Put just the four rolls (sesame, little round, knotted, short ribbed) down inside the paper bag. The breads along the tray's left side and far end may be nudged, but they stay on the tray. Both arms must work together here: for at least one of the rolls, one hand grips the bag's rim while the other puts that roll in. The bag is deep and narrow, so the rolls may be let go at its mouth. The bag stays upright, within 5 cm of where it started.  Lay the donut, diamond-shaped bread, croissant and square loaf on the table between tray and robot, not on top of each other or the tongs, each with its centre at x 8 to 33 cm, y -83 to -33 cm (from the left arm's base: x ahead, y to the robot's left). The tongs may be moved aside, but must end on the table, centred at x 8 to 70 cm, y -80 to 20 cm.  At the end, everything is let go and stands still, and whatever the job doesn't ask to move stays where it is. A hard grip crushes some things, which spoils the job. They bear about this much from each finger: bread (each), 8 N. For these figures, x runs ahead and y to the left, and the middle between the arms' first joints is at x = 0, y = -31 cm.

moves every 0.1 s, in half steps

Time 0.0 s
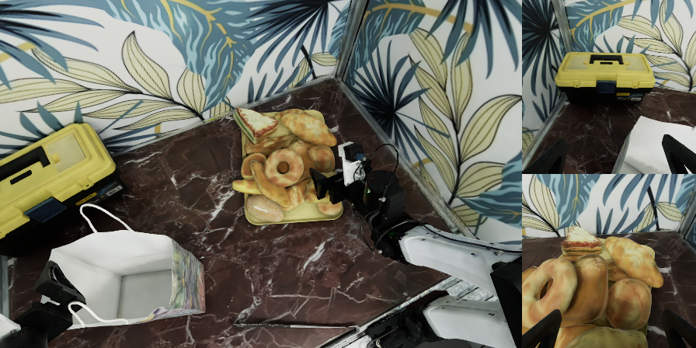C562 R544655337459533585591506541094 L412611262447536576580493559095

R495496498495506502460 L491494476495506502460
R487490494490514502460 L484488453487512505460
R478482490481526504478 L487482431477522507460
R475464493477536507500 L505472424471534511478
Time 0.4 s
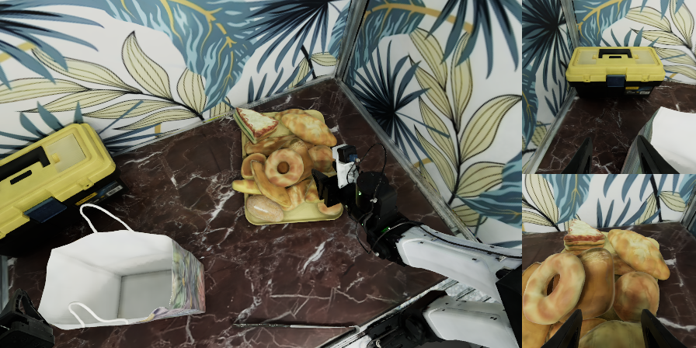C562 R540655335462539584592509537055 L407610254447541574581498559041

R480462496474546508500 L529470434466544513487
R490476493468552508500 L546482441459550513500
R496496489463556505500 L558498449455554513500
R501504487460556502500 L560506448455552513500
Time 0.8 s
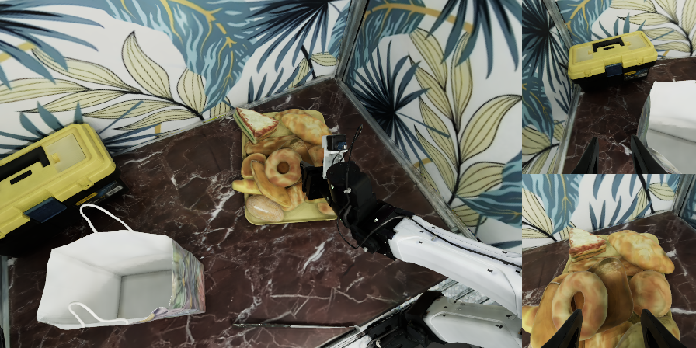C562 R533648334475548584597518518055 L410605244458550575590512543034

R501512487460556502500 L568510451456552511500
R503520484459556499500 L571512453458552512500
R504522482459556499500 L577514455462554512500
R504520480461556498500 L578520458462552512500
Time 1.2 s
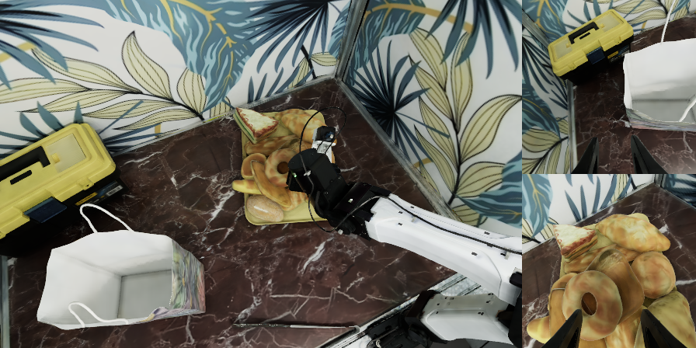C562 R528648334492563578597522492055 L419605237471562573595524518034

R505520478461554498500 L586526464465552511500
R506520476461554498500 L593526469467552510500
R507520475464550497500 L596530477472550509500
R510520474465548495500 L589530476475544511500
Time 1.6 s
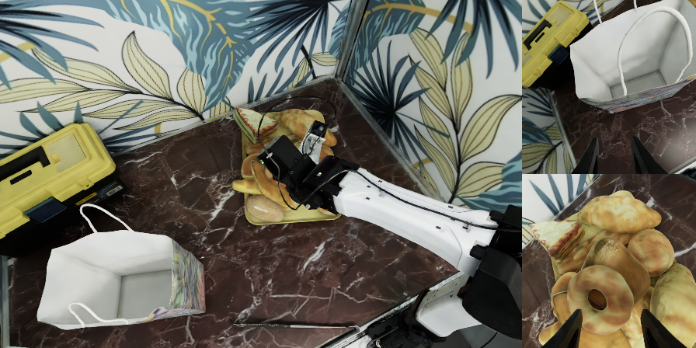C562 R524650333506575566592522467055 L435609234490572569595528485034

R512518473472538494500 L568524480483530510500
R511516474472536494500 L559528485485524509500
R508516473471534496500 L556534492486520507500
R502514477473532497500 L557538495486518507500
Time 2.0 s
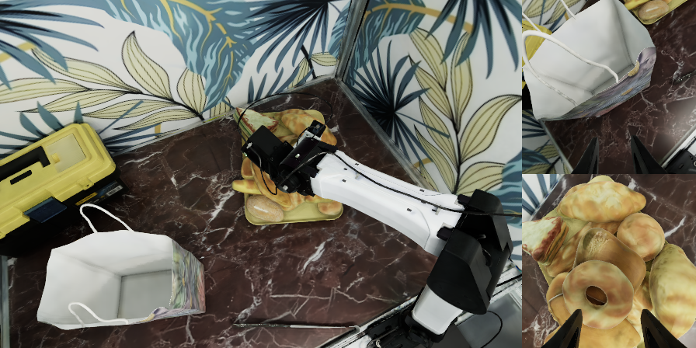C562 R522651333515582555584519449055 L448613233502576565587530462034

R501516474473532497500 L560538498487518505500
R503518473471530496500 L561536501489516506500
R503518473472528494500 L557536505489514506500
R508516473475524493500 L560536509489516506500
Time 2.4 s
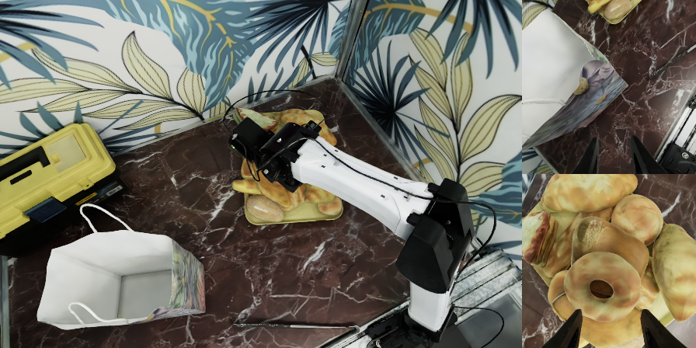C562 R518652332519588544576515437055 L461619232511581558578529444034

R513514475477520492500 L562534512489516506500
R517512477480518491500 L562530512491518505500
R518508479486512492500 L569532513491520505500
R519506482489508491500 L570534514492522503500
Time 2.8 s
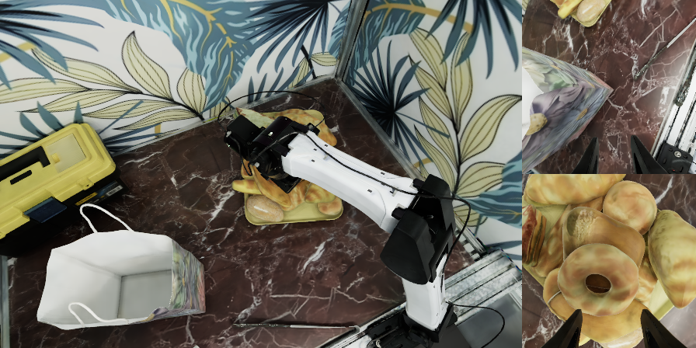C562 R517654331521591537571512431055 L472624233515585550568528432034

R518504484491504490500 L570532514494522504500
R519504487493504490500 L572536515492524503500
R516502489493502490500 L574540515491526505500
R515502491495502491500 L572538515490526502500
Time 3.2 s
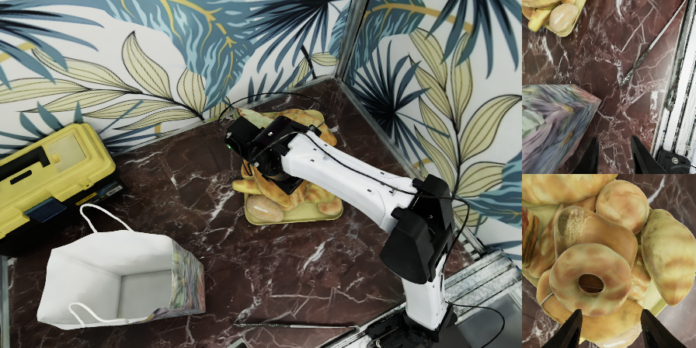C562 R518654330522591535571510430055 L481630235518589543558526423034

R511502496496502494500 L574542515489528504500
R508502497 L575548514487532505500
L575548514487532505500
L575550514487534505500
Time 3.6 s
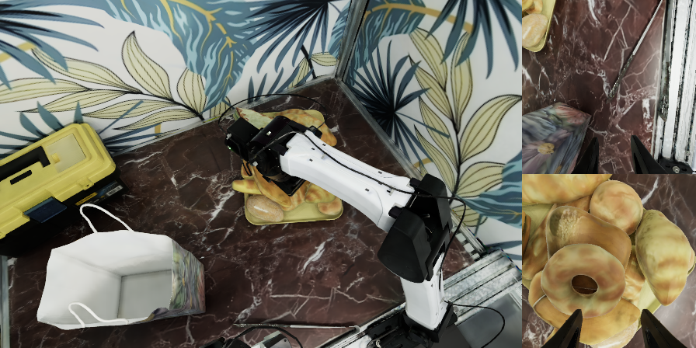C562 R520654329525591533570506429055 L493640237519593531544520413034

L576550516487534505500
L575546518488534503500
L575546522488534503500
L573546523488534503500
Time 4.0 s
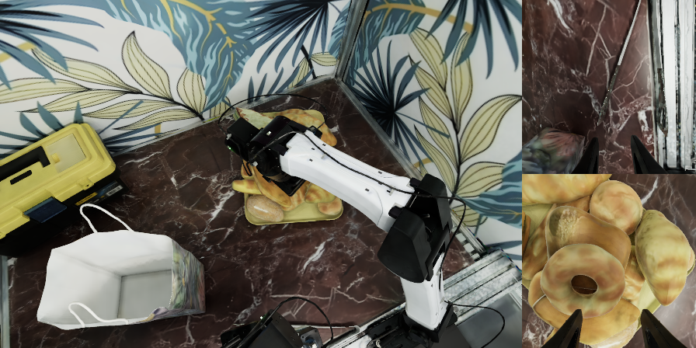C562 R520654329525591533570506429055 L503650240517597519530514405034

L573550523485534504500
L553532515490526502500
L547530512490524502500
L542528508490522502500
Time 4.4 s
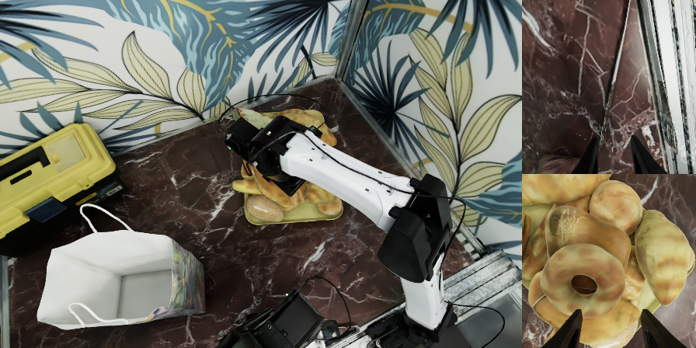C562 R520654329525591533570506429055 L510658243516598511518508402034

L545532511490522502500
L538536508488520503500
L530528502489518504500
L523514502493514501500
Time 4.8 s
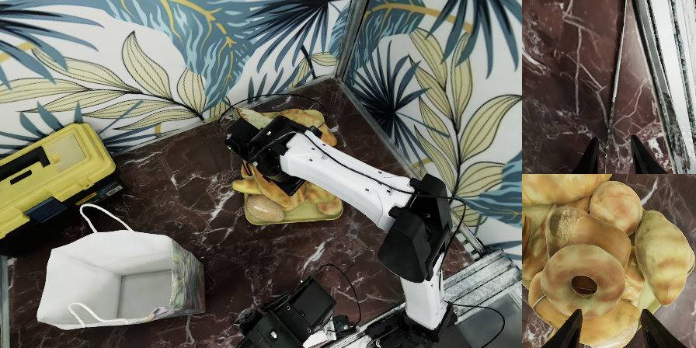C562 R520654329525591533570506429055 L515663246514599506510504401034

L520510500493512501500
L519512497493510501500
L519514497492510503500
L515516496489510504500
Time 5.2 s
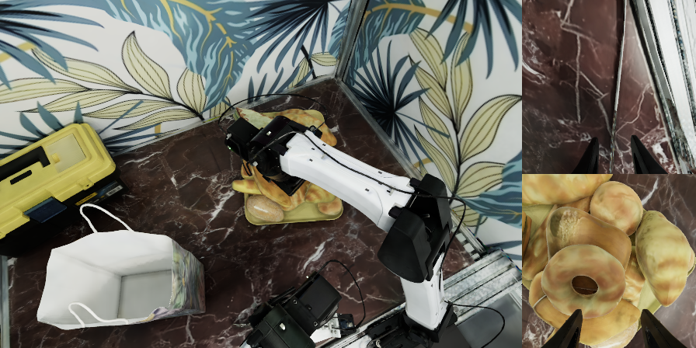C562 R520654329525591533570506429055 L518665247514599504507503400034

L515516496490510502500
L513514495490510502500
L510512493492508503500
L506506492492506503500
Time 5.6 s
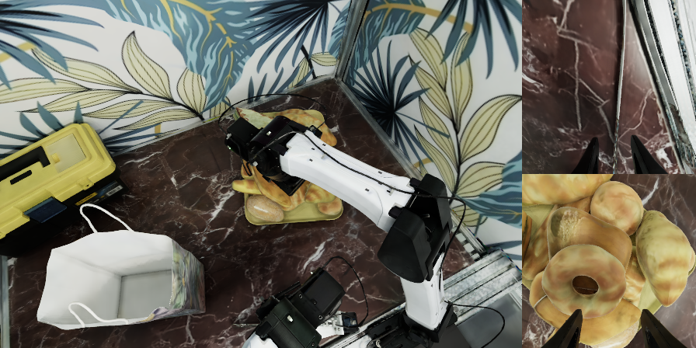C562 R519654329525591533570506429055 L519667248513599502504502400034

L504504491494506504500
L502502490495506502500
L502502490495504502500
L502504490495504502500
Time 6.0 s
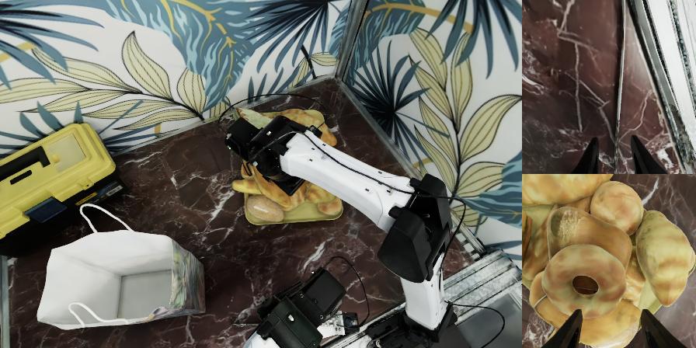C562 R519654329525591533570506429055 L520667248513599502503502400034

L501504492495504502500
L501502494495502502500
L500500496
hold
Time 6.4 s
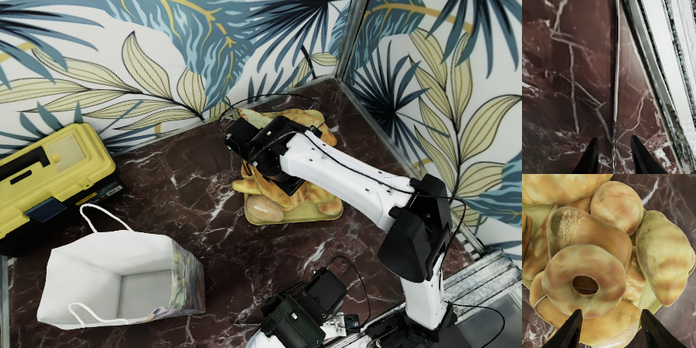C562 R519654329525591533570506429055 L520667247513599500502499400034

hold
hold
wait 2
R505516509501502503500 L499524497500502500500
R511534516503506503500 L501548494500506500500
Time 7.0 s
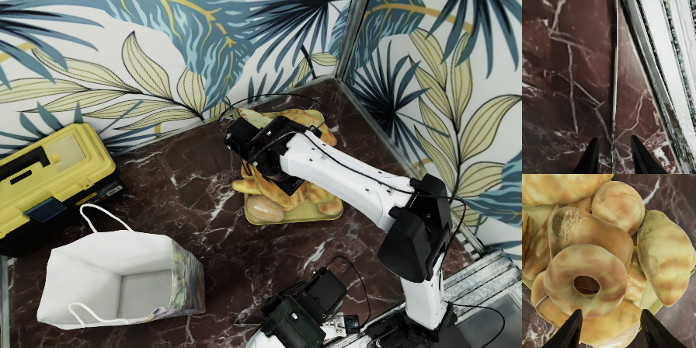C562 R519655330525591534570507429055 L520668246512599499502499400034

R515552520503506503500 L498572490500506500500
R519558522501506503500 L498586490499506502500
R513546521 L502576496
R507536518 L505558502
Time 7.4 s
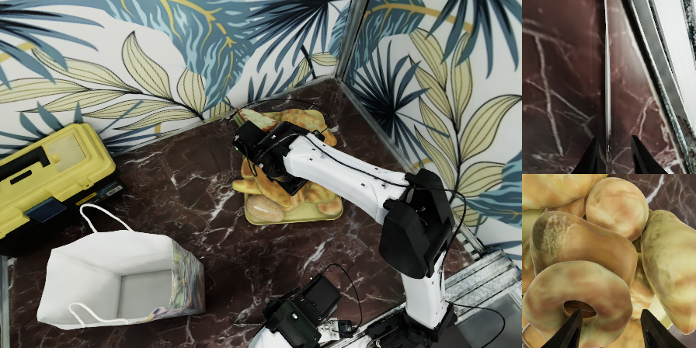C562 R522662333525591534567509427055 L519679244510599497499497400034

R503528508 L505534504504502495500
R504522502 L504520502
R503516497 L500512500
R506514496 L498512499
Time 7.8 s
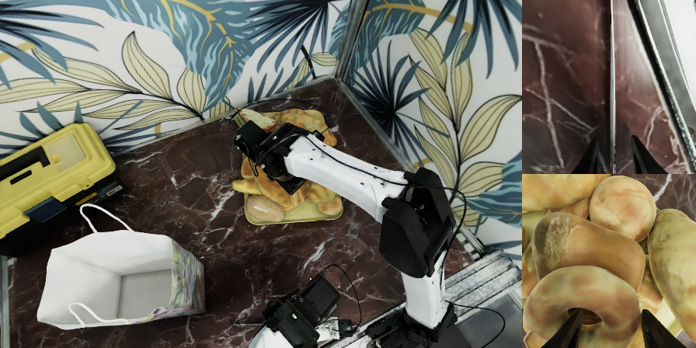C562 R521663334523591535567512426055 L520681245512599499499499400034

R507514494 L495512496500500500466
R507516494 L493512495499500502466
R507514494497498497471 L493510495499500502486
R504510495498498499471 L494508499
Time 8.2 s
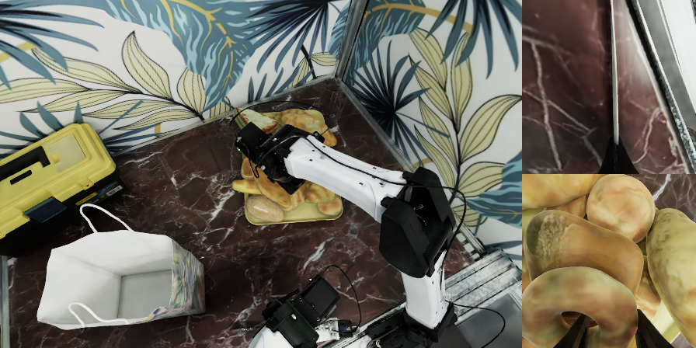C562 R522664334524591535568510427041 L520681245513599498499498400003

R503506499498498499484 L479500523
L467492545
L470490543
R497484497 L468498553
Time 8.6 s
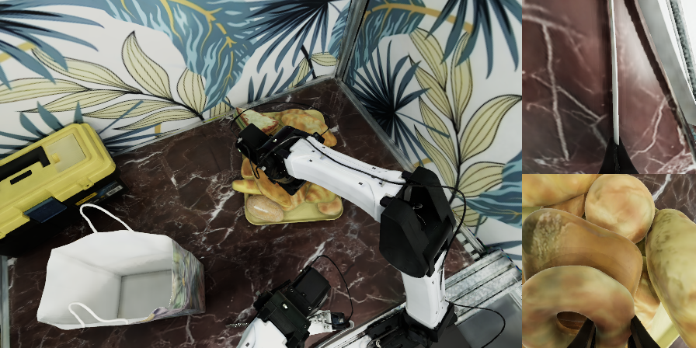C562 R523665333525591534568509427026 L516681248513599496500496400003

R495472496 L475508550
R494466493 L481512548506504501498
R492458492 L488510541506504501498
R493458490 L493506536511504500498
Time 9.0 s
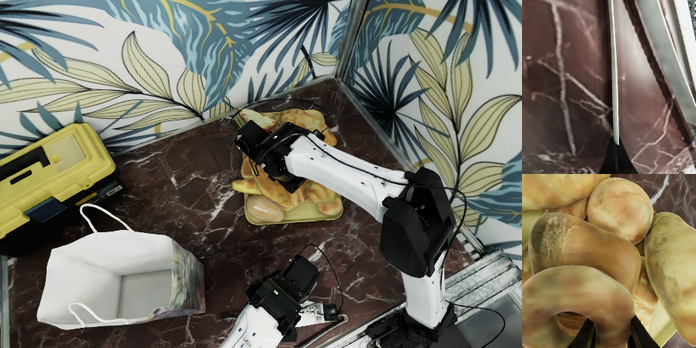C562 R522662334525591534568509427026 L514681251513599493500493400003

R496458489 L499506532513504501498
R496462489 L500506530513504501498
R497466488 L500506530513504501498
R495466487 L500506530513504501498
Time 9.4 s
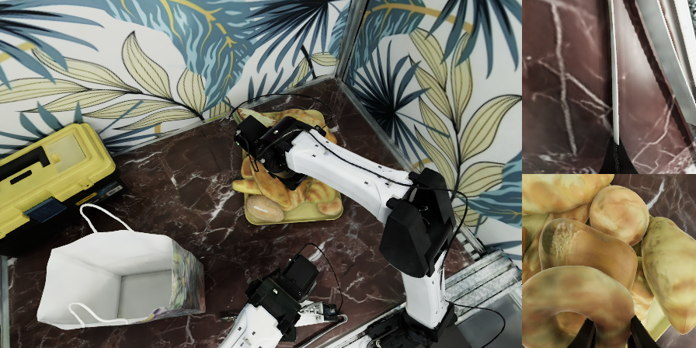C562 R523659333525591534568508427026 L514681251513599493499493400002

R492466488 L500506530513502501498
R492466488 L500506530513502501498
R491470490 L500506530512502503498
R494478489 L499506528510500502498
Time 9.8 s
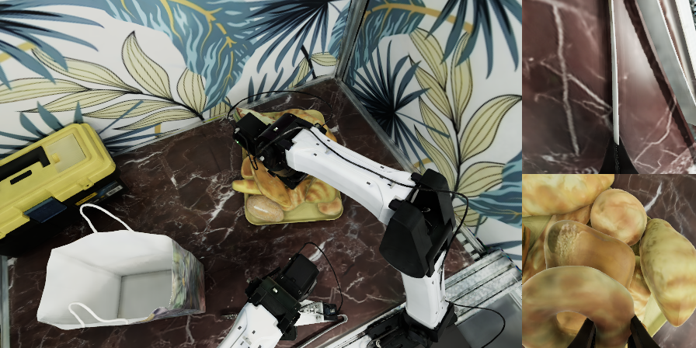C562 R522657333525591534569508428026 L514681251513599493497494400002

R493480490 L498506525510500502534
R492482492 L497506521510498502534
R492482492 L498502510504498502523
R492482492 L498494490
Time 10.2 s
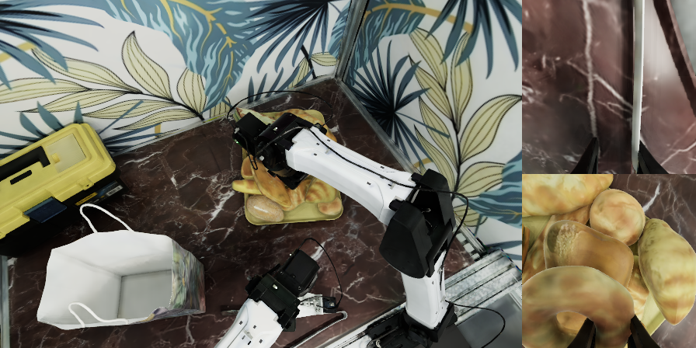C562 R522656333525591533568507427026 L514683257512599502497502400035

R492484492 L497494481492498499500
R495488496 L497494481492498499500
R498490499 L498494484494498499500
R502492501 L498494484494498499500
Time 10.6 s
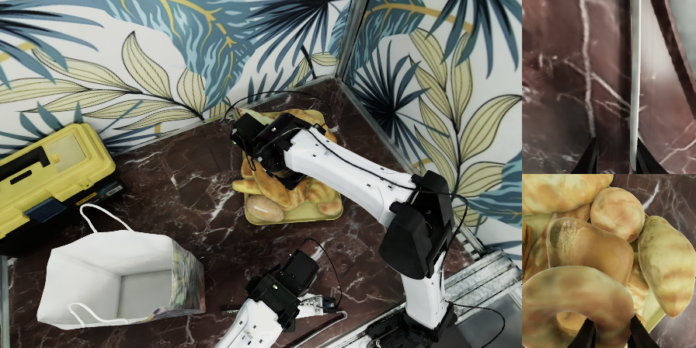C562 R521655332525591534568508427026 L514683256512599500497501400035

R502494501 L499494487
R500494500 L501494492
R500494500 L502494496
R502494501 L501494498
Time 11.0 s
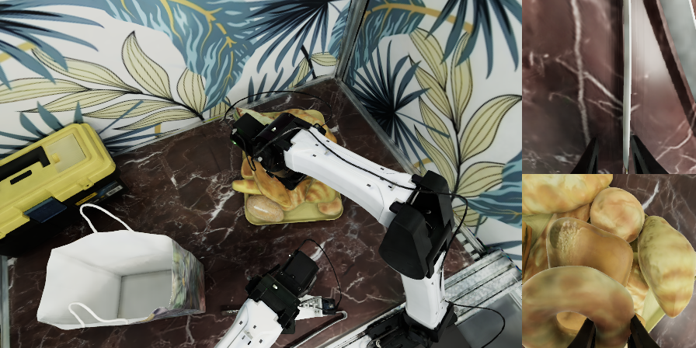C562 R521655332525591533568508427026 L514683255512599498497498400035

R502494501 L502494501
R500494500 L501494503
L499494502
L499496502
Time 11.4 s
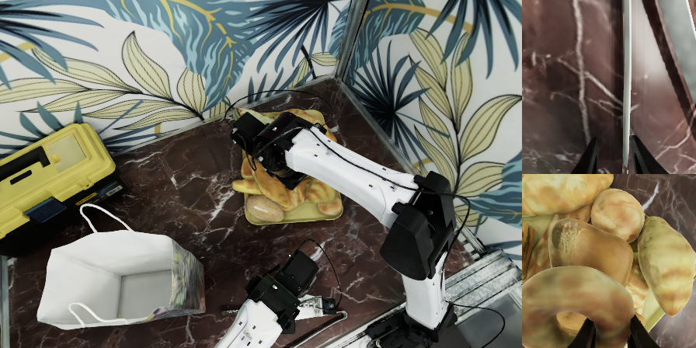C562 R521654332525591534568509427026 L514682255512599498498499400035

hold
hold
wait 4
R512506479495494502500 L500474500
R522510455489486504500 L500448500
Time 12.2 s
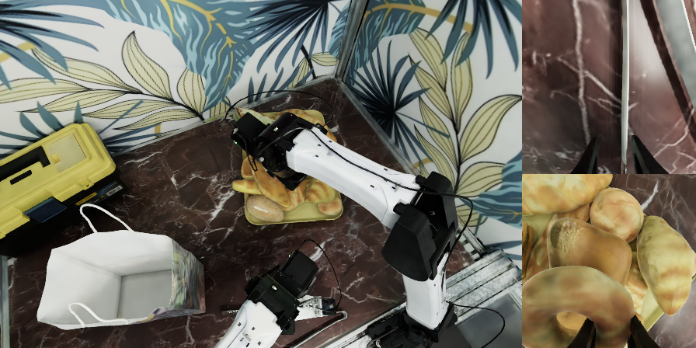C562 R523655330524591533568508427026 L513682254512599498498498400035

R533512436482478505500 L493420497503496497500
R530512432481474509500 L490398498510492493500
R523518434480470511500 L483394495510488493500
R513522451483476508500 L485420494506490496500
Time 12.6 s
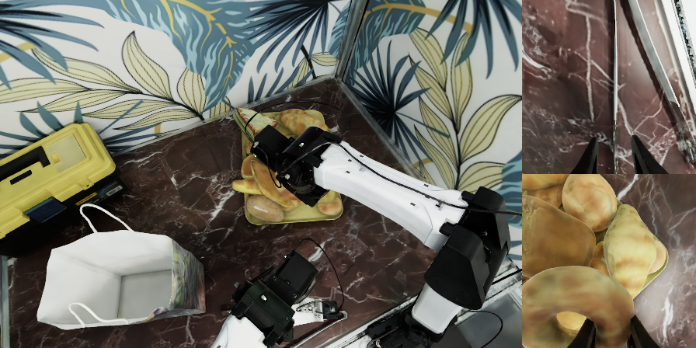C562 R529654318518595526575504434026 L512667253516599503501502400035

R512524448483474508500 L476434489507484494508
R515526446482474507500 L468438484510480493508
R526528431479470508500 L455430478514476493505
R516520448483476508500 L463444484511480494500
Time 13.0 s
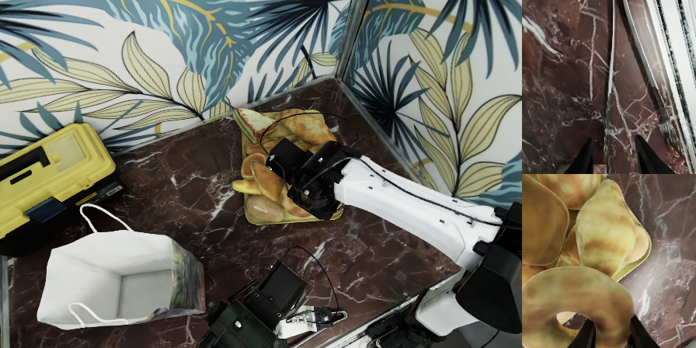C562 R534656309512597519582501442026 L507656249520598509509507401043

R516520444483474508500 L461448485513476495500
R519526438482472507500 L454456486513472495500
R530534423477470507500 L445452480513468495500
R530538422476468509500 L439440484518466493500
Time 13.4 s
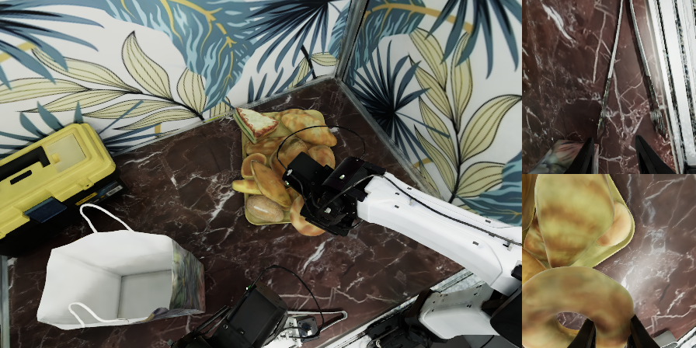C562 R539658299507599512588500452026 L500647245523596518521514403043

R527542424476468509500 L438436486519464491500
R523546429479470508500 L438448488516464494500
R517558442482474507500 L433452488515462496500
R512566453486480507500 L431456489512462497500
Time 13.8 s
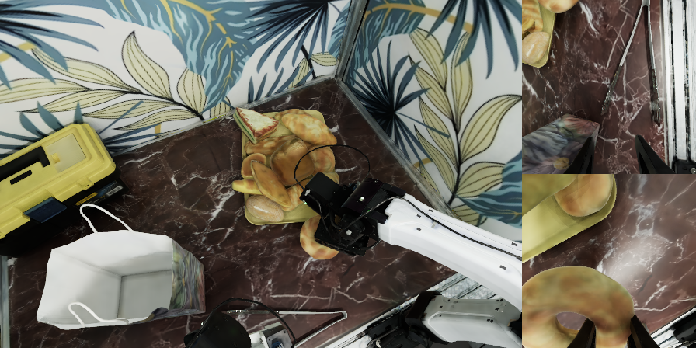C562 R545664288503600503593498463026 L491637242525591532538521410043

R507568464489484506500 L432462492512462499500
R500572476493488506500 L429460493512462499500
R495576487498492505500 L424462493512460499500
R490572493499494506500 L428468494512462499500
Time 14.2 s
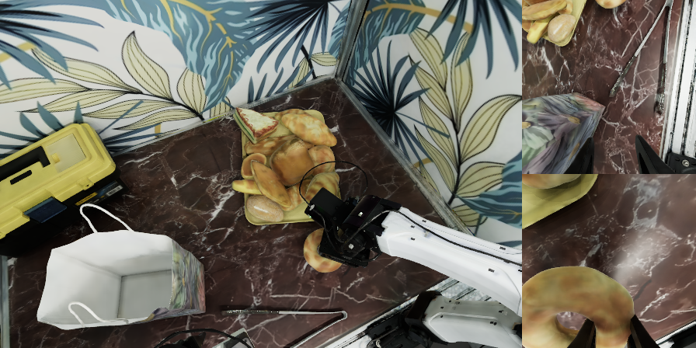C562 R547674283502600499594498466026 L480629239522588542554525420043

R488562497500494504500 L425466497512460499500
R487554501498494504500 L422468498512460499500
R489546500 L428472501509462500500
R495538498 L426468500511462500500
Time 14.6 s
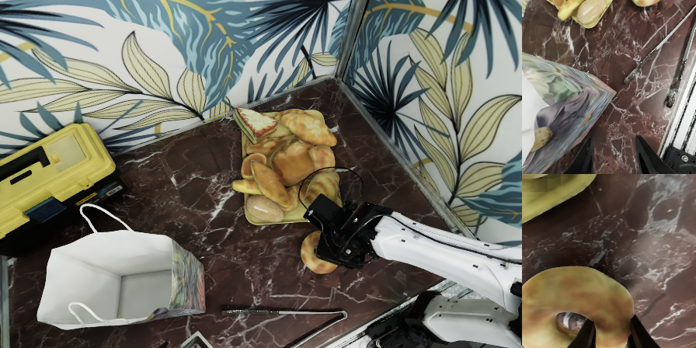C562 R546679284500600500594500467026 L468625237515585551569528433043

R498528495 L423462501512462499500
R499524493 L429460503513466499500
R501522492495496498500 L426454504516464498500
R504524491495496496500 L427450503516466498500
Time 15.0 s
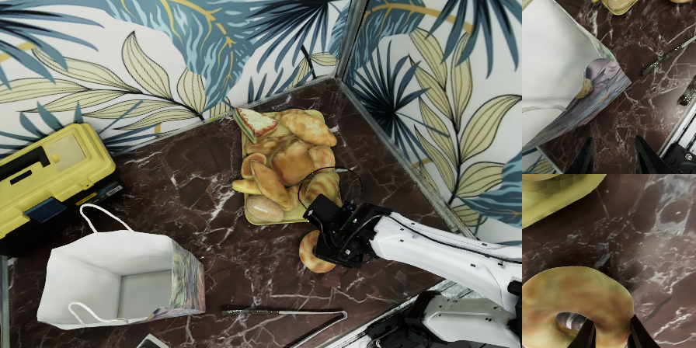C562 R545680284499600501594502467026 L456620235504582557582529451043

R505524489495496496500 L432454505514470498500
R504520491495496496525 L432452505516472498500
R501510494496496498525 L432452505516474498500
R498504499500498500514 L438454506514476498500
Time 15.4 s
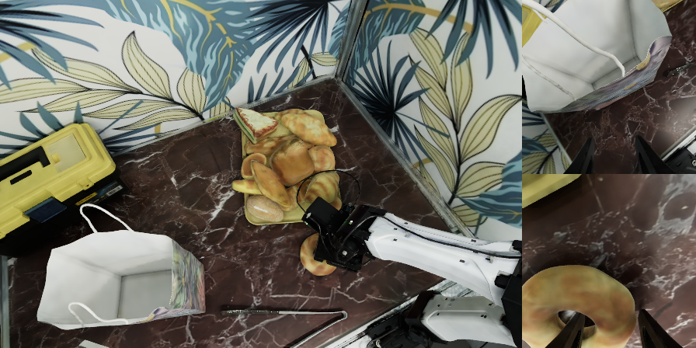C562 R546683283500600499595499468050 L443615233493579561592530473043

L437452514515476496500
L436452522514476493500
L443458525513480495500
L444464543511482490500
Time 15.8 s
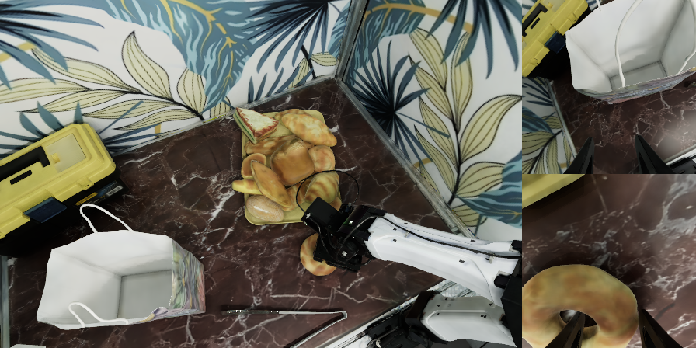C562 R546683283500600499595500469050 L432610233484576563596526492043

L441466555511480485500
L447464555512484488500
L449468571511482485500
L453472582511480481500
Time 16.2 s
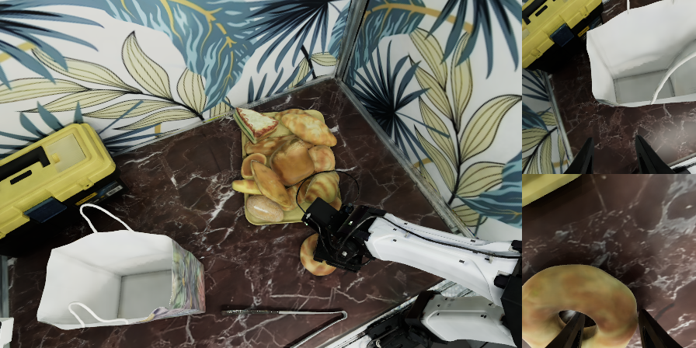C562 R546683283500600499595500469050 L425610239486579560599517502043

L456470579513480482500
L460474581510480483500
L469478574509484484500
L473478571509486484500
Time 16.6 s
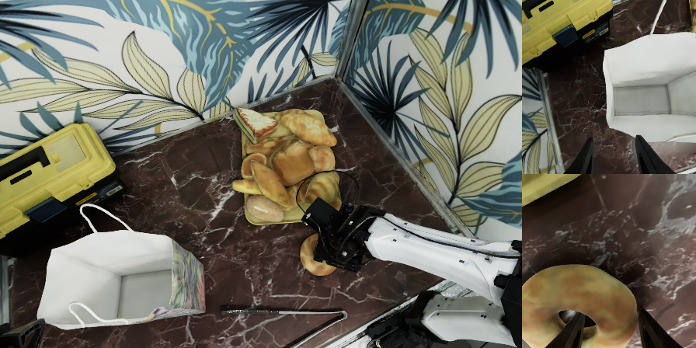C562 R546683283500600499595500469050 L420609249488581558599506512043

L478484565508488486500
L481484557509490489500
L486484546509494495500
L488482543508494497500
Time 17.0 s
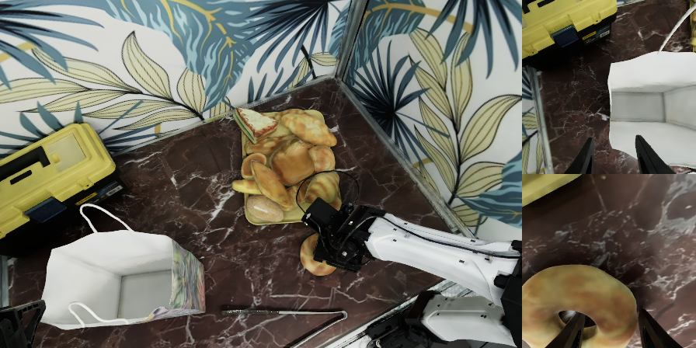C562 R546683283500600499595500469050 L418609254491582557599499517043

L488482543508496497500
L485484544508496497500
L484490541506496496500
L487490540506496496500
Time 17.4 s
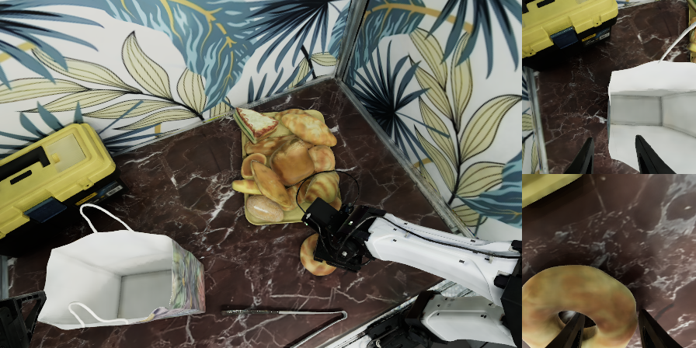C562 R546683283500600499595499469050 L417609257492582557598496519043

L487488540508496497500
L489486535509498500500
L491486531508500501500
L490484528507500503500
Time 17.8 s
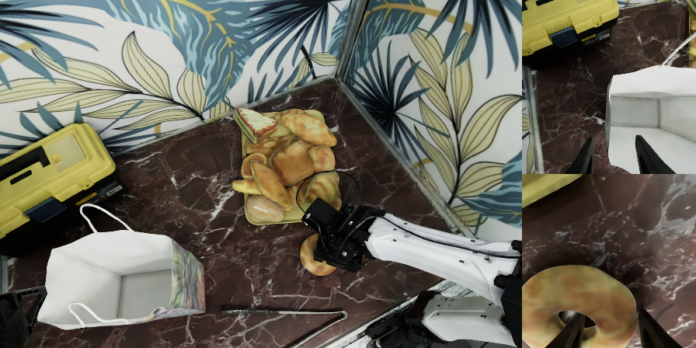C562 R546683283500600499595499469050 L417609258493582557598494521043

L490484528507502503500
L490486526507500503500
L491488525507502503500
L493490521505500502500
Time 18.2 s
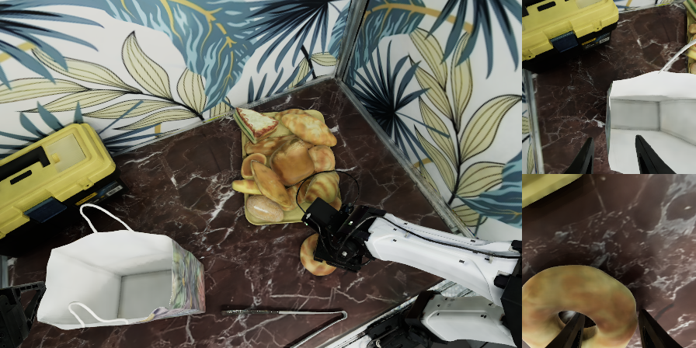C562 R546683283500600499595499469050 L417608260493581558598494520043

L494492515
L496494509
L497498503
hold
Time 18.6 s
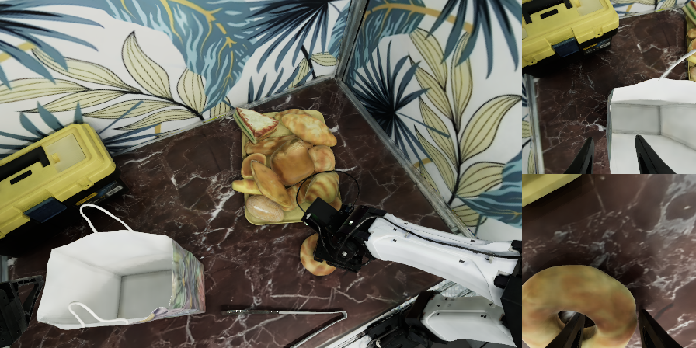C562 R546683283500600499595499469050 L416607261492580559598495520043

hold
hold
R500476500
R500450500
R496412518504502502500
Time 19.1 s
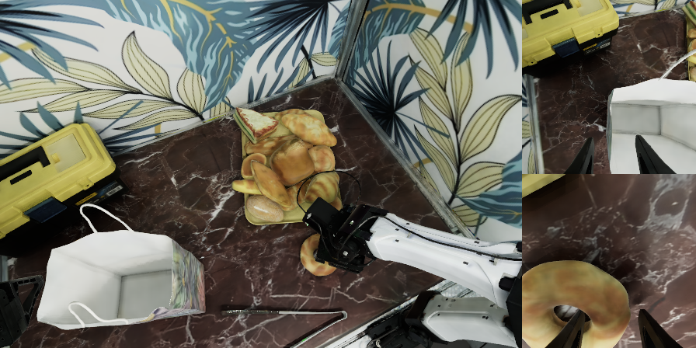C562 R547682282502600498595497469050 L416607261492580559598495520043

R490380537507504505500
R494392558509508504540
R503418567508508501540
R510446570508508497525
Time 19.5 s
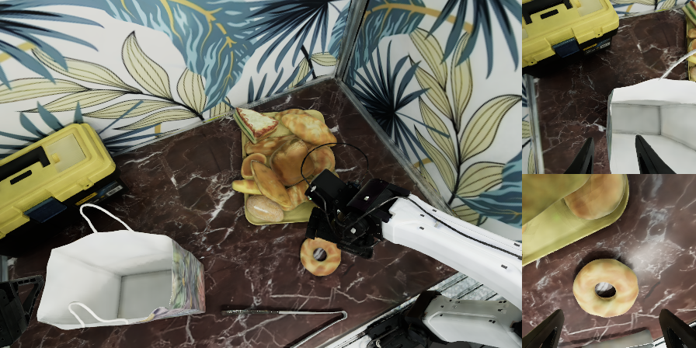C562 R544664292497600504593504464091 L416607261492580559598495520043

R507464578508506497505
R501476588512506499500
R497480595513508501500
R495486570513504501500
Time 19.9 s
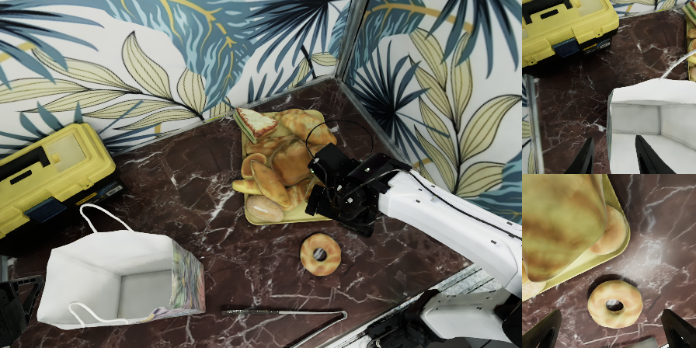C562 R545661303499600508591504459094 L416607261492580559598495520043

R493486571514502504500
R492486568514502504500
R488484576515504505500
R489484574515504505500
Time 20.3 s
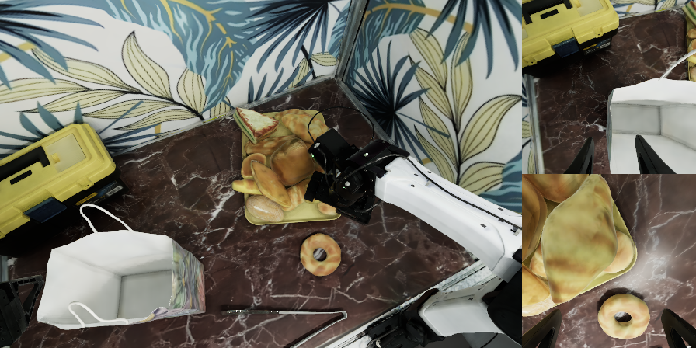C562 R545660311499599512590506457094 L416607261492580559598495520043

R490486563513502506500
R491488551511502505500
R491490546511502505500
R491490544509500504500
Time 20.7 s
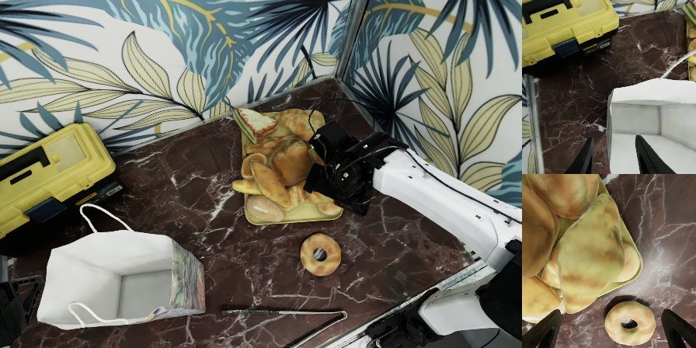C562 R544659315499599514589507455094 L416607261492580559598495520043

R491490546509502504500
R492490547509502504500
R492490542512502503500
R493490541512500503500
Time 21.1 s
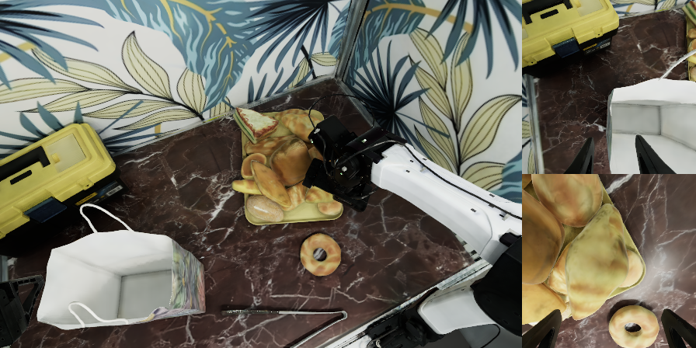C562 R544658318499599515589508454094 L416607261492580559598495520043

R493492536509500504500
R494492534509500504500
R493492530507500503500
R492492527507500503500
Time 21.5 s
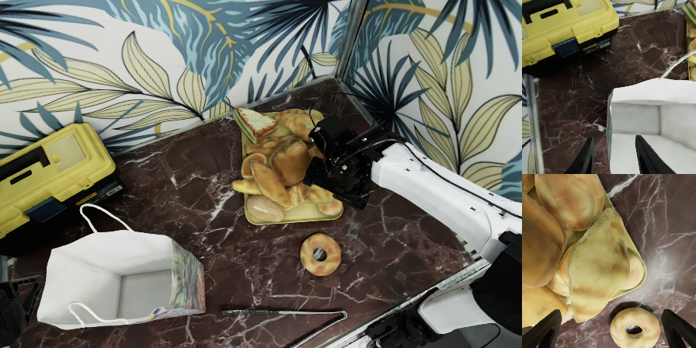C562 R544658319499599516588508454094 L416607261492580559598495520043

R492492527507498503500
R492494527507498503500
R494494524507500503500
R495496515
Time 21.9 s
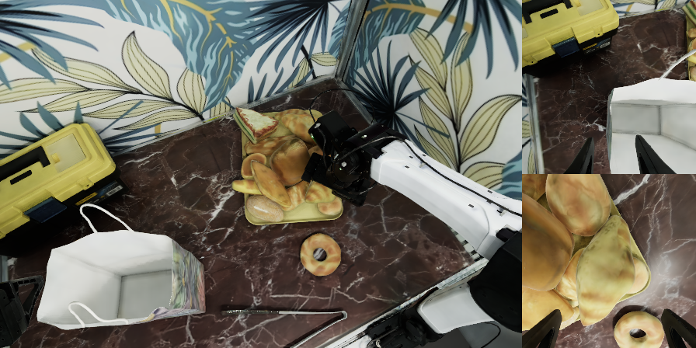C562 R543658321498598518588510455094 L416608261492580559598495520043

R499498508
R498498504
hold
hold
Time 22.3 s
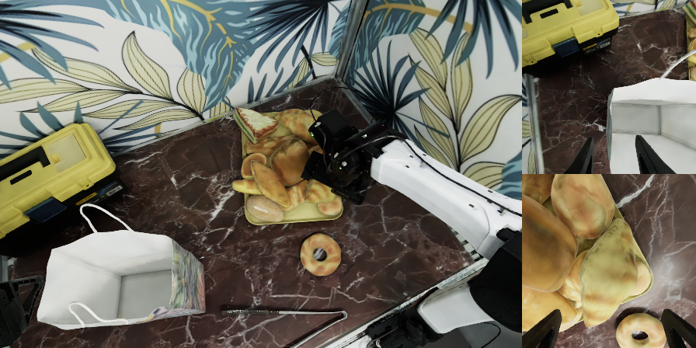C562 R543657322497598519588511455094 L416608261492580559598495520043

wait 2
R499524506
R501548513
R501570518
R502584514496498498500
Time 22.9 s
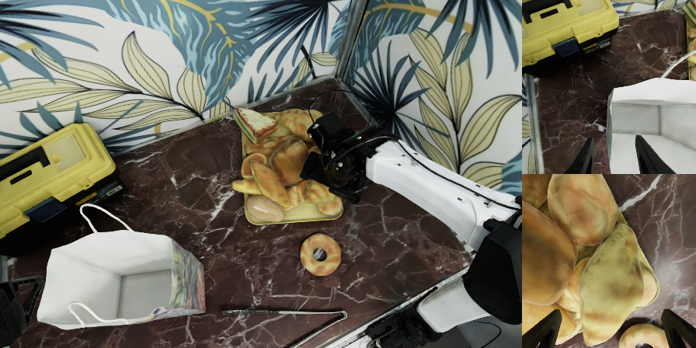C562 R543663324497598519588511454094 L416608261492580559598495520043

R500574511
R496558509
R497534503
R498520499
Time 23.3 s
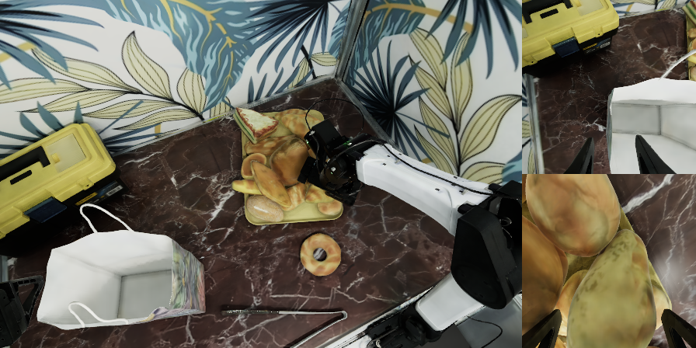C562 R543671327498598519589511455094 L416608261492580559598495520043

R501514494
R503514493
R504514491
R505514489
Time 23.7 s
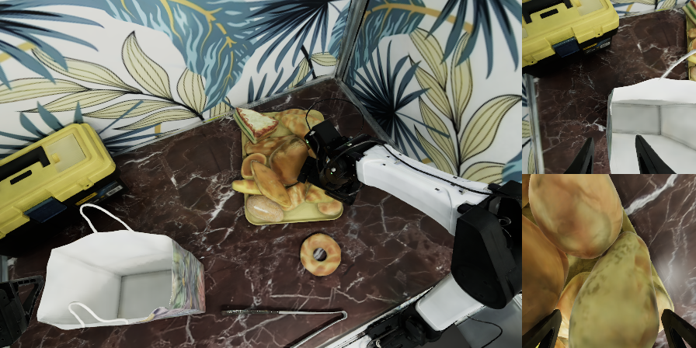C562 R543671327497598520589512455094 L416608261492580559598495520043

R502512490496500500476
R501508492497500501476
R498504495497500501487
R501504494
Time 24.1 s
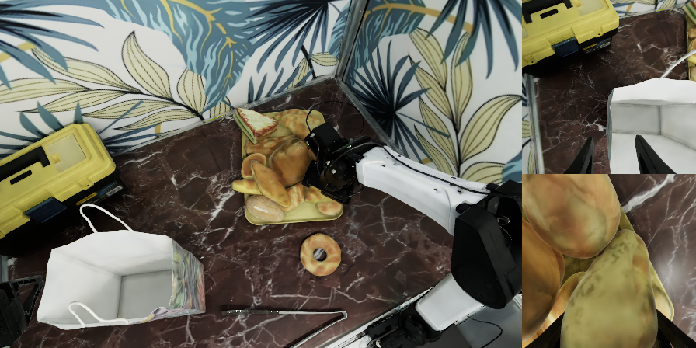C562 R543672326497598520589512455072 L416608261492580559598495520043

R500478496
R500456496
R499424497
R500398500
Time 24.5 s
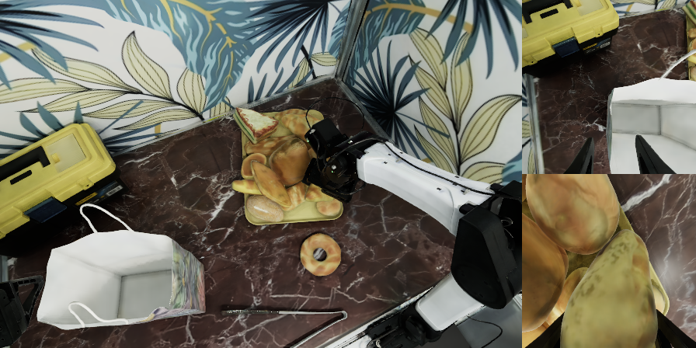C562 R543668326497598518589510455072 L416608261492580559598495520043

R500414500
R502438495
R507464490
R503472493
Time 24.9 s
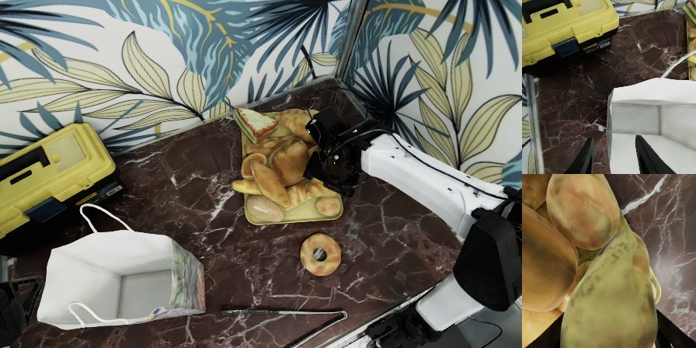C562 R543663326498599517589509455072 L416608261492580559598495520043

R501470498
R499470502507500503500
R498472504507500503500
R496476505507500503500
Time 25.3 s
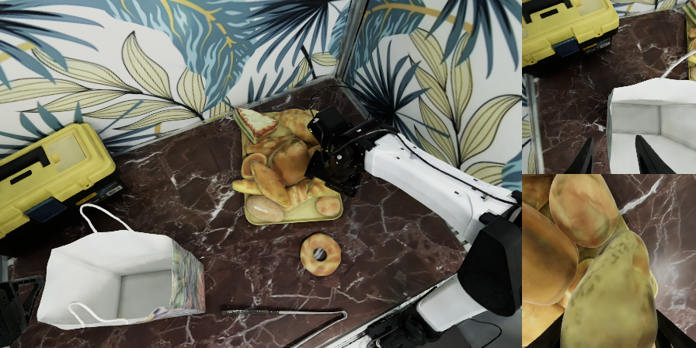C562 R543660326497598518589511455072 L416608261492580559598495520043

R496488505
hold
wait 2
R512504488504492495500
R521506477508484492500
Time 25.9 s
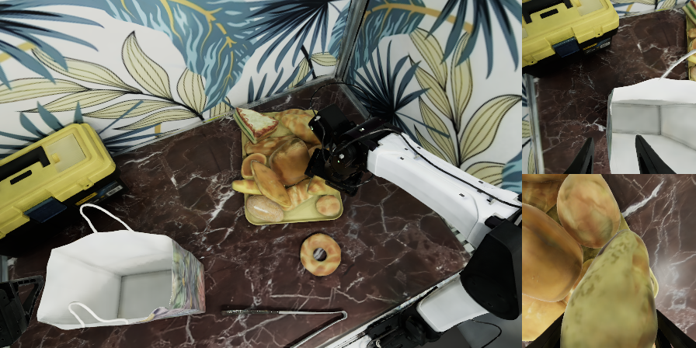C562 R544659325497598519589512456072 L416608261492580559598495520043

R540510454514472489500
R550512446522462486500
R552514442527456484500
R548512447530452483500
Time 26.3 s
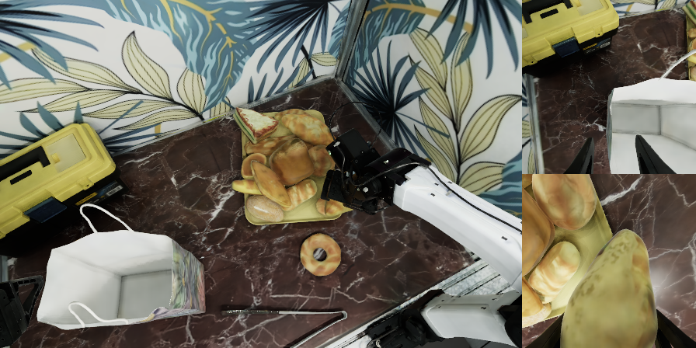C562 R552660314499596527596509472072 L416608261492580559598495520043

R545514452532450481500
R547516453530448481500
R548522451530448481500
R548522451530450481500
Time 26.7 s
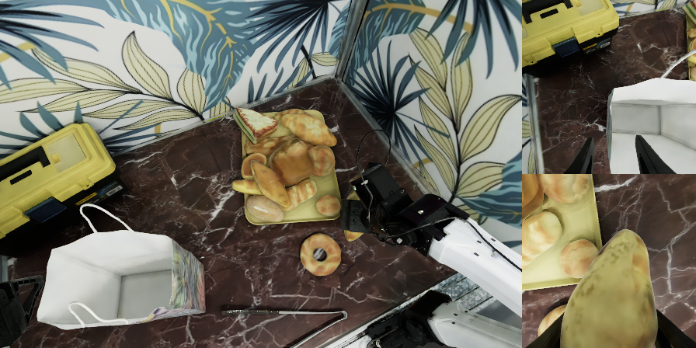C562 R561662303498592540600504496072 L416608261492580559598495520043

R530518472523462484500
R527526473520464485500
R527534473518466484500
R531542465515470485500
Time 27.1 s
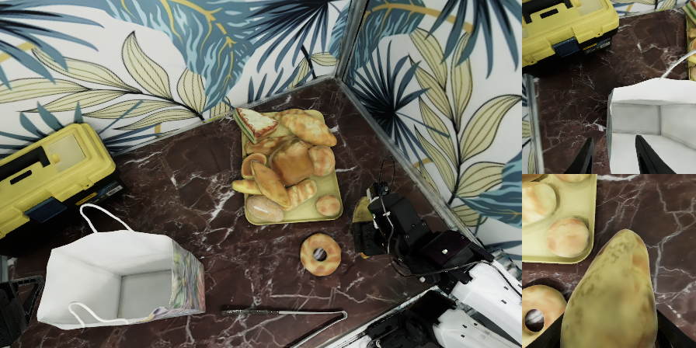C562 R567666296495588548599498513072 L416608261492580559598495520043

R520542478511478490500
R510542493508486492500
R504546500504492495500
R502542501503494497500
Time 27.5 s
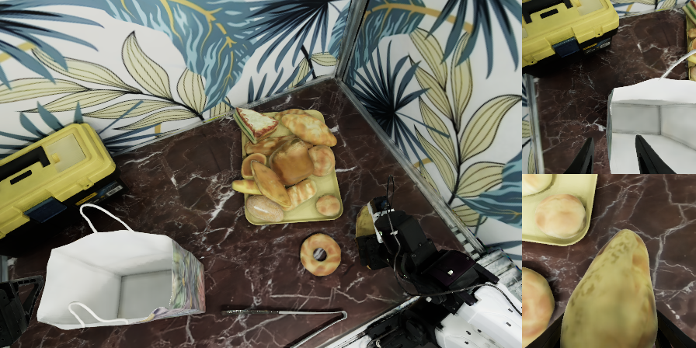C562 R569672293494586550598494521072 L416608261492580559598495520043

R500534504
R499524506
R499522508
R499522508
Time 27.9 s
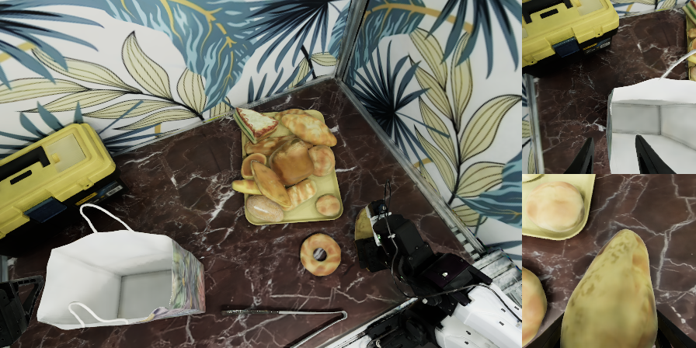C562 R569675293494586550597493522072 L416608261492580559598495520043

R497526507
R498528505
R498522505
R498516505
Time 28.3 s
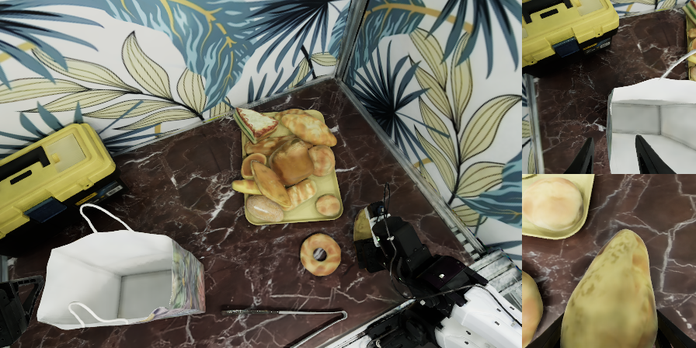C562 R569677293494586551597494522072 L416608261492580559598495520043

R498512505
R498510505
R498512504
R500512504502500501519
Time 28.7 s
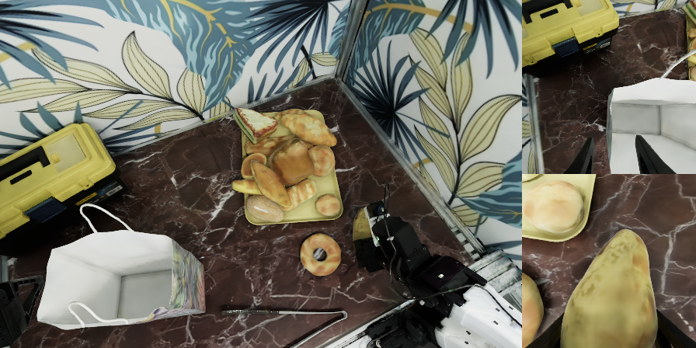C562 R569677293493585552597494522076 L416608261492580559598495520043

R501512503500500500519
R499506502502500501510
hold
hold
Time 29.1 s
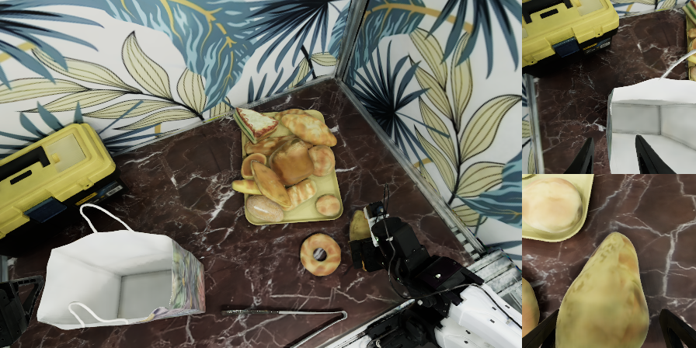C562 R569678294494585553597494521090 L416608261492580559598495520043

hold
hold
hold
R500478491
R500456485
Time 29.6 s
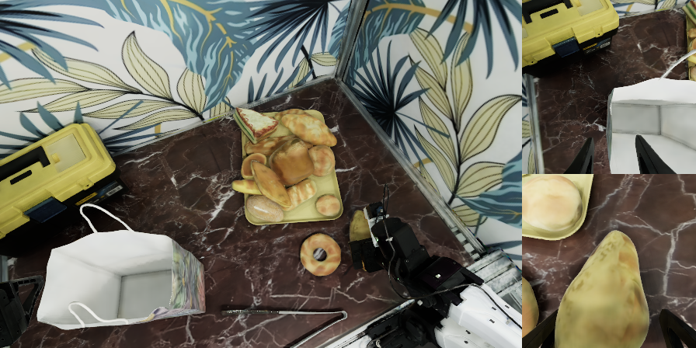C562 R569678293494585552597494522090 L416608261492580559598495520043

R482424496491496500500
R462394516487496501500
R449414536479494502505
R445456539474492499505
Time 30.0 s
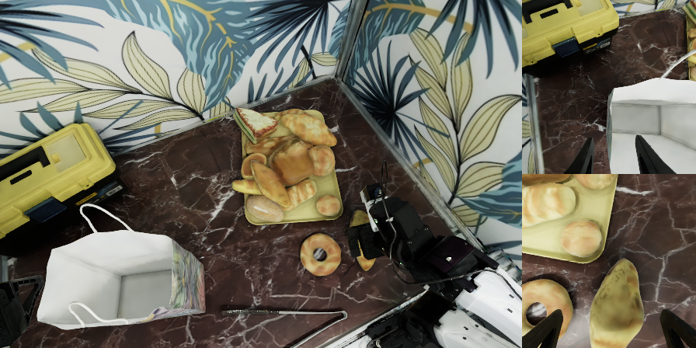C562 R564664298491585551597495525092 L416608261492580559598495520043

R447484540471490500500
R463490525479492502500
R457478538486490507500
R451478546486490507500
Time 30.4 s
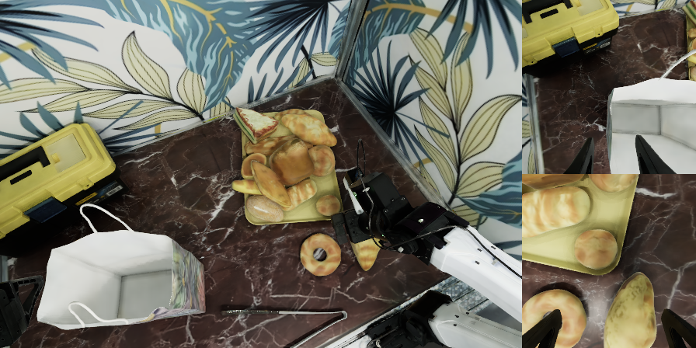C562 R556663304491592538596498529094 L416608261492580559598495520043

R442480562482488505500
R455484543487490505500
R456484540485490504500
R455484541482488505500
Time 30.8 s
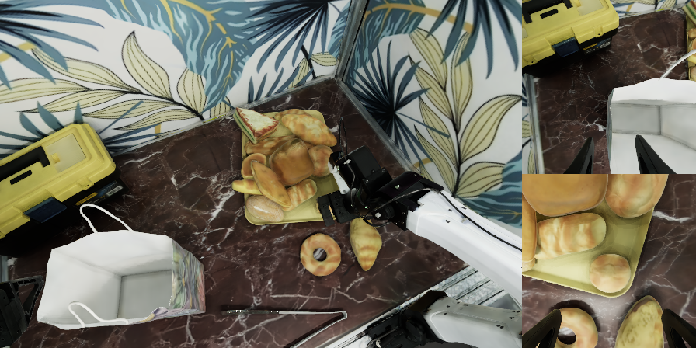C562 R549662313488594532594501533094 L416608261492580559598495520043

R443482560479488504500
R458488540483490503500
R463490529483490503500
R470492519481490503500
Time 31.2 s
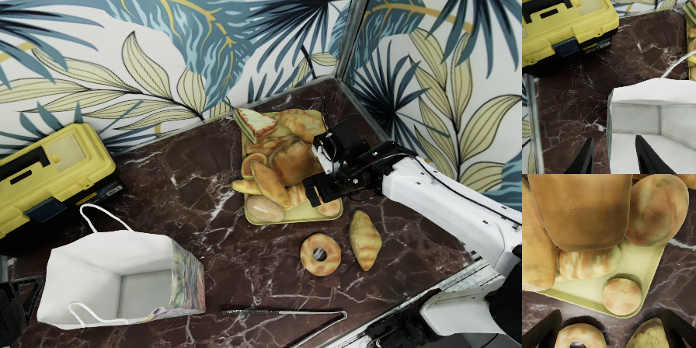C562 R541660322485596525593504537094 L416608261492580559598495520043

R467490529481490503500
R471494526484492502500
R478496514484492502500
R485496504485494500500
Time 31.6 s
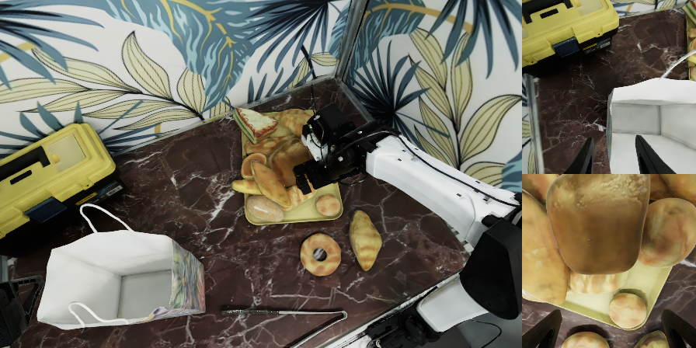C562 R536659328484597521591507540094 L416608261492580559598495520043

R488496503487496501500
R490496502487496501500
R490496502488496501500
R489498504488496501500
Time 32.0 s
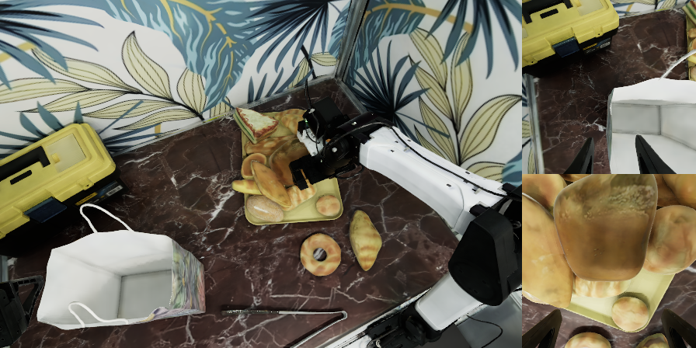C562 R534659330483597518591508541094 L416608261492580559598495520043

R489498504488496501500
R490498507488496501500
R495498502489498500500
R498498495491498500500
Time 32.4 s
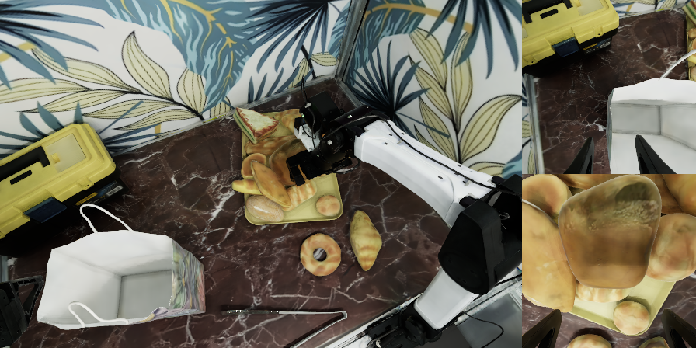C562 R533658332483597516590509542094 L416608261492580559598495520043

R500498491491498500500
R500500491493498501500
R499498493493498501500
R501498494493498501500
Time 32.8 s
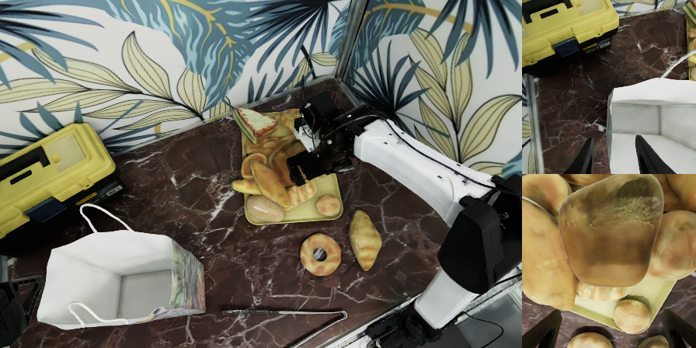C562 R532658332483597514590510542094 L416608261492580559598495520043

R500498496
hold
R500502496
hold
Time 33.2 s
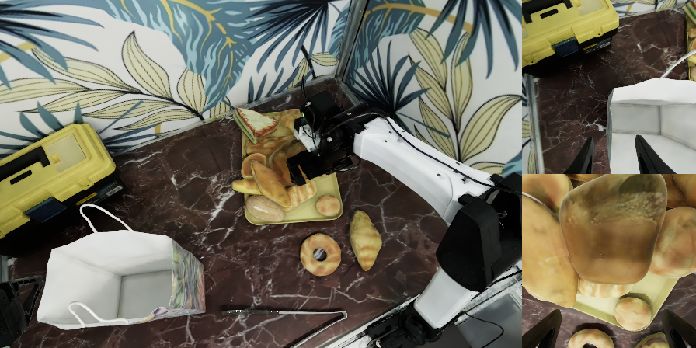C562 R533658331482598512590511542094 L416608261492580559598495520043

hold
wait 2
R493522506500504500500
R487542510497506501500
R481562513497506501500
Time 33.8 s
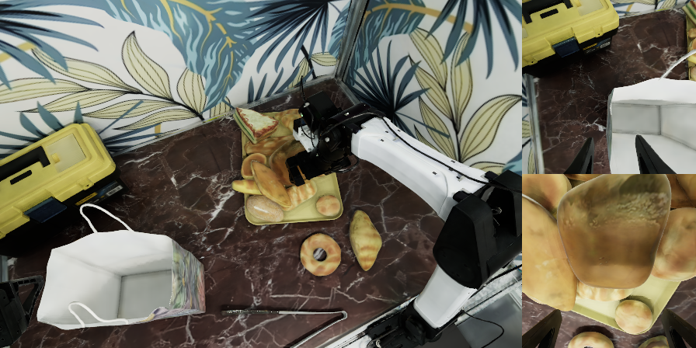C562 R532661332483598511590511542094 L416608261492580559598495520043

R482572512497508501500
R486554507497506501500
R489544506499506502500
R487536505
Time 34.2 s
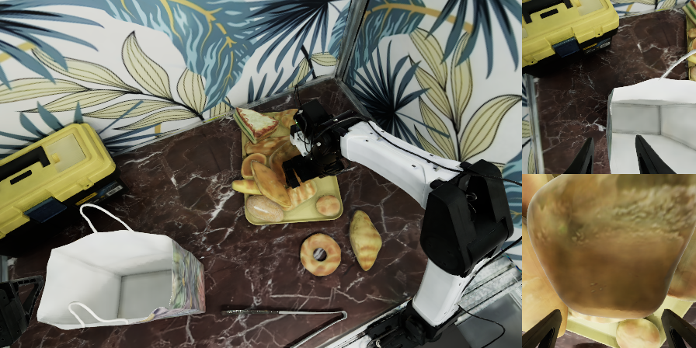C562 R531669334483598510591512540094 L416608261492580559598495520043

R489528504
R491524500
R491518505
R489514510
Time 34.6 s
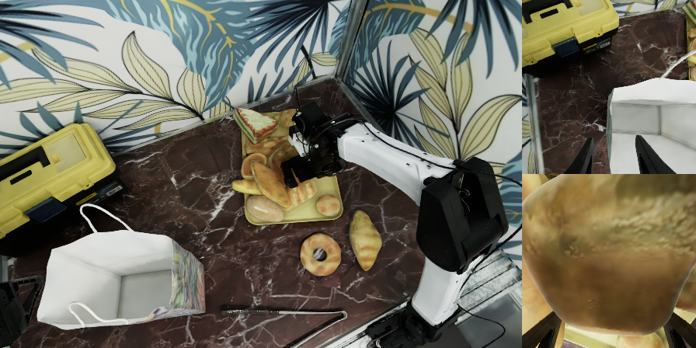C562 R530671335483598510591512539094 L416608261492580559598495520043

R486510516
R487504520
R490500517
R493500516
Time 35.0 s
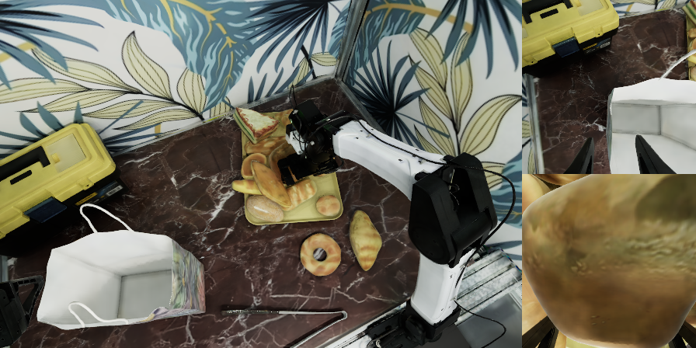C562 R528672337482598509591513539094 L416608261492580559598495520043

R493502516
R494502513
R496502509
R498502505
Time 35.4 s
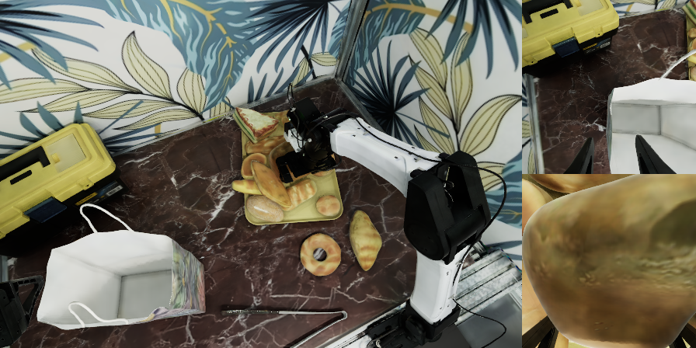C562 R527672339482598509591513539094 L416608261492580559598495520043

R498502505
R498502505
R498502504
hold
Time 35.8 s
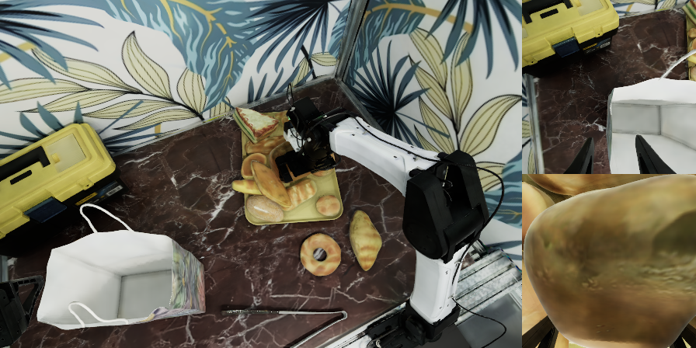C562 R527672339482598509591513539094 L416608261492580559598495520043

R499502502503502499490
R501502503503502499490
R501502503503502499493
hold
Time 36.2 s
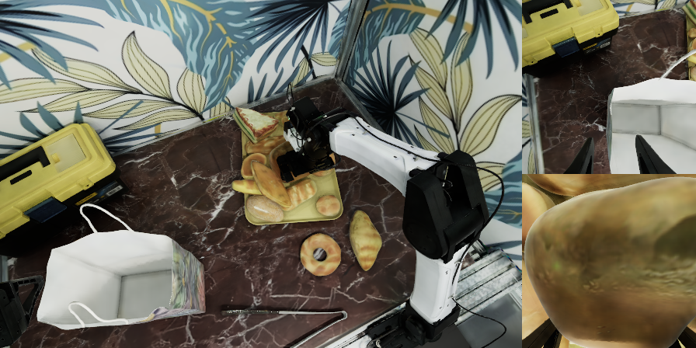C562 R527672339482598510591513539086 L416608261492580559598495520043

hold
R502502501
R502502501
hold
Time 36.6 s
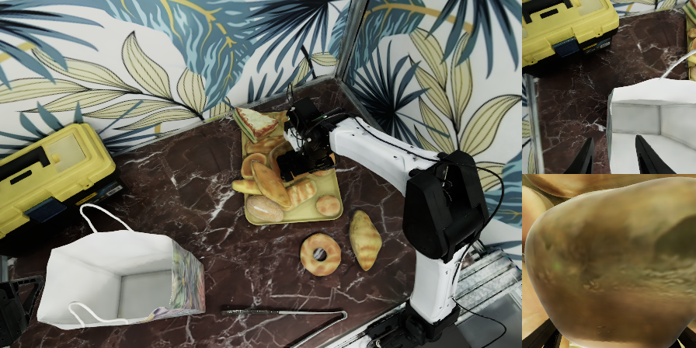C562 R527673339482598510591513539086 L416608261492580559598495520043

hold
hold
hold
R503476499
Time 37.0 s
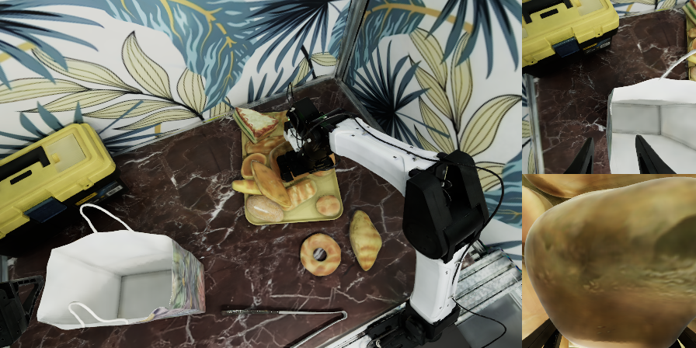C562 R527673340482598510591513539086 L416608261492580559598495520043

R503452499
R503422499
R499394502
R500410500
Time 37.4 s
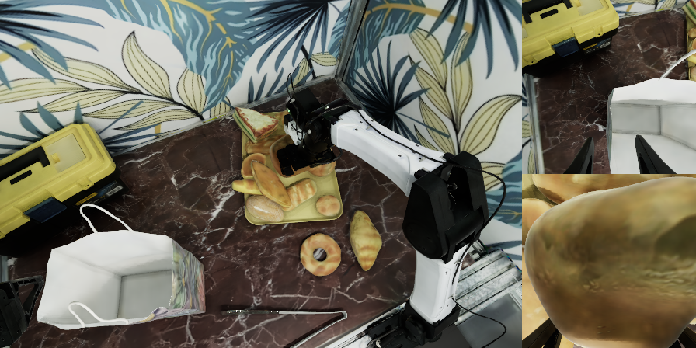C562 R527665341483598512592511538086 L416608261492580559598495520043

R502438490
R505466483
R503472484
R498470490
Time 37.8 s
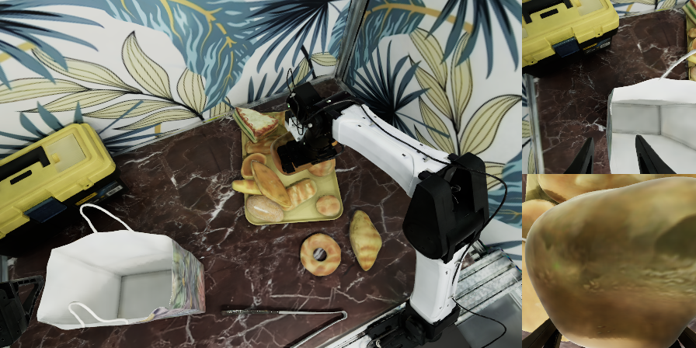C562 R527663340485598510592510538086 L416608261492580559598495520043

R496470494
R495470496501500507500
R496472500504500506500
R493478501502500505500
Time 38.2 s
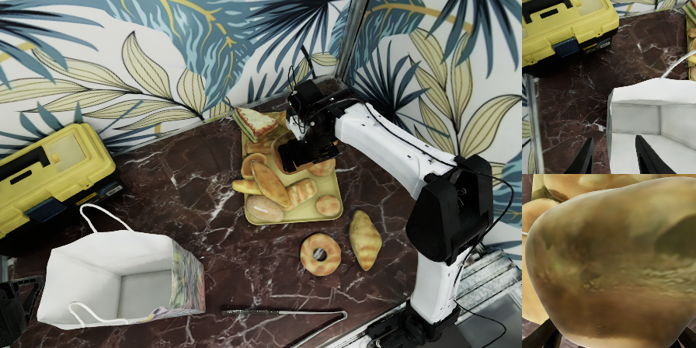C562 R528660340484598511592511538086 L416608261492580559598495520043

R496490500
hold
R499508497
R499508497
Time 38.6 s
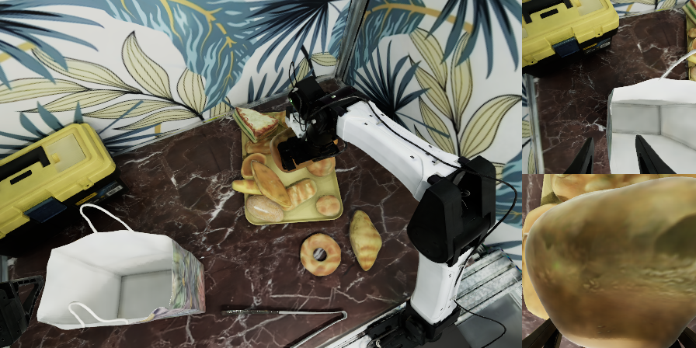C562 R527658340482598511592512538086 L416608261492580559598495520043

R500508500
R502508501
R500508500
R500508500
R500508500
R502508501
R500508500
R500506500
R500506500
R502506501
R500506500
R500506500
R524504491500508500500
R547502484501518503500
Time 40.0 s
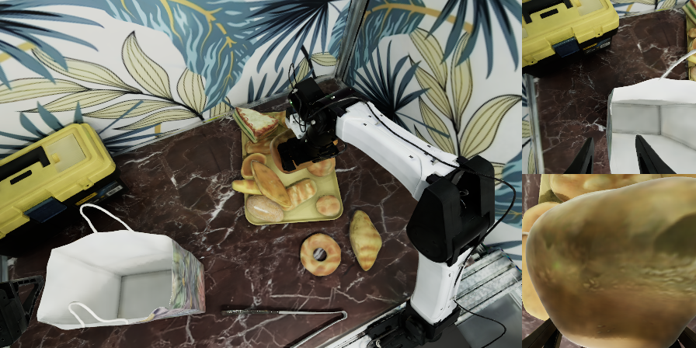C562 R528661339483598509592512537086 L416608261492580559598495520043

R569496472503528503500
R583470476509534509500
R576452486517536512500
R582458484516538509500
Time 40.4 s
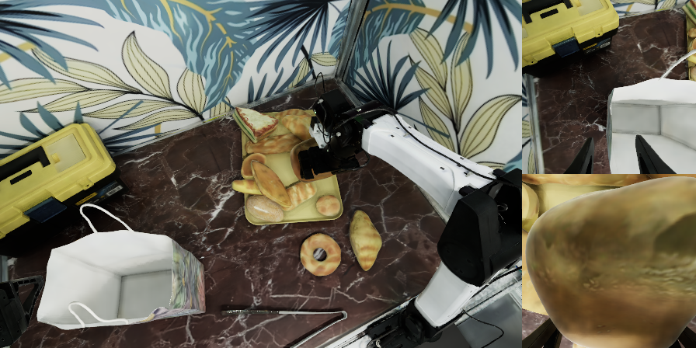C562 R539661333483598510596514524086 L416608261492580559598495520043

R580470483514538508500
R578476482513536506500
R581476481513536506500
R581474481515536506500
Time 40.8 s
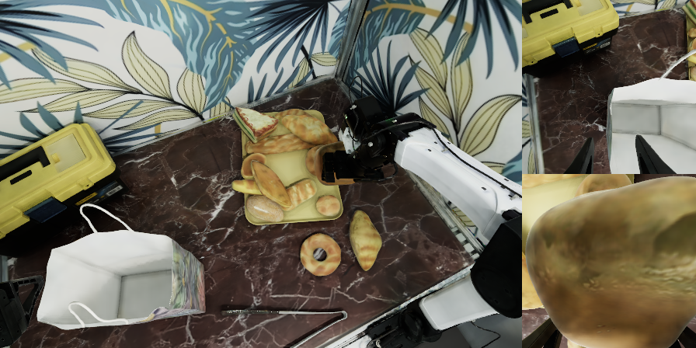C562 R554659328484597515599516503086 L416608261492580559598495520043

R579474480513536506500
R579476480513536506500
R580478478513536506500
R580482477511534505500
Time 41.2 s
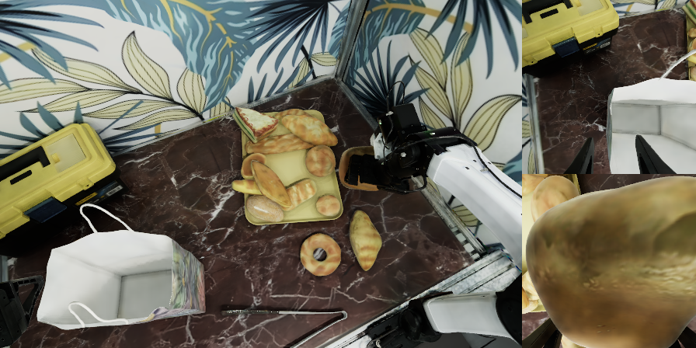C562 R567658324485597521597518484086 L416608261492580559598495520043

R579486474511534505500
R577492475512534508500
R573498473510530507500
R564520480511526505500
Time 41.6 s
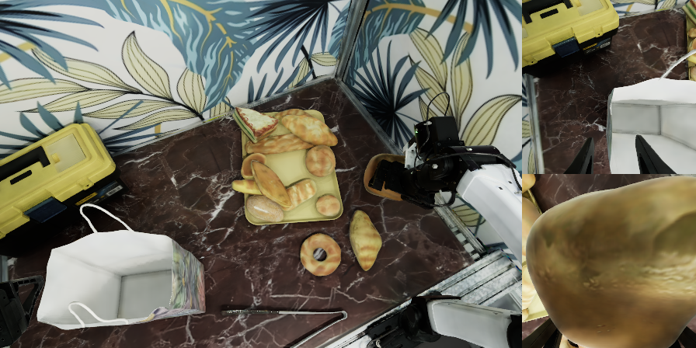C562 R581659318488596525592520466086 L416608261492580559598495520043

R550534487511520505500
R534538493512514503500
R520534504513506501500
R509524515515502500500
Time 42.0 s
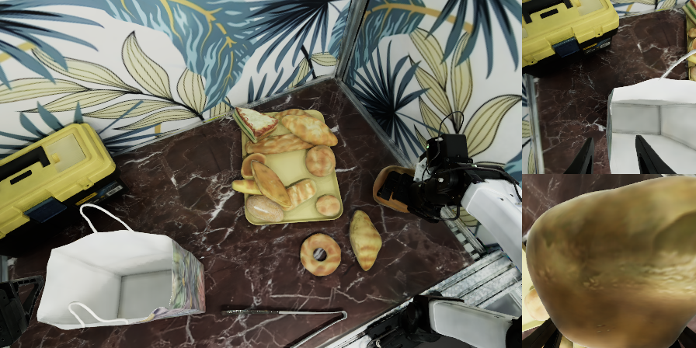C562 R586667315488596524588521458086 L416608261492580559598495520043

R503522517515500500500
R504520515513500499500
R505520513511500500500
R503514512509500500500
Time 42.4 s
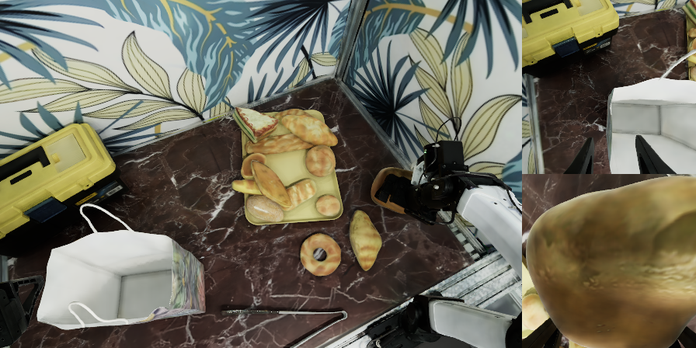C562 R586670316488595527588523459086 L416608261492580559598495520043

R504514511507498499500
R503516508507498499500
R502518505507498499500
R502520505
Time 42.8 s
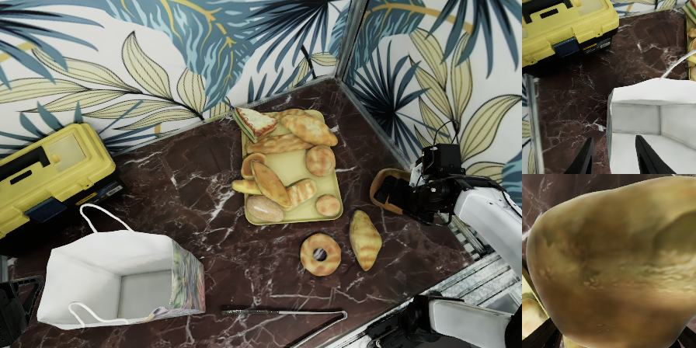C562 R587673316488595528588523459086 L416608261492580559598495520043

R502512505
R503506508
R503502508
R502500505
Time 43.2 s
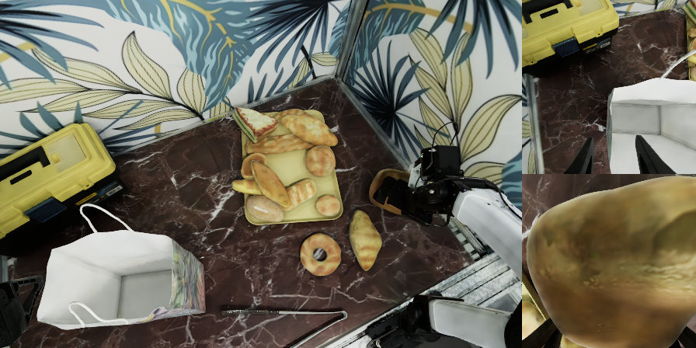C562 R587674316488595529588523459086 L416608261492580559598495520043

R503502503
R501502503503498499509
R501502503503498499510
R502500501503498499506
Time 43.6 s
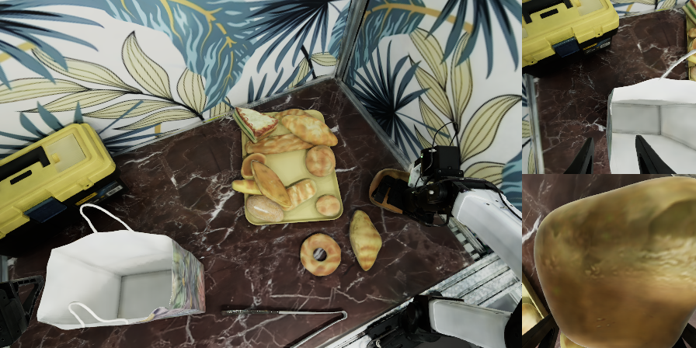C562 R587674317488595530588524460094 L416608261492580559598495520043

hold
hold
hold
hold
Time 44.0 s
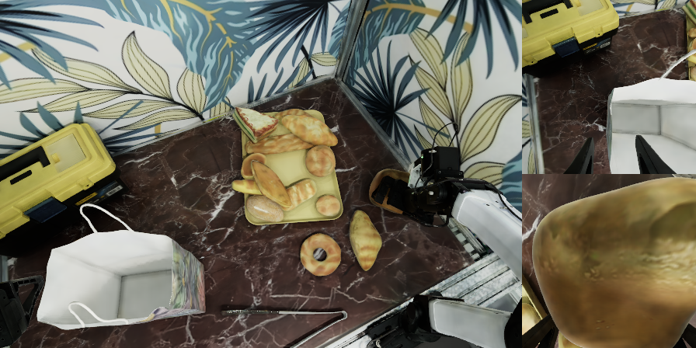C562 R587675317488595530589524460094 L416608261492580559598495520043

R492492483
R485488469
R481452459
R483422455497500501500
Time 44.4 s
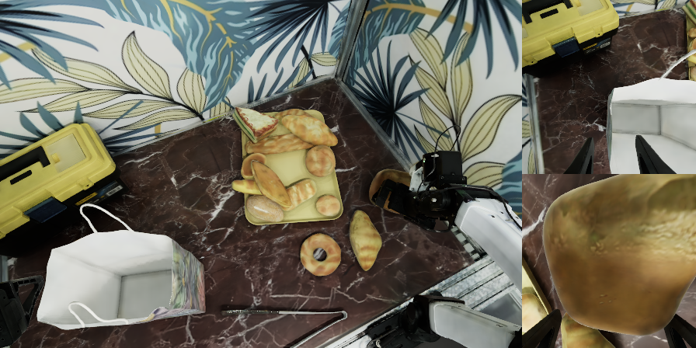C562 R586672314488594532589524461094 L416608261492580559598495520043

R448410470494486499500
R415408489493472497500
R397442500489466495500
R407476503485472494500
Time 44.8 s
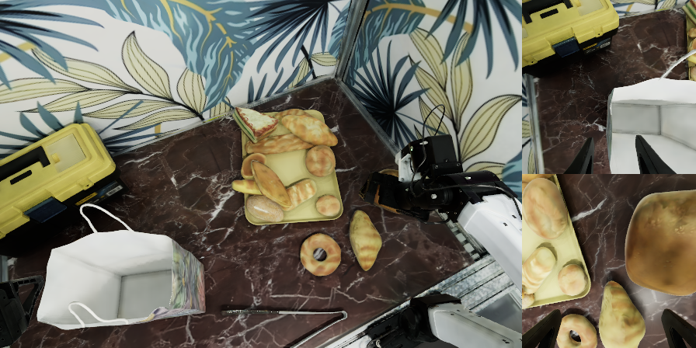C562 R571657313482593531595525479094 L416608261492580559598495520043

R421500505484478491500
R445502506488486492500
R443494516496484494500
R435490524498482495500
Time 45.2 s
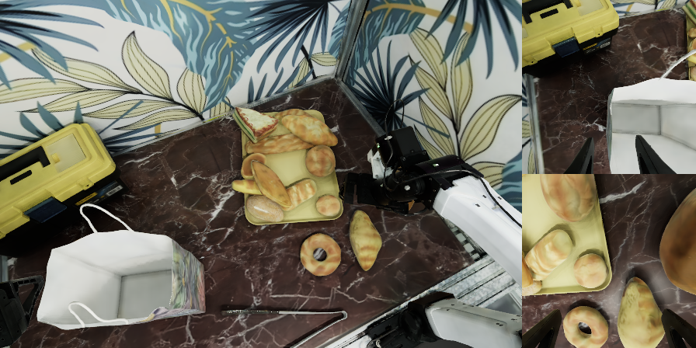C562 R560658314481595523597522491094 L416608261492580559598495520043

R422492529499478493500
R433494523498482495500
R436494522498482495500
R433494523498480495500
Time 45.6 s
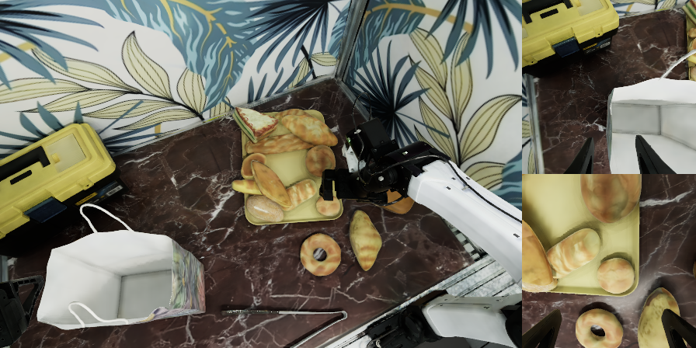C562 R549658318479596520598521503094 L416608261492580559598495520043

R420494528499474493500
R432498520497478492500
R435498517497476492500
R433498518497474492500
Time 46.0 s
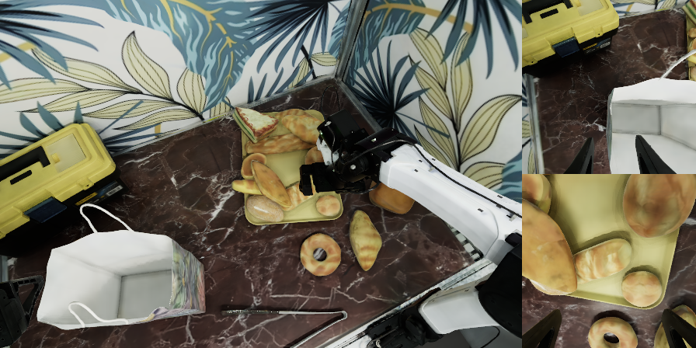C562 R537657322478596517597519515094 L416608261492580559598495520043

R420498522497470492500
R434500515497474492500
R438502512497476492500
R441502509495476491500
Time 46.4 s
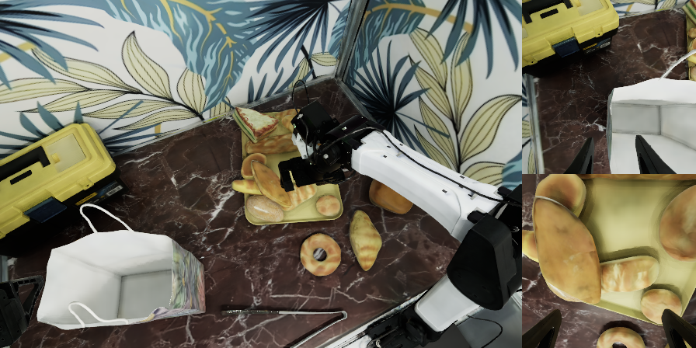C562 R525657326478596514594518528094 L416608261492580559598495520043

R439502510494476493500
R447504507494478493500
R461506500494482493500
R473504497494488493500
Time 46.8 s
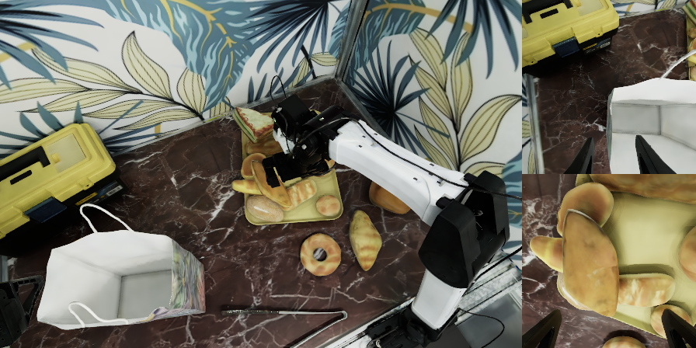C562 R517657329478597511591516537094 L416608261492580559598495520043

R476504496496488494500
R477506497496490494500
R477506497495490496500
R477508497495490496500
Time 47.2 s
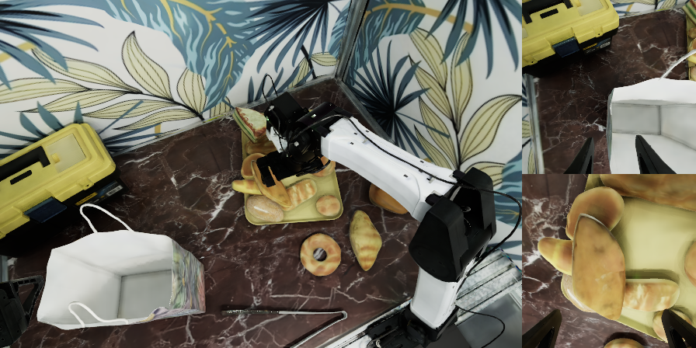C562 R514657329478597510590516541094 L416608261492580559598495520043

R477508497495490496500
R476506496495490496500
R476506496495492496500
R484506493495494496500
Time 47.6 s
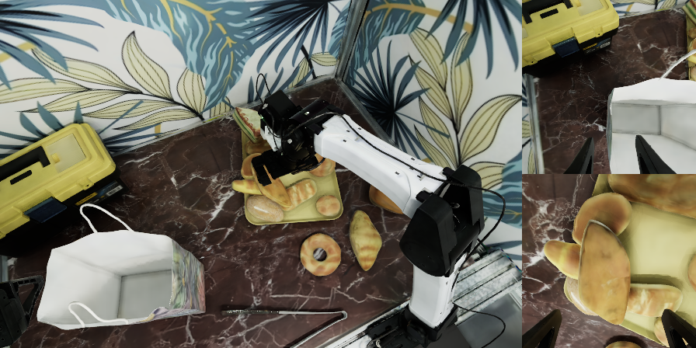C562 R512657330478597510588515544094 L416608261492580559598495520043

R489508491495496496500
R493508490495498496500
R492508492495498496500
R492508492495498496500
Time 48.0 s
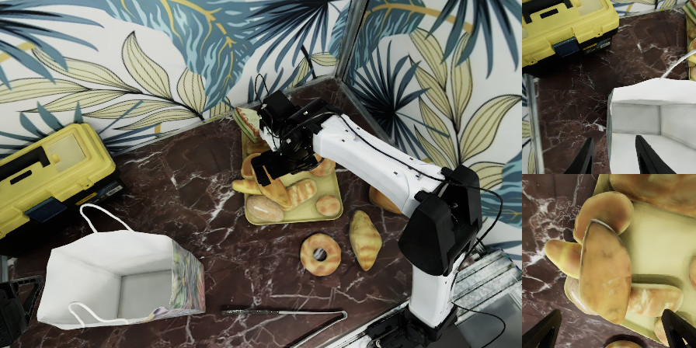C562 R512657330479597509588515545094 L416608261492580559598495520043

R492508492495498496500
R492506492
R498504495
hold
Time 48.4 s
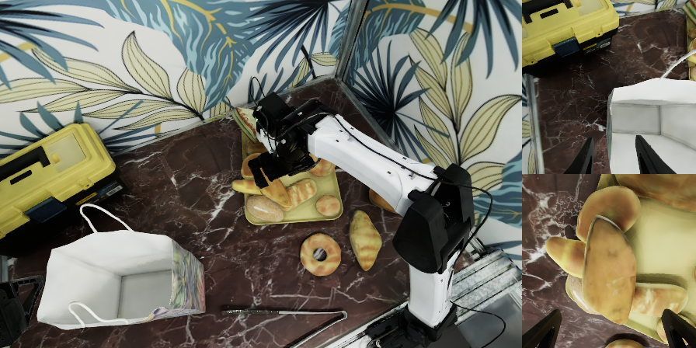C562 R510658329480598507588515546094 L416608261492580559598495520043

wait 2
R503504503499500508500
R504506506495502515500
R507514505490502528500
R508516506486502537500
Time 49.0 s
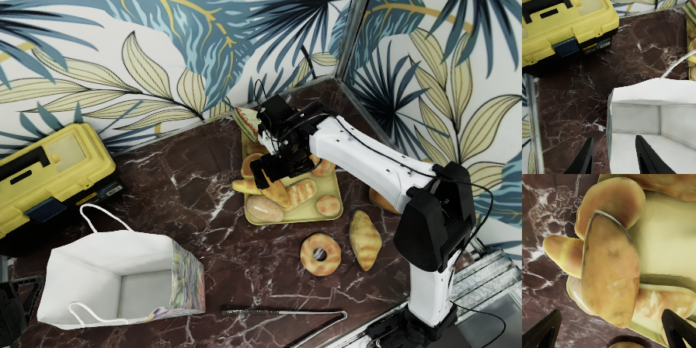C562 R511662328476597502588521543094 L416608261492580559598495520043

R505512509486500546500
R491498511492500553500
R474496508498498549500
R464498506500496544500
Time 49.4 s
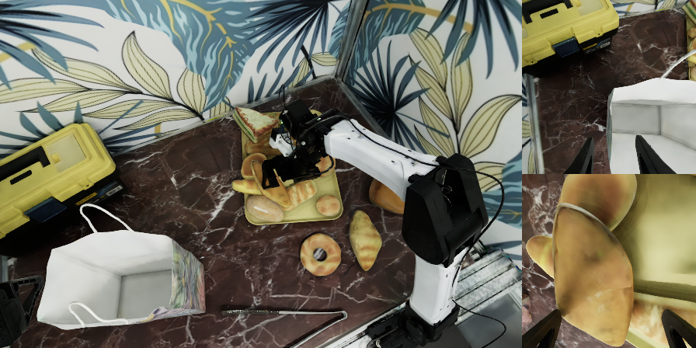C562 R513668329459591493584540537094 L416608261492580559598495520043

R458504506505494533500
R458512506507496523500
R463518503506496516500
R467526501504498511500
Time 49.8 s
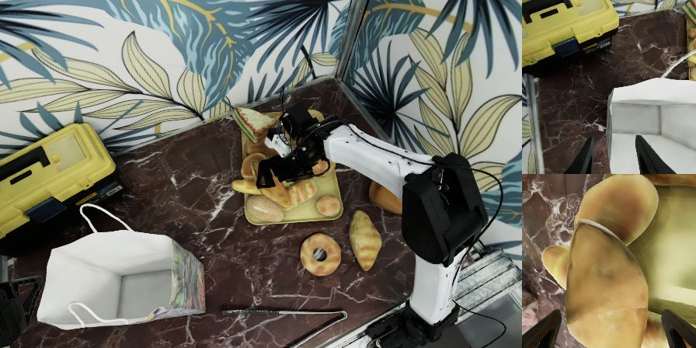C562 R509670330451587495579547540094 L416608261492580559598495520043

R477524498501500507500
R486520496
R493512495
R495508496
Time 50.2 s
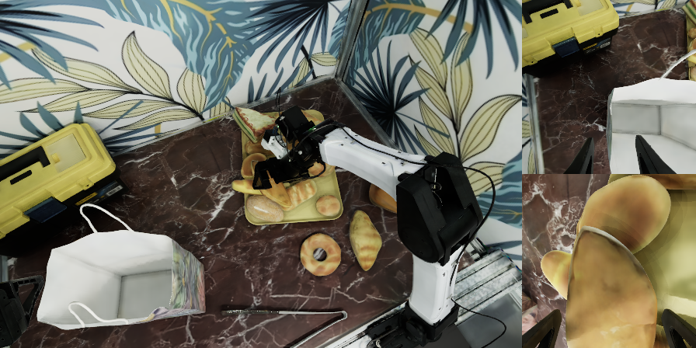C562 R507672331450586496579547540094 L416608261492580559598495520043

R498508495
R498504495
R497500497498498504473
R496498498499498502473
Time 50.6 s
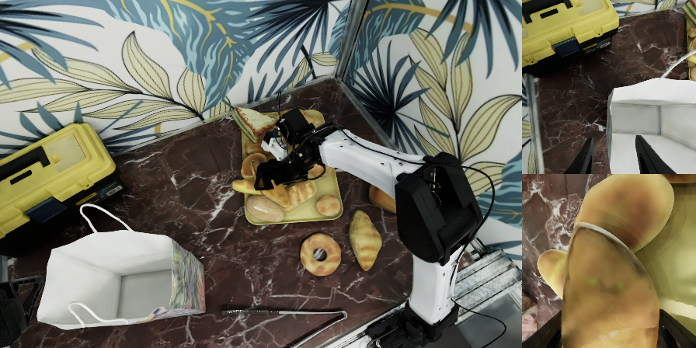C562 R507673330449586495578549539076 L416608261492580559598495520043

R498500499499500502486
hold
R500478500
R500454500
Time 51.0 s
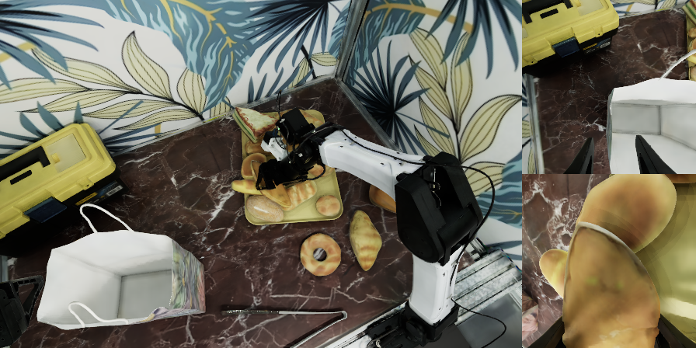C562 R507673330449586495578549539069 L416608261492580559598495520043

R500422500
R499394502
R500408500
R504432495
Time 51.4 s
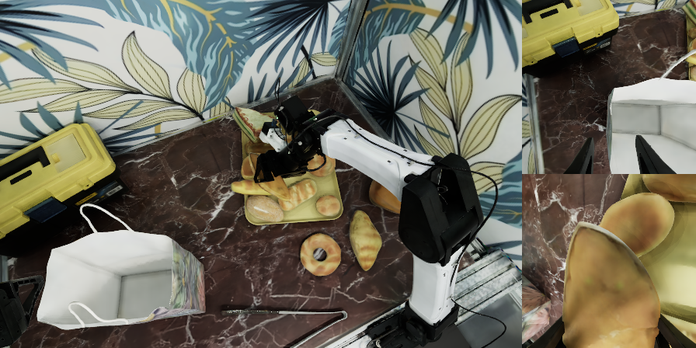C562 R506664331449586495578549539069 L416608261492580559598495520043

R509456491
R505464493
R503462499
R500462500505500502500
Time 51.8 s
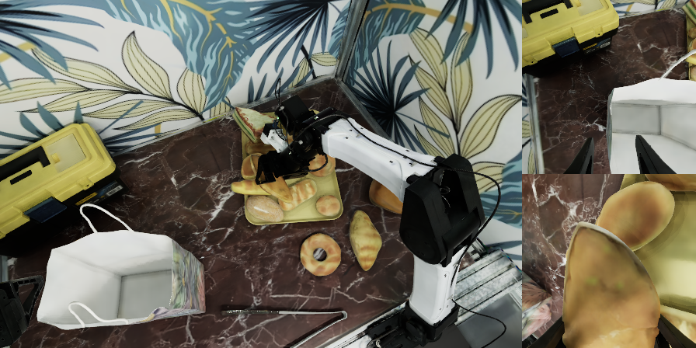C562 R507664330450586493579549538069 L416608261492580559598495520043

R499462502507500503500
R498470504505500502500
R498484504
hold
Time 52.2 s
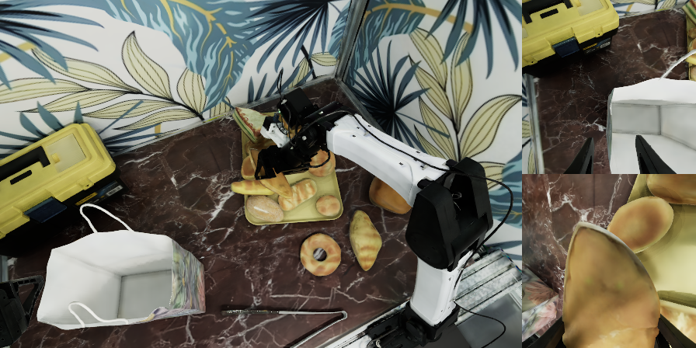C562 R506658330448585496578549539069 L416608261492580559598495520043

R503510499
R503510499
R501510498
R500510500
R502510501
R502510501
R502510501
R502510501
R502508501
R502508501
R502508501
R502508501
R500508500
R500508500
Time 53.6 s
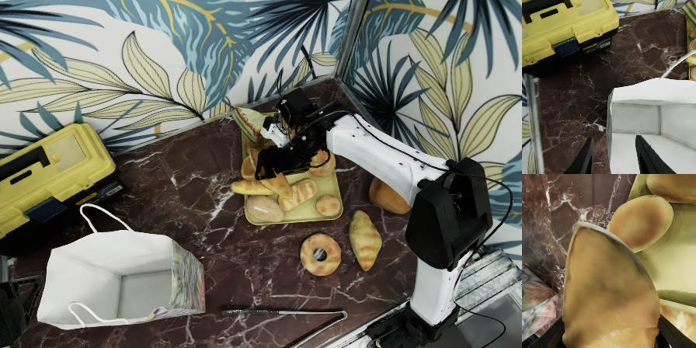C562 R506658330449586495578549539069 L416608261492580559598495520043

R500506500
R500504500
hold
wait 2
R500504480504496495500
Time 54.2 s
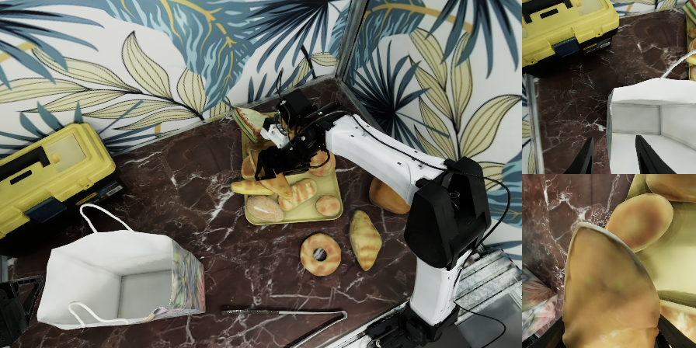C562 R506659330449586495578549539069 L416608261492580559598495520043

R498506460509490489500
R497506433514484482500
R493488422522480479500
R495468441526484485500
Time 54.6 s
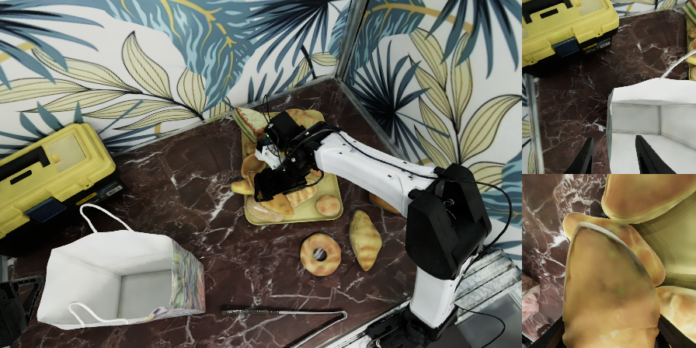C562 R506666320459591491580540544069 L416608261492580559598495520043

R498464446529484484500
R502474446530484483500
R505482450525486483500
R503486440524486480500
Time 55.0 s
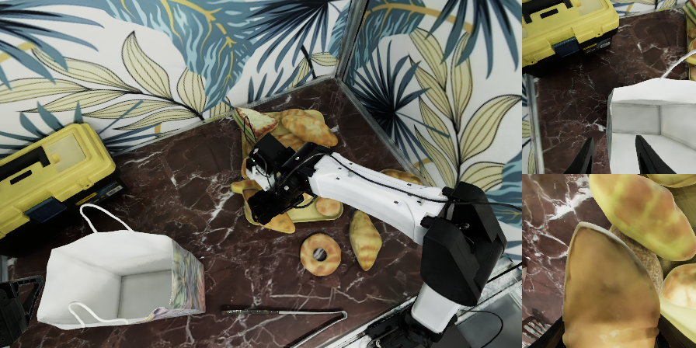C562 R505666307471596497577526558069 L416608261492580559598495520043

R503486440526486481500
R505486445523488482500
R505492443523490482500
R505496443524490480500
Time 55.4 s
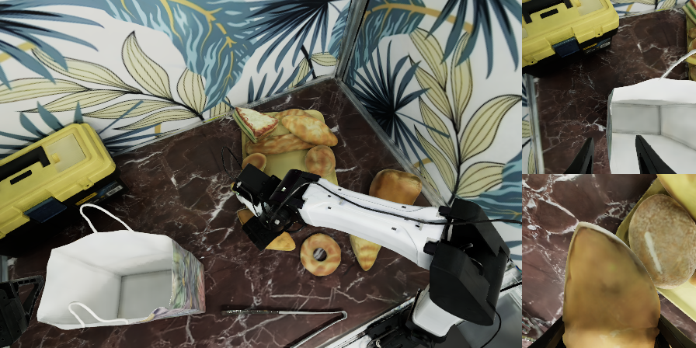C562 R504668295482598503572512568069 L416608261492580559598495520043

R510498448523494482500
R506510452519494487500
R508518466517498490500
R507518479516502494500
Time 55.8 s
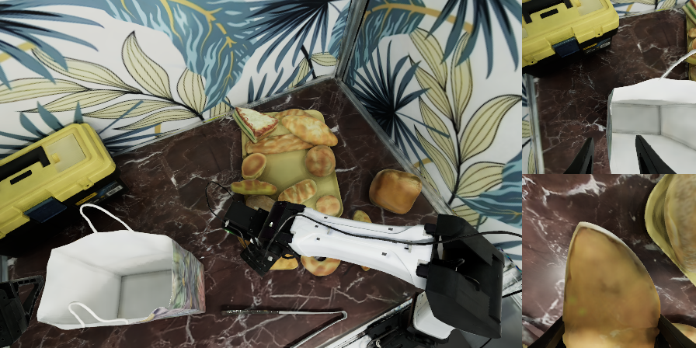C562 R505674285492599508568500574069 L416608261492580559598495520043

R500518491513504499500
R497518501511506505500
R498520505509506504500
R498520505507504503500
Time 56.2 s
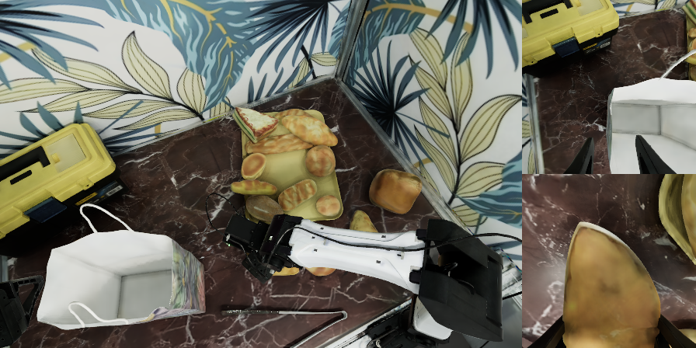C562 R505678284492599511568497573069 L416608261492580559598495520043

R493514506505504504500
R494514504
R498514504
R499514502
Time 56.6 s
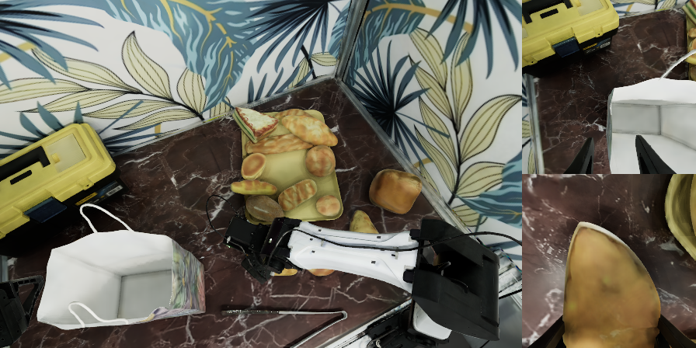C562 R505680284491599512568497573069 L416608261492580559598495520043

R499516502
R501516503
R501510503
R501504503
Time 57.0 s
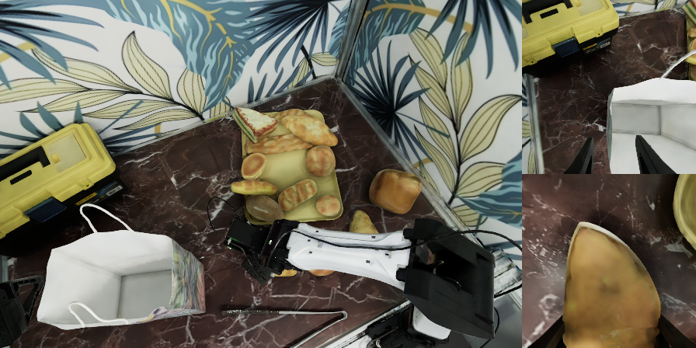C562 R505683284491599512568498573069 L416608261492580559598495520043

hold
hold
R502500501503502499521
R504500502503502499521
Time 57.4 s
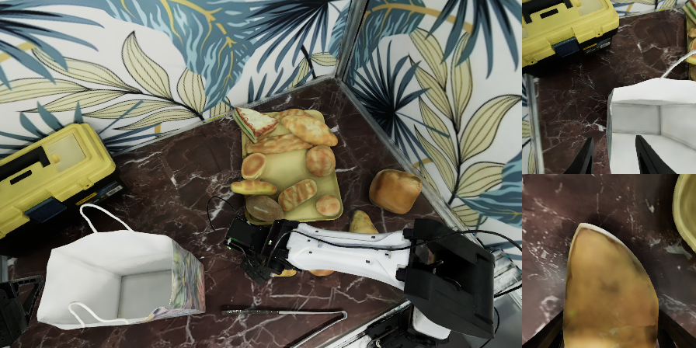C562 R504683284490599513569497573084 L416608261492580559598495520043

R502500501503502499512
hold
hold
hold
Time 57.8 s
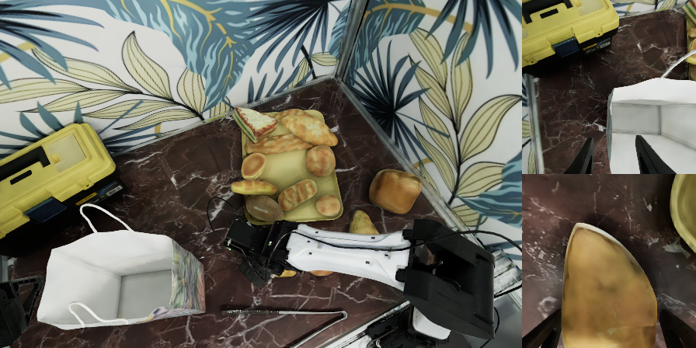C562 R505683284491599514569497572090 L416608261492580559598495520043

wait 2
R506472501
R512446503500502500500
R532422536499512502500
R546398573502522505500
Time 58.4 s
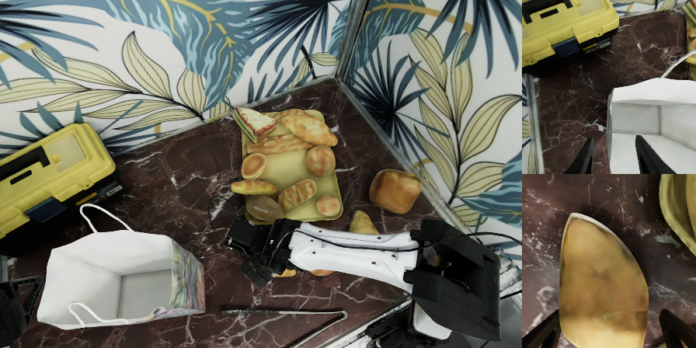C562 R507679285493599513571496571090 L416608261492580559598495520043

R553410593503528508505
R555438592502526505505
R552464575499520502500
R537474554499512502500
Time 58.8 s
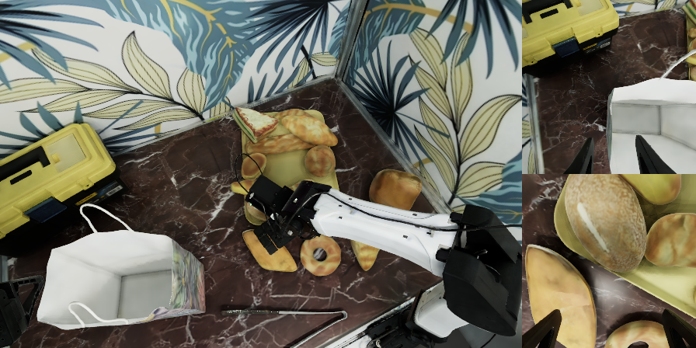C562 R516672300494599516582496557094 L416608261492580559598495520043

R531472558500510504500
R530472566500512504500
R537472580499516506500
R528476565500514504500
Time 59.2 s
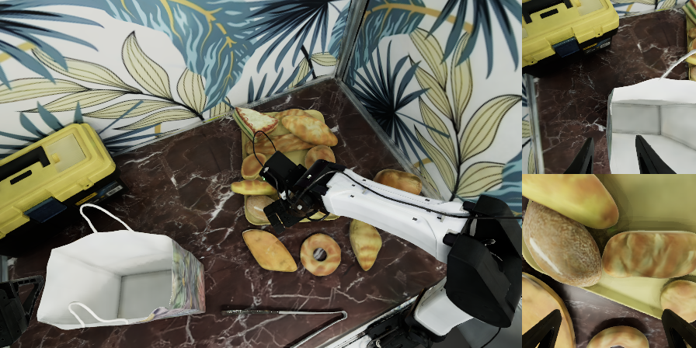C562 R522669311494598518588497548094 L416608261492580559598495520043

R530486561498512504500
R532490560497512503500
R536490571497516503500
R533488565498514504500
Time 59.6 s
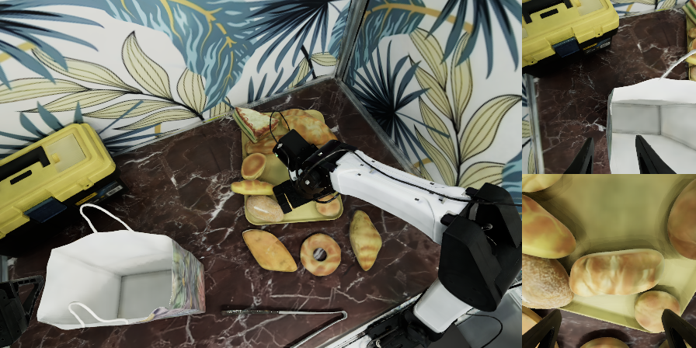C562 R528668322496598519592497538094 L416608261492580559598495520043

R532488562498514504500
R533488563498512504500
R537486573498516504500
R533488563498512504500
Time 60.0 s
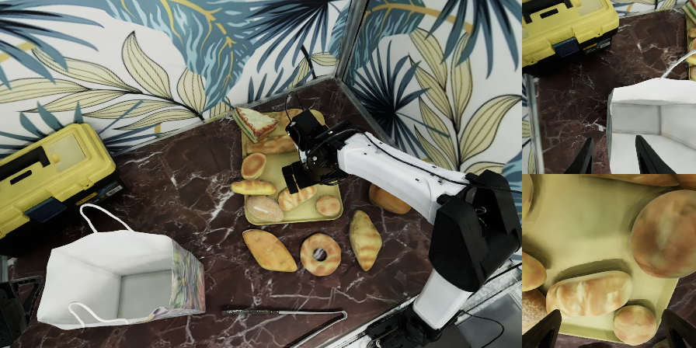C562 R534667332497598520596497528094 L416608261492580559598495520043

R532488560498512504500
R529490552497510503500
R528490554497512503500
R526492549498510504500
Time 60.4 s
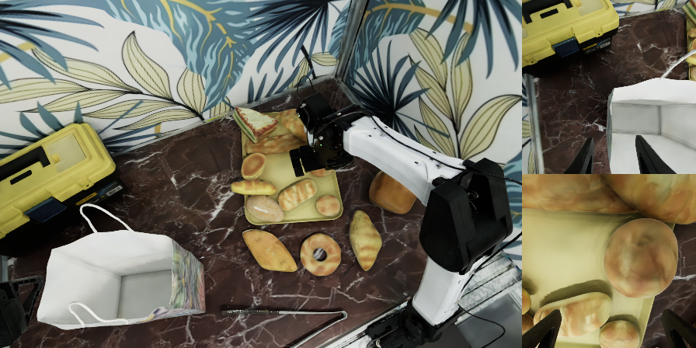C562 R538666340498598520598498521094 L416608261492580559598495520043

R524492539498508504500
R514494524497504503500
R511492520496504505500
R509494519
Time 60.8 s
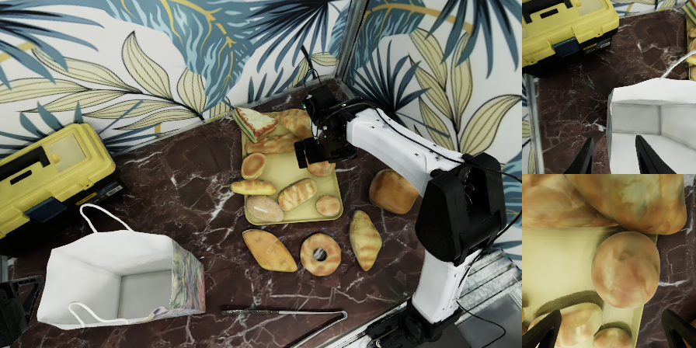C562 R542666346499598520599498516094 L416608261492580559598495520043

R511494520498504504500
R511494520
R509494519498504504500
R510492522
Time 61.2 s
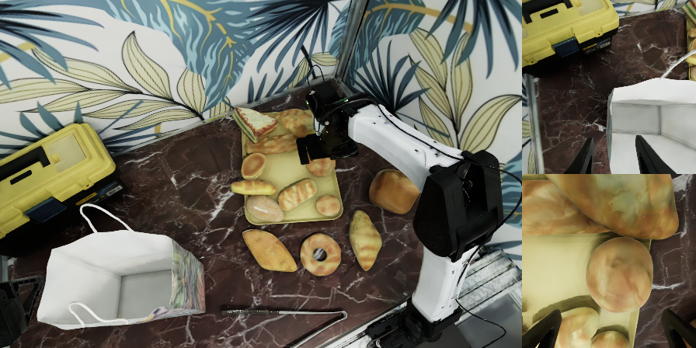C562 R543666348499598519599498514094 L416608261492580559598495520043

R511494520
R507494514
R503496508
R499494506
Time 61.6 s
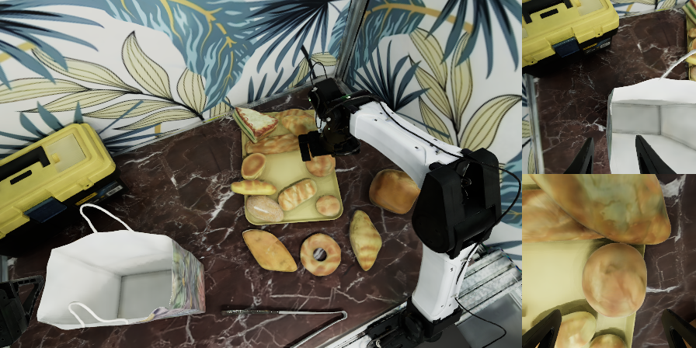C562 R544666349499598520599498513094 L416608261492580559598495520043

R499494506
R499494506
R500496504
hold
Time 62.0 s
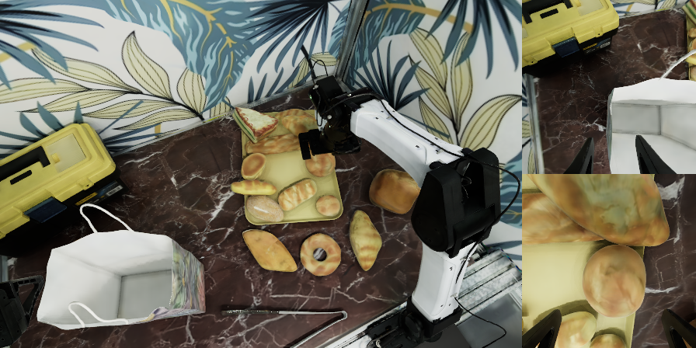C562 R544665350498598519599499513094 L416608261492580559598495520043

hold
hold
hold
R503524503 L502526505500502500500
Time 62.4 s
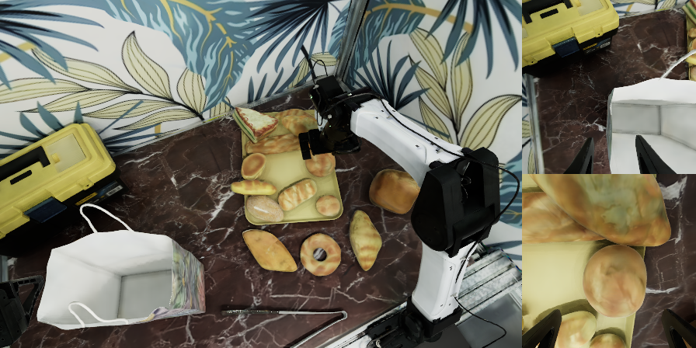C562 R544665350498598519599500514094 L416608261492580559598495520043

R504548506 L502550510
R506570507 L501570512
R505584509498498499500 L501566518505504502500
R501574512 L497548521510502507500
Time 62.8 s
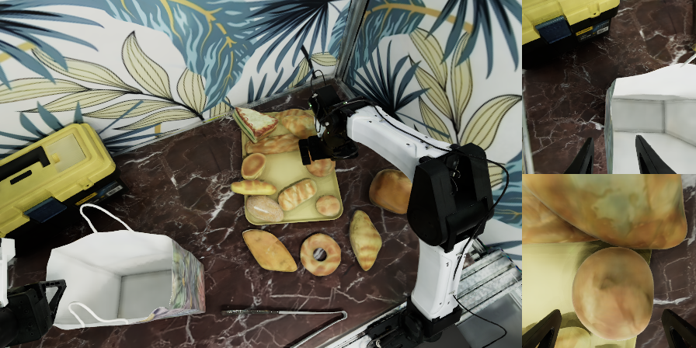C562 R545675350498599517599499514094 L417621262495583555598493520043

R498556514 L496534524512502508500
R497532512505500502500 L495510522512502508500
R497516507 L495496515510500507500
R498510504 L496488509508500506500
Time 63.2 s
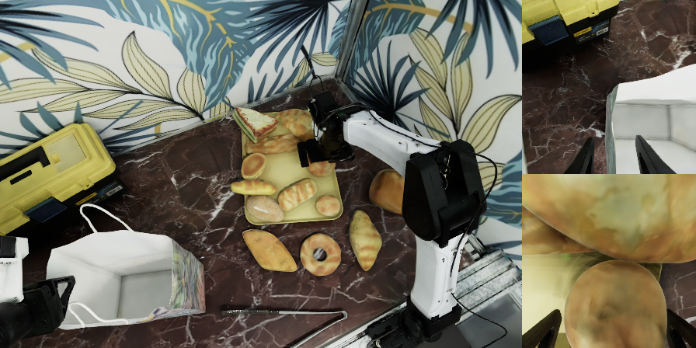C562 R545679352498598518599500514094 L416625264494582558598494519043

R500510500 L498490504507500505500
R502512496 L500494500505500504460
R502512496 L500494500504500502460
R502510496500500500481 L501494498504500502478
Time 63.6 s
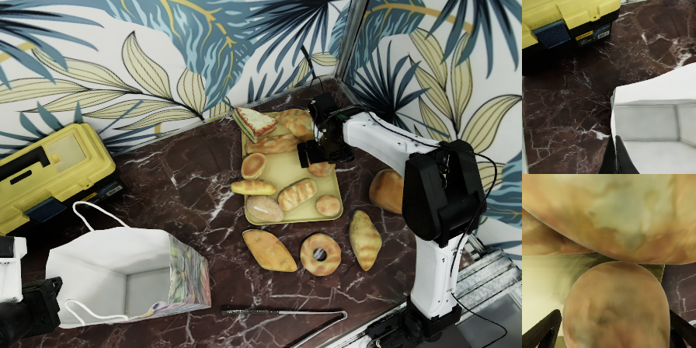C562 R545680352498598518599500514090 L416625264493581559598495519003

R501504498500500500481 L502496501
R500484500500500500490
R498468499
R498444499
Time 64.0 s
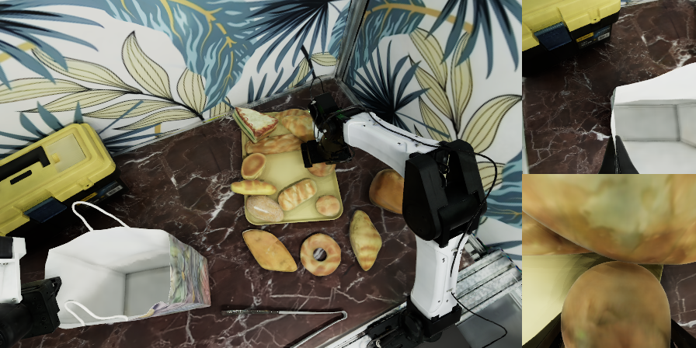C562 R545680352498598518599500514077 L416624264493580560598495519003

R497426501
R497418503
R498422499
R500428496
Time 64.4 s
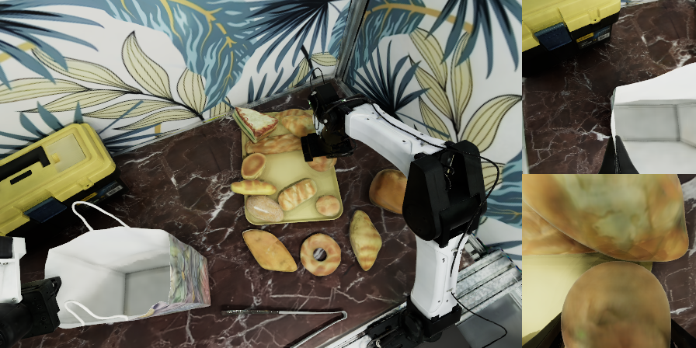C562 R545674353498598517599500514077 L416624264493580560598495519003

R501432494
R500434496
R499436497505500502500
R498436499507500503500
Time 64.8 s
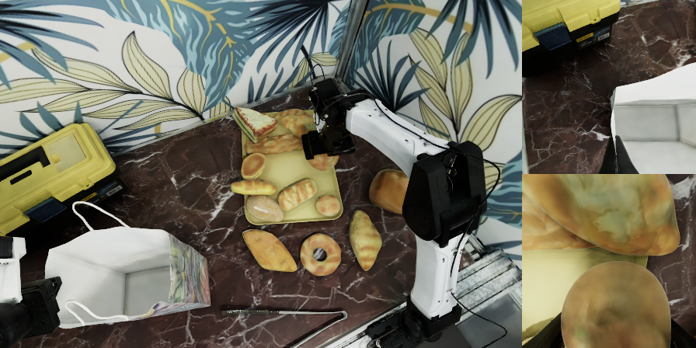C562 R545671352499599515599499514077 L416624264493580560598495519003

R498434499507500503500
R497430501507500503500
R497434503510500502500
R497440503510500502500
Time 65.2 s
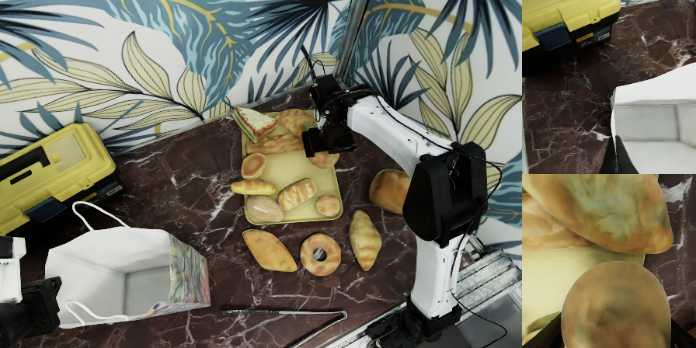C562 R545668353499599516599499514077 L416624264493580560598495519003

R498450499507500503500
R498452499507500503500
R497452501507500503500
R497452503507500503500
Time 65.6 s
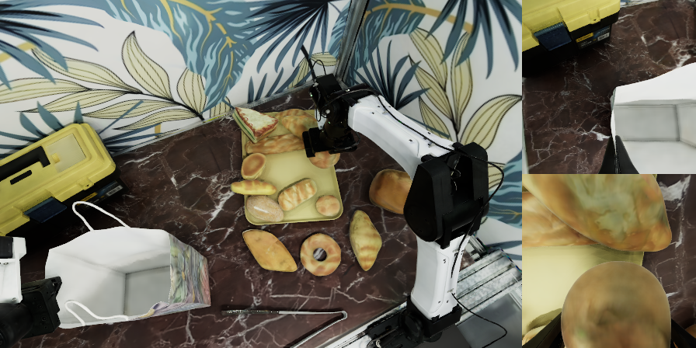C562 R545667352499599516599499514077 L416624264493580560598495519003

R497456503507500503500
R498468504505500502500
R501488498
R501504498
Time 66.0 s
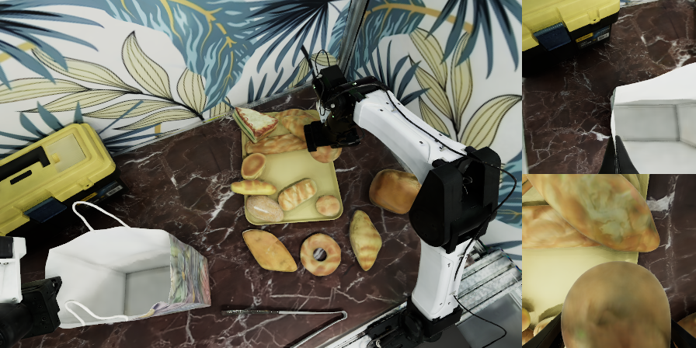C562 R545661353497598519599500514077 L416624264493580560598495518003

R501510498
R500508500
R500508500
R500508500
R500508500
R500508500
R500508500
R500508500
R500508500
R500508500
R500508500
R500508500
R500508500
R500508500
R500508500
R500508500
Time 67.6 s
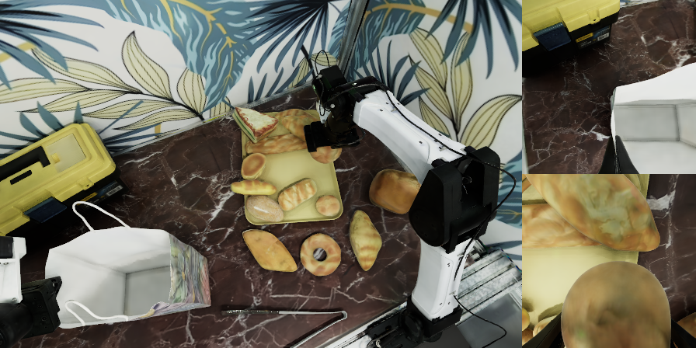C562 R545661353497598519599500514077 L416624264493580560598495518003

R501506498
hold
hold
hold
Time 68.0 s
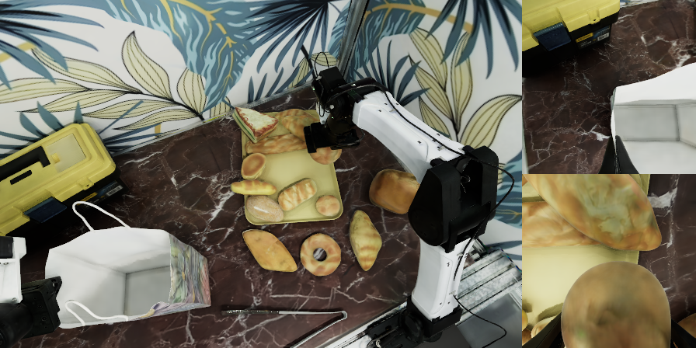C562 R545662352498598518599500514077 L416624264493580560598495518003

hold
R488482482505492504500
R477468463509484509500
R460438436515472515500
R438394422526462525500
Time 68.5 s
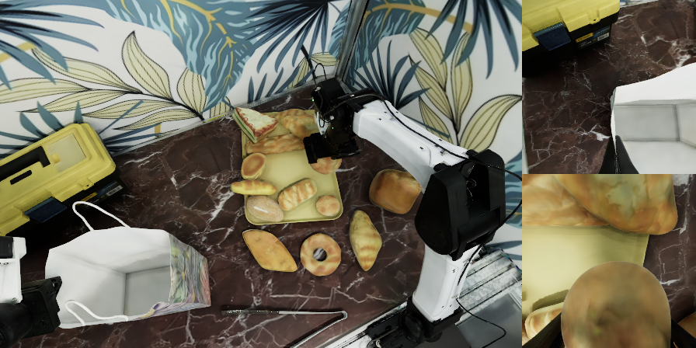C562 R545665346497599515598501518077 L416624264493580560598495518003

R425368418535456531500
R424368416536454533500
R426382415532454532500
R430396412528454530500
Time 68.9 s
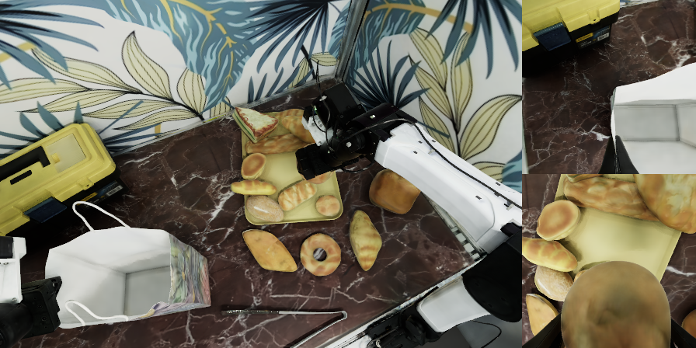C562 R533646330476593527590511542077 L416624264493580560598495518003

R429398409526454531500
R428396405527454532500
R430392406527454532500
R431390404527454532500
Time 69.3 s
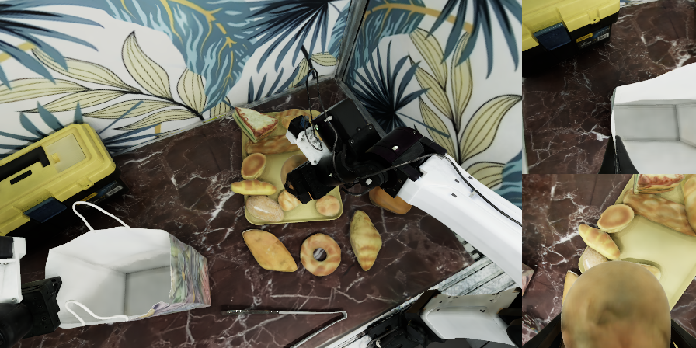C562 R522633314458586528576516563077 L416624264493580560598495518003

R431390404527456532500
R434394403527456532500
R435396401527456532500
R436394402527456534500
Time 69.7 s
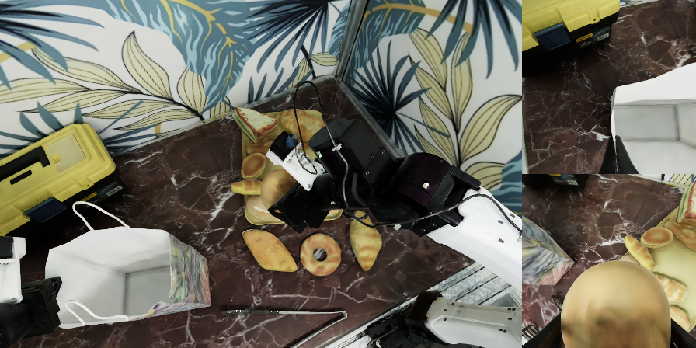C562 R512620298441577525557517580077 L416624264493580560598495518003

R430394406527456534500
R423392407528456536500
R420396425526462536500
R422400439526468536500
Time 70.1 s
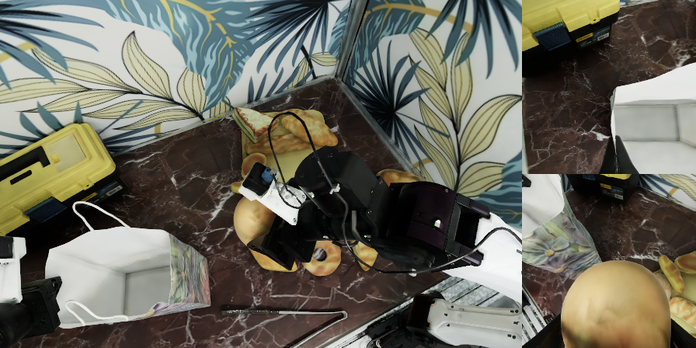C562 R501612283429569516536515592077 L416624264493580560598495518003

R423404453524472535500
R439424471520480529500
R433436479519482526500
R426440480517482525500
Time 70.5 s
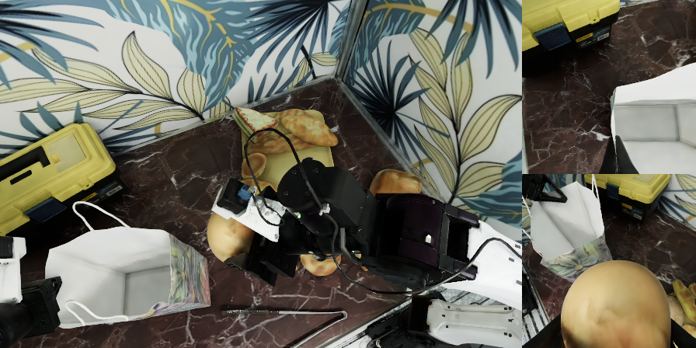C562 R491607277423562511524512596077 L416624264493580560598495518003

R408434475518478528500
R426436480516482527500
R426440485516484527500
R421442485516484529500
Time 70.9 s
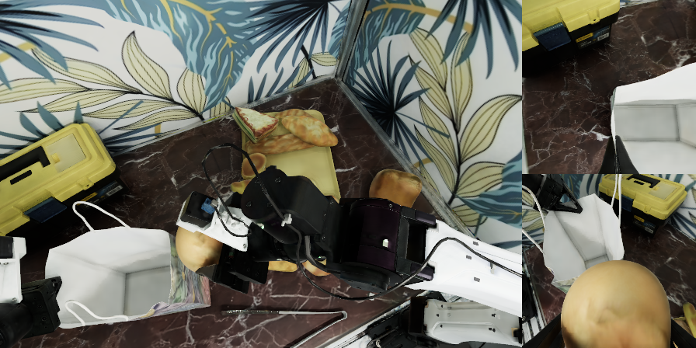C562 R480607274419558507515508599077 L416624264493580560598495518003

R405440482516480529500
R421444485514484528500
R421448485514484528500
R420446484514484528500
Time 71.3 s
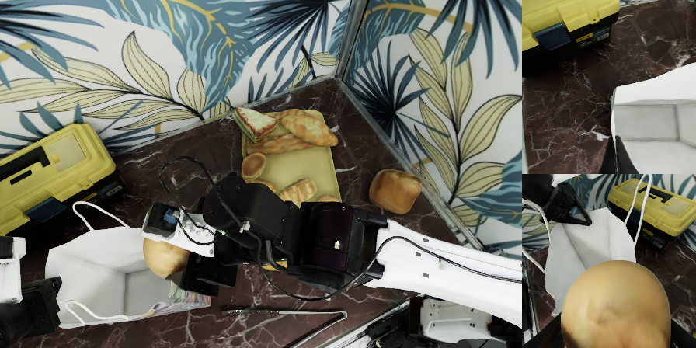C562 R468607272416555503508505600077 L416624264493580560598495518003

R405446482514480528500
R426448485512484527500
R440466487509486524500
R454480486508490521500
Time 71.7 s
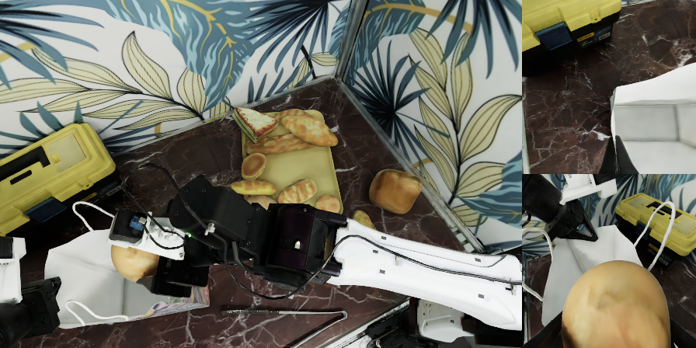C562 R458607271413550500502502600077 L416624264492580559598495519003

R456490487507490518500
R460500487506490516500
R470498489505492513500
R477494492505494513500
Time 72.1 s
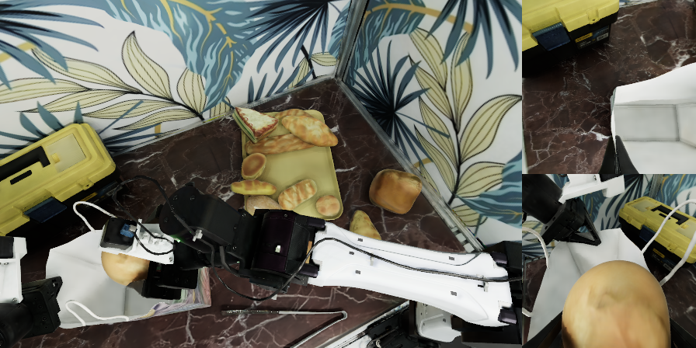C562 R454611270412548498499501600077 L416624264493580560598494518003

R482490492505496513500
R484488491505496513500
R484490493505496513500
R484490493504496511500
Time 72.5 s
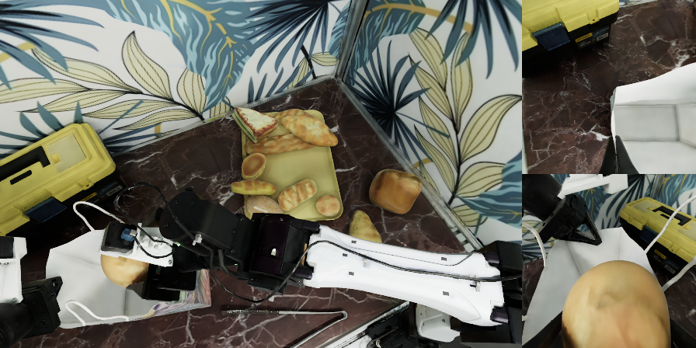C562 R453613270411546498498500600077 L416624264493580560598495518003

R485496495504496511500
R487496494503496508500
R490496493503498508500
R492494494502498505500
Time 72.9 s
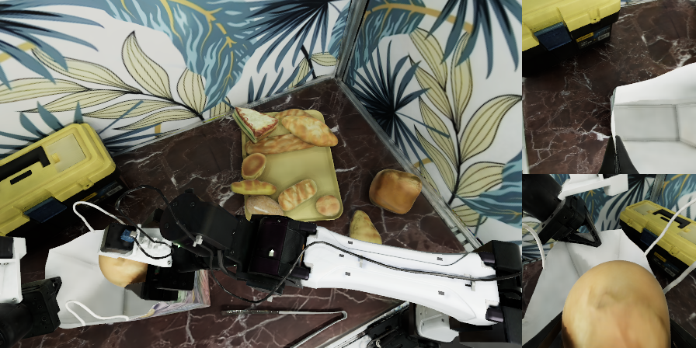C562 R452613270411545498498500600077 L416624264493580560598495519003

R492494494502498505518
R493492495502498505518
R495494496500498504510
R495494498
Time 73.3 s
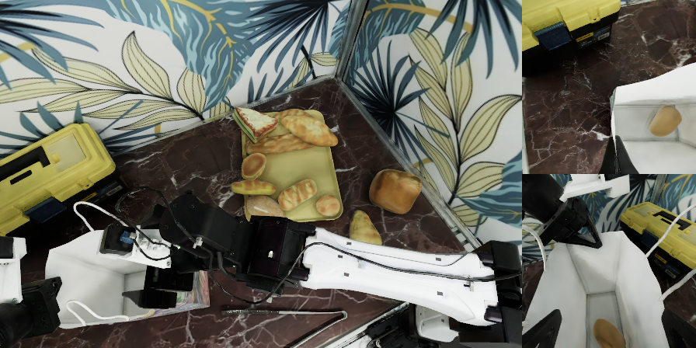C562 R451613270410544498498499600094 L416624264493580560598495518003

R497494497
R497492497
R499492497
R499494497
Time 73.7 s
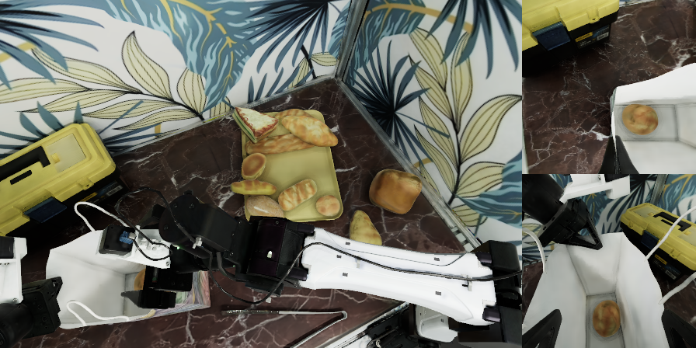C562 R451613270410543498497499600094 L416624264493580560598495518003

R499496497
hold
hold
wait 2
R526490501
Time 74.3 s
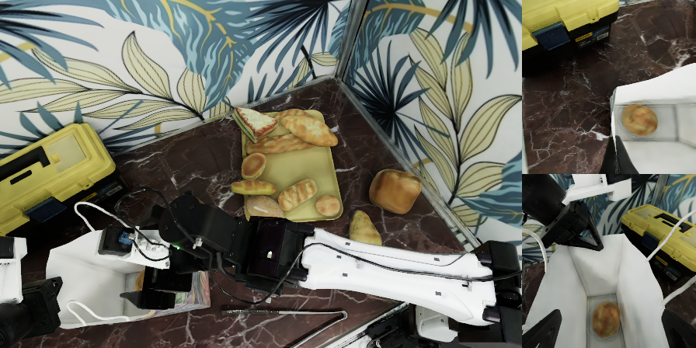C562 R451613269410543497497499600094 L416624264493580560598495518003

R549480502
R575466503
R596454505501500498500
R603446510
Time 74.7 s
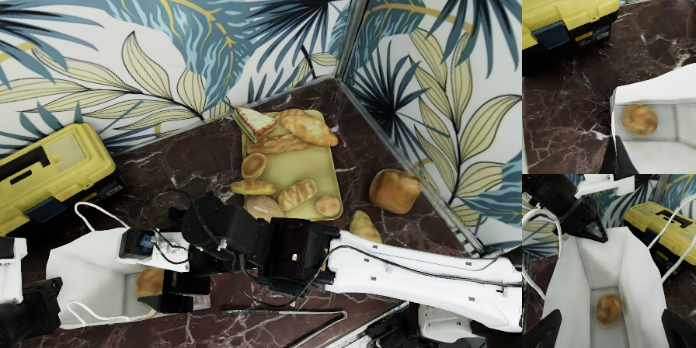C562 R459610268410543496495500600094 L416625264493580559598495518003

R578456513
R579476515503500493500
R584494518504498486500
R599504524504496480500
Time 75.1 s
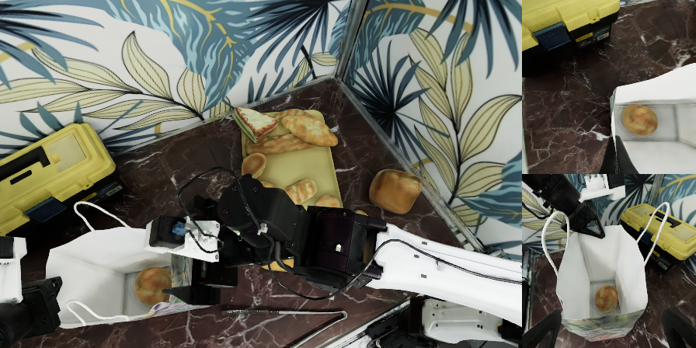C562 R470606271410544497496498600094 L416624264493580560598495518003

R584498518505496485500
R582500517505494483480
R585514520507492479480
R597524528507490475489
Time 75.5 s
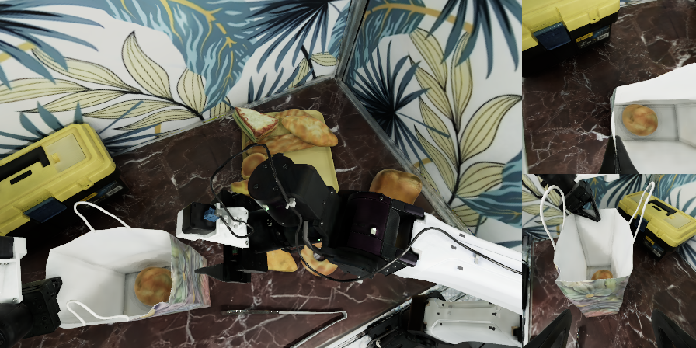C562 R480607276414551497494496600075 L416624264493580560598495518003

R582514523505492478500
R580518518505490478500
R579522520506488476500
R586522527510486474500
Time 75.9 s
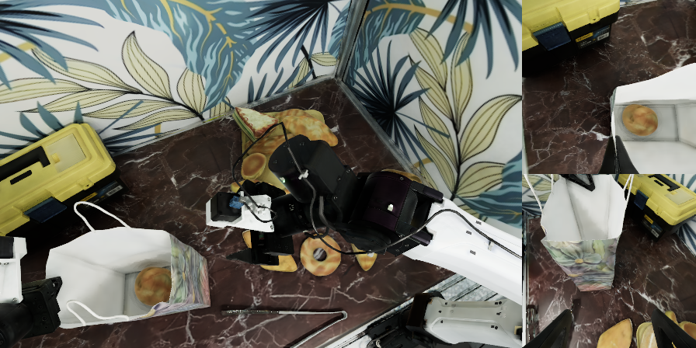C562 R491613282421561496491495599075 L416624264493580560598495518003

R572510521509490480500
R566516518509486480500
R565530522508486477500
R571540532508486473500
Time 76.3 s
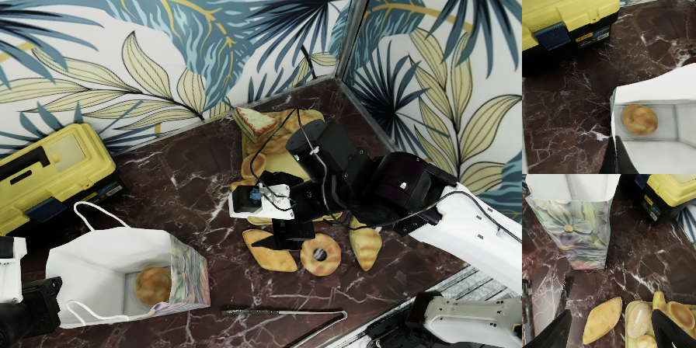C562 R500617287428569497487491599075 L416624264493580560598495518003

R556532527505490478500
R550540525504486476500
R550544526505486474500
R554554537507486470500
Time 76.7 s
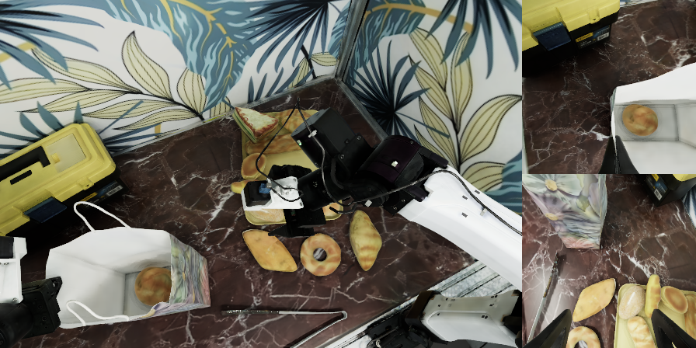C562 R506624294436577496481489598075 L416624264493580560598495518003

R546542529504490476500
R546544529506490476500
R545546533507490475500
R549558543508490471500
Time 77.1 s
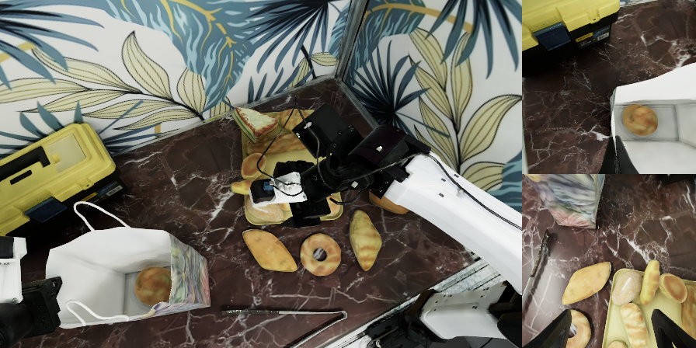C562 R511632300444583496475488596075 L416624264493580560598495518003

R542550534505492474500
R542550534508492473500
R546550535508492473500
R550560544507492468500
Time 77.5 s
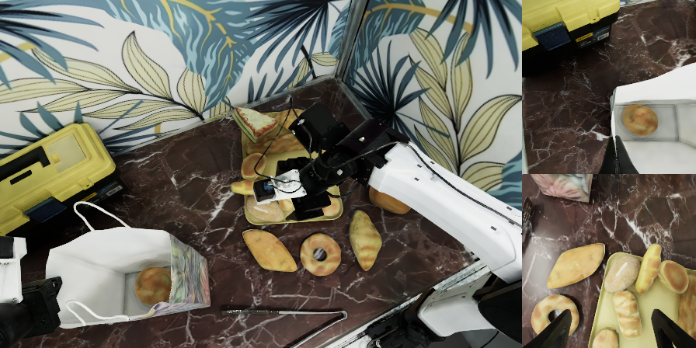C562 R514640305452588497471487595075 L416624264493580560598495518003

R544550535505494474500
R544552535505492474500
R545552537508490473500
R549564548507490468500
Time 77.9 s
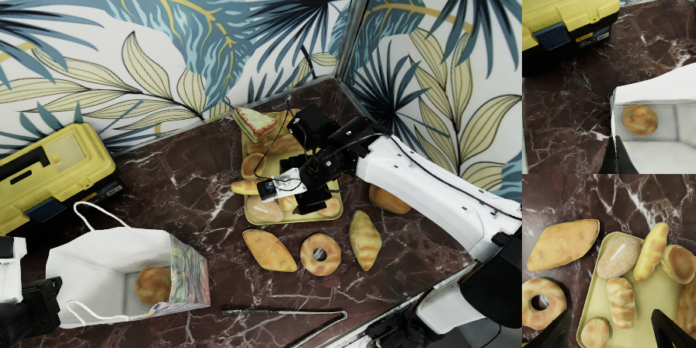C562 R518650312464593499466487593075 L416624264493580560598495518003

R545552537505494474500
R543548537505494474500
R540538533506494476500
R540542533504494476500
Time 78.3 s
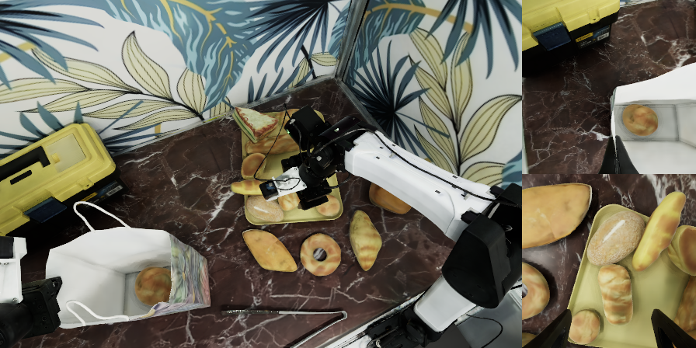C562 R522658318474597502461488591075 L416624264493580560598495518003

R537538530503494477500
R535528524504496482500
R529514517502496486500
R527512514501498487500
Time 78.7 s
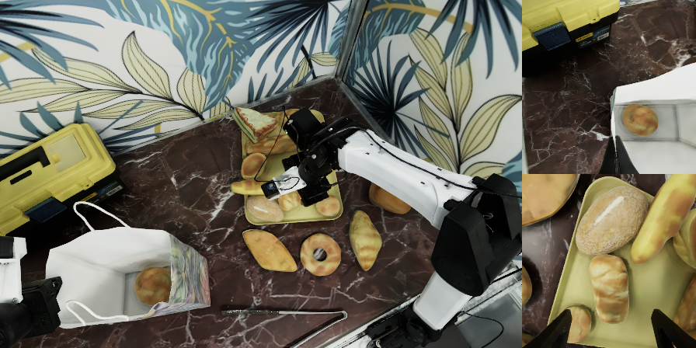C562 R524663322480598505458487590075 L416624264493580560598495518003

R526514510499498487500
R526514510498498486500
R526514510498500486500
R526514510498500486500
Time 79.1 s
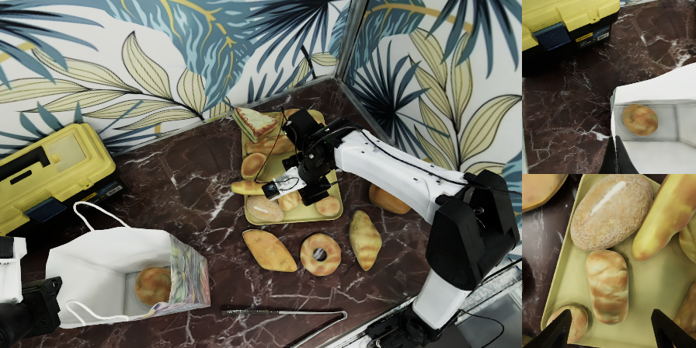C562 R525666324483598505457488589075 L416624264493580560598495518003

R526510510499500488500
R523504508498500490500
R522500505498500490500
R520500500497500492500
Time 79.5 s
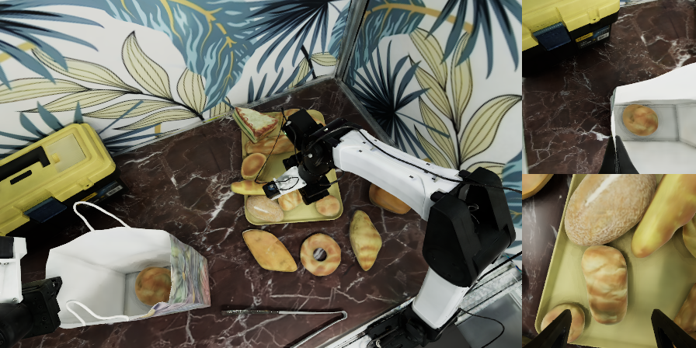C562 R526667325485599506456488589075 L416624264493580560598495518003

R519498497497500492500
R519496497496500494500
R519498496494500493500
R518498495494500493500
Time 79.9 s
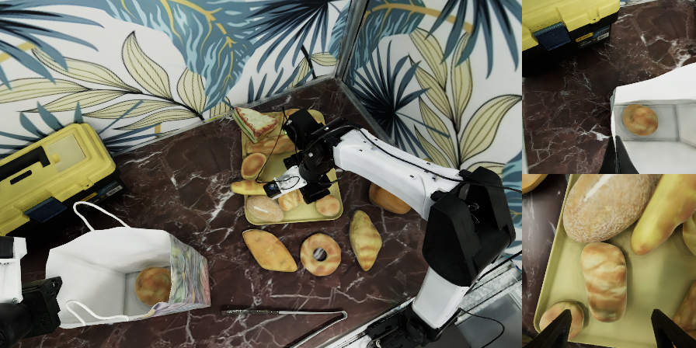C562 R527667326486599507456488589075 L416624264493580560598495518003

R514498493496500494500
R510502493495500496500
R505502493
hold
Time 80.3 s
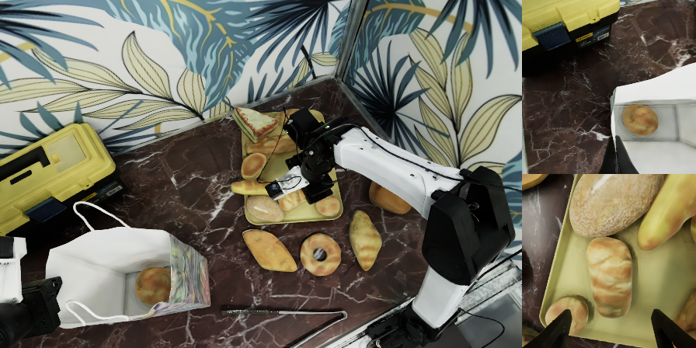C562 R529667325488599504456491589075 L416624264493580560598495518003

hold
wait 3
R498522505
R496542509500502500500
R495564511
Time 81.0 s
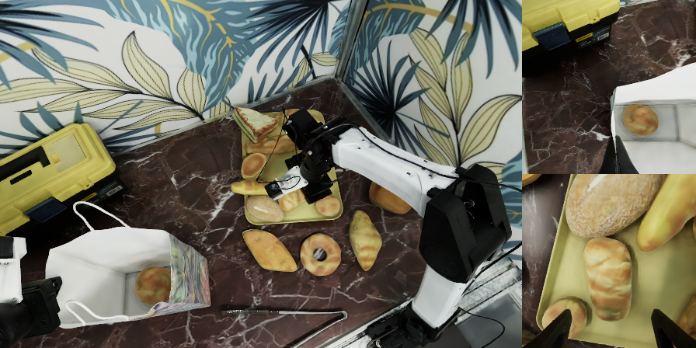C562 R528670326488599504456491589075 L416624264493580560598495518003

R497576507
R496568505
R492554508
R492532508505502504500
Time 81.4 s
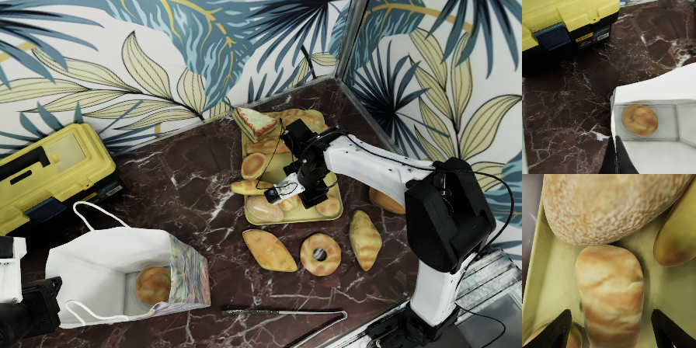C562 R528678326489599503456493589075 L416624264493580560598495518003

R496520505505502504500
R497512501
R499510497
R500508496
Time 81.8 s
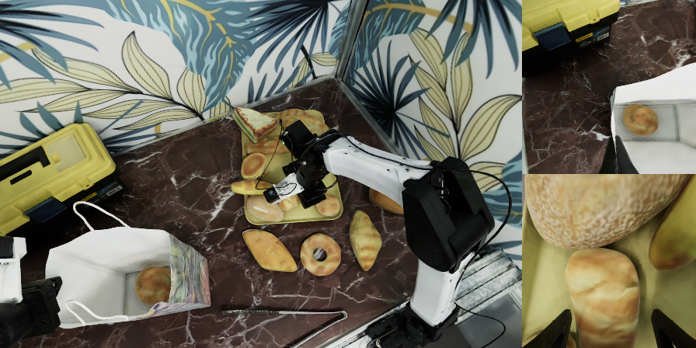C562 R527680327488599505456490589075 L416624264493580560598495518003

R502508495
R502506496500502500472
R498500499500502500472
R497498501500502500486
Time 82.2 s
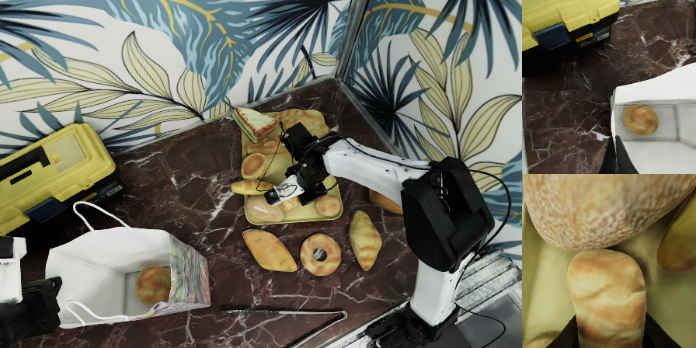C562 R528681327488599505456491589049 L416624264493580560598495518003

hold
R498482499
R498466499
R500432500
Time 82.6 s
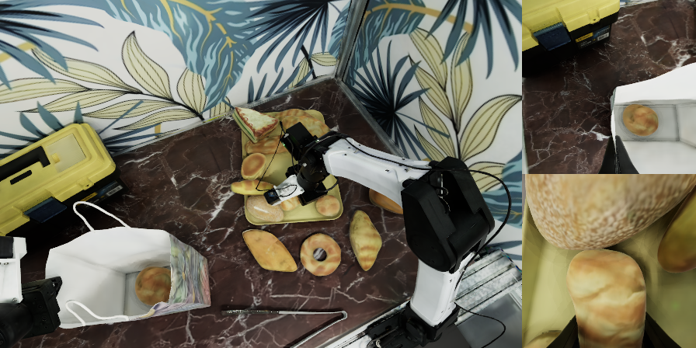C562 R528681326489599504457492590048 L416624264493580560598495518003

R499400502
R499386502
R502384496
R507418490
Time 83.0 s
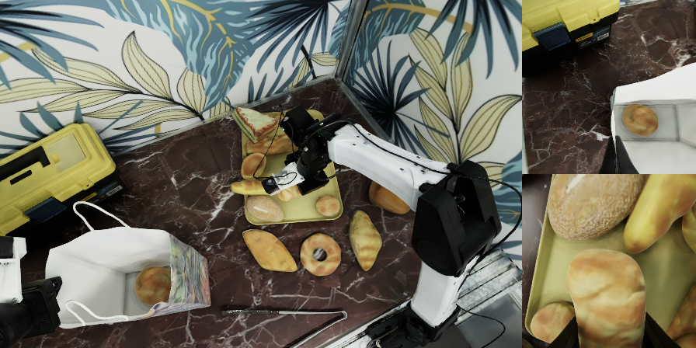C562 R526667329487599506457490590048 L416624264493580560598495518003

R508450486
R509474484
R507476490
R502476495
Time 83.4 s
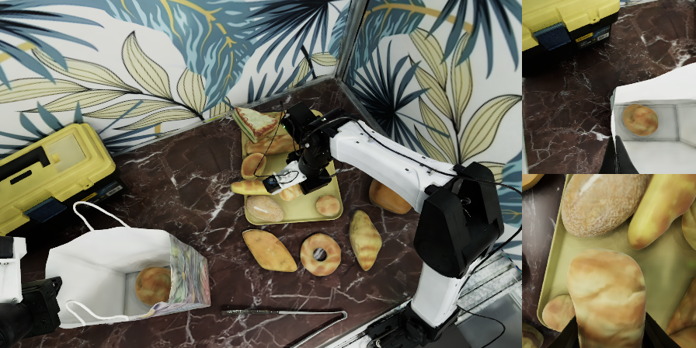C562 R528666327489599503457492590048 L416624264493580560598495518003

R501476498
R500476500
R498478504
R499486502
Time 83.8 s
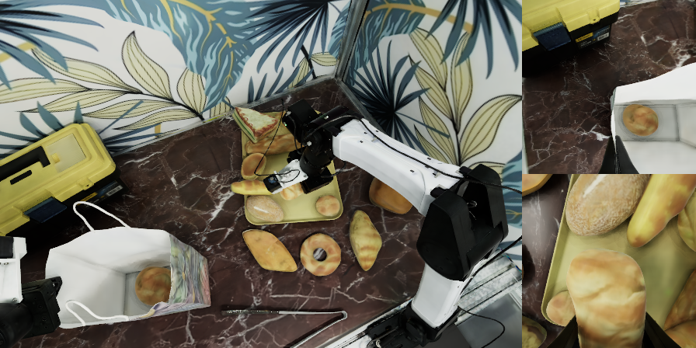C562 R528663327488599504457491590048 L416624264493580560598495518003

R499496502
hold
R500504500
R500504500
R500504500
R502504501
R502504501
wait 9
R488484484499502506500
R478466466497504512500
R461432439495508522500
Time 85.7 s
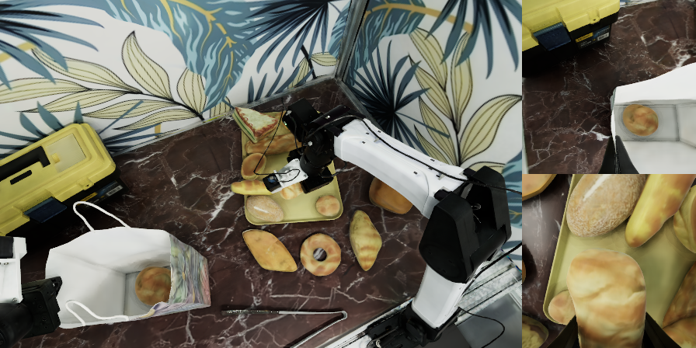C562 R527661326487599505459490590048 L416624264493580560598495518003

R446402415493510530500
R438386398491512535500
R439386392486514536500
R440394393484516537500
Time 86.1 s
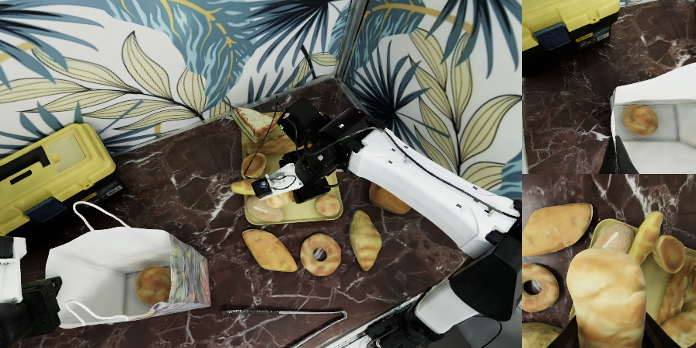C562 R518644313471596506463484592048 L416624264493580560598495518003

R440396394482516536500
R438388398484518537500
R436380402485518539500
R436376404487518540500
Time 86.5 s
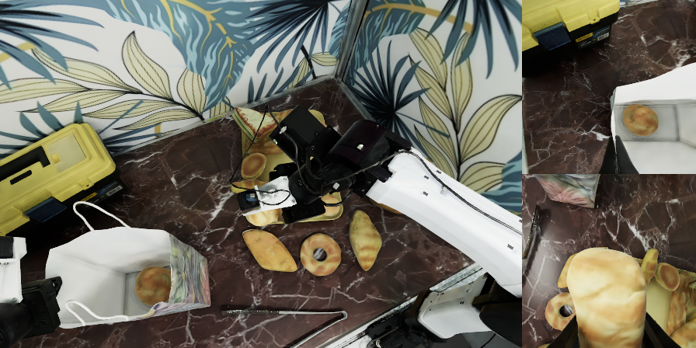C562 R509629297457590503471483594048 L416624264493580560598495518003

R437378404487518540500
R429382407485518539500
R424384410484518541500
R421402428486518537500
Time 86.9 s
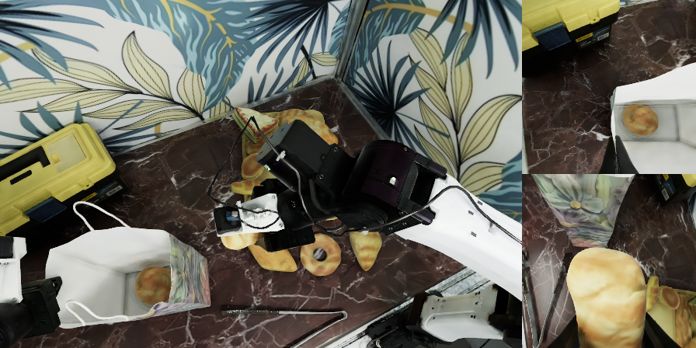C562 R498614281443582501478485596048 L416624264493580560598495518003

R421416445489518535500
R421424461493518532500
R436440481495516526500
R422454487496514524500
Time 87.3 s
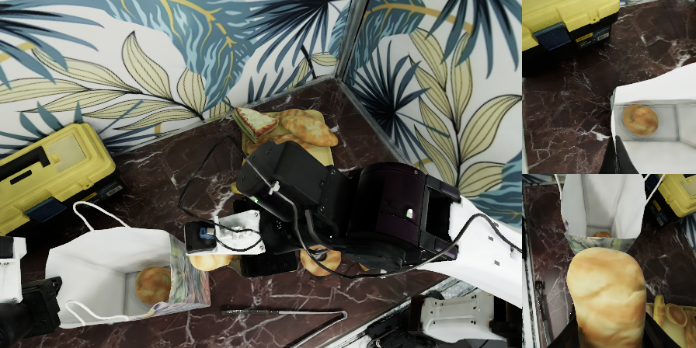C562 R490604273434575500485486598048 L416624264493580560598495518003

R412466492497514523500
R395466486498512523500
R413468490499510522500
R411468498498510523500
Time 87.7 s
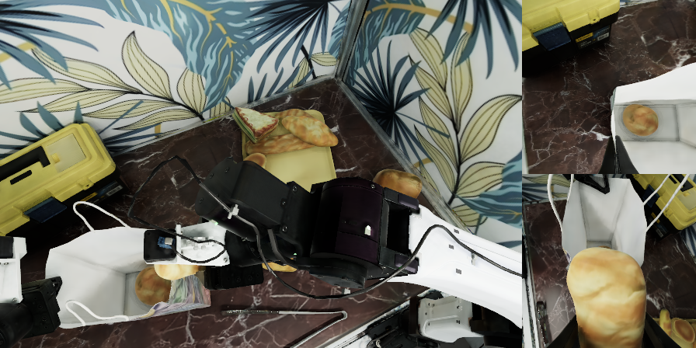C562 R479603270431572501489488599048 L416624264493580560598495518003

R407470503498510523500
R391472500499510526500
R407478498499506522500
R407486498500506520500
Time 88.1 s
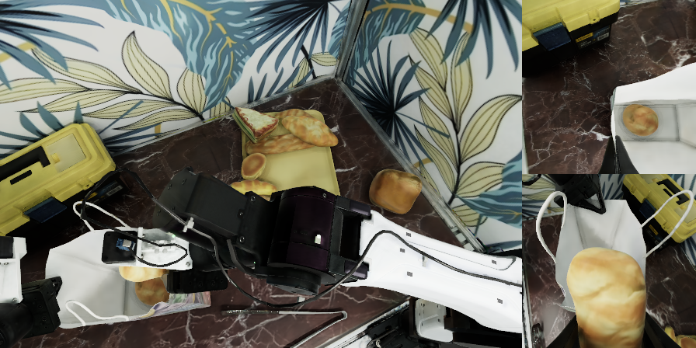C562 R467604269428569502492488599048 L416624264493580560598495518003

R403484501499508522500
R393486499500508524500
R418488497499506522500
R435502499501504518500
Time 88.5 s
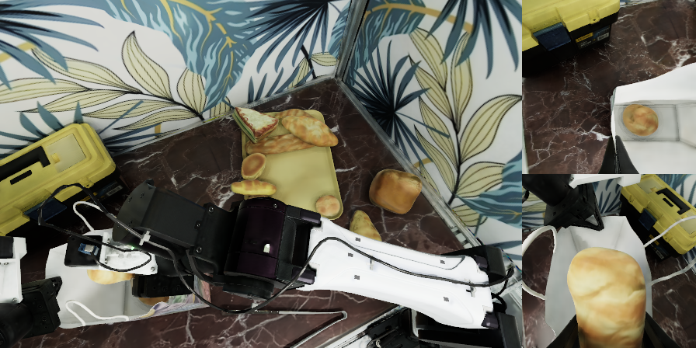C562 R456605268425566504495489599048 L416624264493580560598495518003

R448506503501504518500
R448516503502504516500
R450526500499502513500
R454512499501502513500
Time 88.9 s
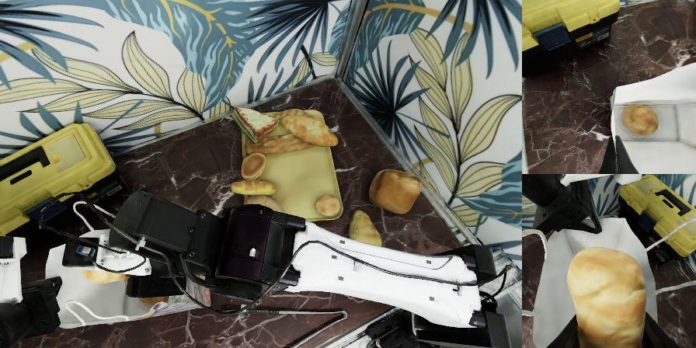C562 R452609269424564505496489599048 L416624264493580560598495518003

R459510499501502513500
R465510500501502512500
R468514499500502509500
R470512500500500511500
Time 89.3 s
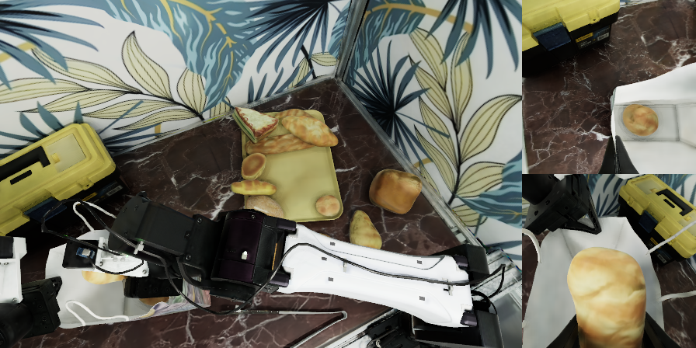C562 R451612269423564505497488599048 L416624264493580560598495518003

R470510500500500511500
R472516499500500509500
R474504499500500511500
R475498498501500512500
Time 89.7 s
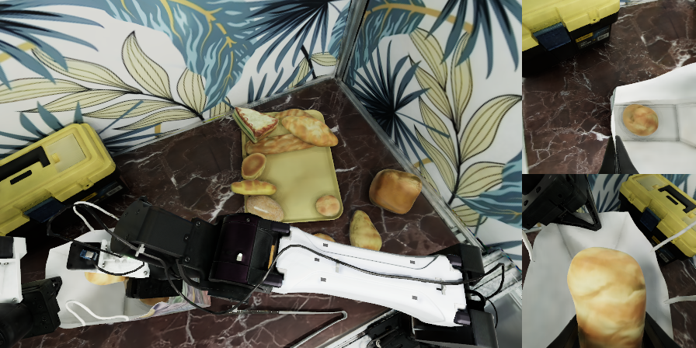C562 R450615269423564505497488599048 L416624264493580560598495518003

R477492498501500512500
R477490498500500511518
R479490497500500511518
R479490497500500511510
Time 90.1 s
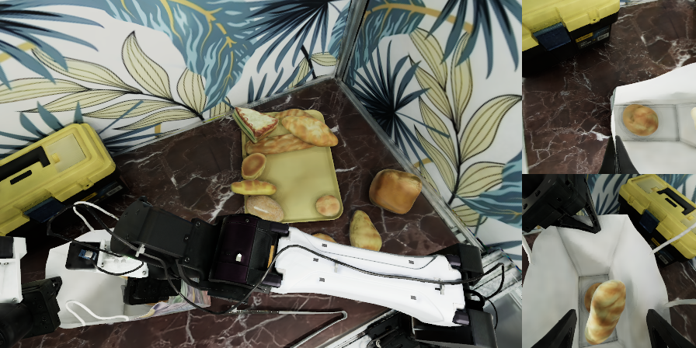C562 R449615269422562505497488599066 L416624264493580560598495518003

R482492496500500509500
R488498497
R492504499
R496508500
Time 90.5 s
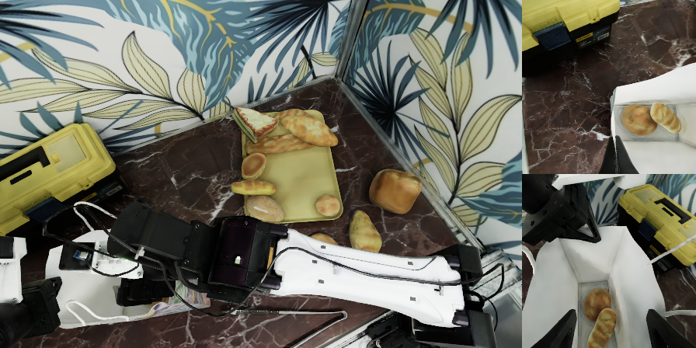C562 R447613269420559505497488599066 L416624264493580560598495518003

R500510500
R502508501
R502504501
hold
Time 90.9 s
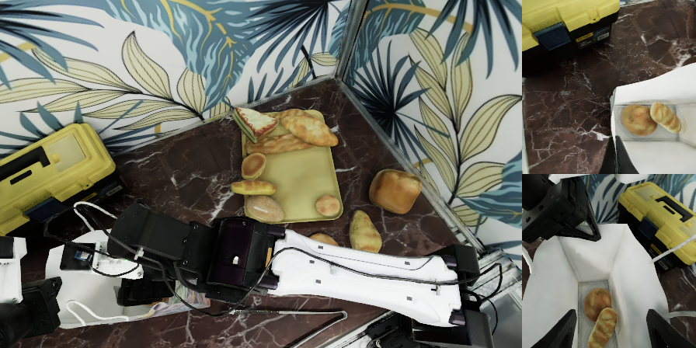C562 R447614269420560505497488599066 L416624264493580560598495518003

hold
R525490498
R549480498
R576468496
R595434498
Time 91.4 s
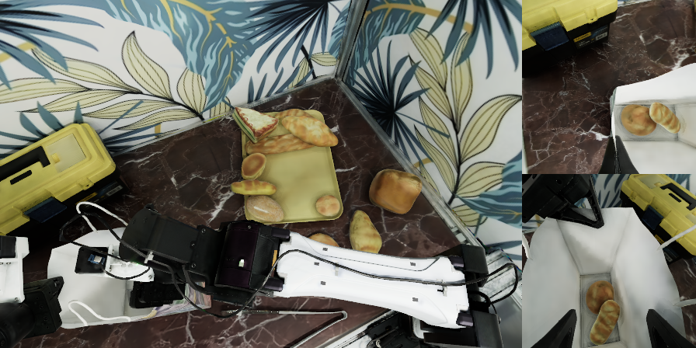C562 R451617268422562504497489599066 L418624265496580560598493516003

R608420498502500505500
R591438497 L480500496497494507498
R604456507501502494500 L460502491495490515498
R612470515500504489500 L459502493495490515498
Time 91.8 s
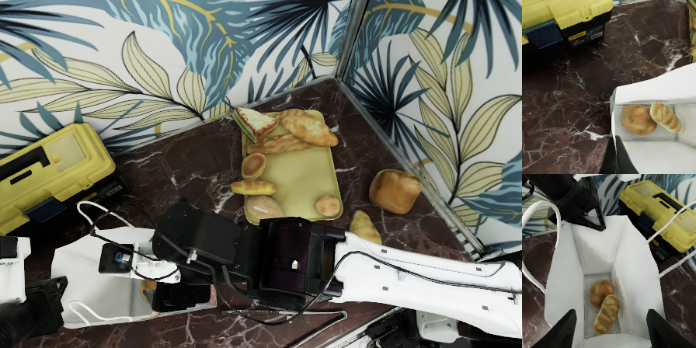C562 R462609267420560505498490599066 L418625264496580560598492518003

R613482517499506488500 L485500500499498508498
R587484510500504491500 L500498504
R587492512498504490507 L504498506
R590498518497506488507 L507500505
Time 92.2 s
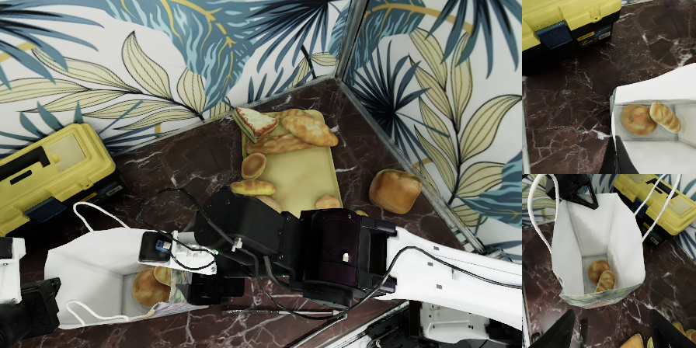C562 R474608269424564507502491600071 L416624264492580559598496519003

R604506526494508484500 L505500504
R586498518497506488500 L505502502
R585500516497504488500 L504502502
R587510517496504485500 L504500502
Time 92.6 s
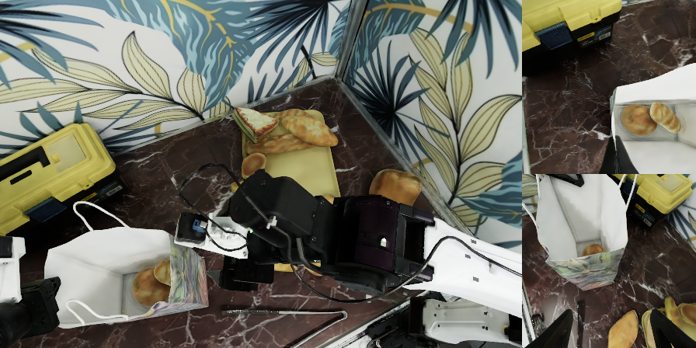C562 R484609274428568510507493600072 L415624264492580559598496519003

R600522522493508482500 L504500500
R583514519495506487500 L504500500
R580516516495504487500
R580520518494504484500
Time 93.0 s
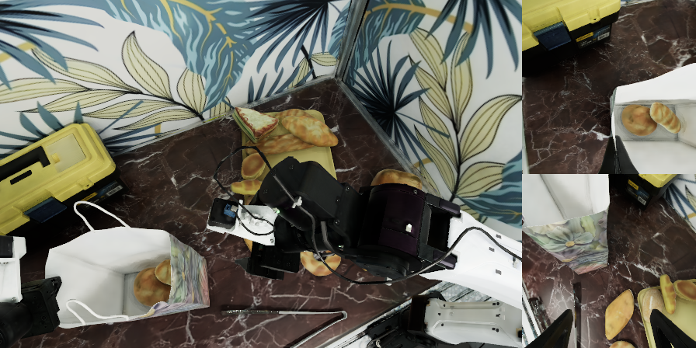C562 R495613278434574511512496599072 L416624264493580559598495519003

R590530524493506482500
R574522515495504487500
R573528513495504487500
R570530516495504487500
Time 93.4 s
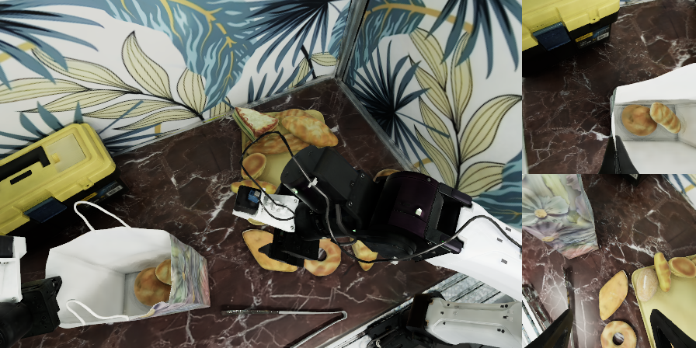C562 R506620284442580513519498598072 L416624264493580559598495518003

R577540523492506483500
R564528518495504487500
R559532515495502487500
R559536515495502487500
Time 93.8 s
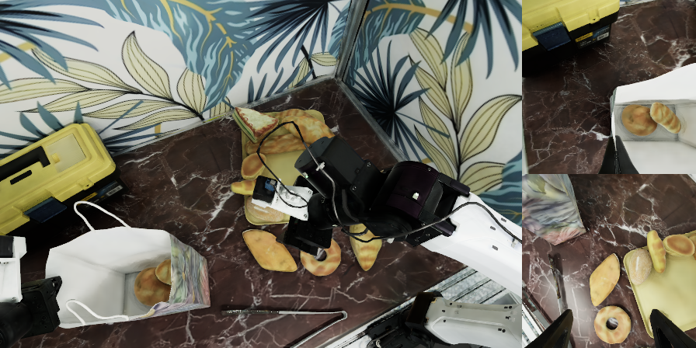C562 R513626290448585513524499597072 L416624264493580559598495518003

R566548523492504483500
R556534516495502487500
R550536516495502487500
R549544517493502486500
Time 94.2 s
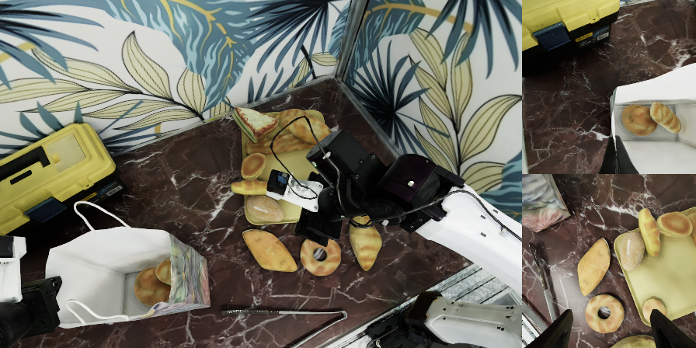C562 R521634295456589513529500596072 L416624264493580559598495518003

R556558527490506483500
R547546523493504486500
R543548521493502486500
R546550525493504486500
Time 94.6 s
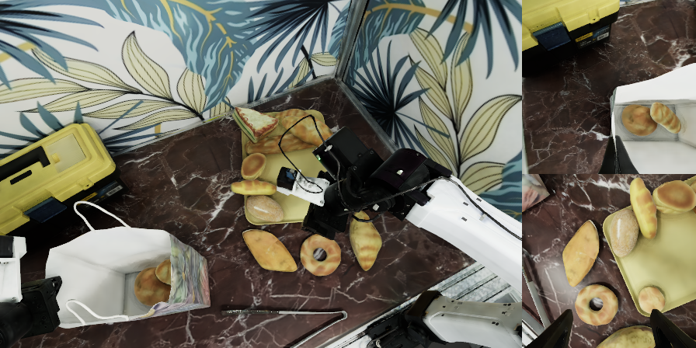C562 R528642300463592511534502594072 L416624264493580559598495518003

R553558534494506484500
R543548526495504487500
R543546526496504485500
R545546531496504485500
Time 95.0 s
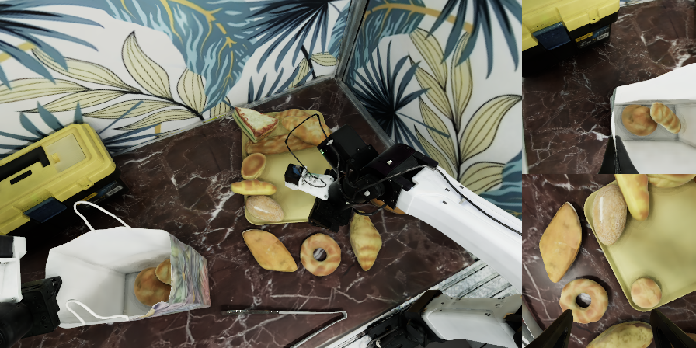C562 R534650305470595510539503592072 L416624264493580559598495518003

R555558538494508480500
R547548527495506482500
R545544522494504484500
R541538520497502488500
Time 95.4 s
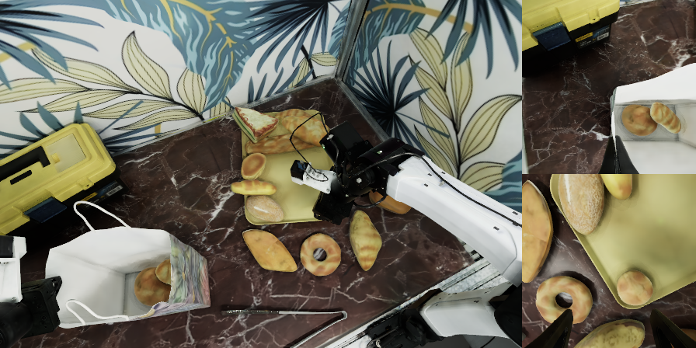C562 R539658311478597509545502589072 L416624264493580559598495518003

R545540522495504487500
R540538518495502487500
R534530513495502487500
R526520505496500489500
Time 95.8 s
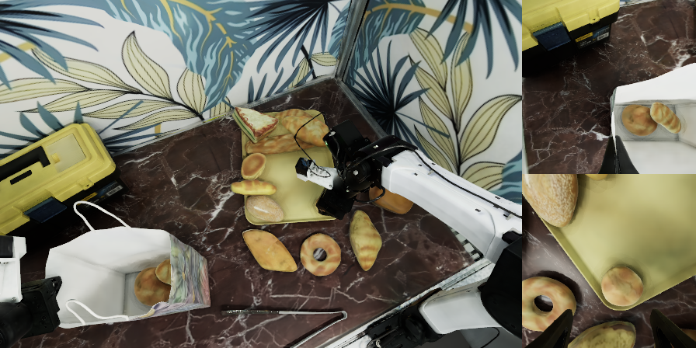C562 R544664315483598508548501588072 L416624264493580560598495518003

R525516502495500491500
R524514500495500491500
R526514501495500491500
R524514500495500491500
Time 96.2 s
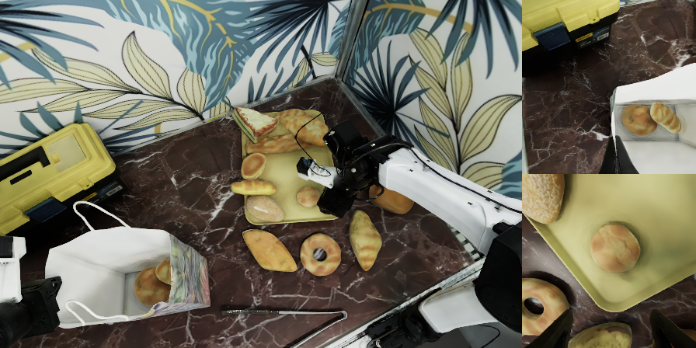C562 R545666317485599508549501587072 L416624264493580560598495518003

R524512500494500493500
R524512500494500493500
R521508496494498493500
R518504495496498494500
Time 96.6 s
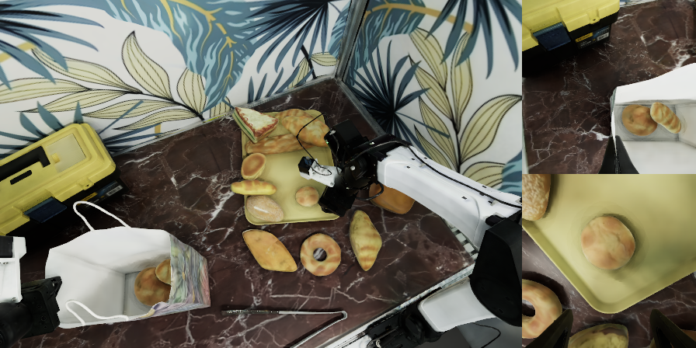C562 R547668318487599507550501587072 L416624264493580560598495518003

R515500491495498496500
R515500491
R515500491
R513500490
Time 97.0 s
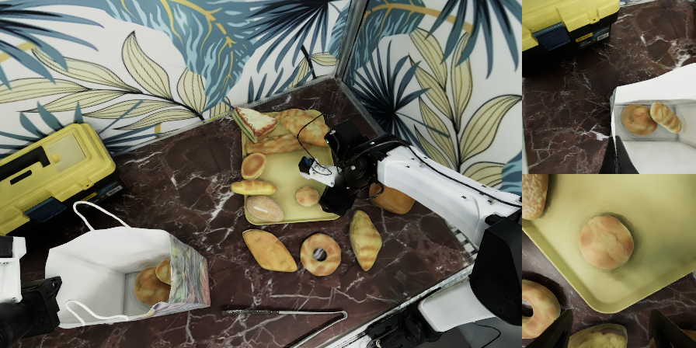C562 R547668319487599507550500587072 L416624264493580560598495518003

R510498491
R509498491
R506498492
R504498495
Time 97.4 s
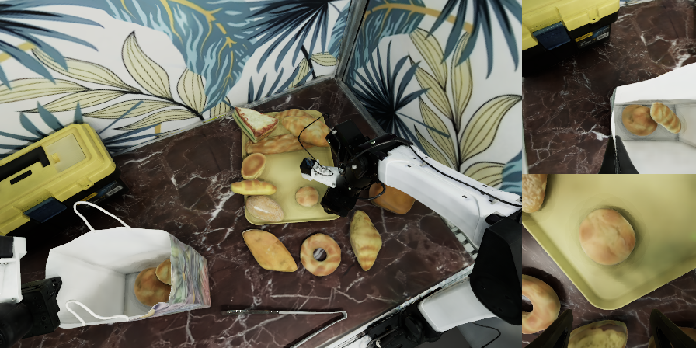C562 R548669318488599505549501587072 L416624264493580559598495518003

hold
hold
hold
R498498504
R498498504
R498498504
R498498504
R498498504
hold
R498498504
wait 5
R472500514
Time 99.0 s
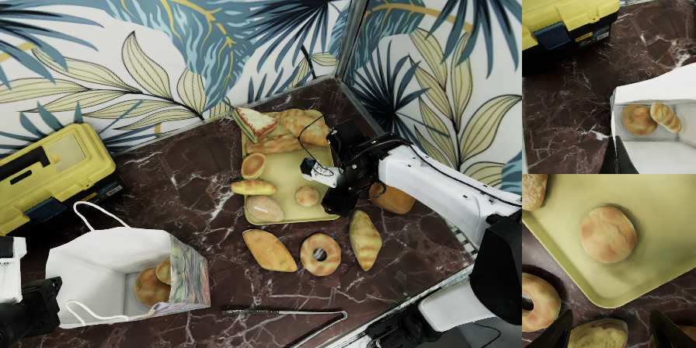C562 R548668318488599505549501587072 L416624264493580559598495518003

R447502527
R427518536
R422536529
R444538517
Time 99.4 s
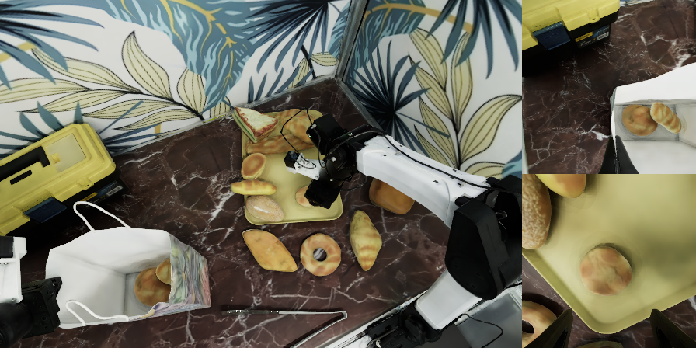C562 R538671324488599505548501588072 L416624264493580559598495518003

R465546511
R480552506
R485556504
R487562499
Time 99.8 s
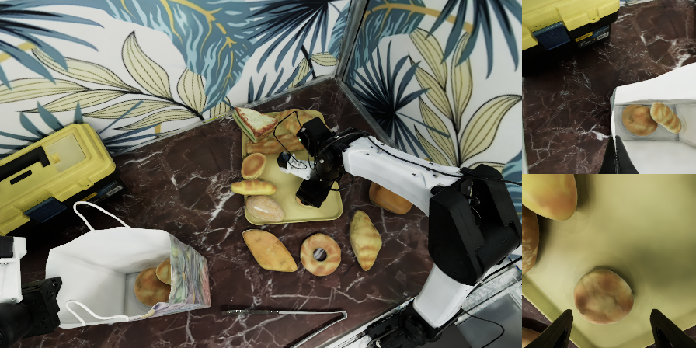C562 R535677326488599506549501587072 L416624264493580559598495518003

R492548492
R496532489
R496520489
R497518488
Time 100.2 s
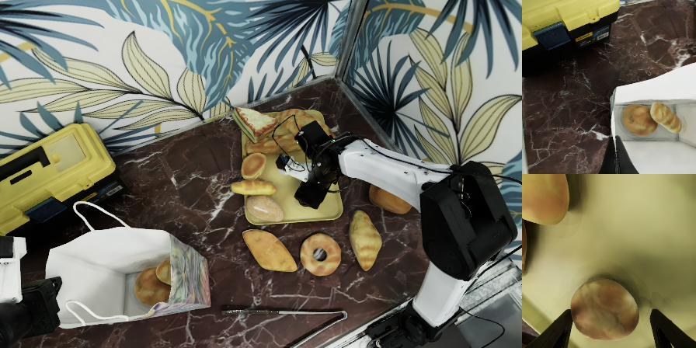C562 R535679327488599507550500587072 L416624264493580559598495518003

R500518485
R501520483
R500516485497500497482
R500512491498500499482
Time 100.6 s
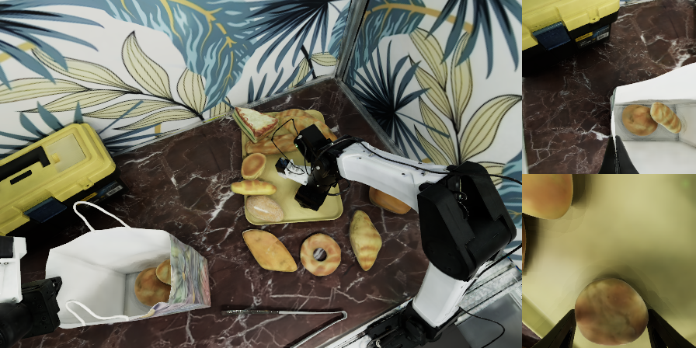C562 R534681325489599506550501587060 L416624264493580559598495518003

R500490496500500500490
R501470498
R500436500
R499402502
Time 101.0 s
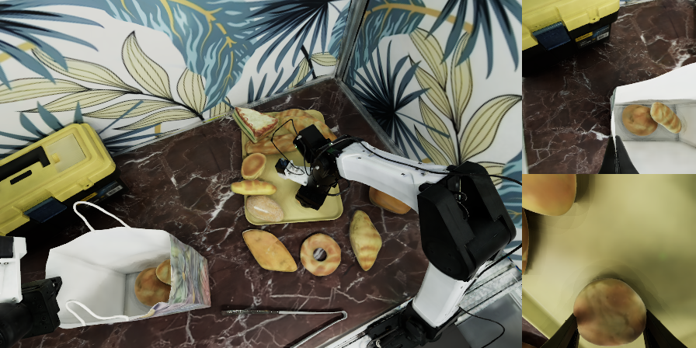C562 R534680325490599504550501587055 L416624264493580559598495518003

R498384504
R500380500
R506410492
R508442488
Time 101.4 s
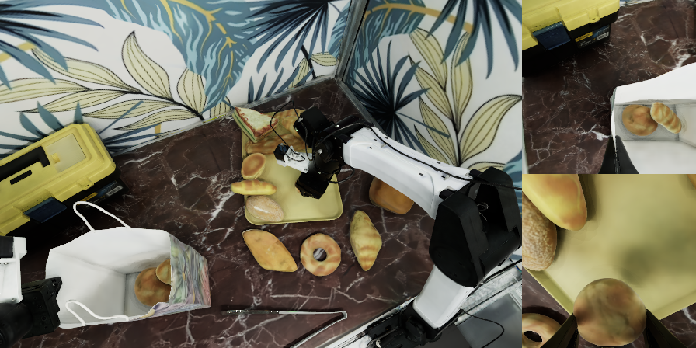C562 R533667327488599506550501587055 L416624264493580559598495518003

R508464488
R506470492
R501468498
R499470502
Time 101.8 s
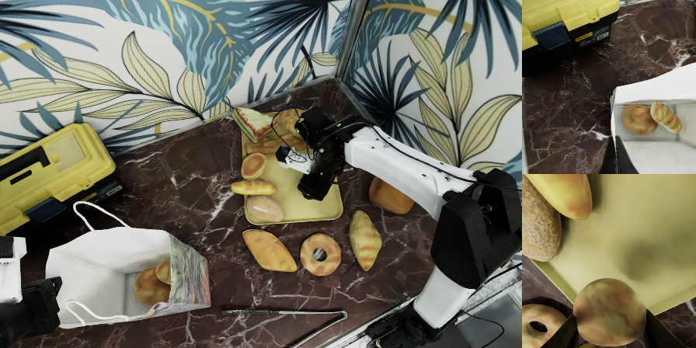C562 R535666325490599504550502587055 L416624264493580559598495518003

R496474505
R498486504
hold
hold
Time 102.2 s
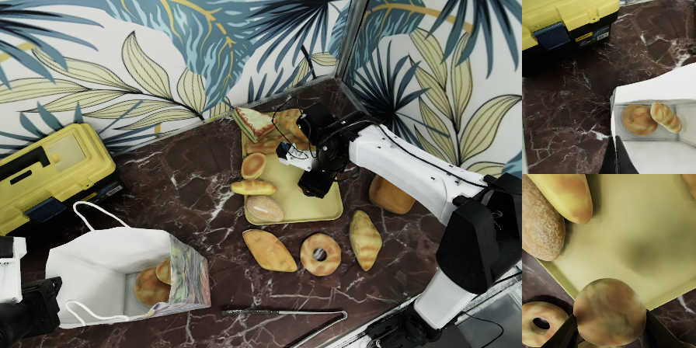C562 R534663325488599506550500587055 L416624264493580559598495518003

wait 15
R487484481500496504500
R473464466501494512500
R452432440504488521500
R438402418507486529500
R430386406509486535500
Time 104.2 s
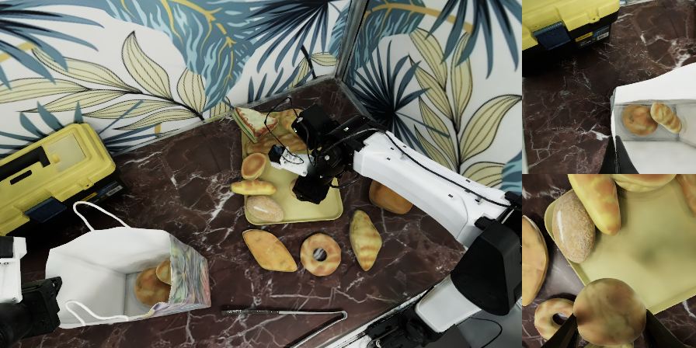C562 R527653318478597509543501590055 L416624264493580559598495518003

R431386399506488536500
R433394400502488534500
R435400401501490533500
R433398405501490533500
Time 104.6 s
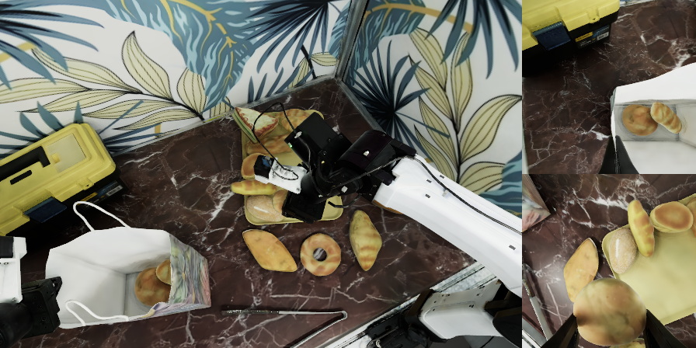C562 R516638302462592510533504594055 L416624264493580559598495518003

R431386408503490537500
R427378413505490539500
R424378414505490539500
R415386416505490539500
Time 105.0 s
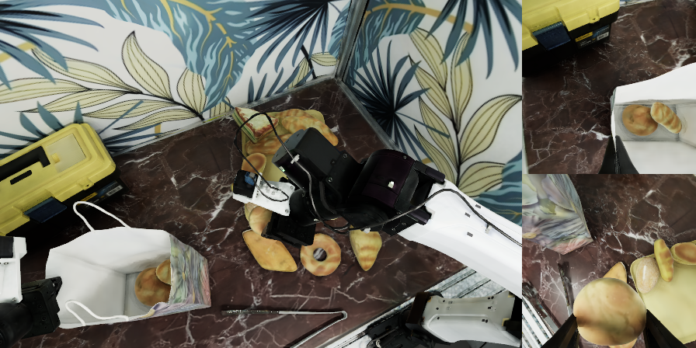C562 R504622287446584508523505597055 L416624264493580559598495518003

R406392421505492539500
R407410439506496536500
R408424461505500533500
R408444477506502527500
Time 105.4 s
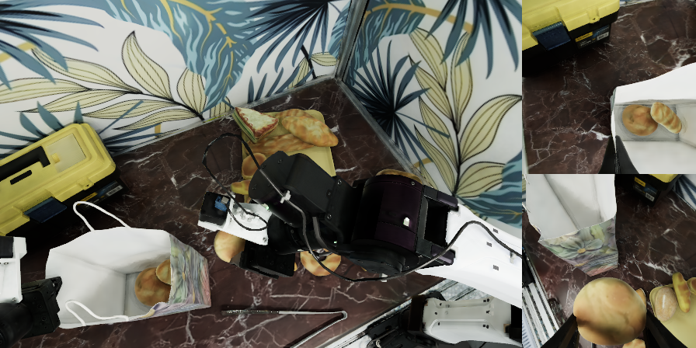C562 R491610275434575505514506599055 L416624264493580559598495518003

R425462491504504521500
R420470493504504519500
R413468494506502522500
R397466491507502525500
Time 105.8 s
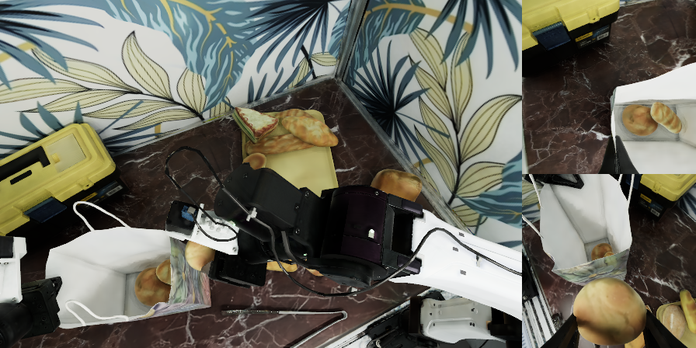C562 R481608272430572504512506599055 L416624264493580559598495518003

R413470494506502522500
R411474498504502519500
R409472499504502521500
R394472497506502522500
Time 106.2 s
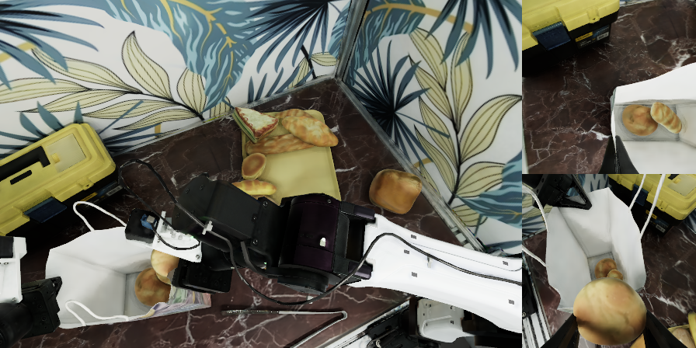C562 R468608270427568504510505599055 L416624264493580559598495518003

R413478494504502519500
R422492498503502517500
R434498501503504517500
R435502504503504517500
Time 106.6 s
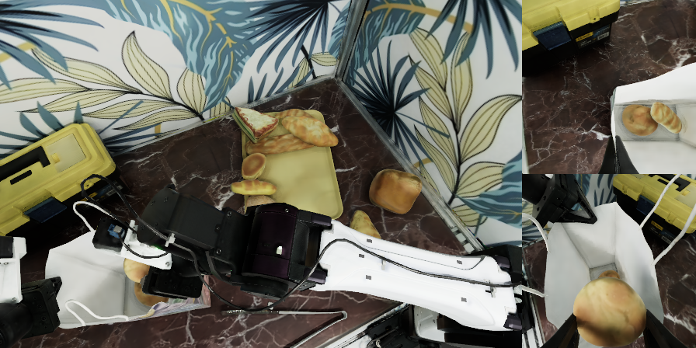C562 R459610269425566503508504600055 L416624264493580559598495519003

R438502501503502517500
R447496501502502516500
R457496503502504514500
R463498503501504513500
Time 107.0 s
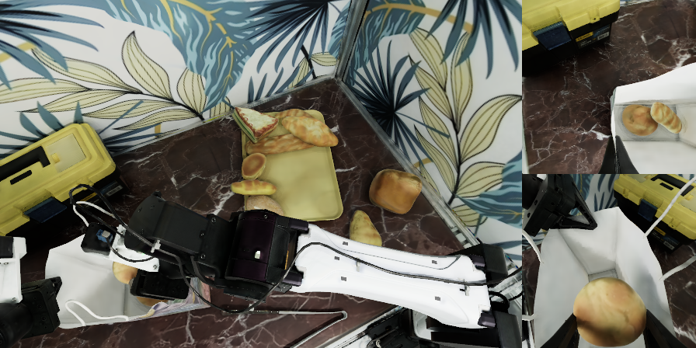C562 R454613268423564503507504600055 L416624264493580559598495519003

R468502503501504512500
R471508502500504509500
R471516502501504507500
R471520500499504506500
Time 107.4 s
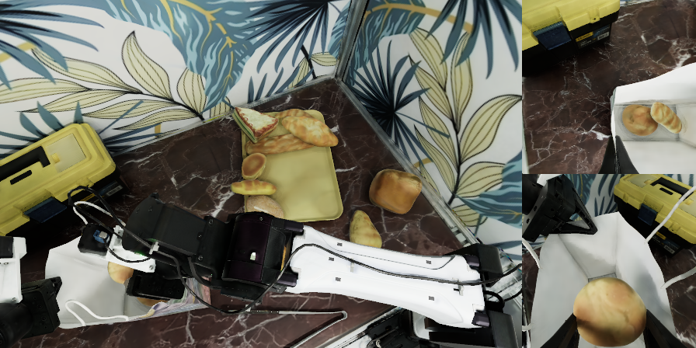C562 R452614268422562503507504600055 L416624264493580559598495519003

R473516501499504506500
R478510501499504506500
R479504502501504507500
R481502503501504507518
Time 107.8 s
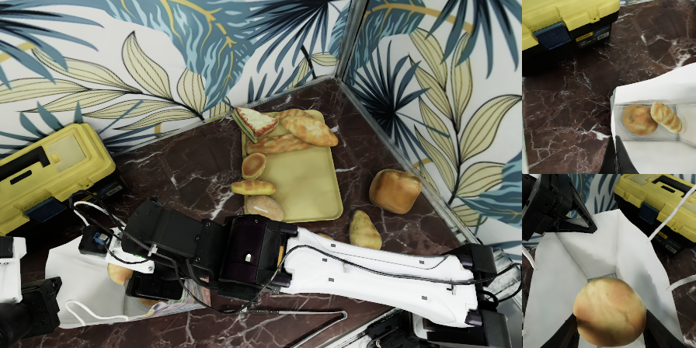C562 R451615268422562503507504600059 L416624264493580559598495519003

R482502501499502506518
R484500502499502506510
R487504501
R491506500
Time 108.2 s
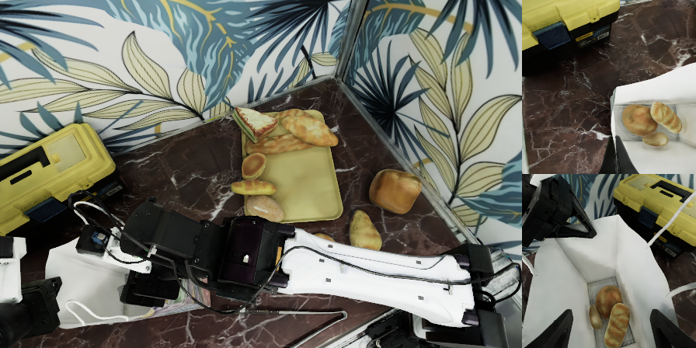C562 R449615269420560504508504600073 L416624264493580559598495518003

R496504500
hold
hold
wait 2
R524490500
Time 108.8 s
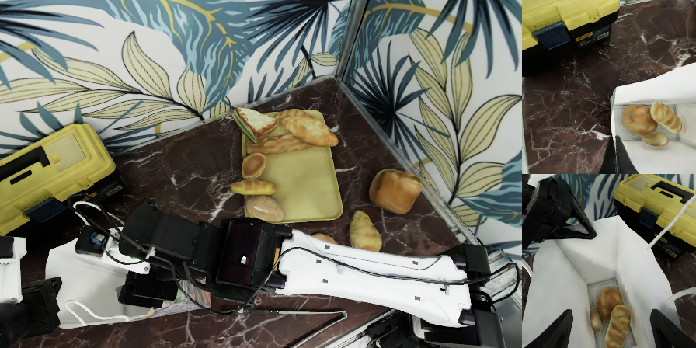C562 R449615269420559504508504600073 L416624264493580559598495518003

R547482497
R576470496
R597454497501502498500 L498496504
R606446499 L498494505
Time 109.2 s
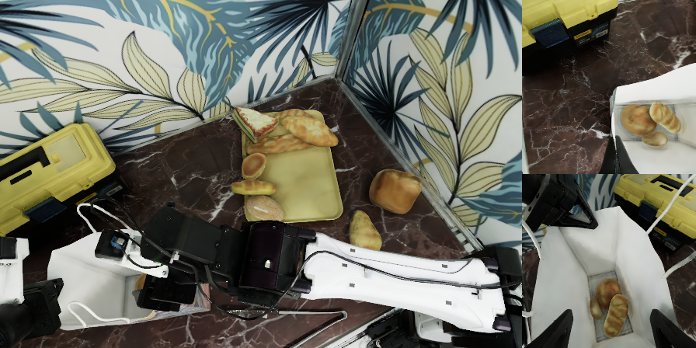C562 R455615267420560504508504600073 L416625264494581558598495518003

R579452500 L498496505
R581462510500502496500 L498496505
R587476517500504491500 L498496504
R603484519498504486500
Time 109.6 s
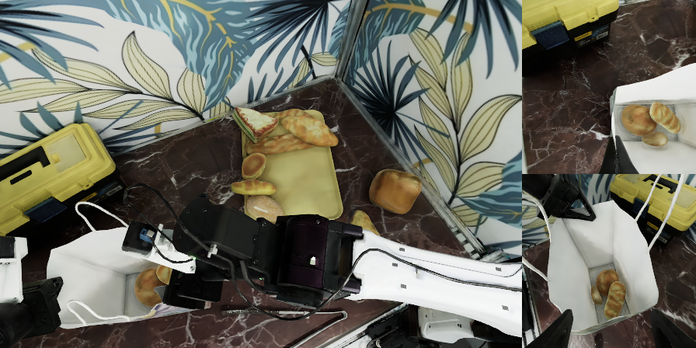C562 R467611269422562506511505599073 L416625264494580559598494518003

R585482511498502490500
R584484513499502488506
R589498517497502483506
R602512528495504476500
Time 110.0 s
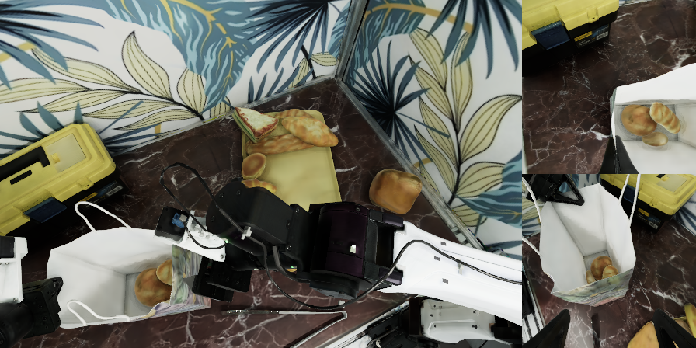C562 R478610273426567508516505599078 L416625264494580559598494518003

R583506519497502481500
R577514519496500481500
R574528522494500478500
R581542529493502475500
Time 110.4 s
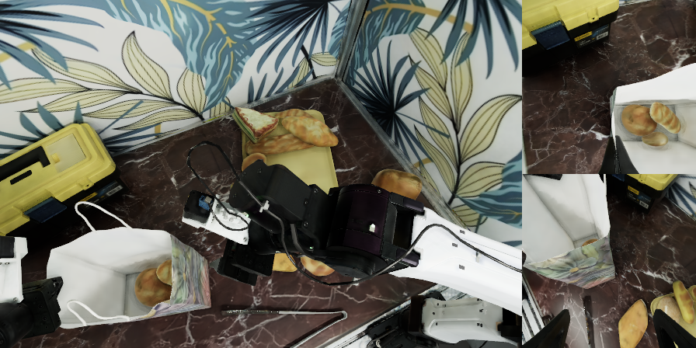C562 R487614279434574510521506598078 L416625264494580559598494518003

R567528521496502481500
R559530520495500482500
R551532523495500482500
R556548531494502478500
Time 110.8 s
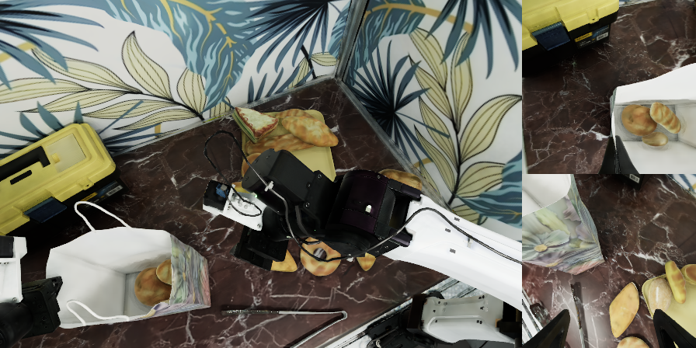C562 R494621285442580511526506597078 L416624264494580560598494518003

R546538525495502482500
R536550523494500480500
R530560526493500477500
R532576536492502474500
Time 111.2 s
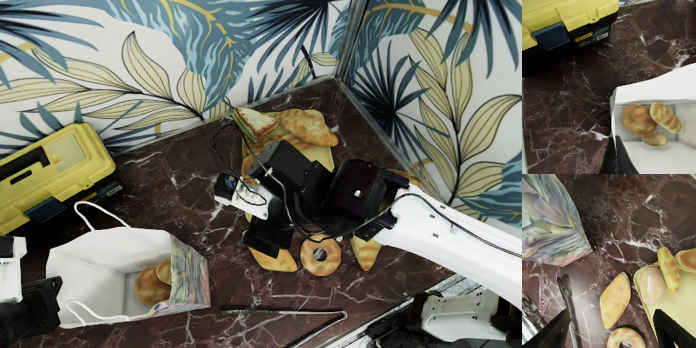C562 R498627289448584511529505596078 L416624264494580560598494518003

R532560527494502480500
R530558526494502480500
R526554531496502481500
R525568542494504478500
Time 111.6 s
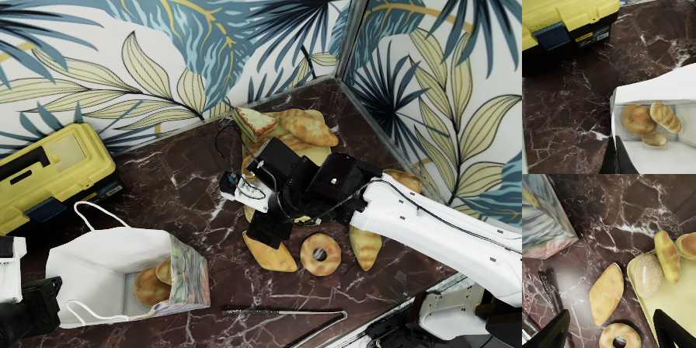C562 R501639296458590509533506594078 L416624264493580560598495518003

R524554535496504481500
R524554535497502481500
R523554537497502481500
R524566544496504479500
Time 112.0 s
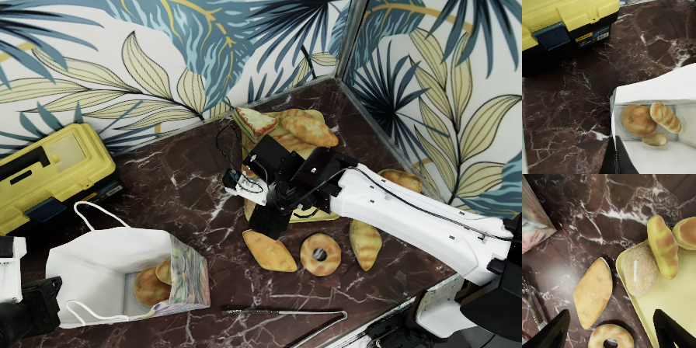C562 R503649302467594509537504593078 L416624264493580560598495518003

R522552534497504481500
R521546531497502483500
R517536530498502486500
R519536532498502486500
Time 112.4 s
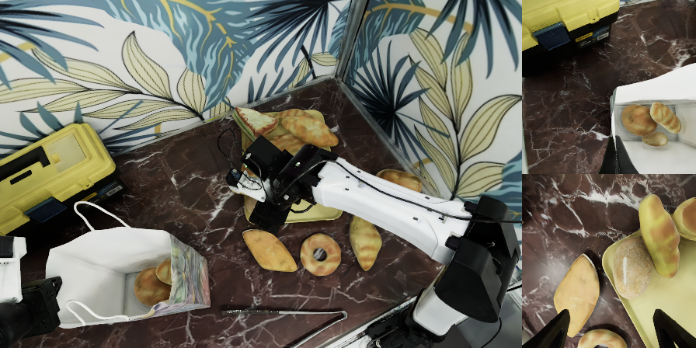C562 R505658307476597507541503591078 L416624264493580560598495518003

R517532531499502487500
R512518527500500491500
R508504521
R507500518500500496500
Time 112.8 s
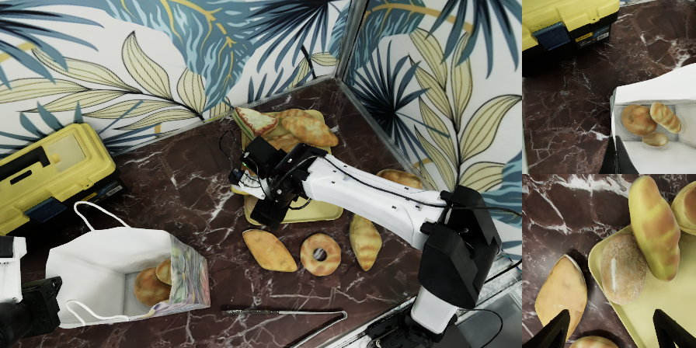C562 R507664310481598507543502590078 L416624264493580560598495518003

R508500517
R509504515499500493500
R511506516499500493500
R511504514499500493500
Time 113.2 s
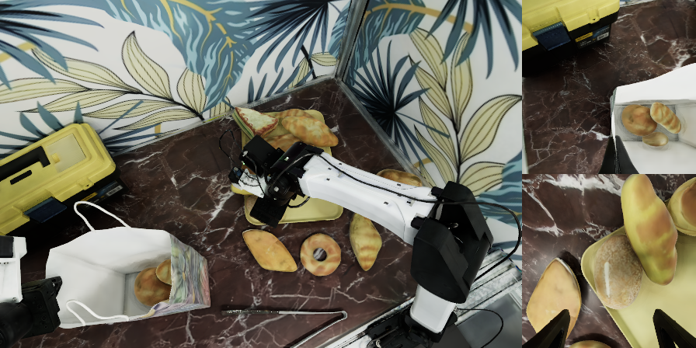C562 R507666312483598507544501590078 L416624264493580559598495518003

R511504514499500493500
R509498510
R508494508
R509490504
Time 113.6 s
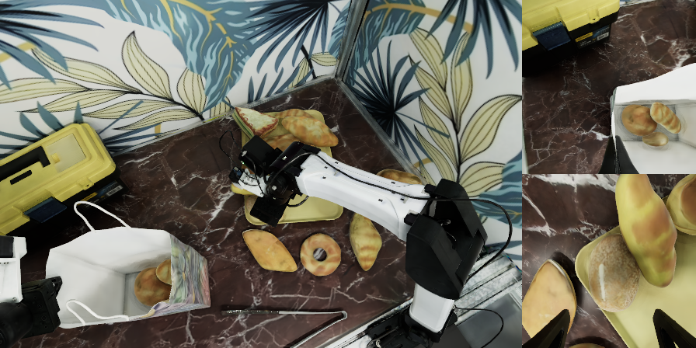C562 R507668313485599507544500590078 L416624264493580559598495518003

R507490503
R507490503
R508492501
R510496498
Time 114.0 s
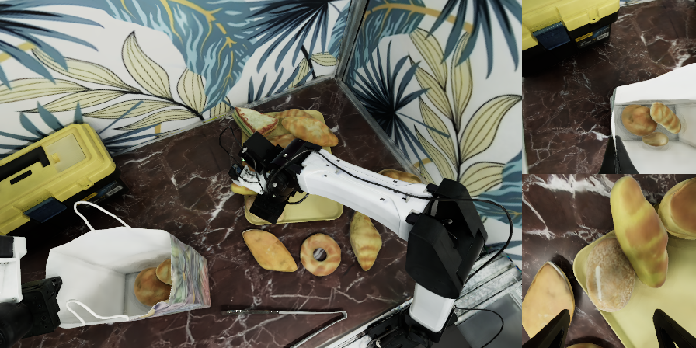C562 R507666314484598508544500590078 L416624264493580559598495518003

R509500495
R504500495
hold
hold
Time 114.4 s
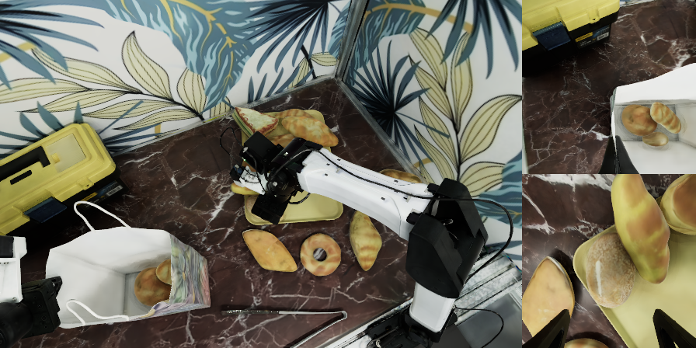C562 R508666314486599507544500590078 L416624264493580559598495518003

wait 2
R497522501499502502500
R495544502499506502500
R495566502499506502500
R495578502498508499500
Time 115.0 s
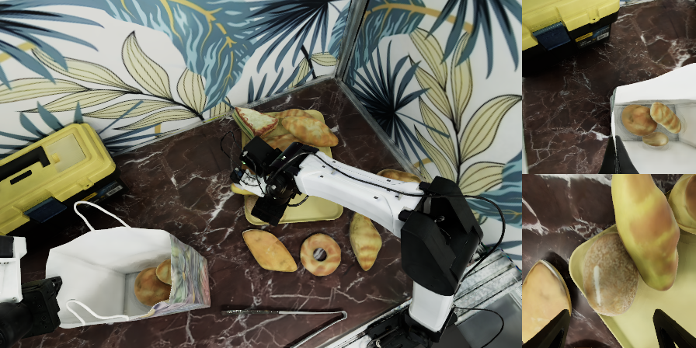C562 R508672314487599506544500590078 L416624264493580559598495518003

R492568503499508502500
R488554508501506503500
R490532507503504503500
R492518503503504503500
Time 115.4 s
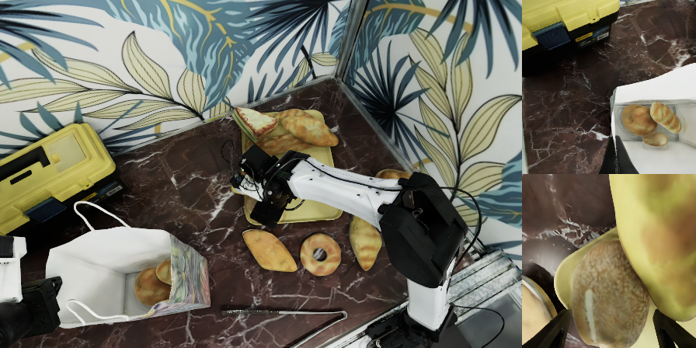C562 R507679315487599506545500589078 L416624264493580559598495518003

R498512499
R499510497
R502510496
R502510495
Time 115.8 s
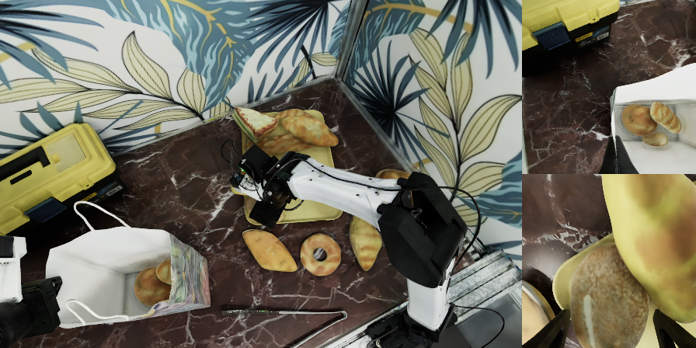C562 R506679315486599507545500589078 L416624264493580559598495518003

R504508495500504500475
R503504499500502500475
R504502502502502501486
hold
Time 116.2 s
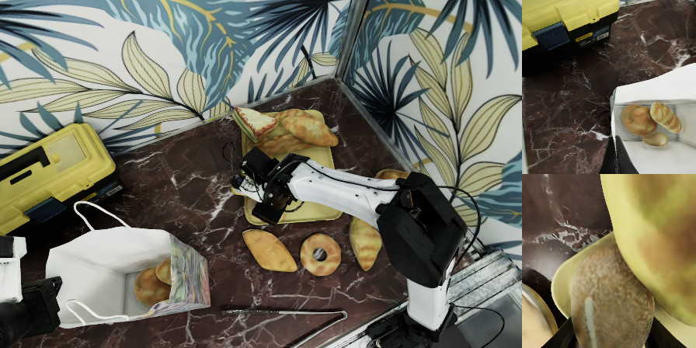C562 R506681314485599506547501589054 L416624264493580559598495518003

R503482499
R501462498
R500428500
R500396500
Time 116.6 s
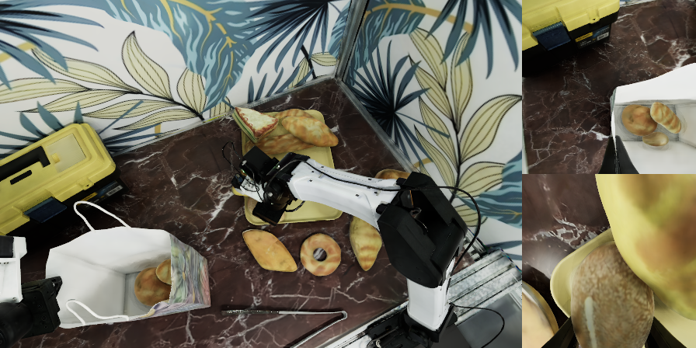C562 R507679315487599506547501588054 L416624264493580559598495518003

R497378503
R497374501
R503408497
R508442492
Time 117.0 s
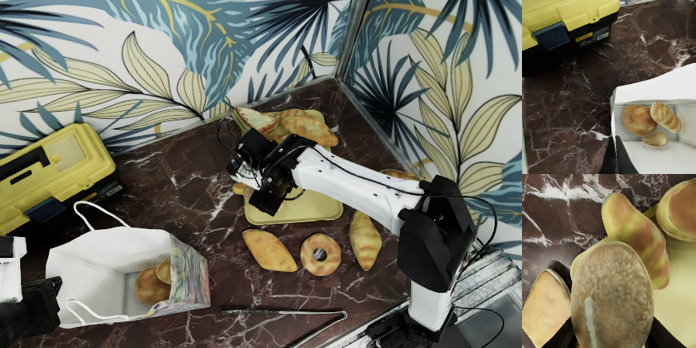C562 R506666316486599508547500588054 L416624264493580559598495518003

R509468491
R502472495
R498470499
R496470500
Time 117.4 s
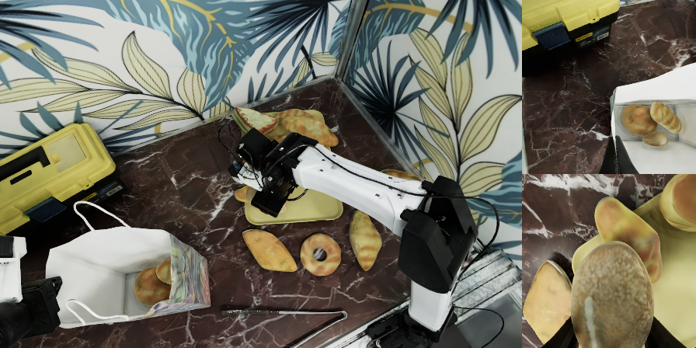C562 R507665315488599506547500588054 L416624264493580559598495518003

R495474502
R495482502
R496494500
hold
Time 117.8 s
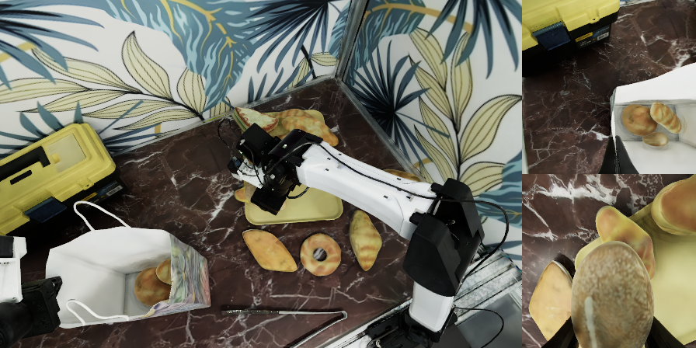C562 R507661315486599508547500588054 L416624264493580559598495518003

R498504499
R498506499
R498504499
R498504499
R500504500
R500504500
R500504500
R501504498
R501504498
R503504499
R503504499
R503504499
R501504498
R501504498
R501504498
R496482485500496504500
R490462469501494512500
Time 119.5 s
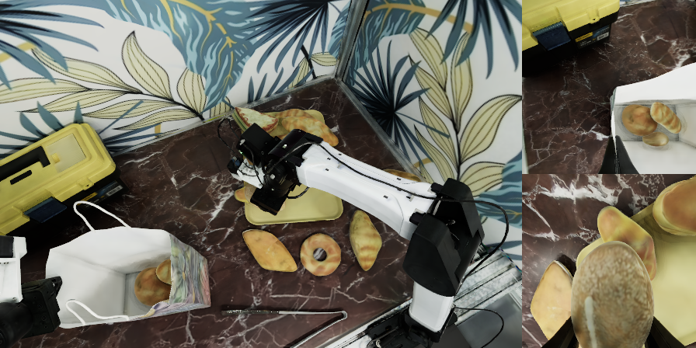C562 R506661315485599507547501588054 L416624264493580559598495518003

R479424445504490521500
R468388424508486532500
R461364415509482539500
R461364410508484541500
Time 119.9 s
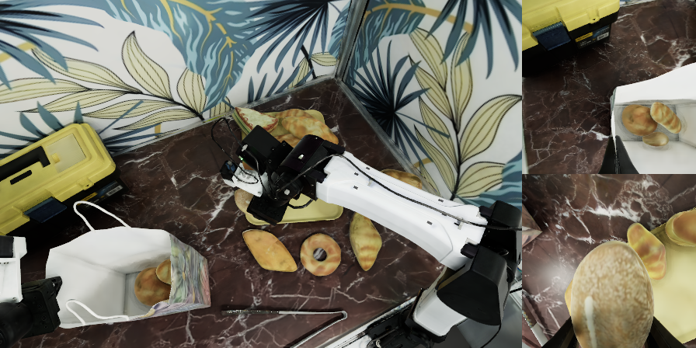C562 R502645304470595510539503592054 L416624264493580559598495518003

R465376412505484537500
R466384413504486535500
R462384413503486537500
R458374416505486539500
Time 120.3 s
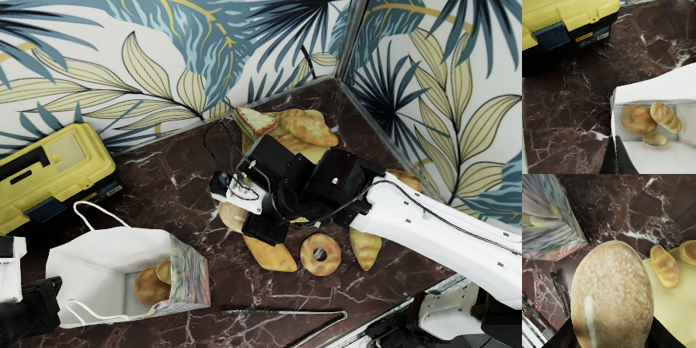C562 R498631292456589509530506595054 L416624264493580559598495518003

R444366418506486542500
R435364421507486544500
R429388433506490540500
R427410448504492535500
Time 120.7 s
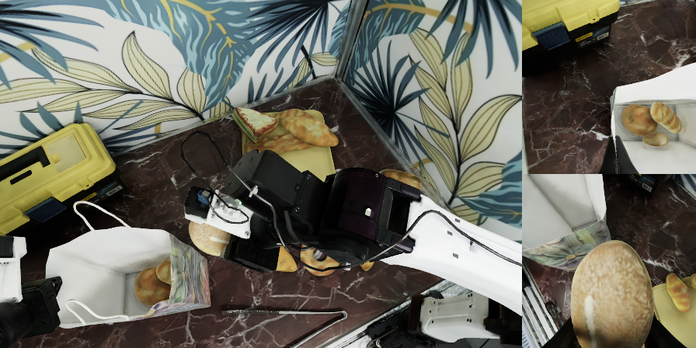C562 R488612277439579505518508598054 L416624264493580559598495518003

R423422461505494533500
R434440482505498528500
R420462489505500524500
R407474492504500521500
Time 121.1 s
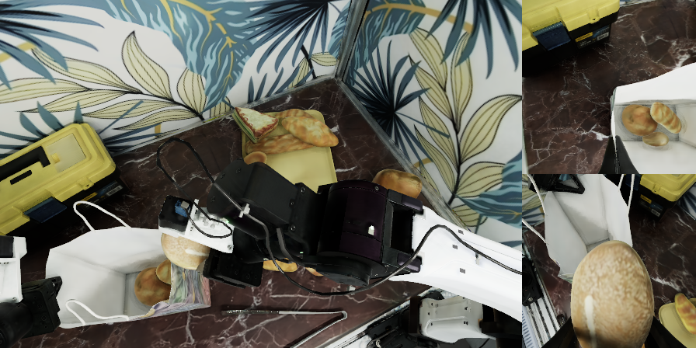C562 R480606272431572503514508599054 L416624264493580559598495518003

R391472489506498522500
R411472493506500522500
R412476496506502522500
R409476499506502522500
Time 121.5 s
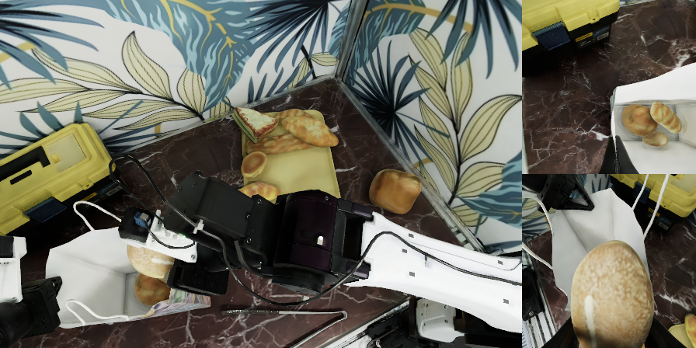C562 R468606269428569502511508599054 L416624264493580559598495518003

R392478498507500525500
R411482498504500519500
R426498500503502517500
R438504501503502517500
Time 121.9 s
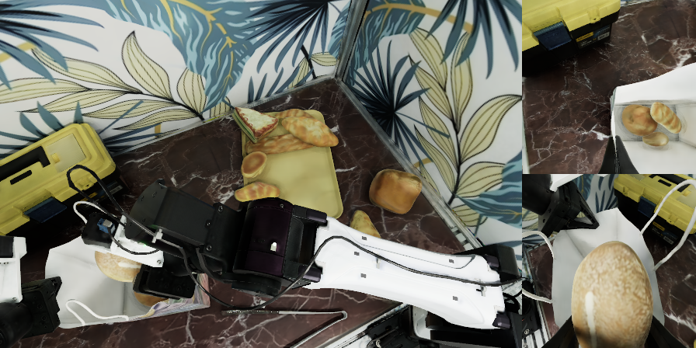C562 R458607268425566502509508599054 L416624264493580559598495519003

R440508502503502517500
R443514501504502515500
R449516501503502512500
R458518501502504510500
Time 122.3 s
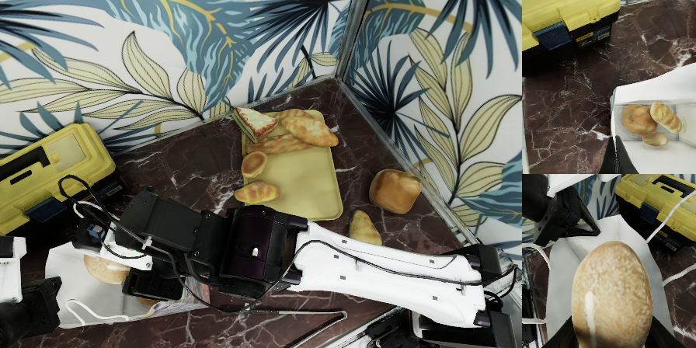C562 R453610268423564501508507599054 L416624264493580559598495519003

R463514503502504510500
R468514503502504510500
R468514503502504510500
R468516503503504508500
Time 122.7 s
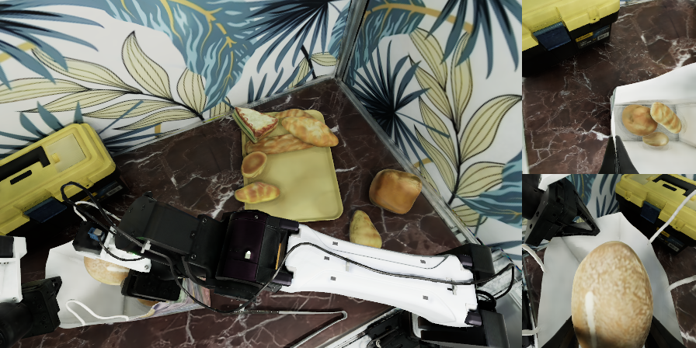C562 R451613268422563502508507599054 L416624264493580559598495518003

R469514501502502510500
R471508502502502510500
R475508502501502507500
R477498503501504507500
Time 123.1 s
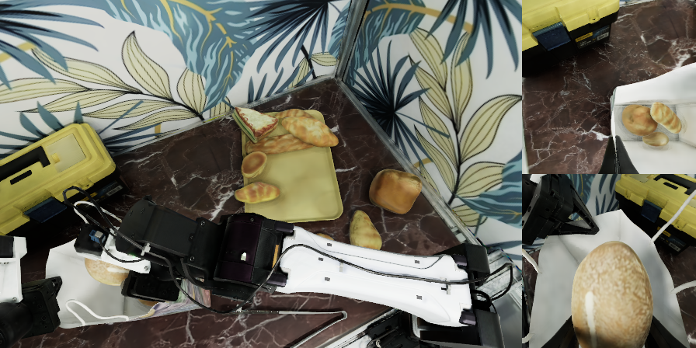C562 R450615268422563502508507599054 L416624264493580559598495518003

R477498503501504507518
R477498503501504507518
R477496503503502508510
R481496503501502507500
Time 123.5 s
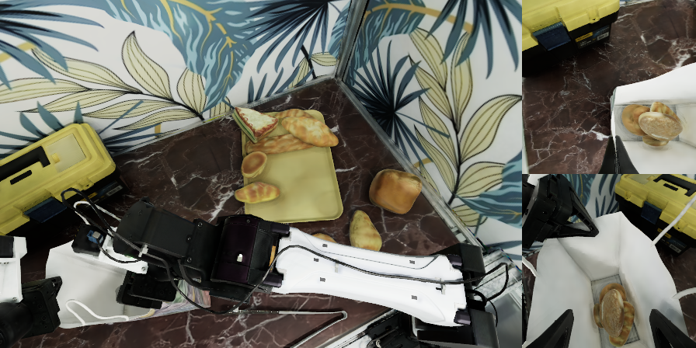C562 R449615268422562502508507599071 L416624264493580559598495518003

R488494501502502505500
R493492501
R497494501
hold
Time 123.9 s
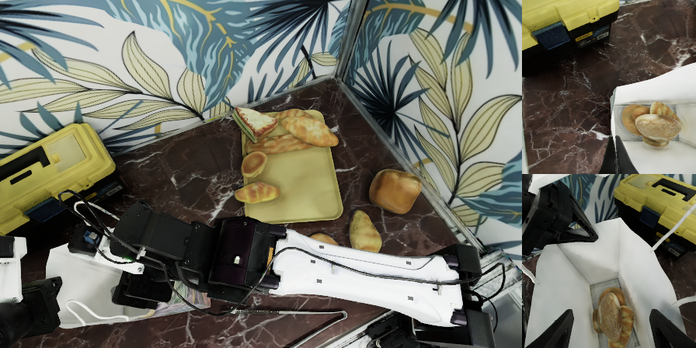C562 R447615268420560503509507599071 L416624264493580559598495518003

hold
hold
R522490499 L500500500500500500540
R544482500 L500500500500500500540
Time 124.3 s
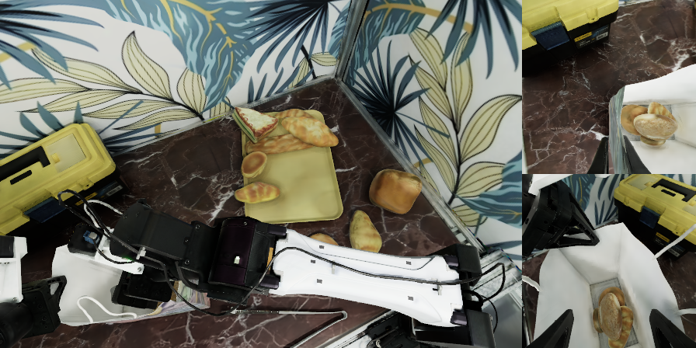C562 R447615268420560503509507599071 L416624264494580559598494518016

R571472497 L498500499499500502533
R593454497 L496500498499500502509
R599436498 L496500498498498504505
R600434496 L497486497
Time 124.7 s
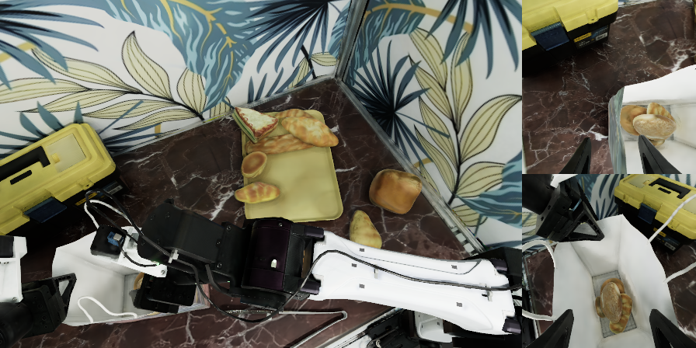C562 R458609267420559504509507599071 L416624265494580560598494518049

R601448499 L497470492
R600464496 L499460488
R603466495499496493500 L503444479496498500500
R604460493499496493500 L504434471492496499500
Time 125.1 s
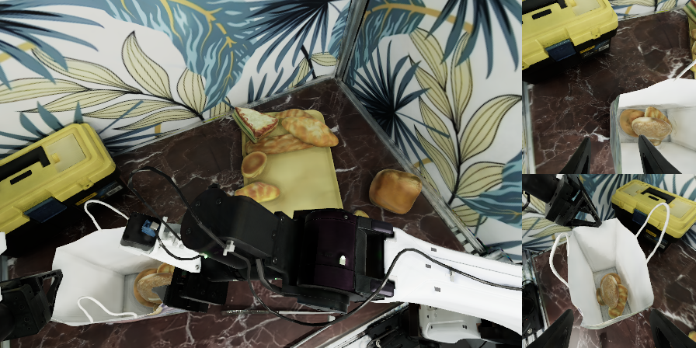C562 R468601267418558505511507599071 L416615265492577563598496518049

R579474494499496493500 L504446471490498498500
R556490492499496493500 L506470472489498495500
R534504493499494493500 L506502472485498494500
R524508495499496493500 L504514476484498493500
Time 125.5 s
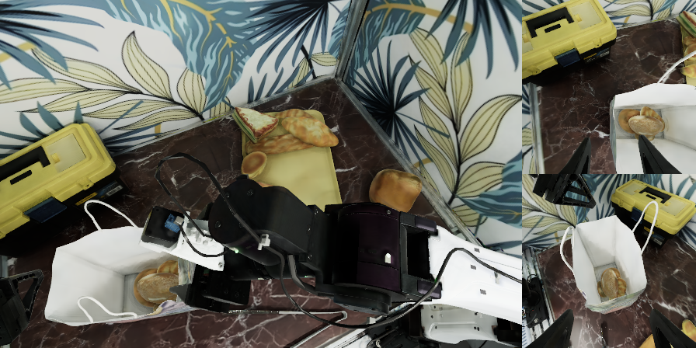C562 R476597266419558504511507599071 L417604263491577563598496519049

R521506496500496496500 L502508481487500494500
R521504498 L500500485491500496500
R519502497 L501496487493500497500
R516500498 L503500488493500497500
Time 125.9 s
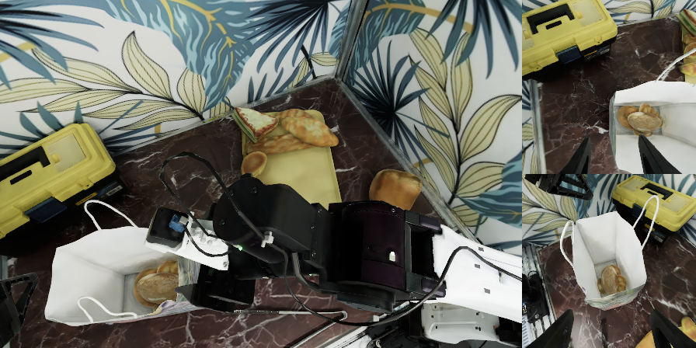C562 R477598266420560503510507599071 L417602261491578562598495520049

R510500498 L502506490493500497500
R503502499 L502512490493500497500
R500504500 L501514492493502497500
R498504499 L501514494493502497500
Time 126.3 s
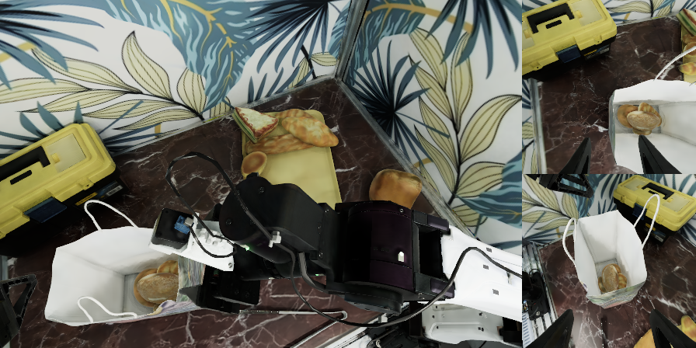C562 R479598266420560503509507599071 L417602261492578562598495520049

L500514496495502498500
L500512496494500499500
L500510496
L502510496
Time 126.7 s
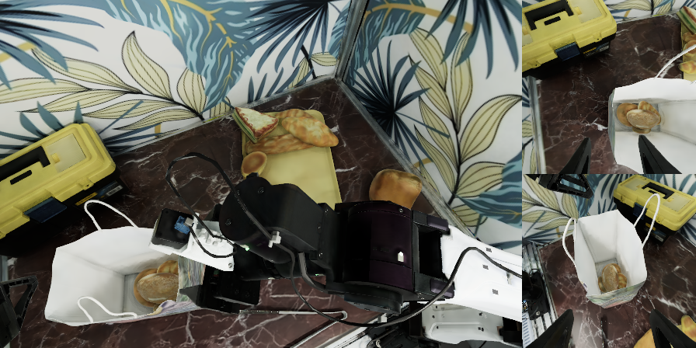C562 R479598266420560503509507599071 L417602260492579560598494520049

L499508497
L498506499
L498504499
L498504499
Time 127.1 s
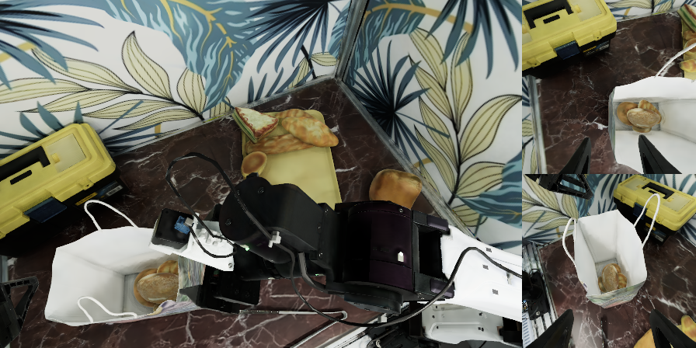C562 R479598266420560503509507599071 L417603260492580560598495520049

hold
hold
hold
hold
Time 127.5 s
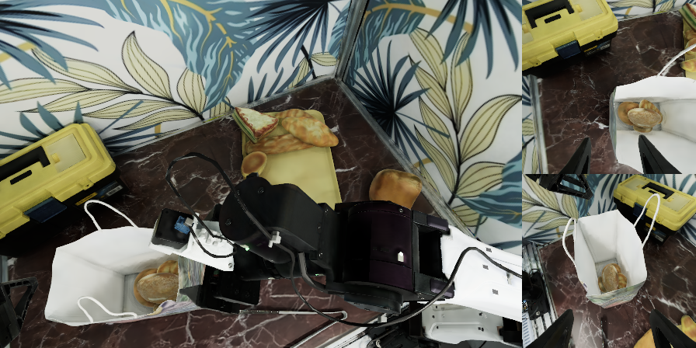C562 R479598266420560503509507599071 L417603260492580560598495520049

hold
hold
hold
hold
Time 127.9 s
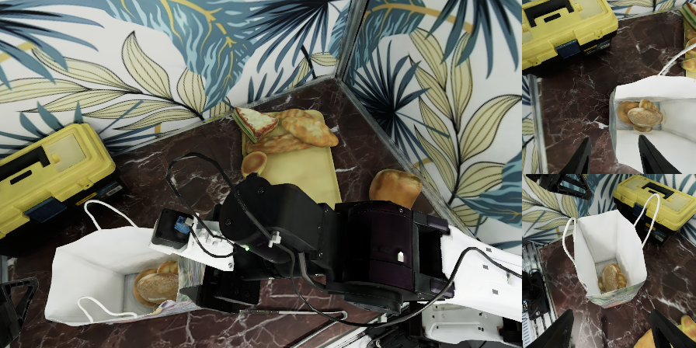C562 R479598266420560503509507599071 L417603260492580559598495520049

hold
hold
hold
hold
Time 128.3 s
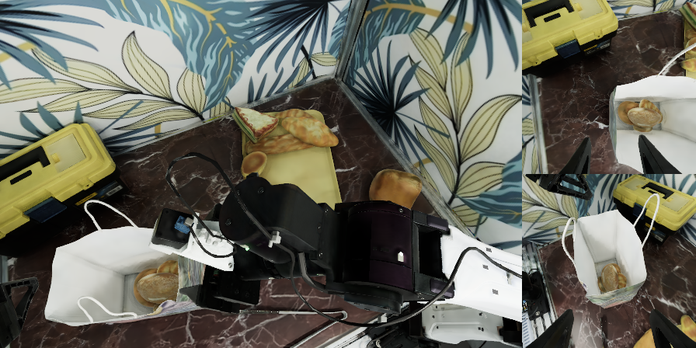C562 R479598266420560503509507599071 L417603260492580559598495520049

hold
hold
hold
hold
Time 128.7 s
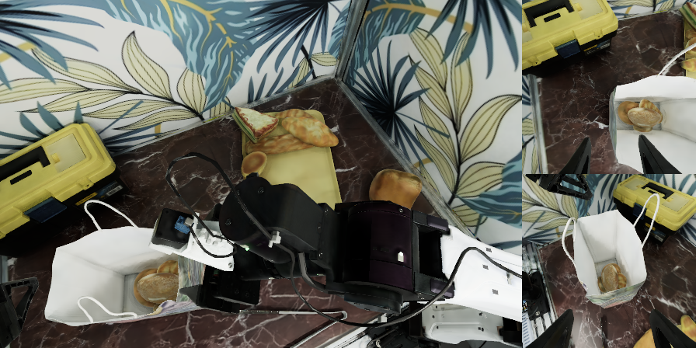C562 R479598266420560503509507599071 L417603260492580559598495520049

done
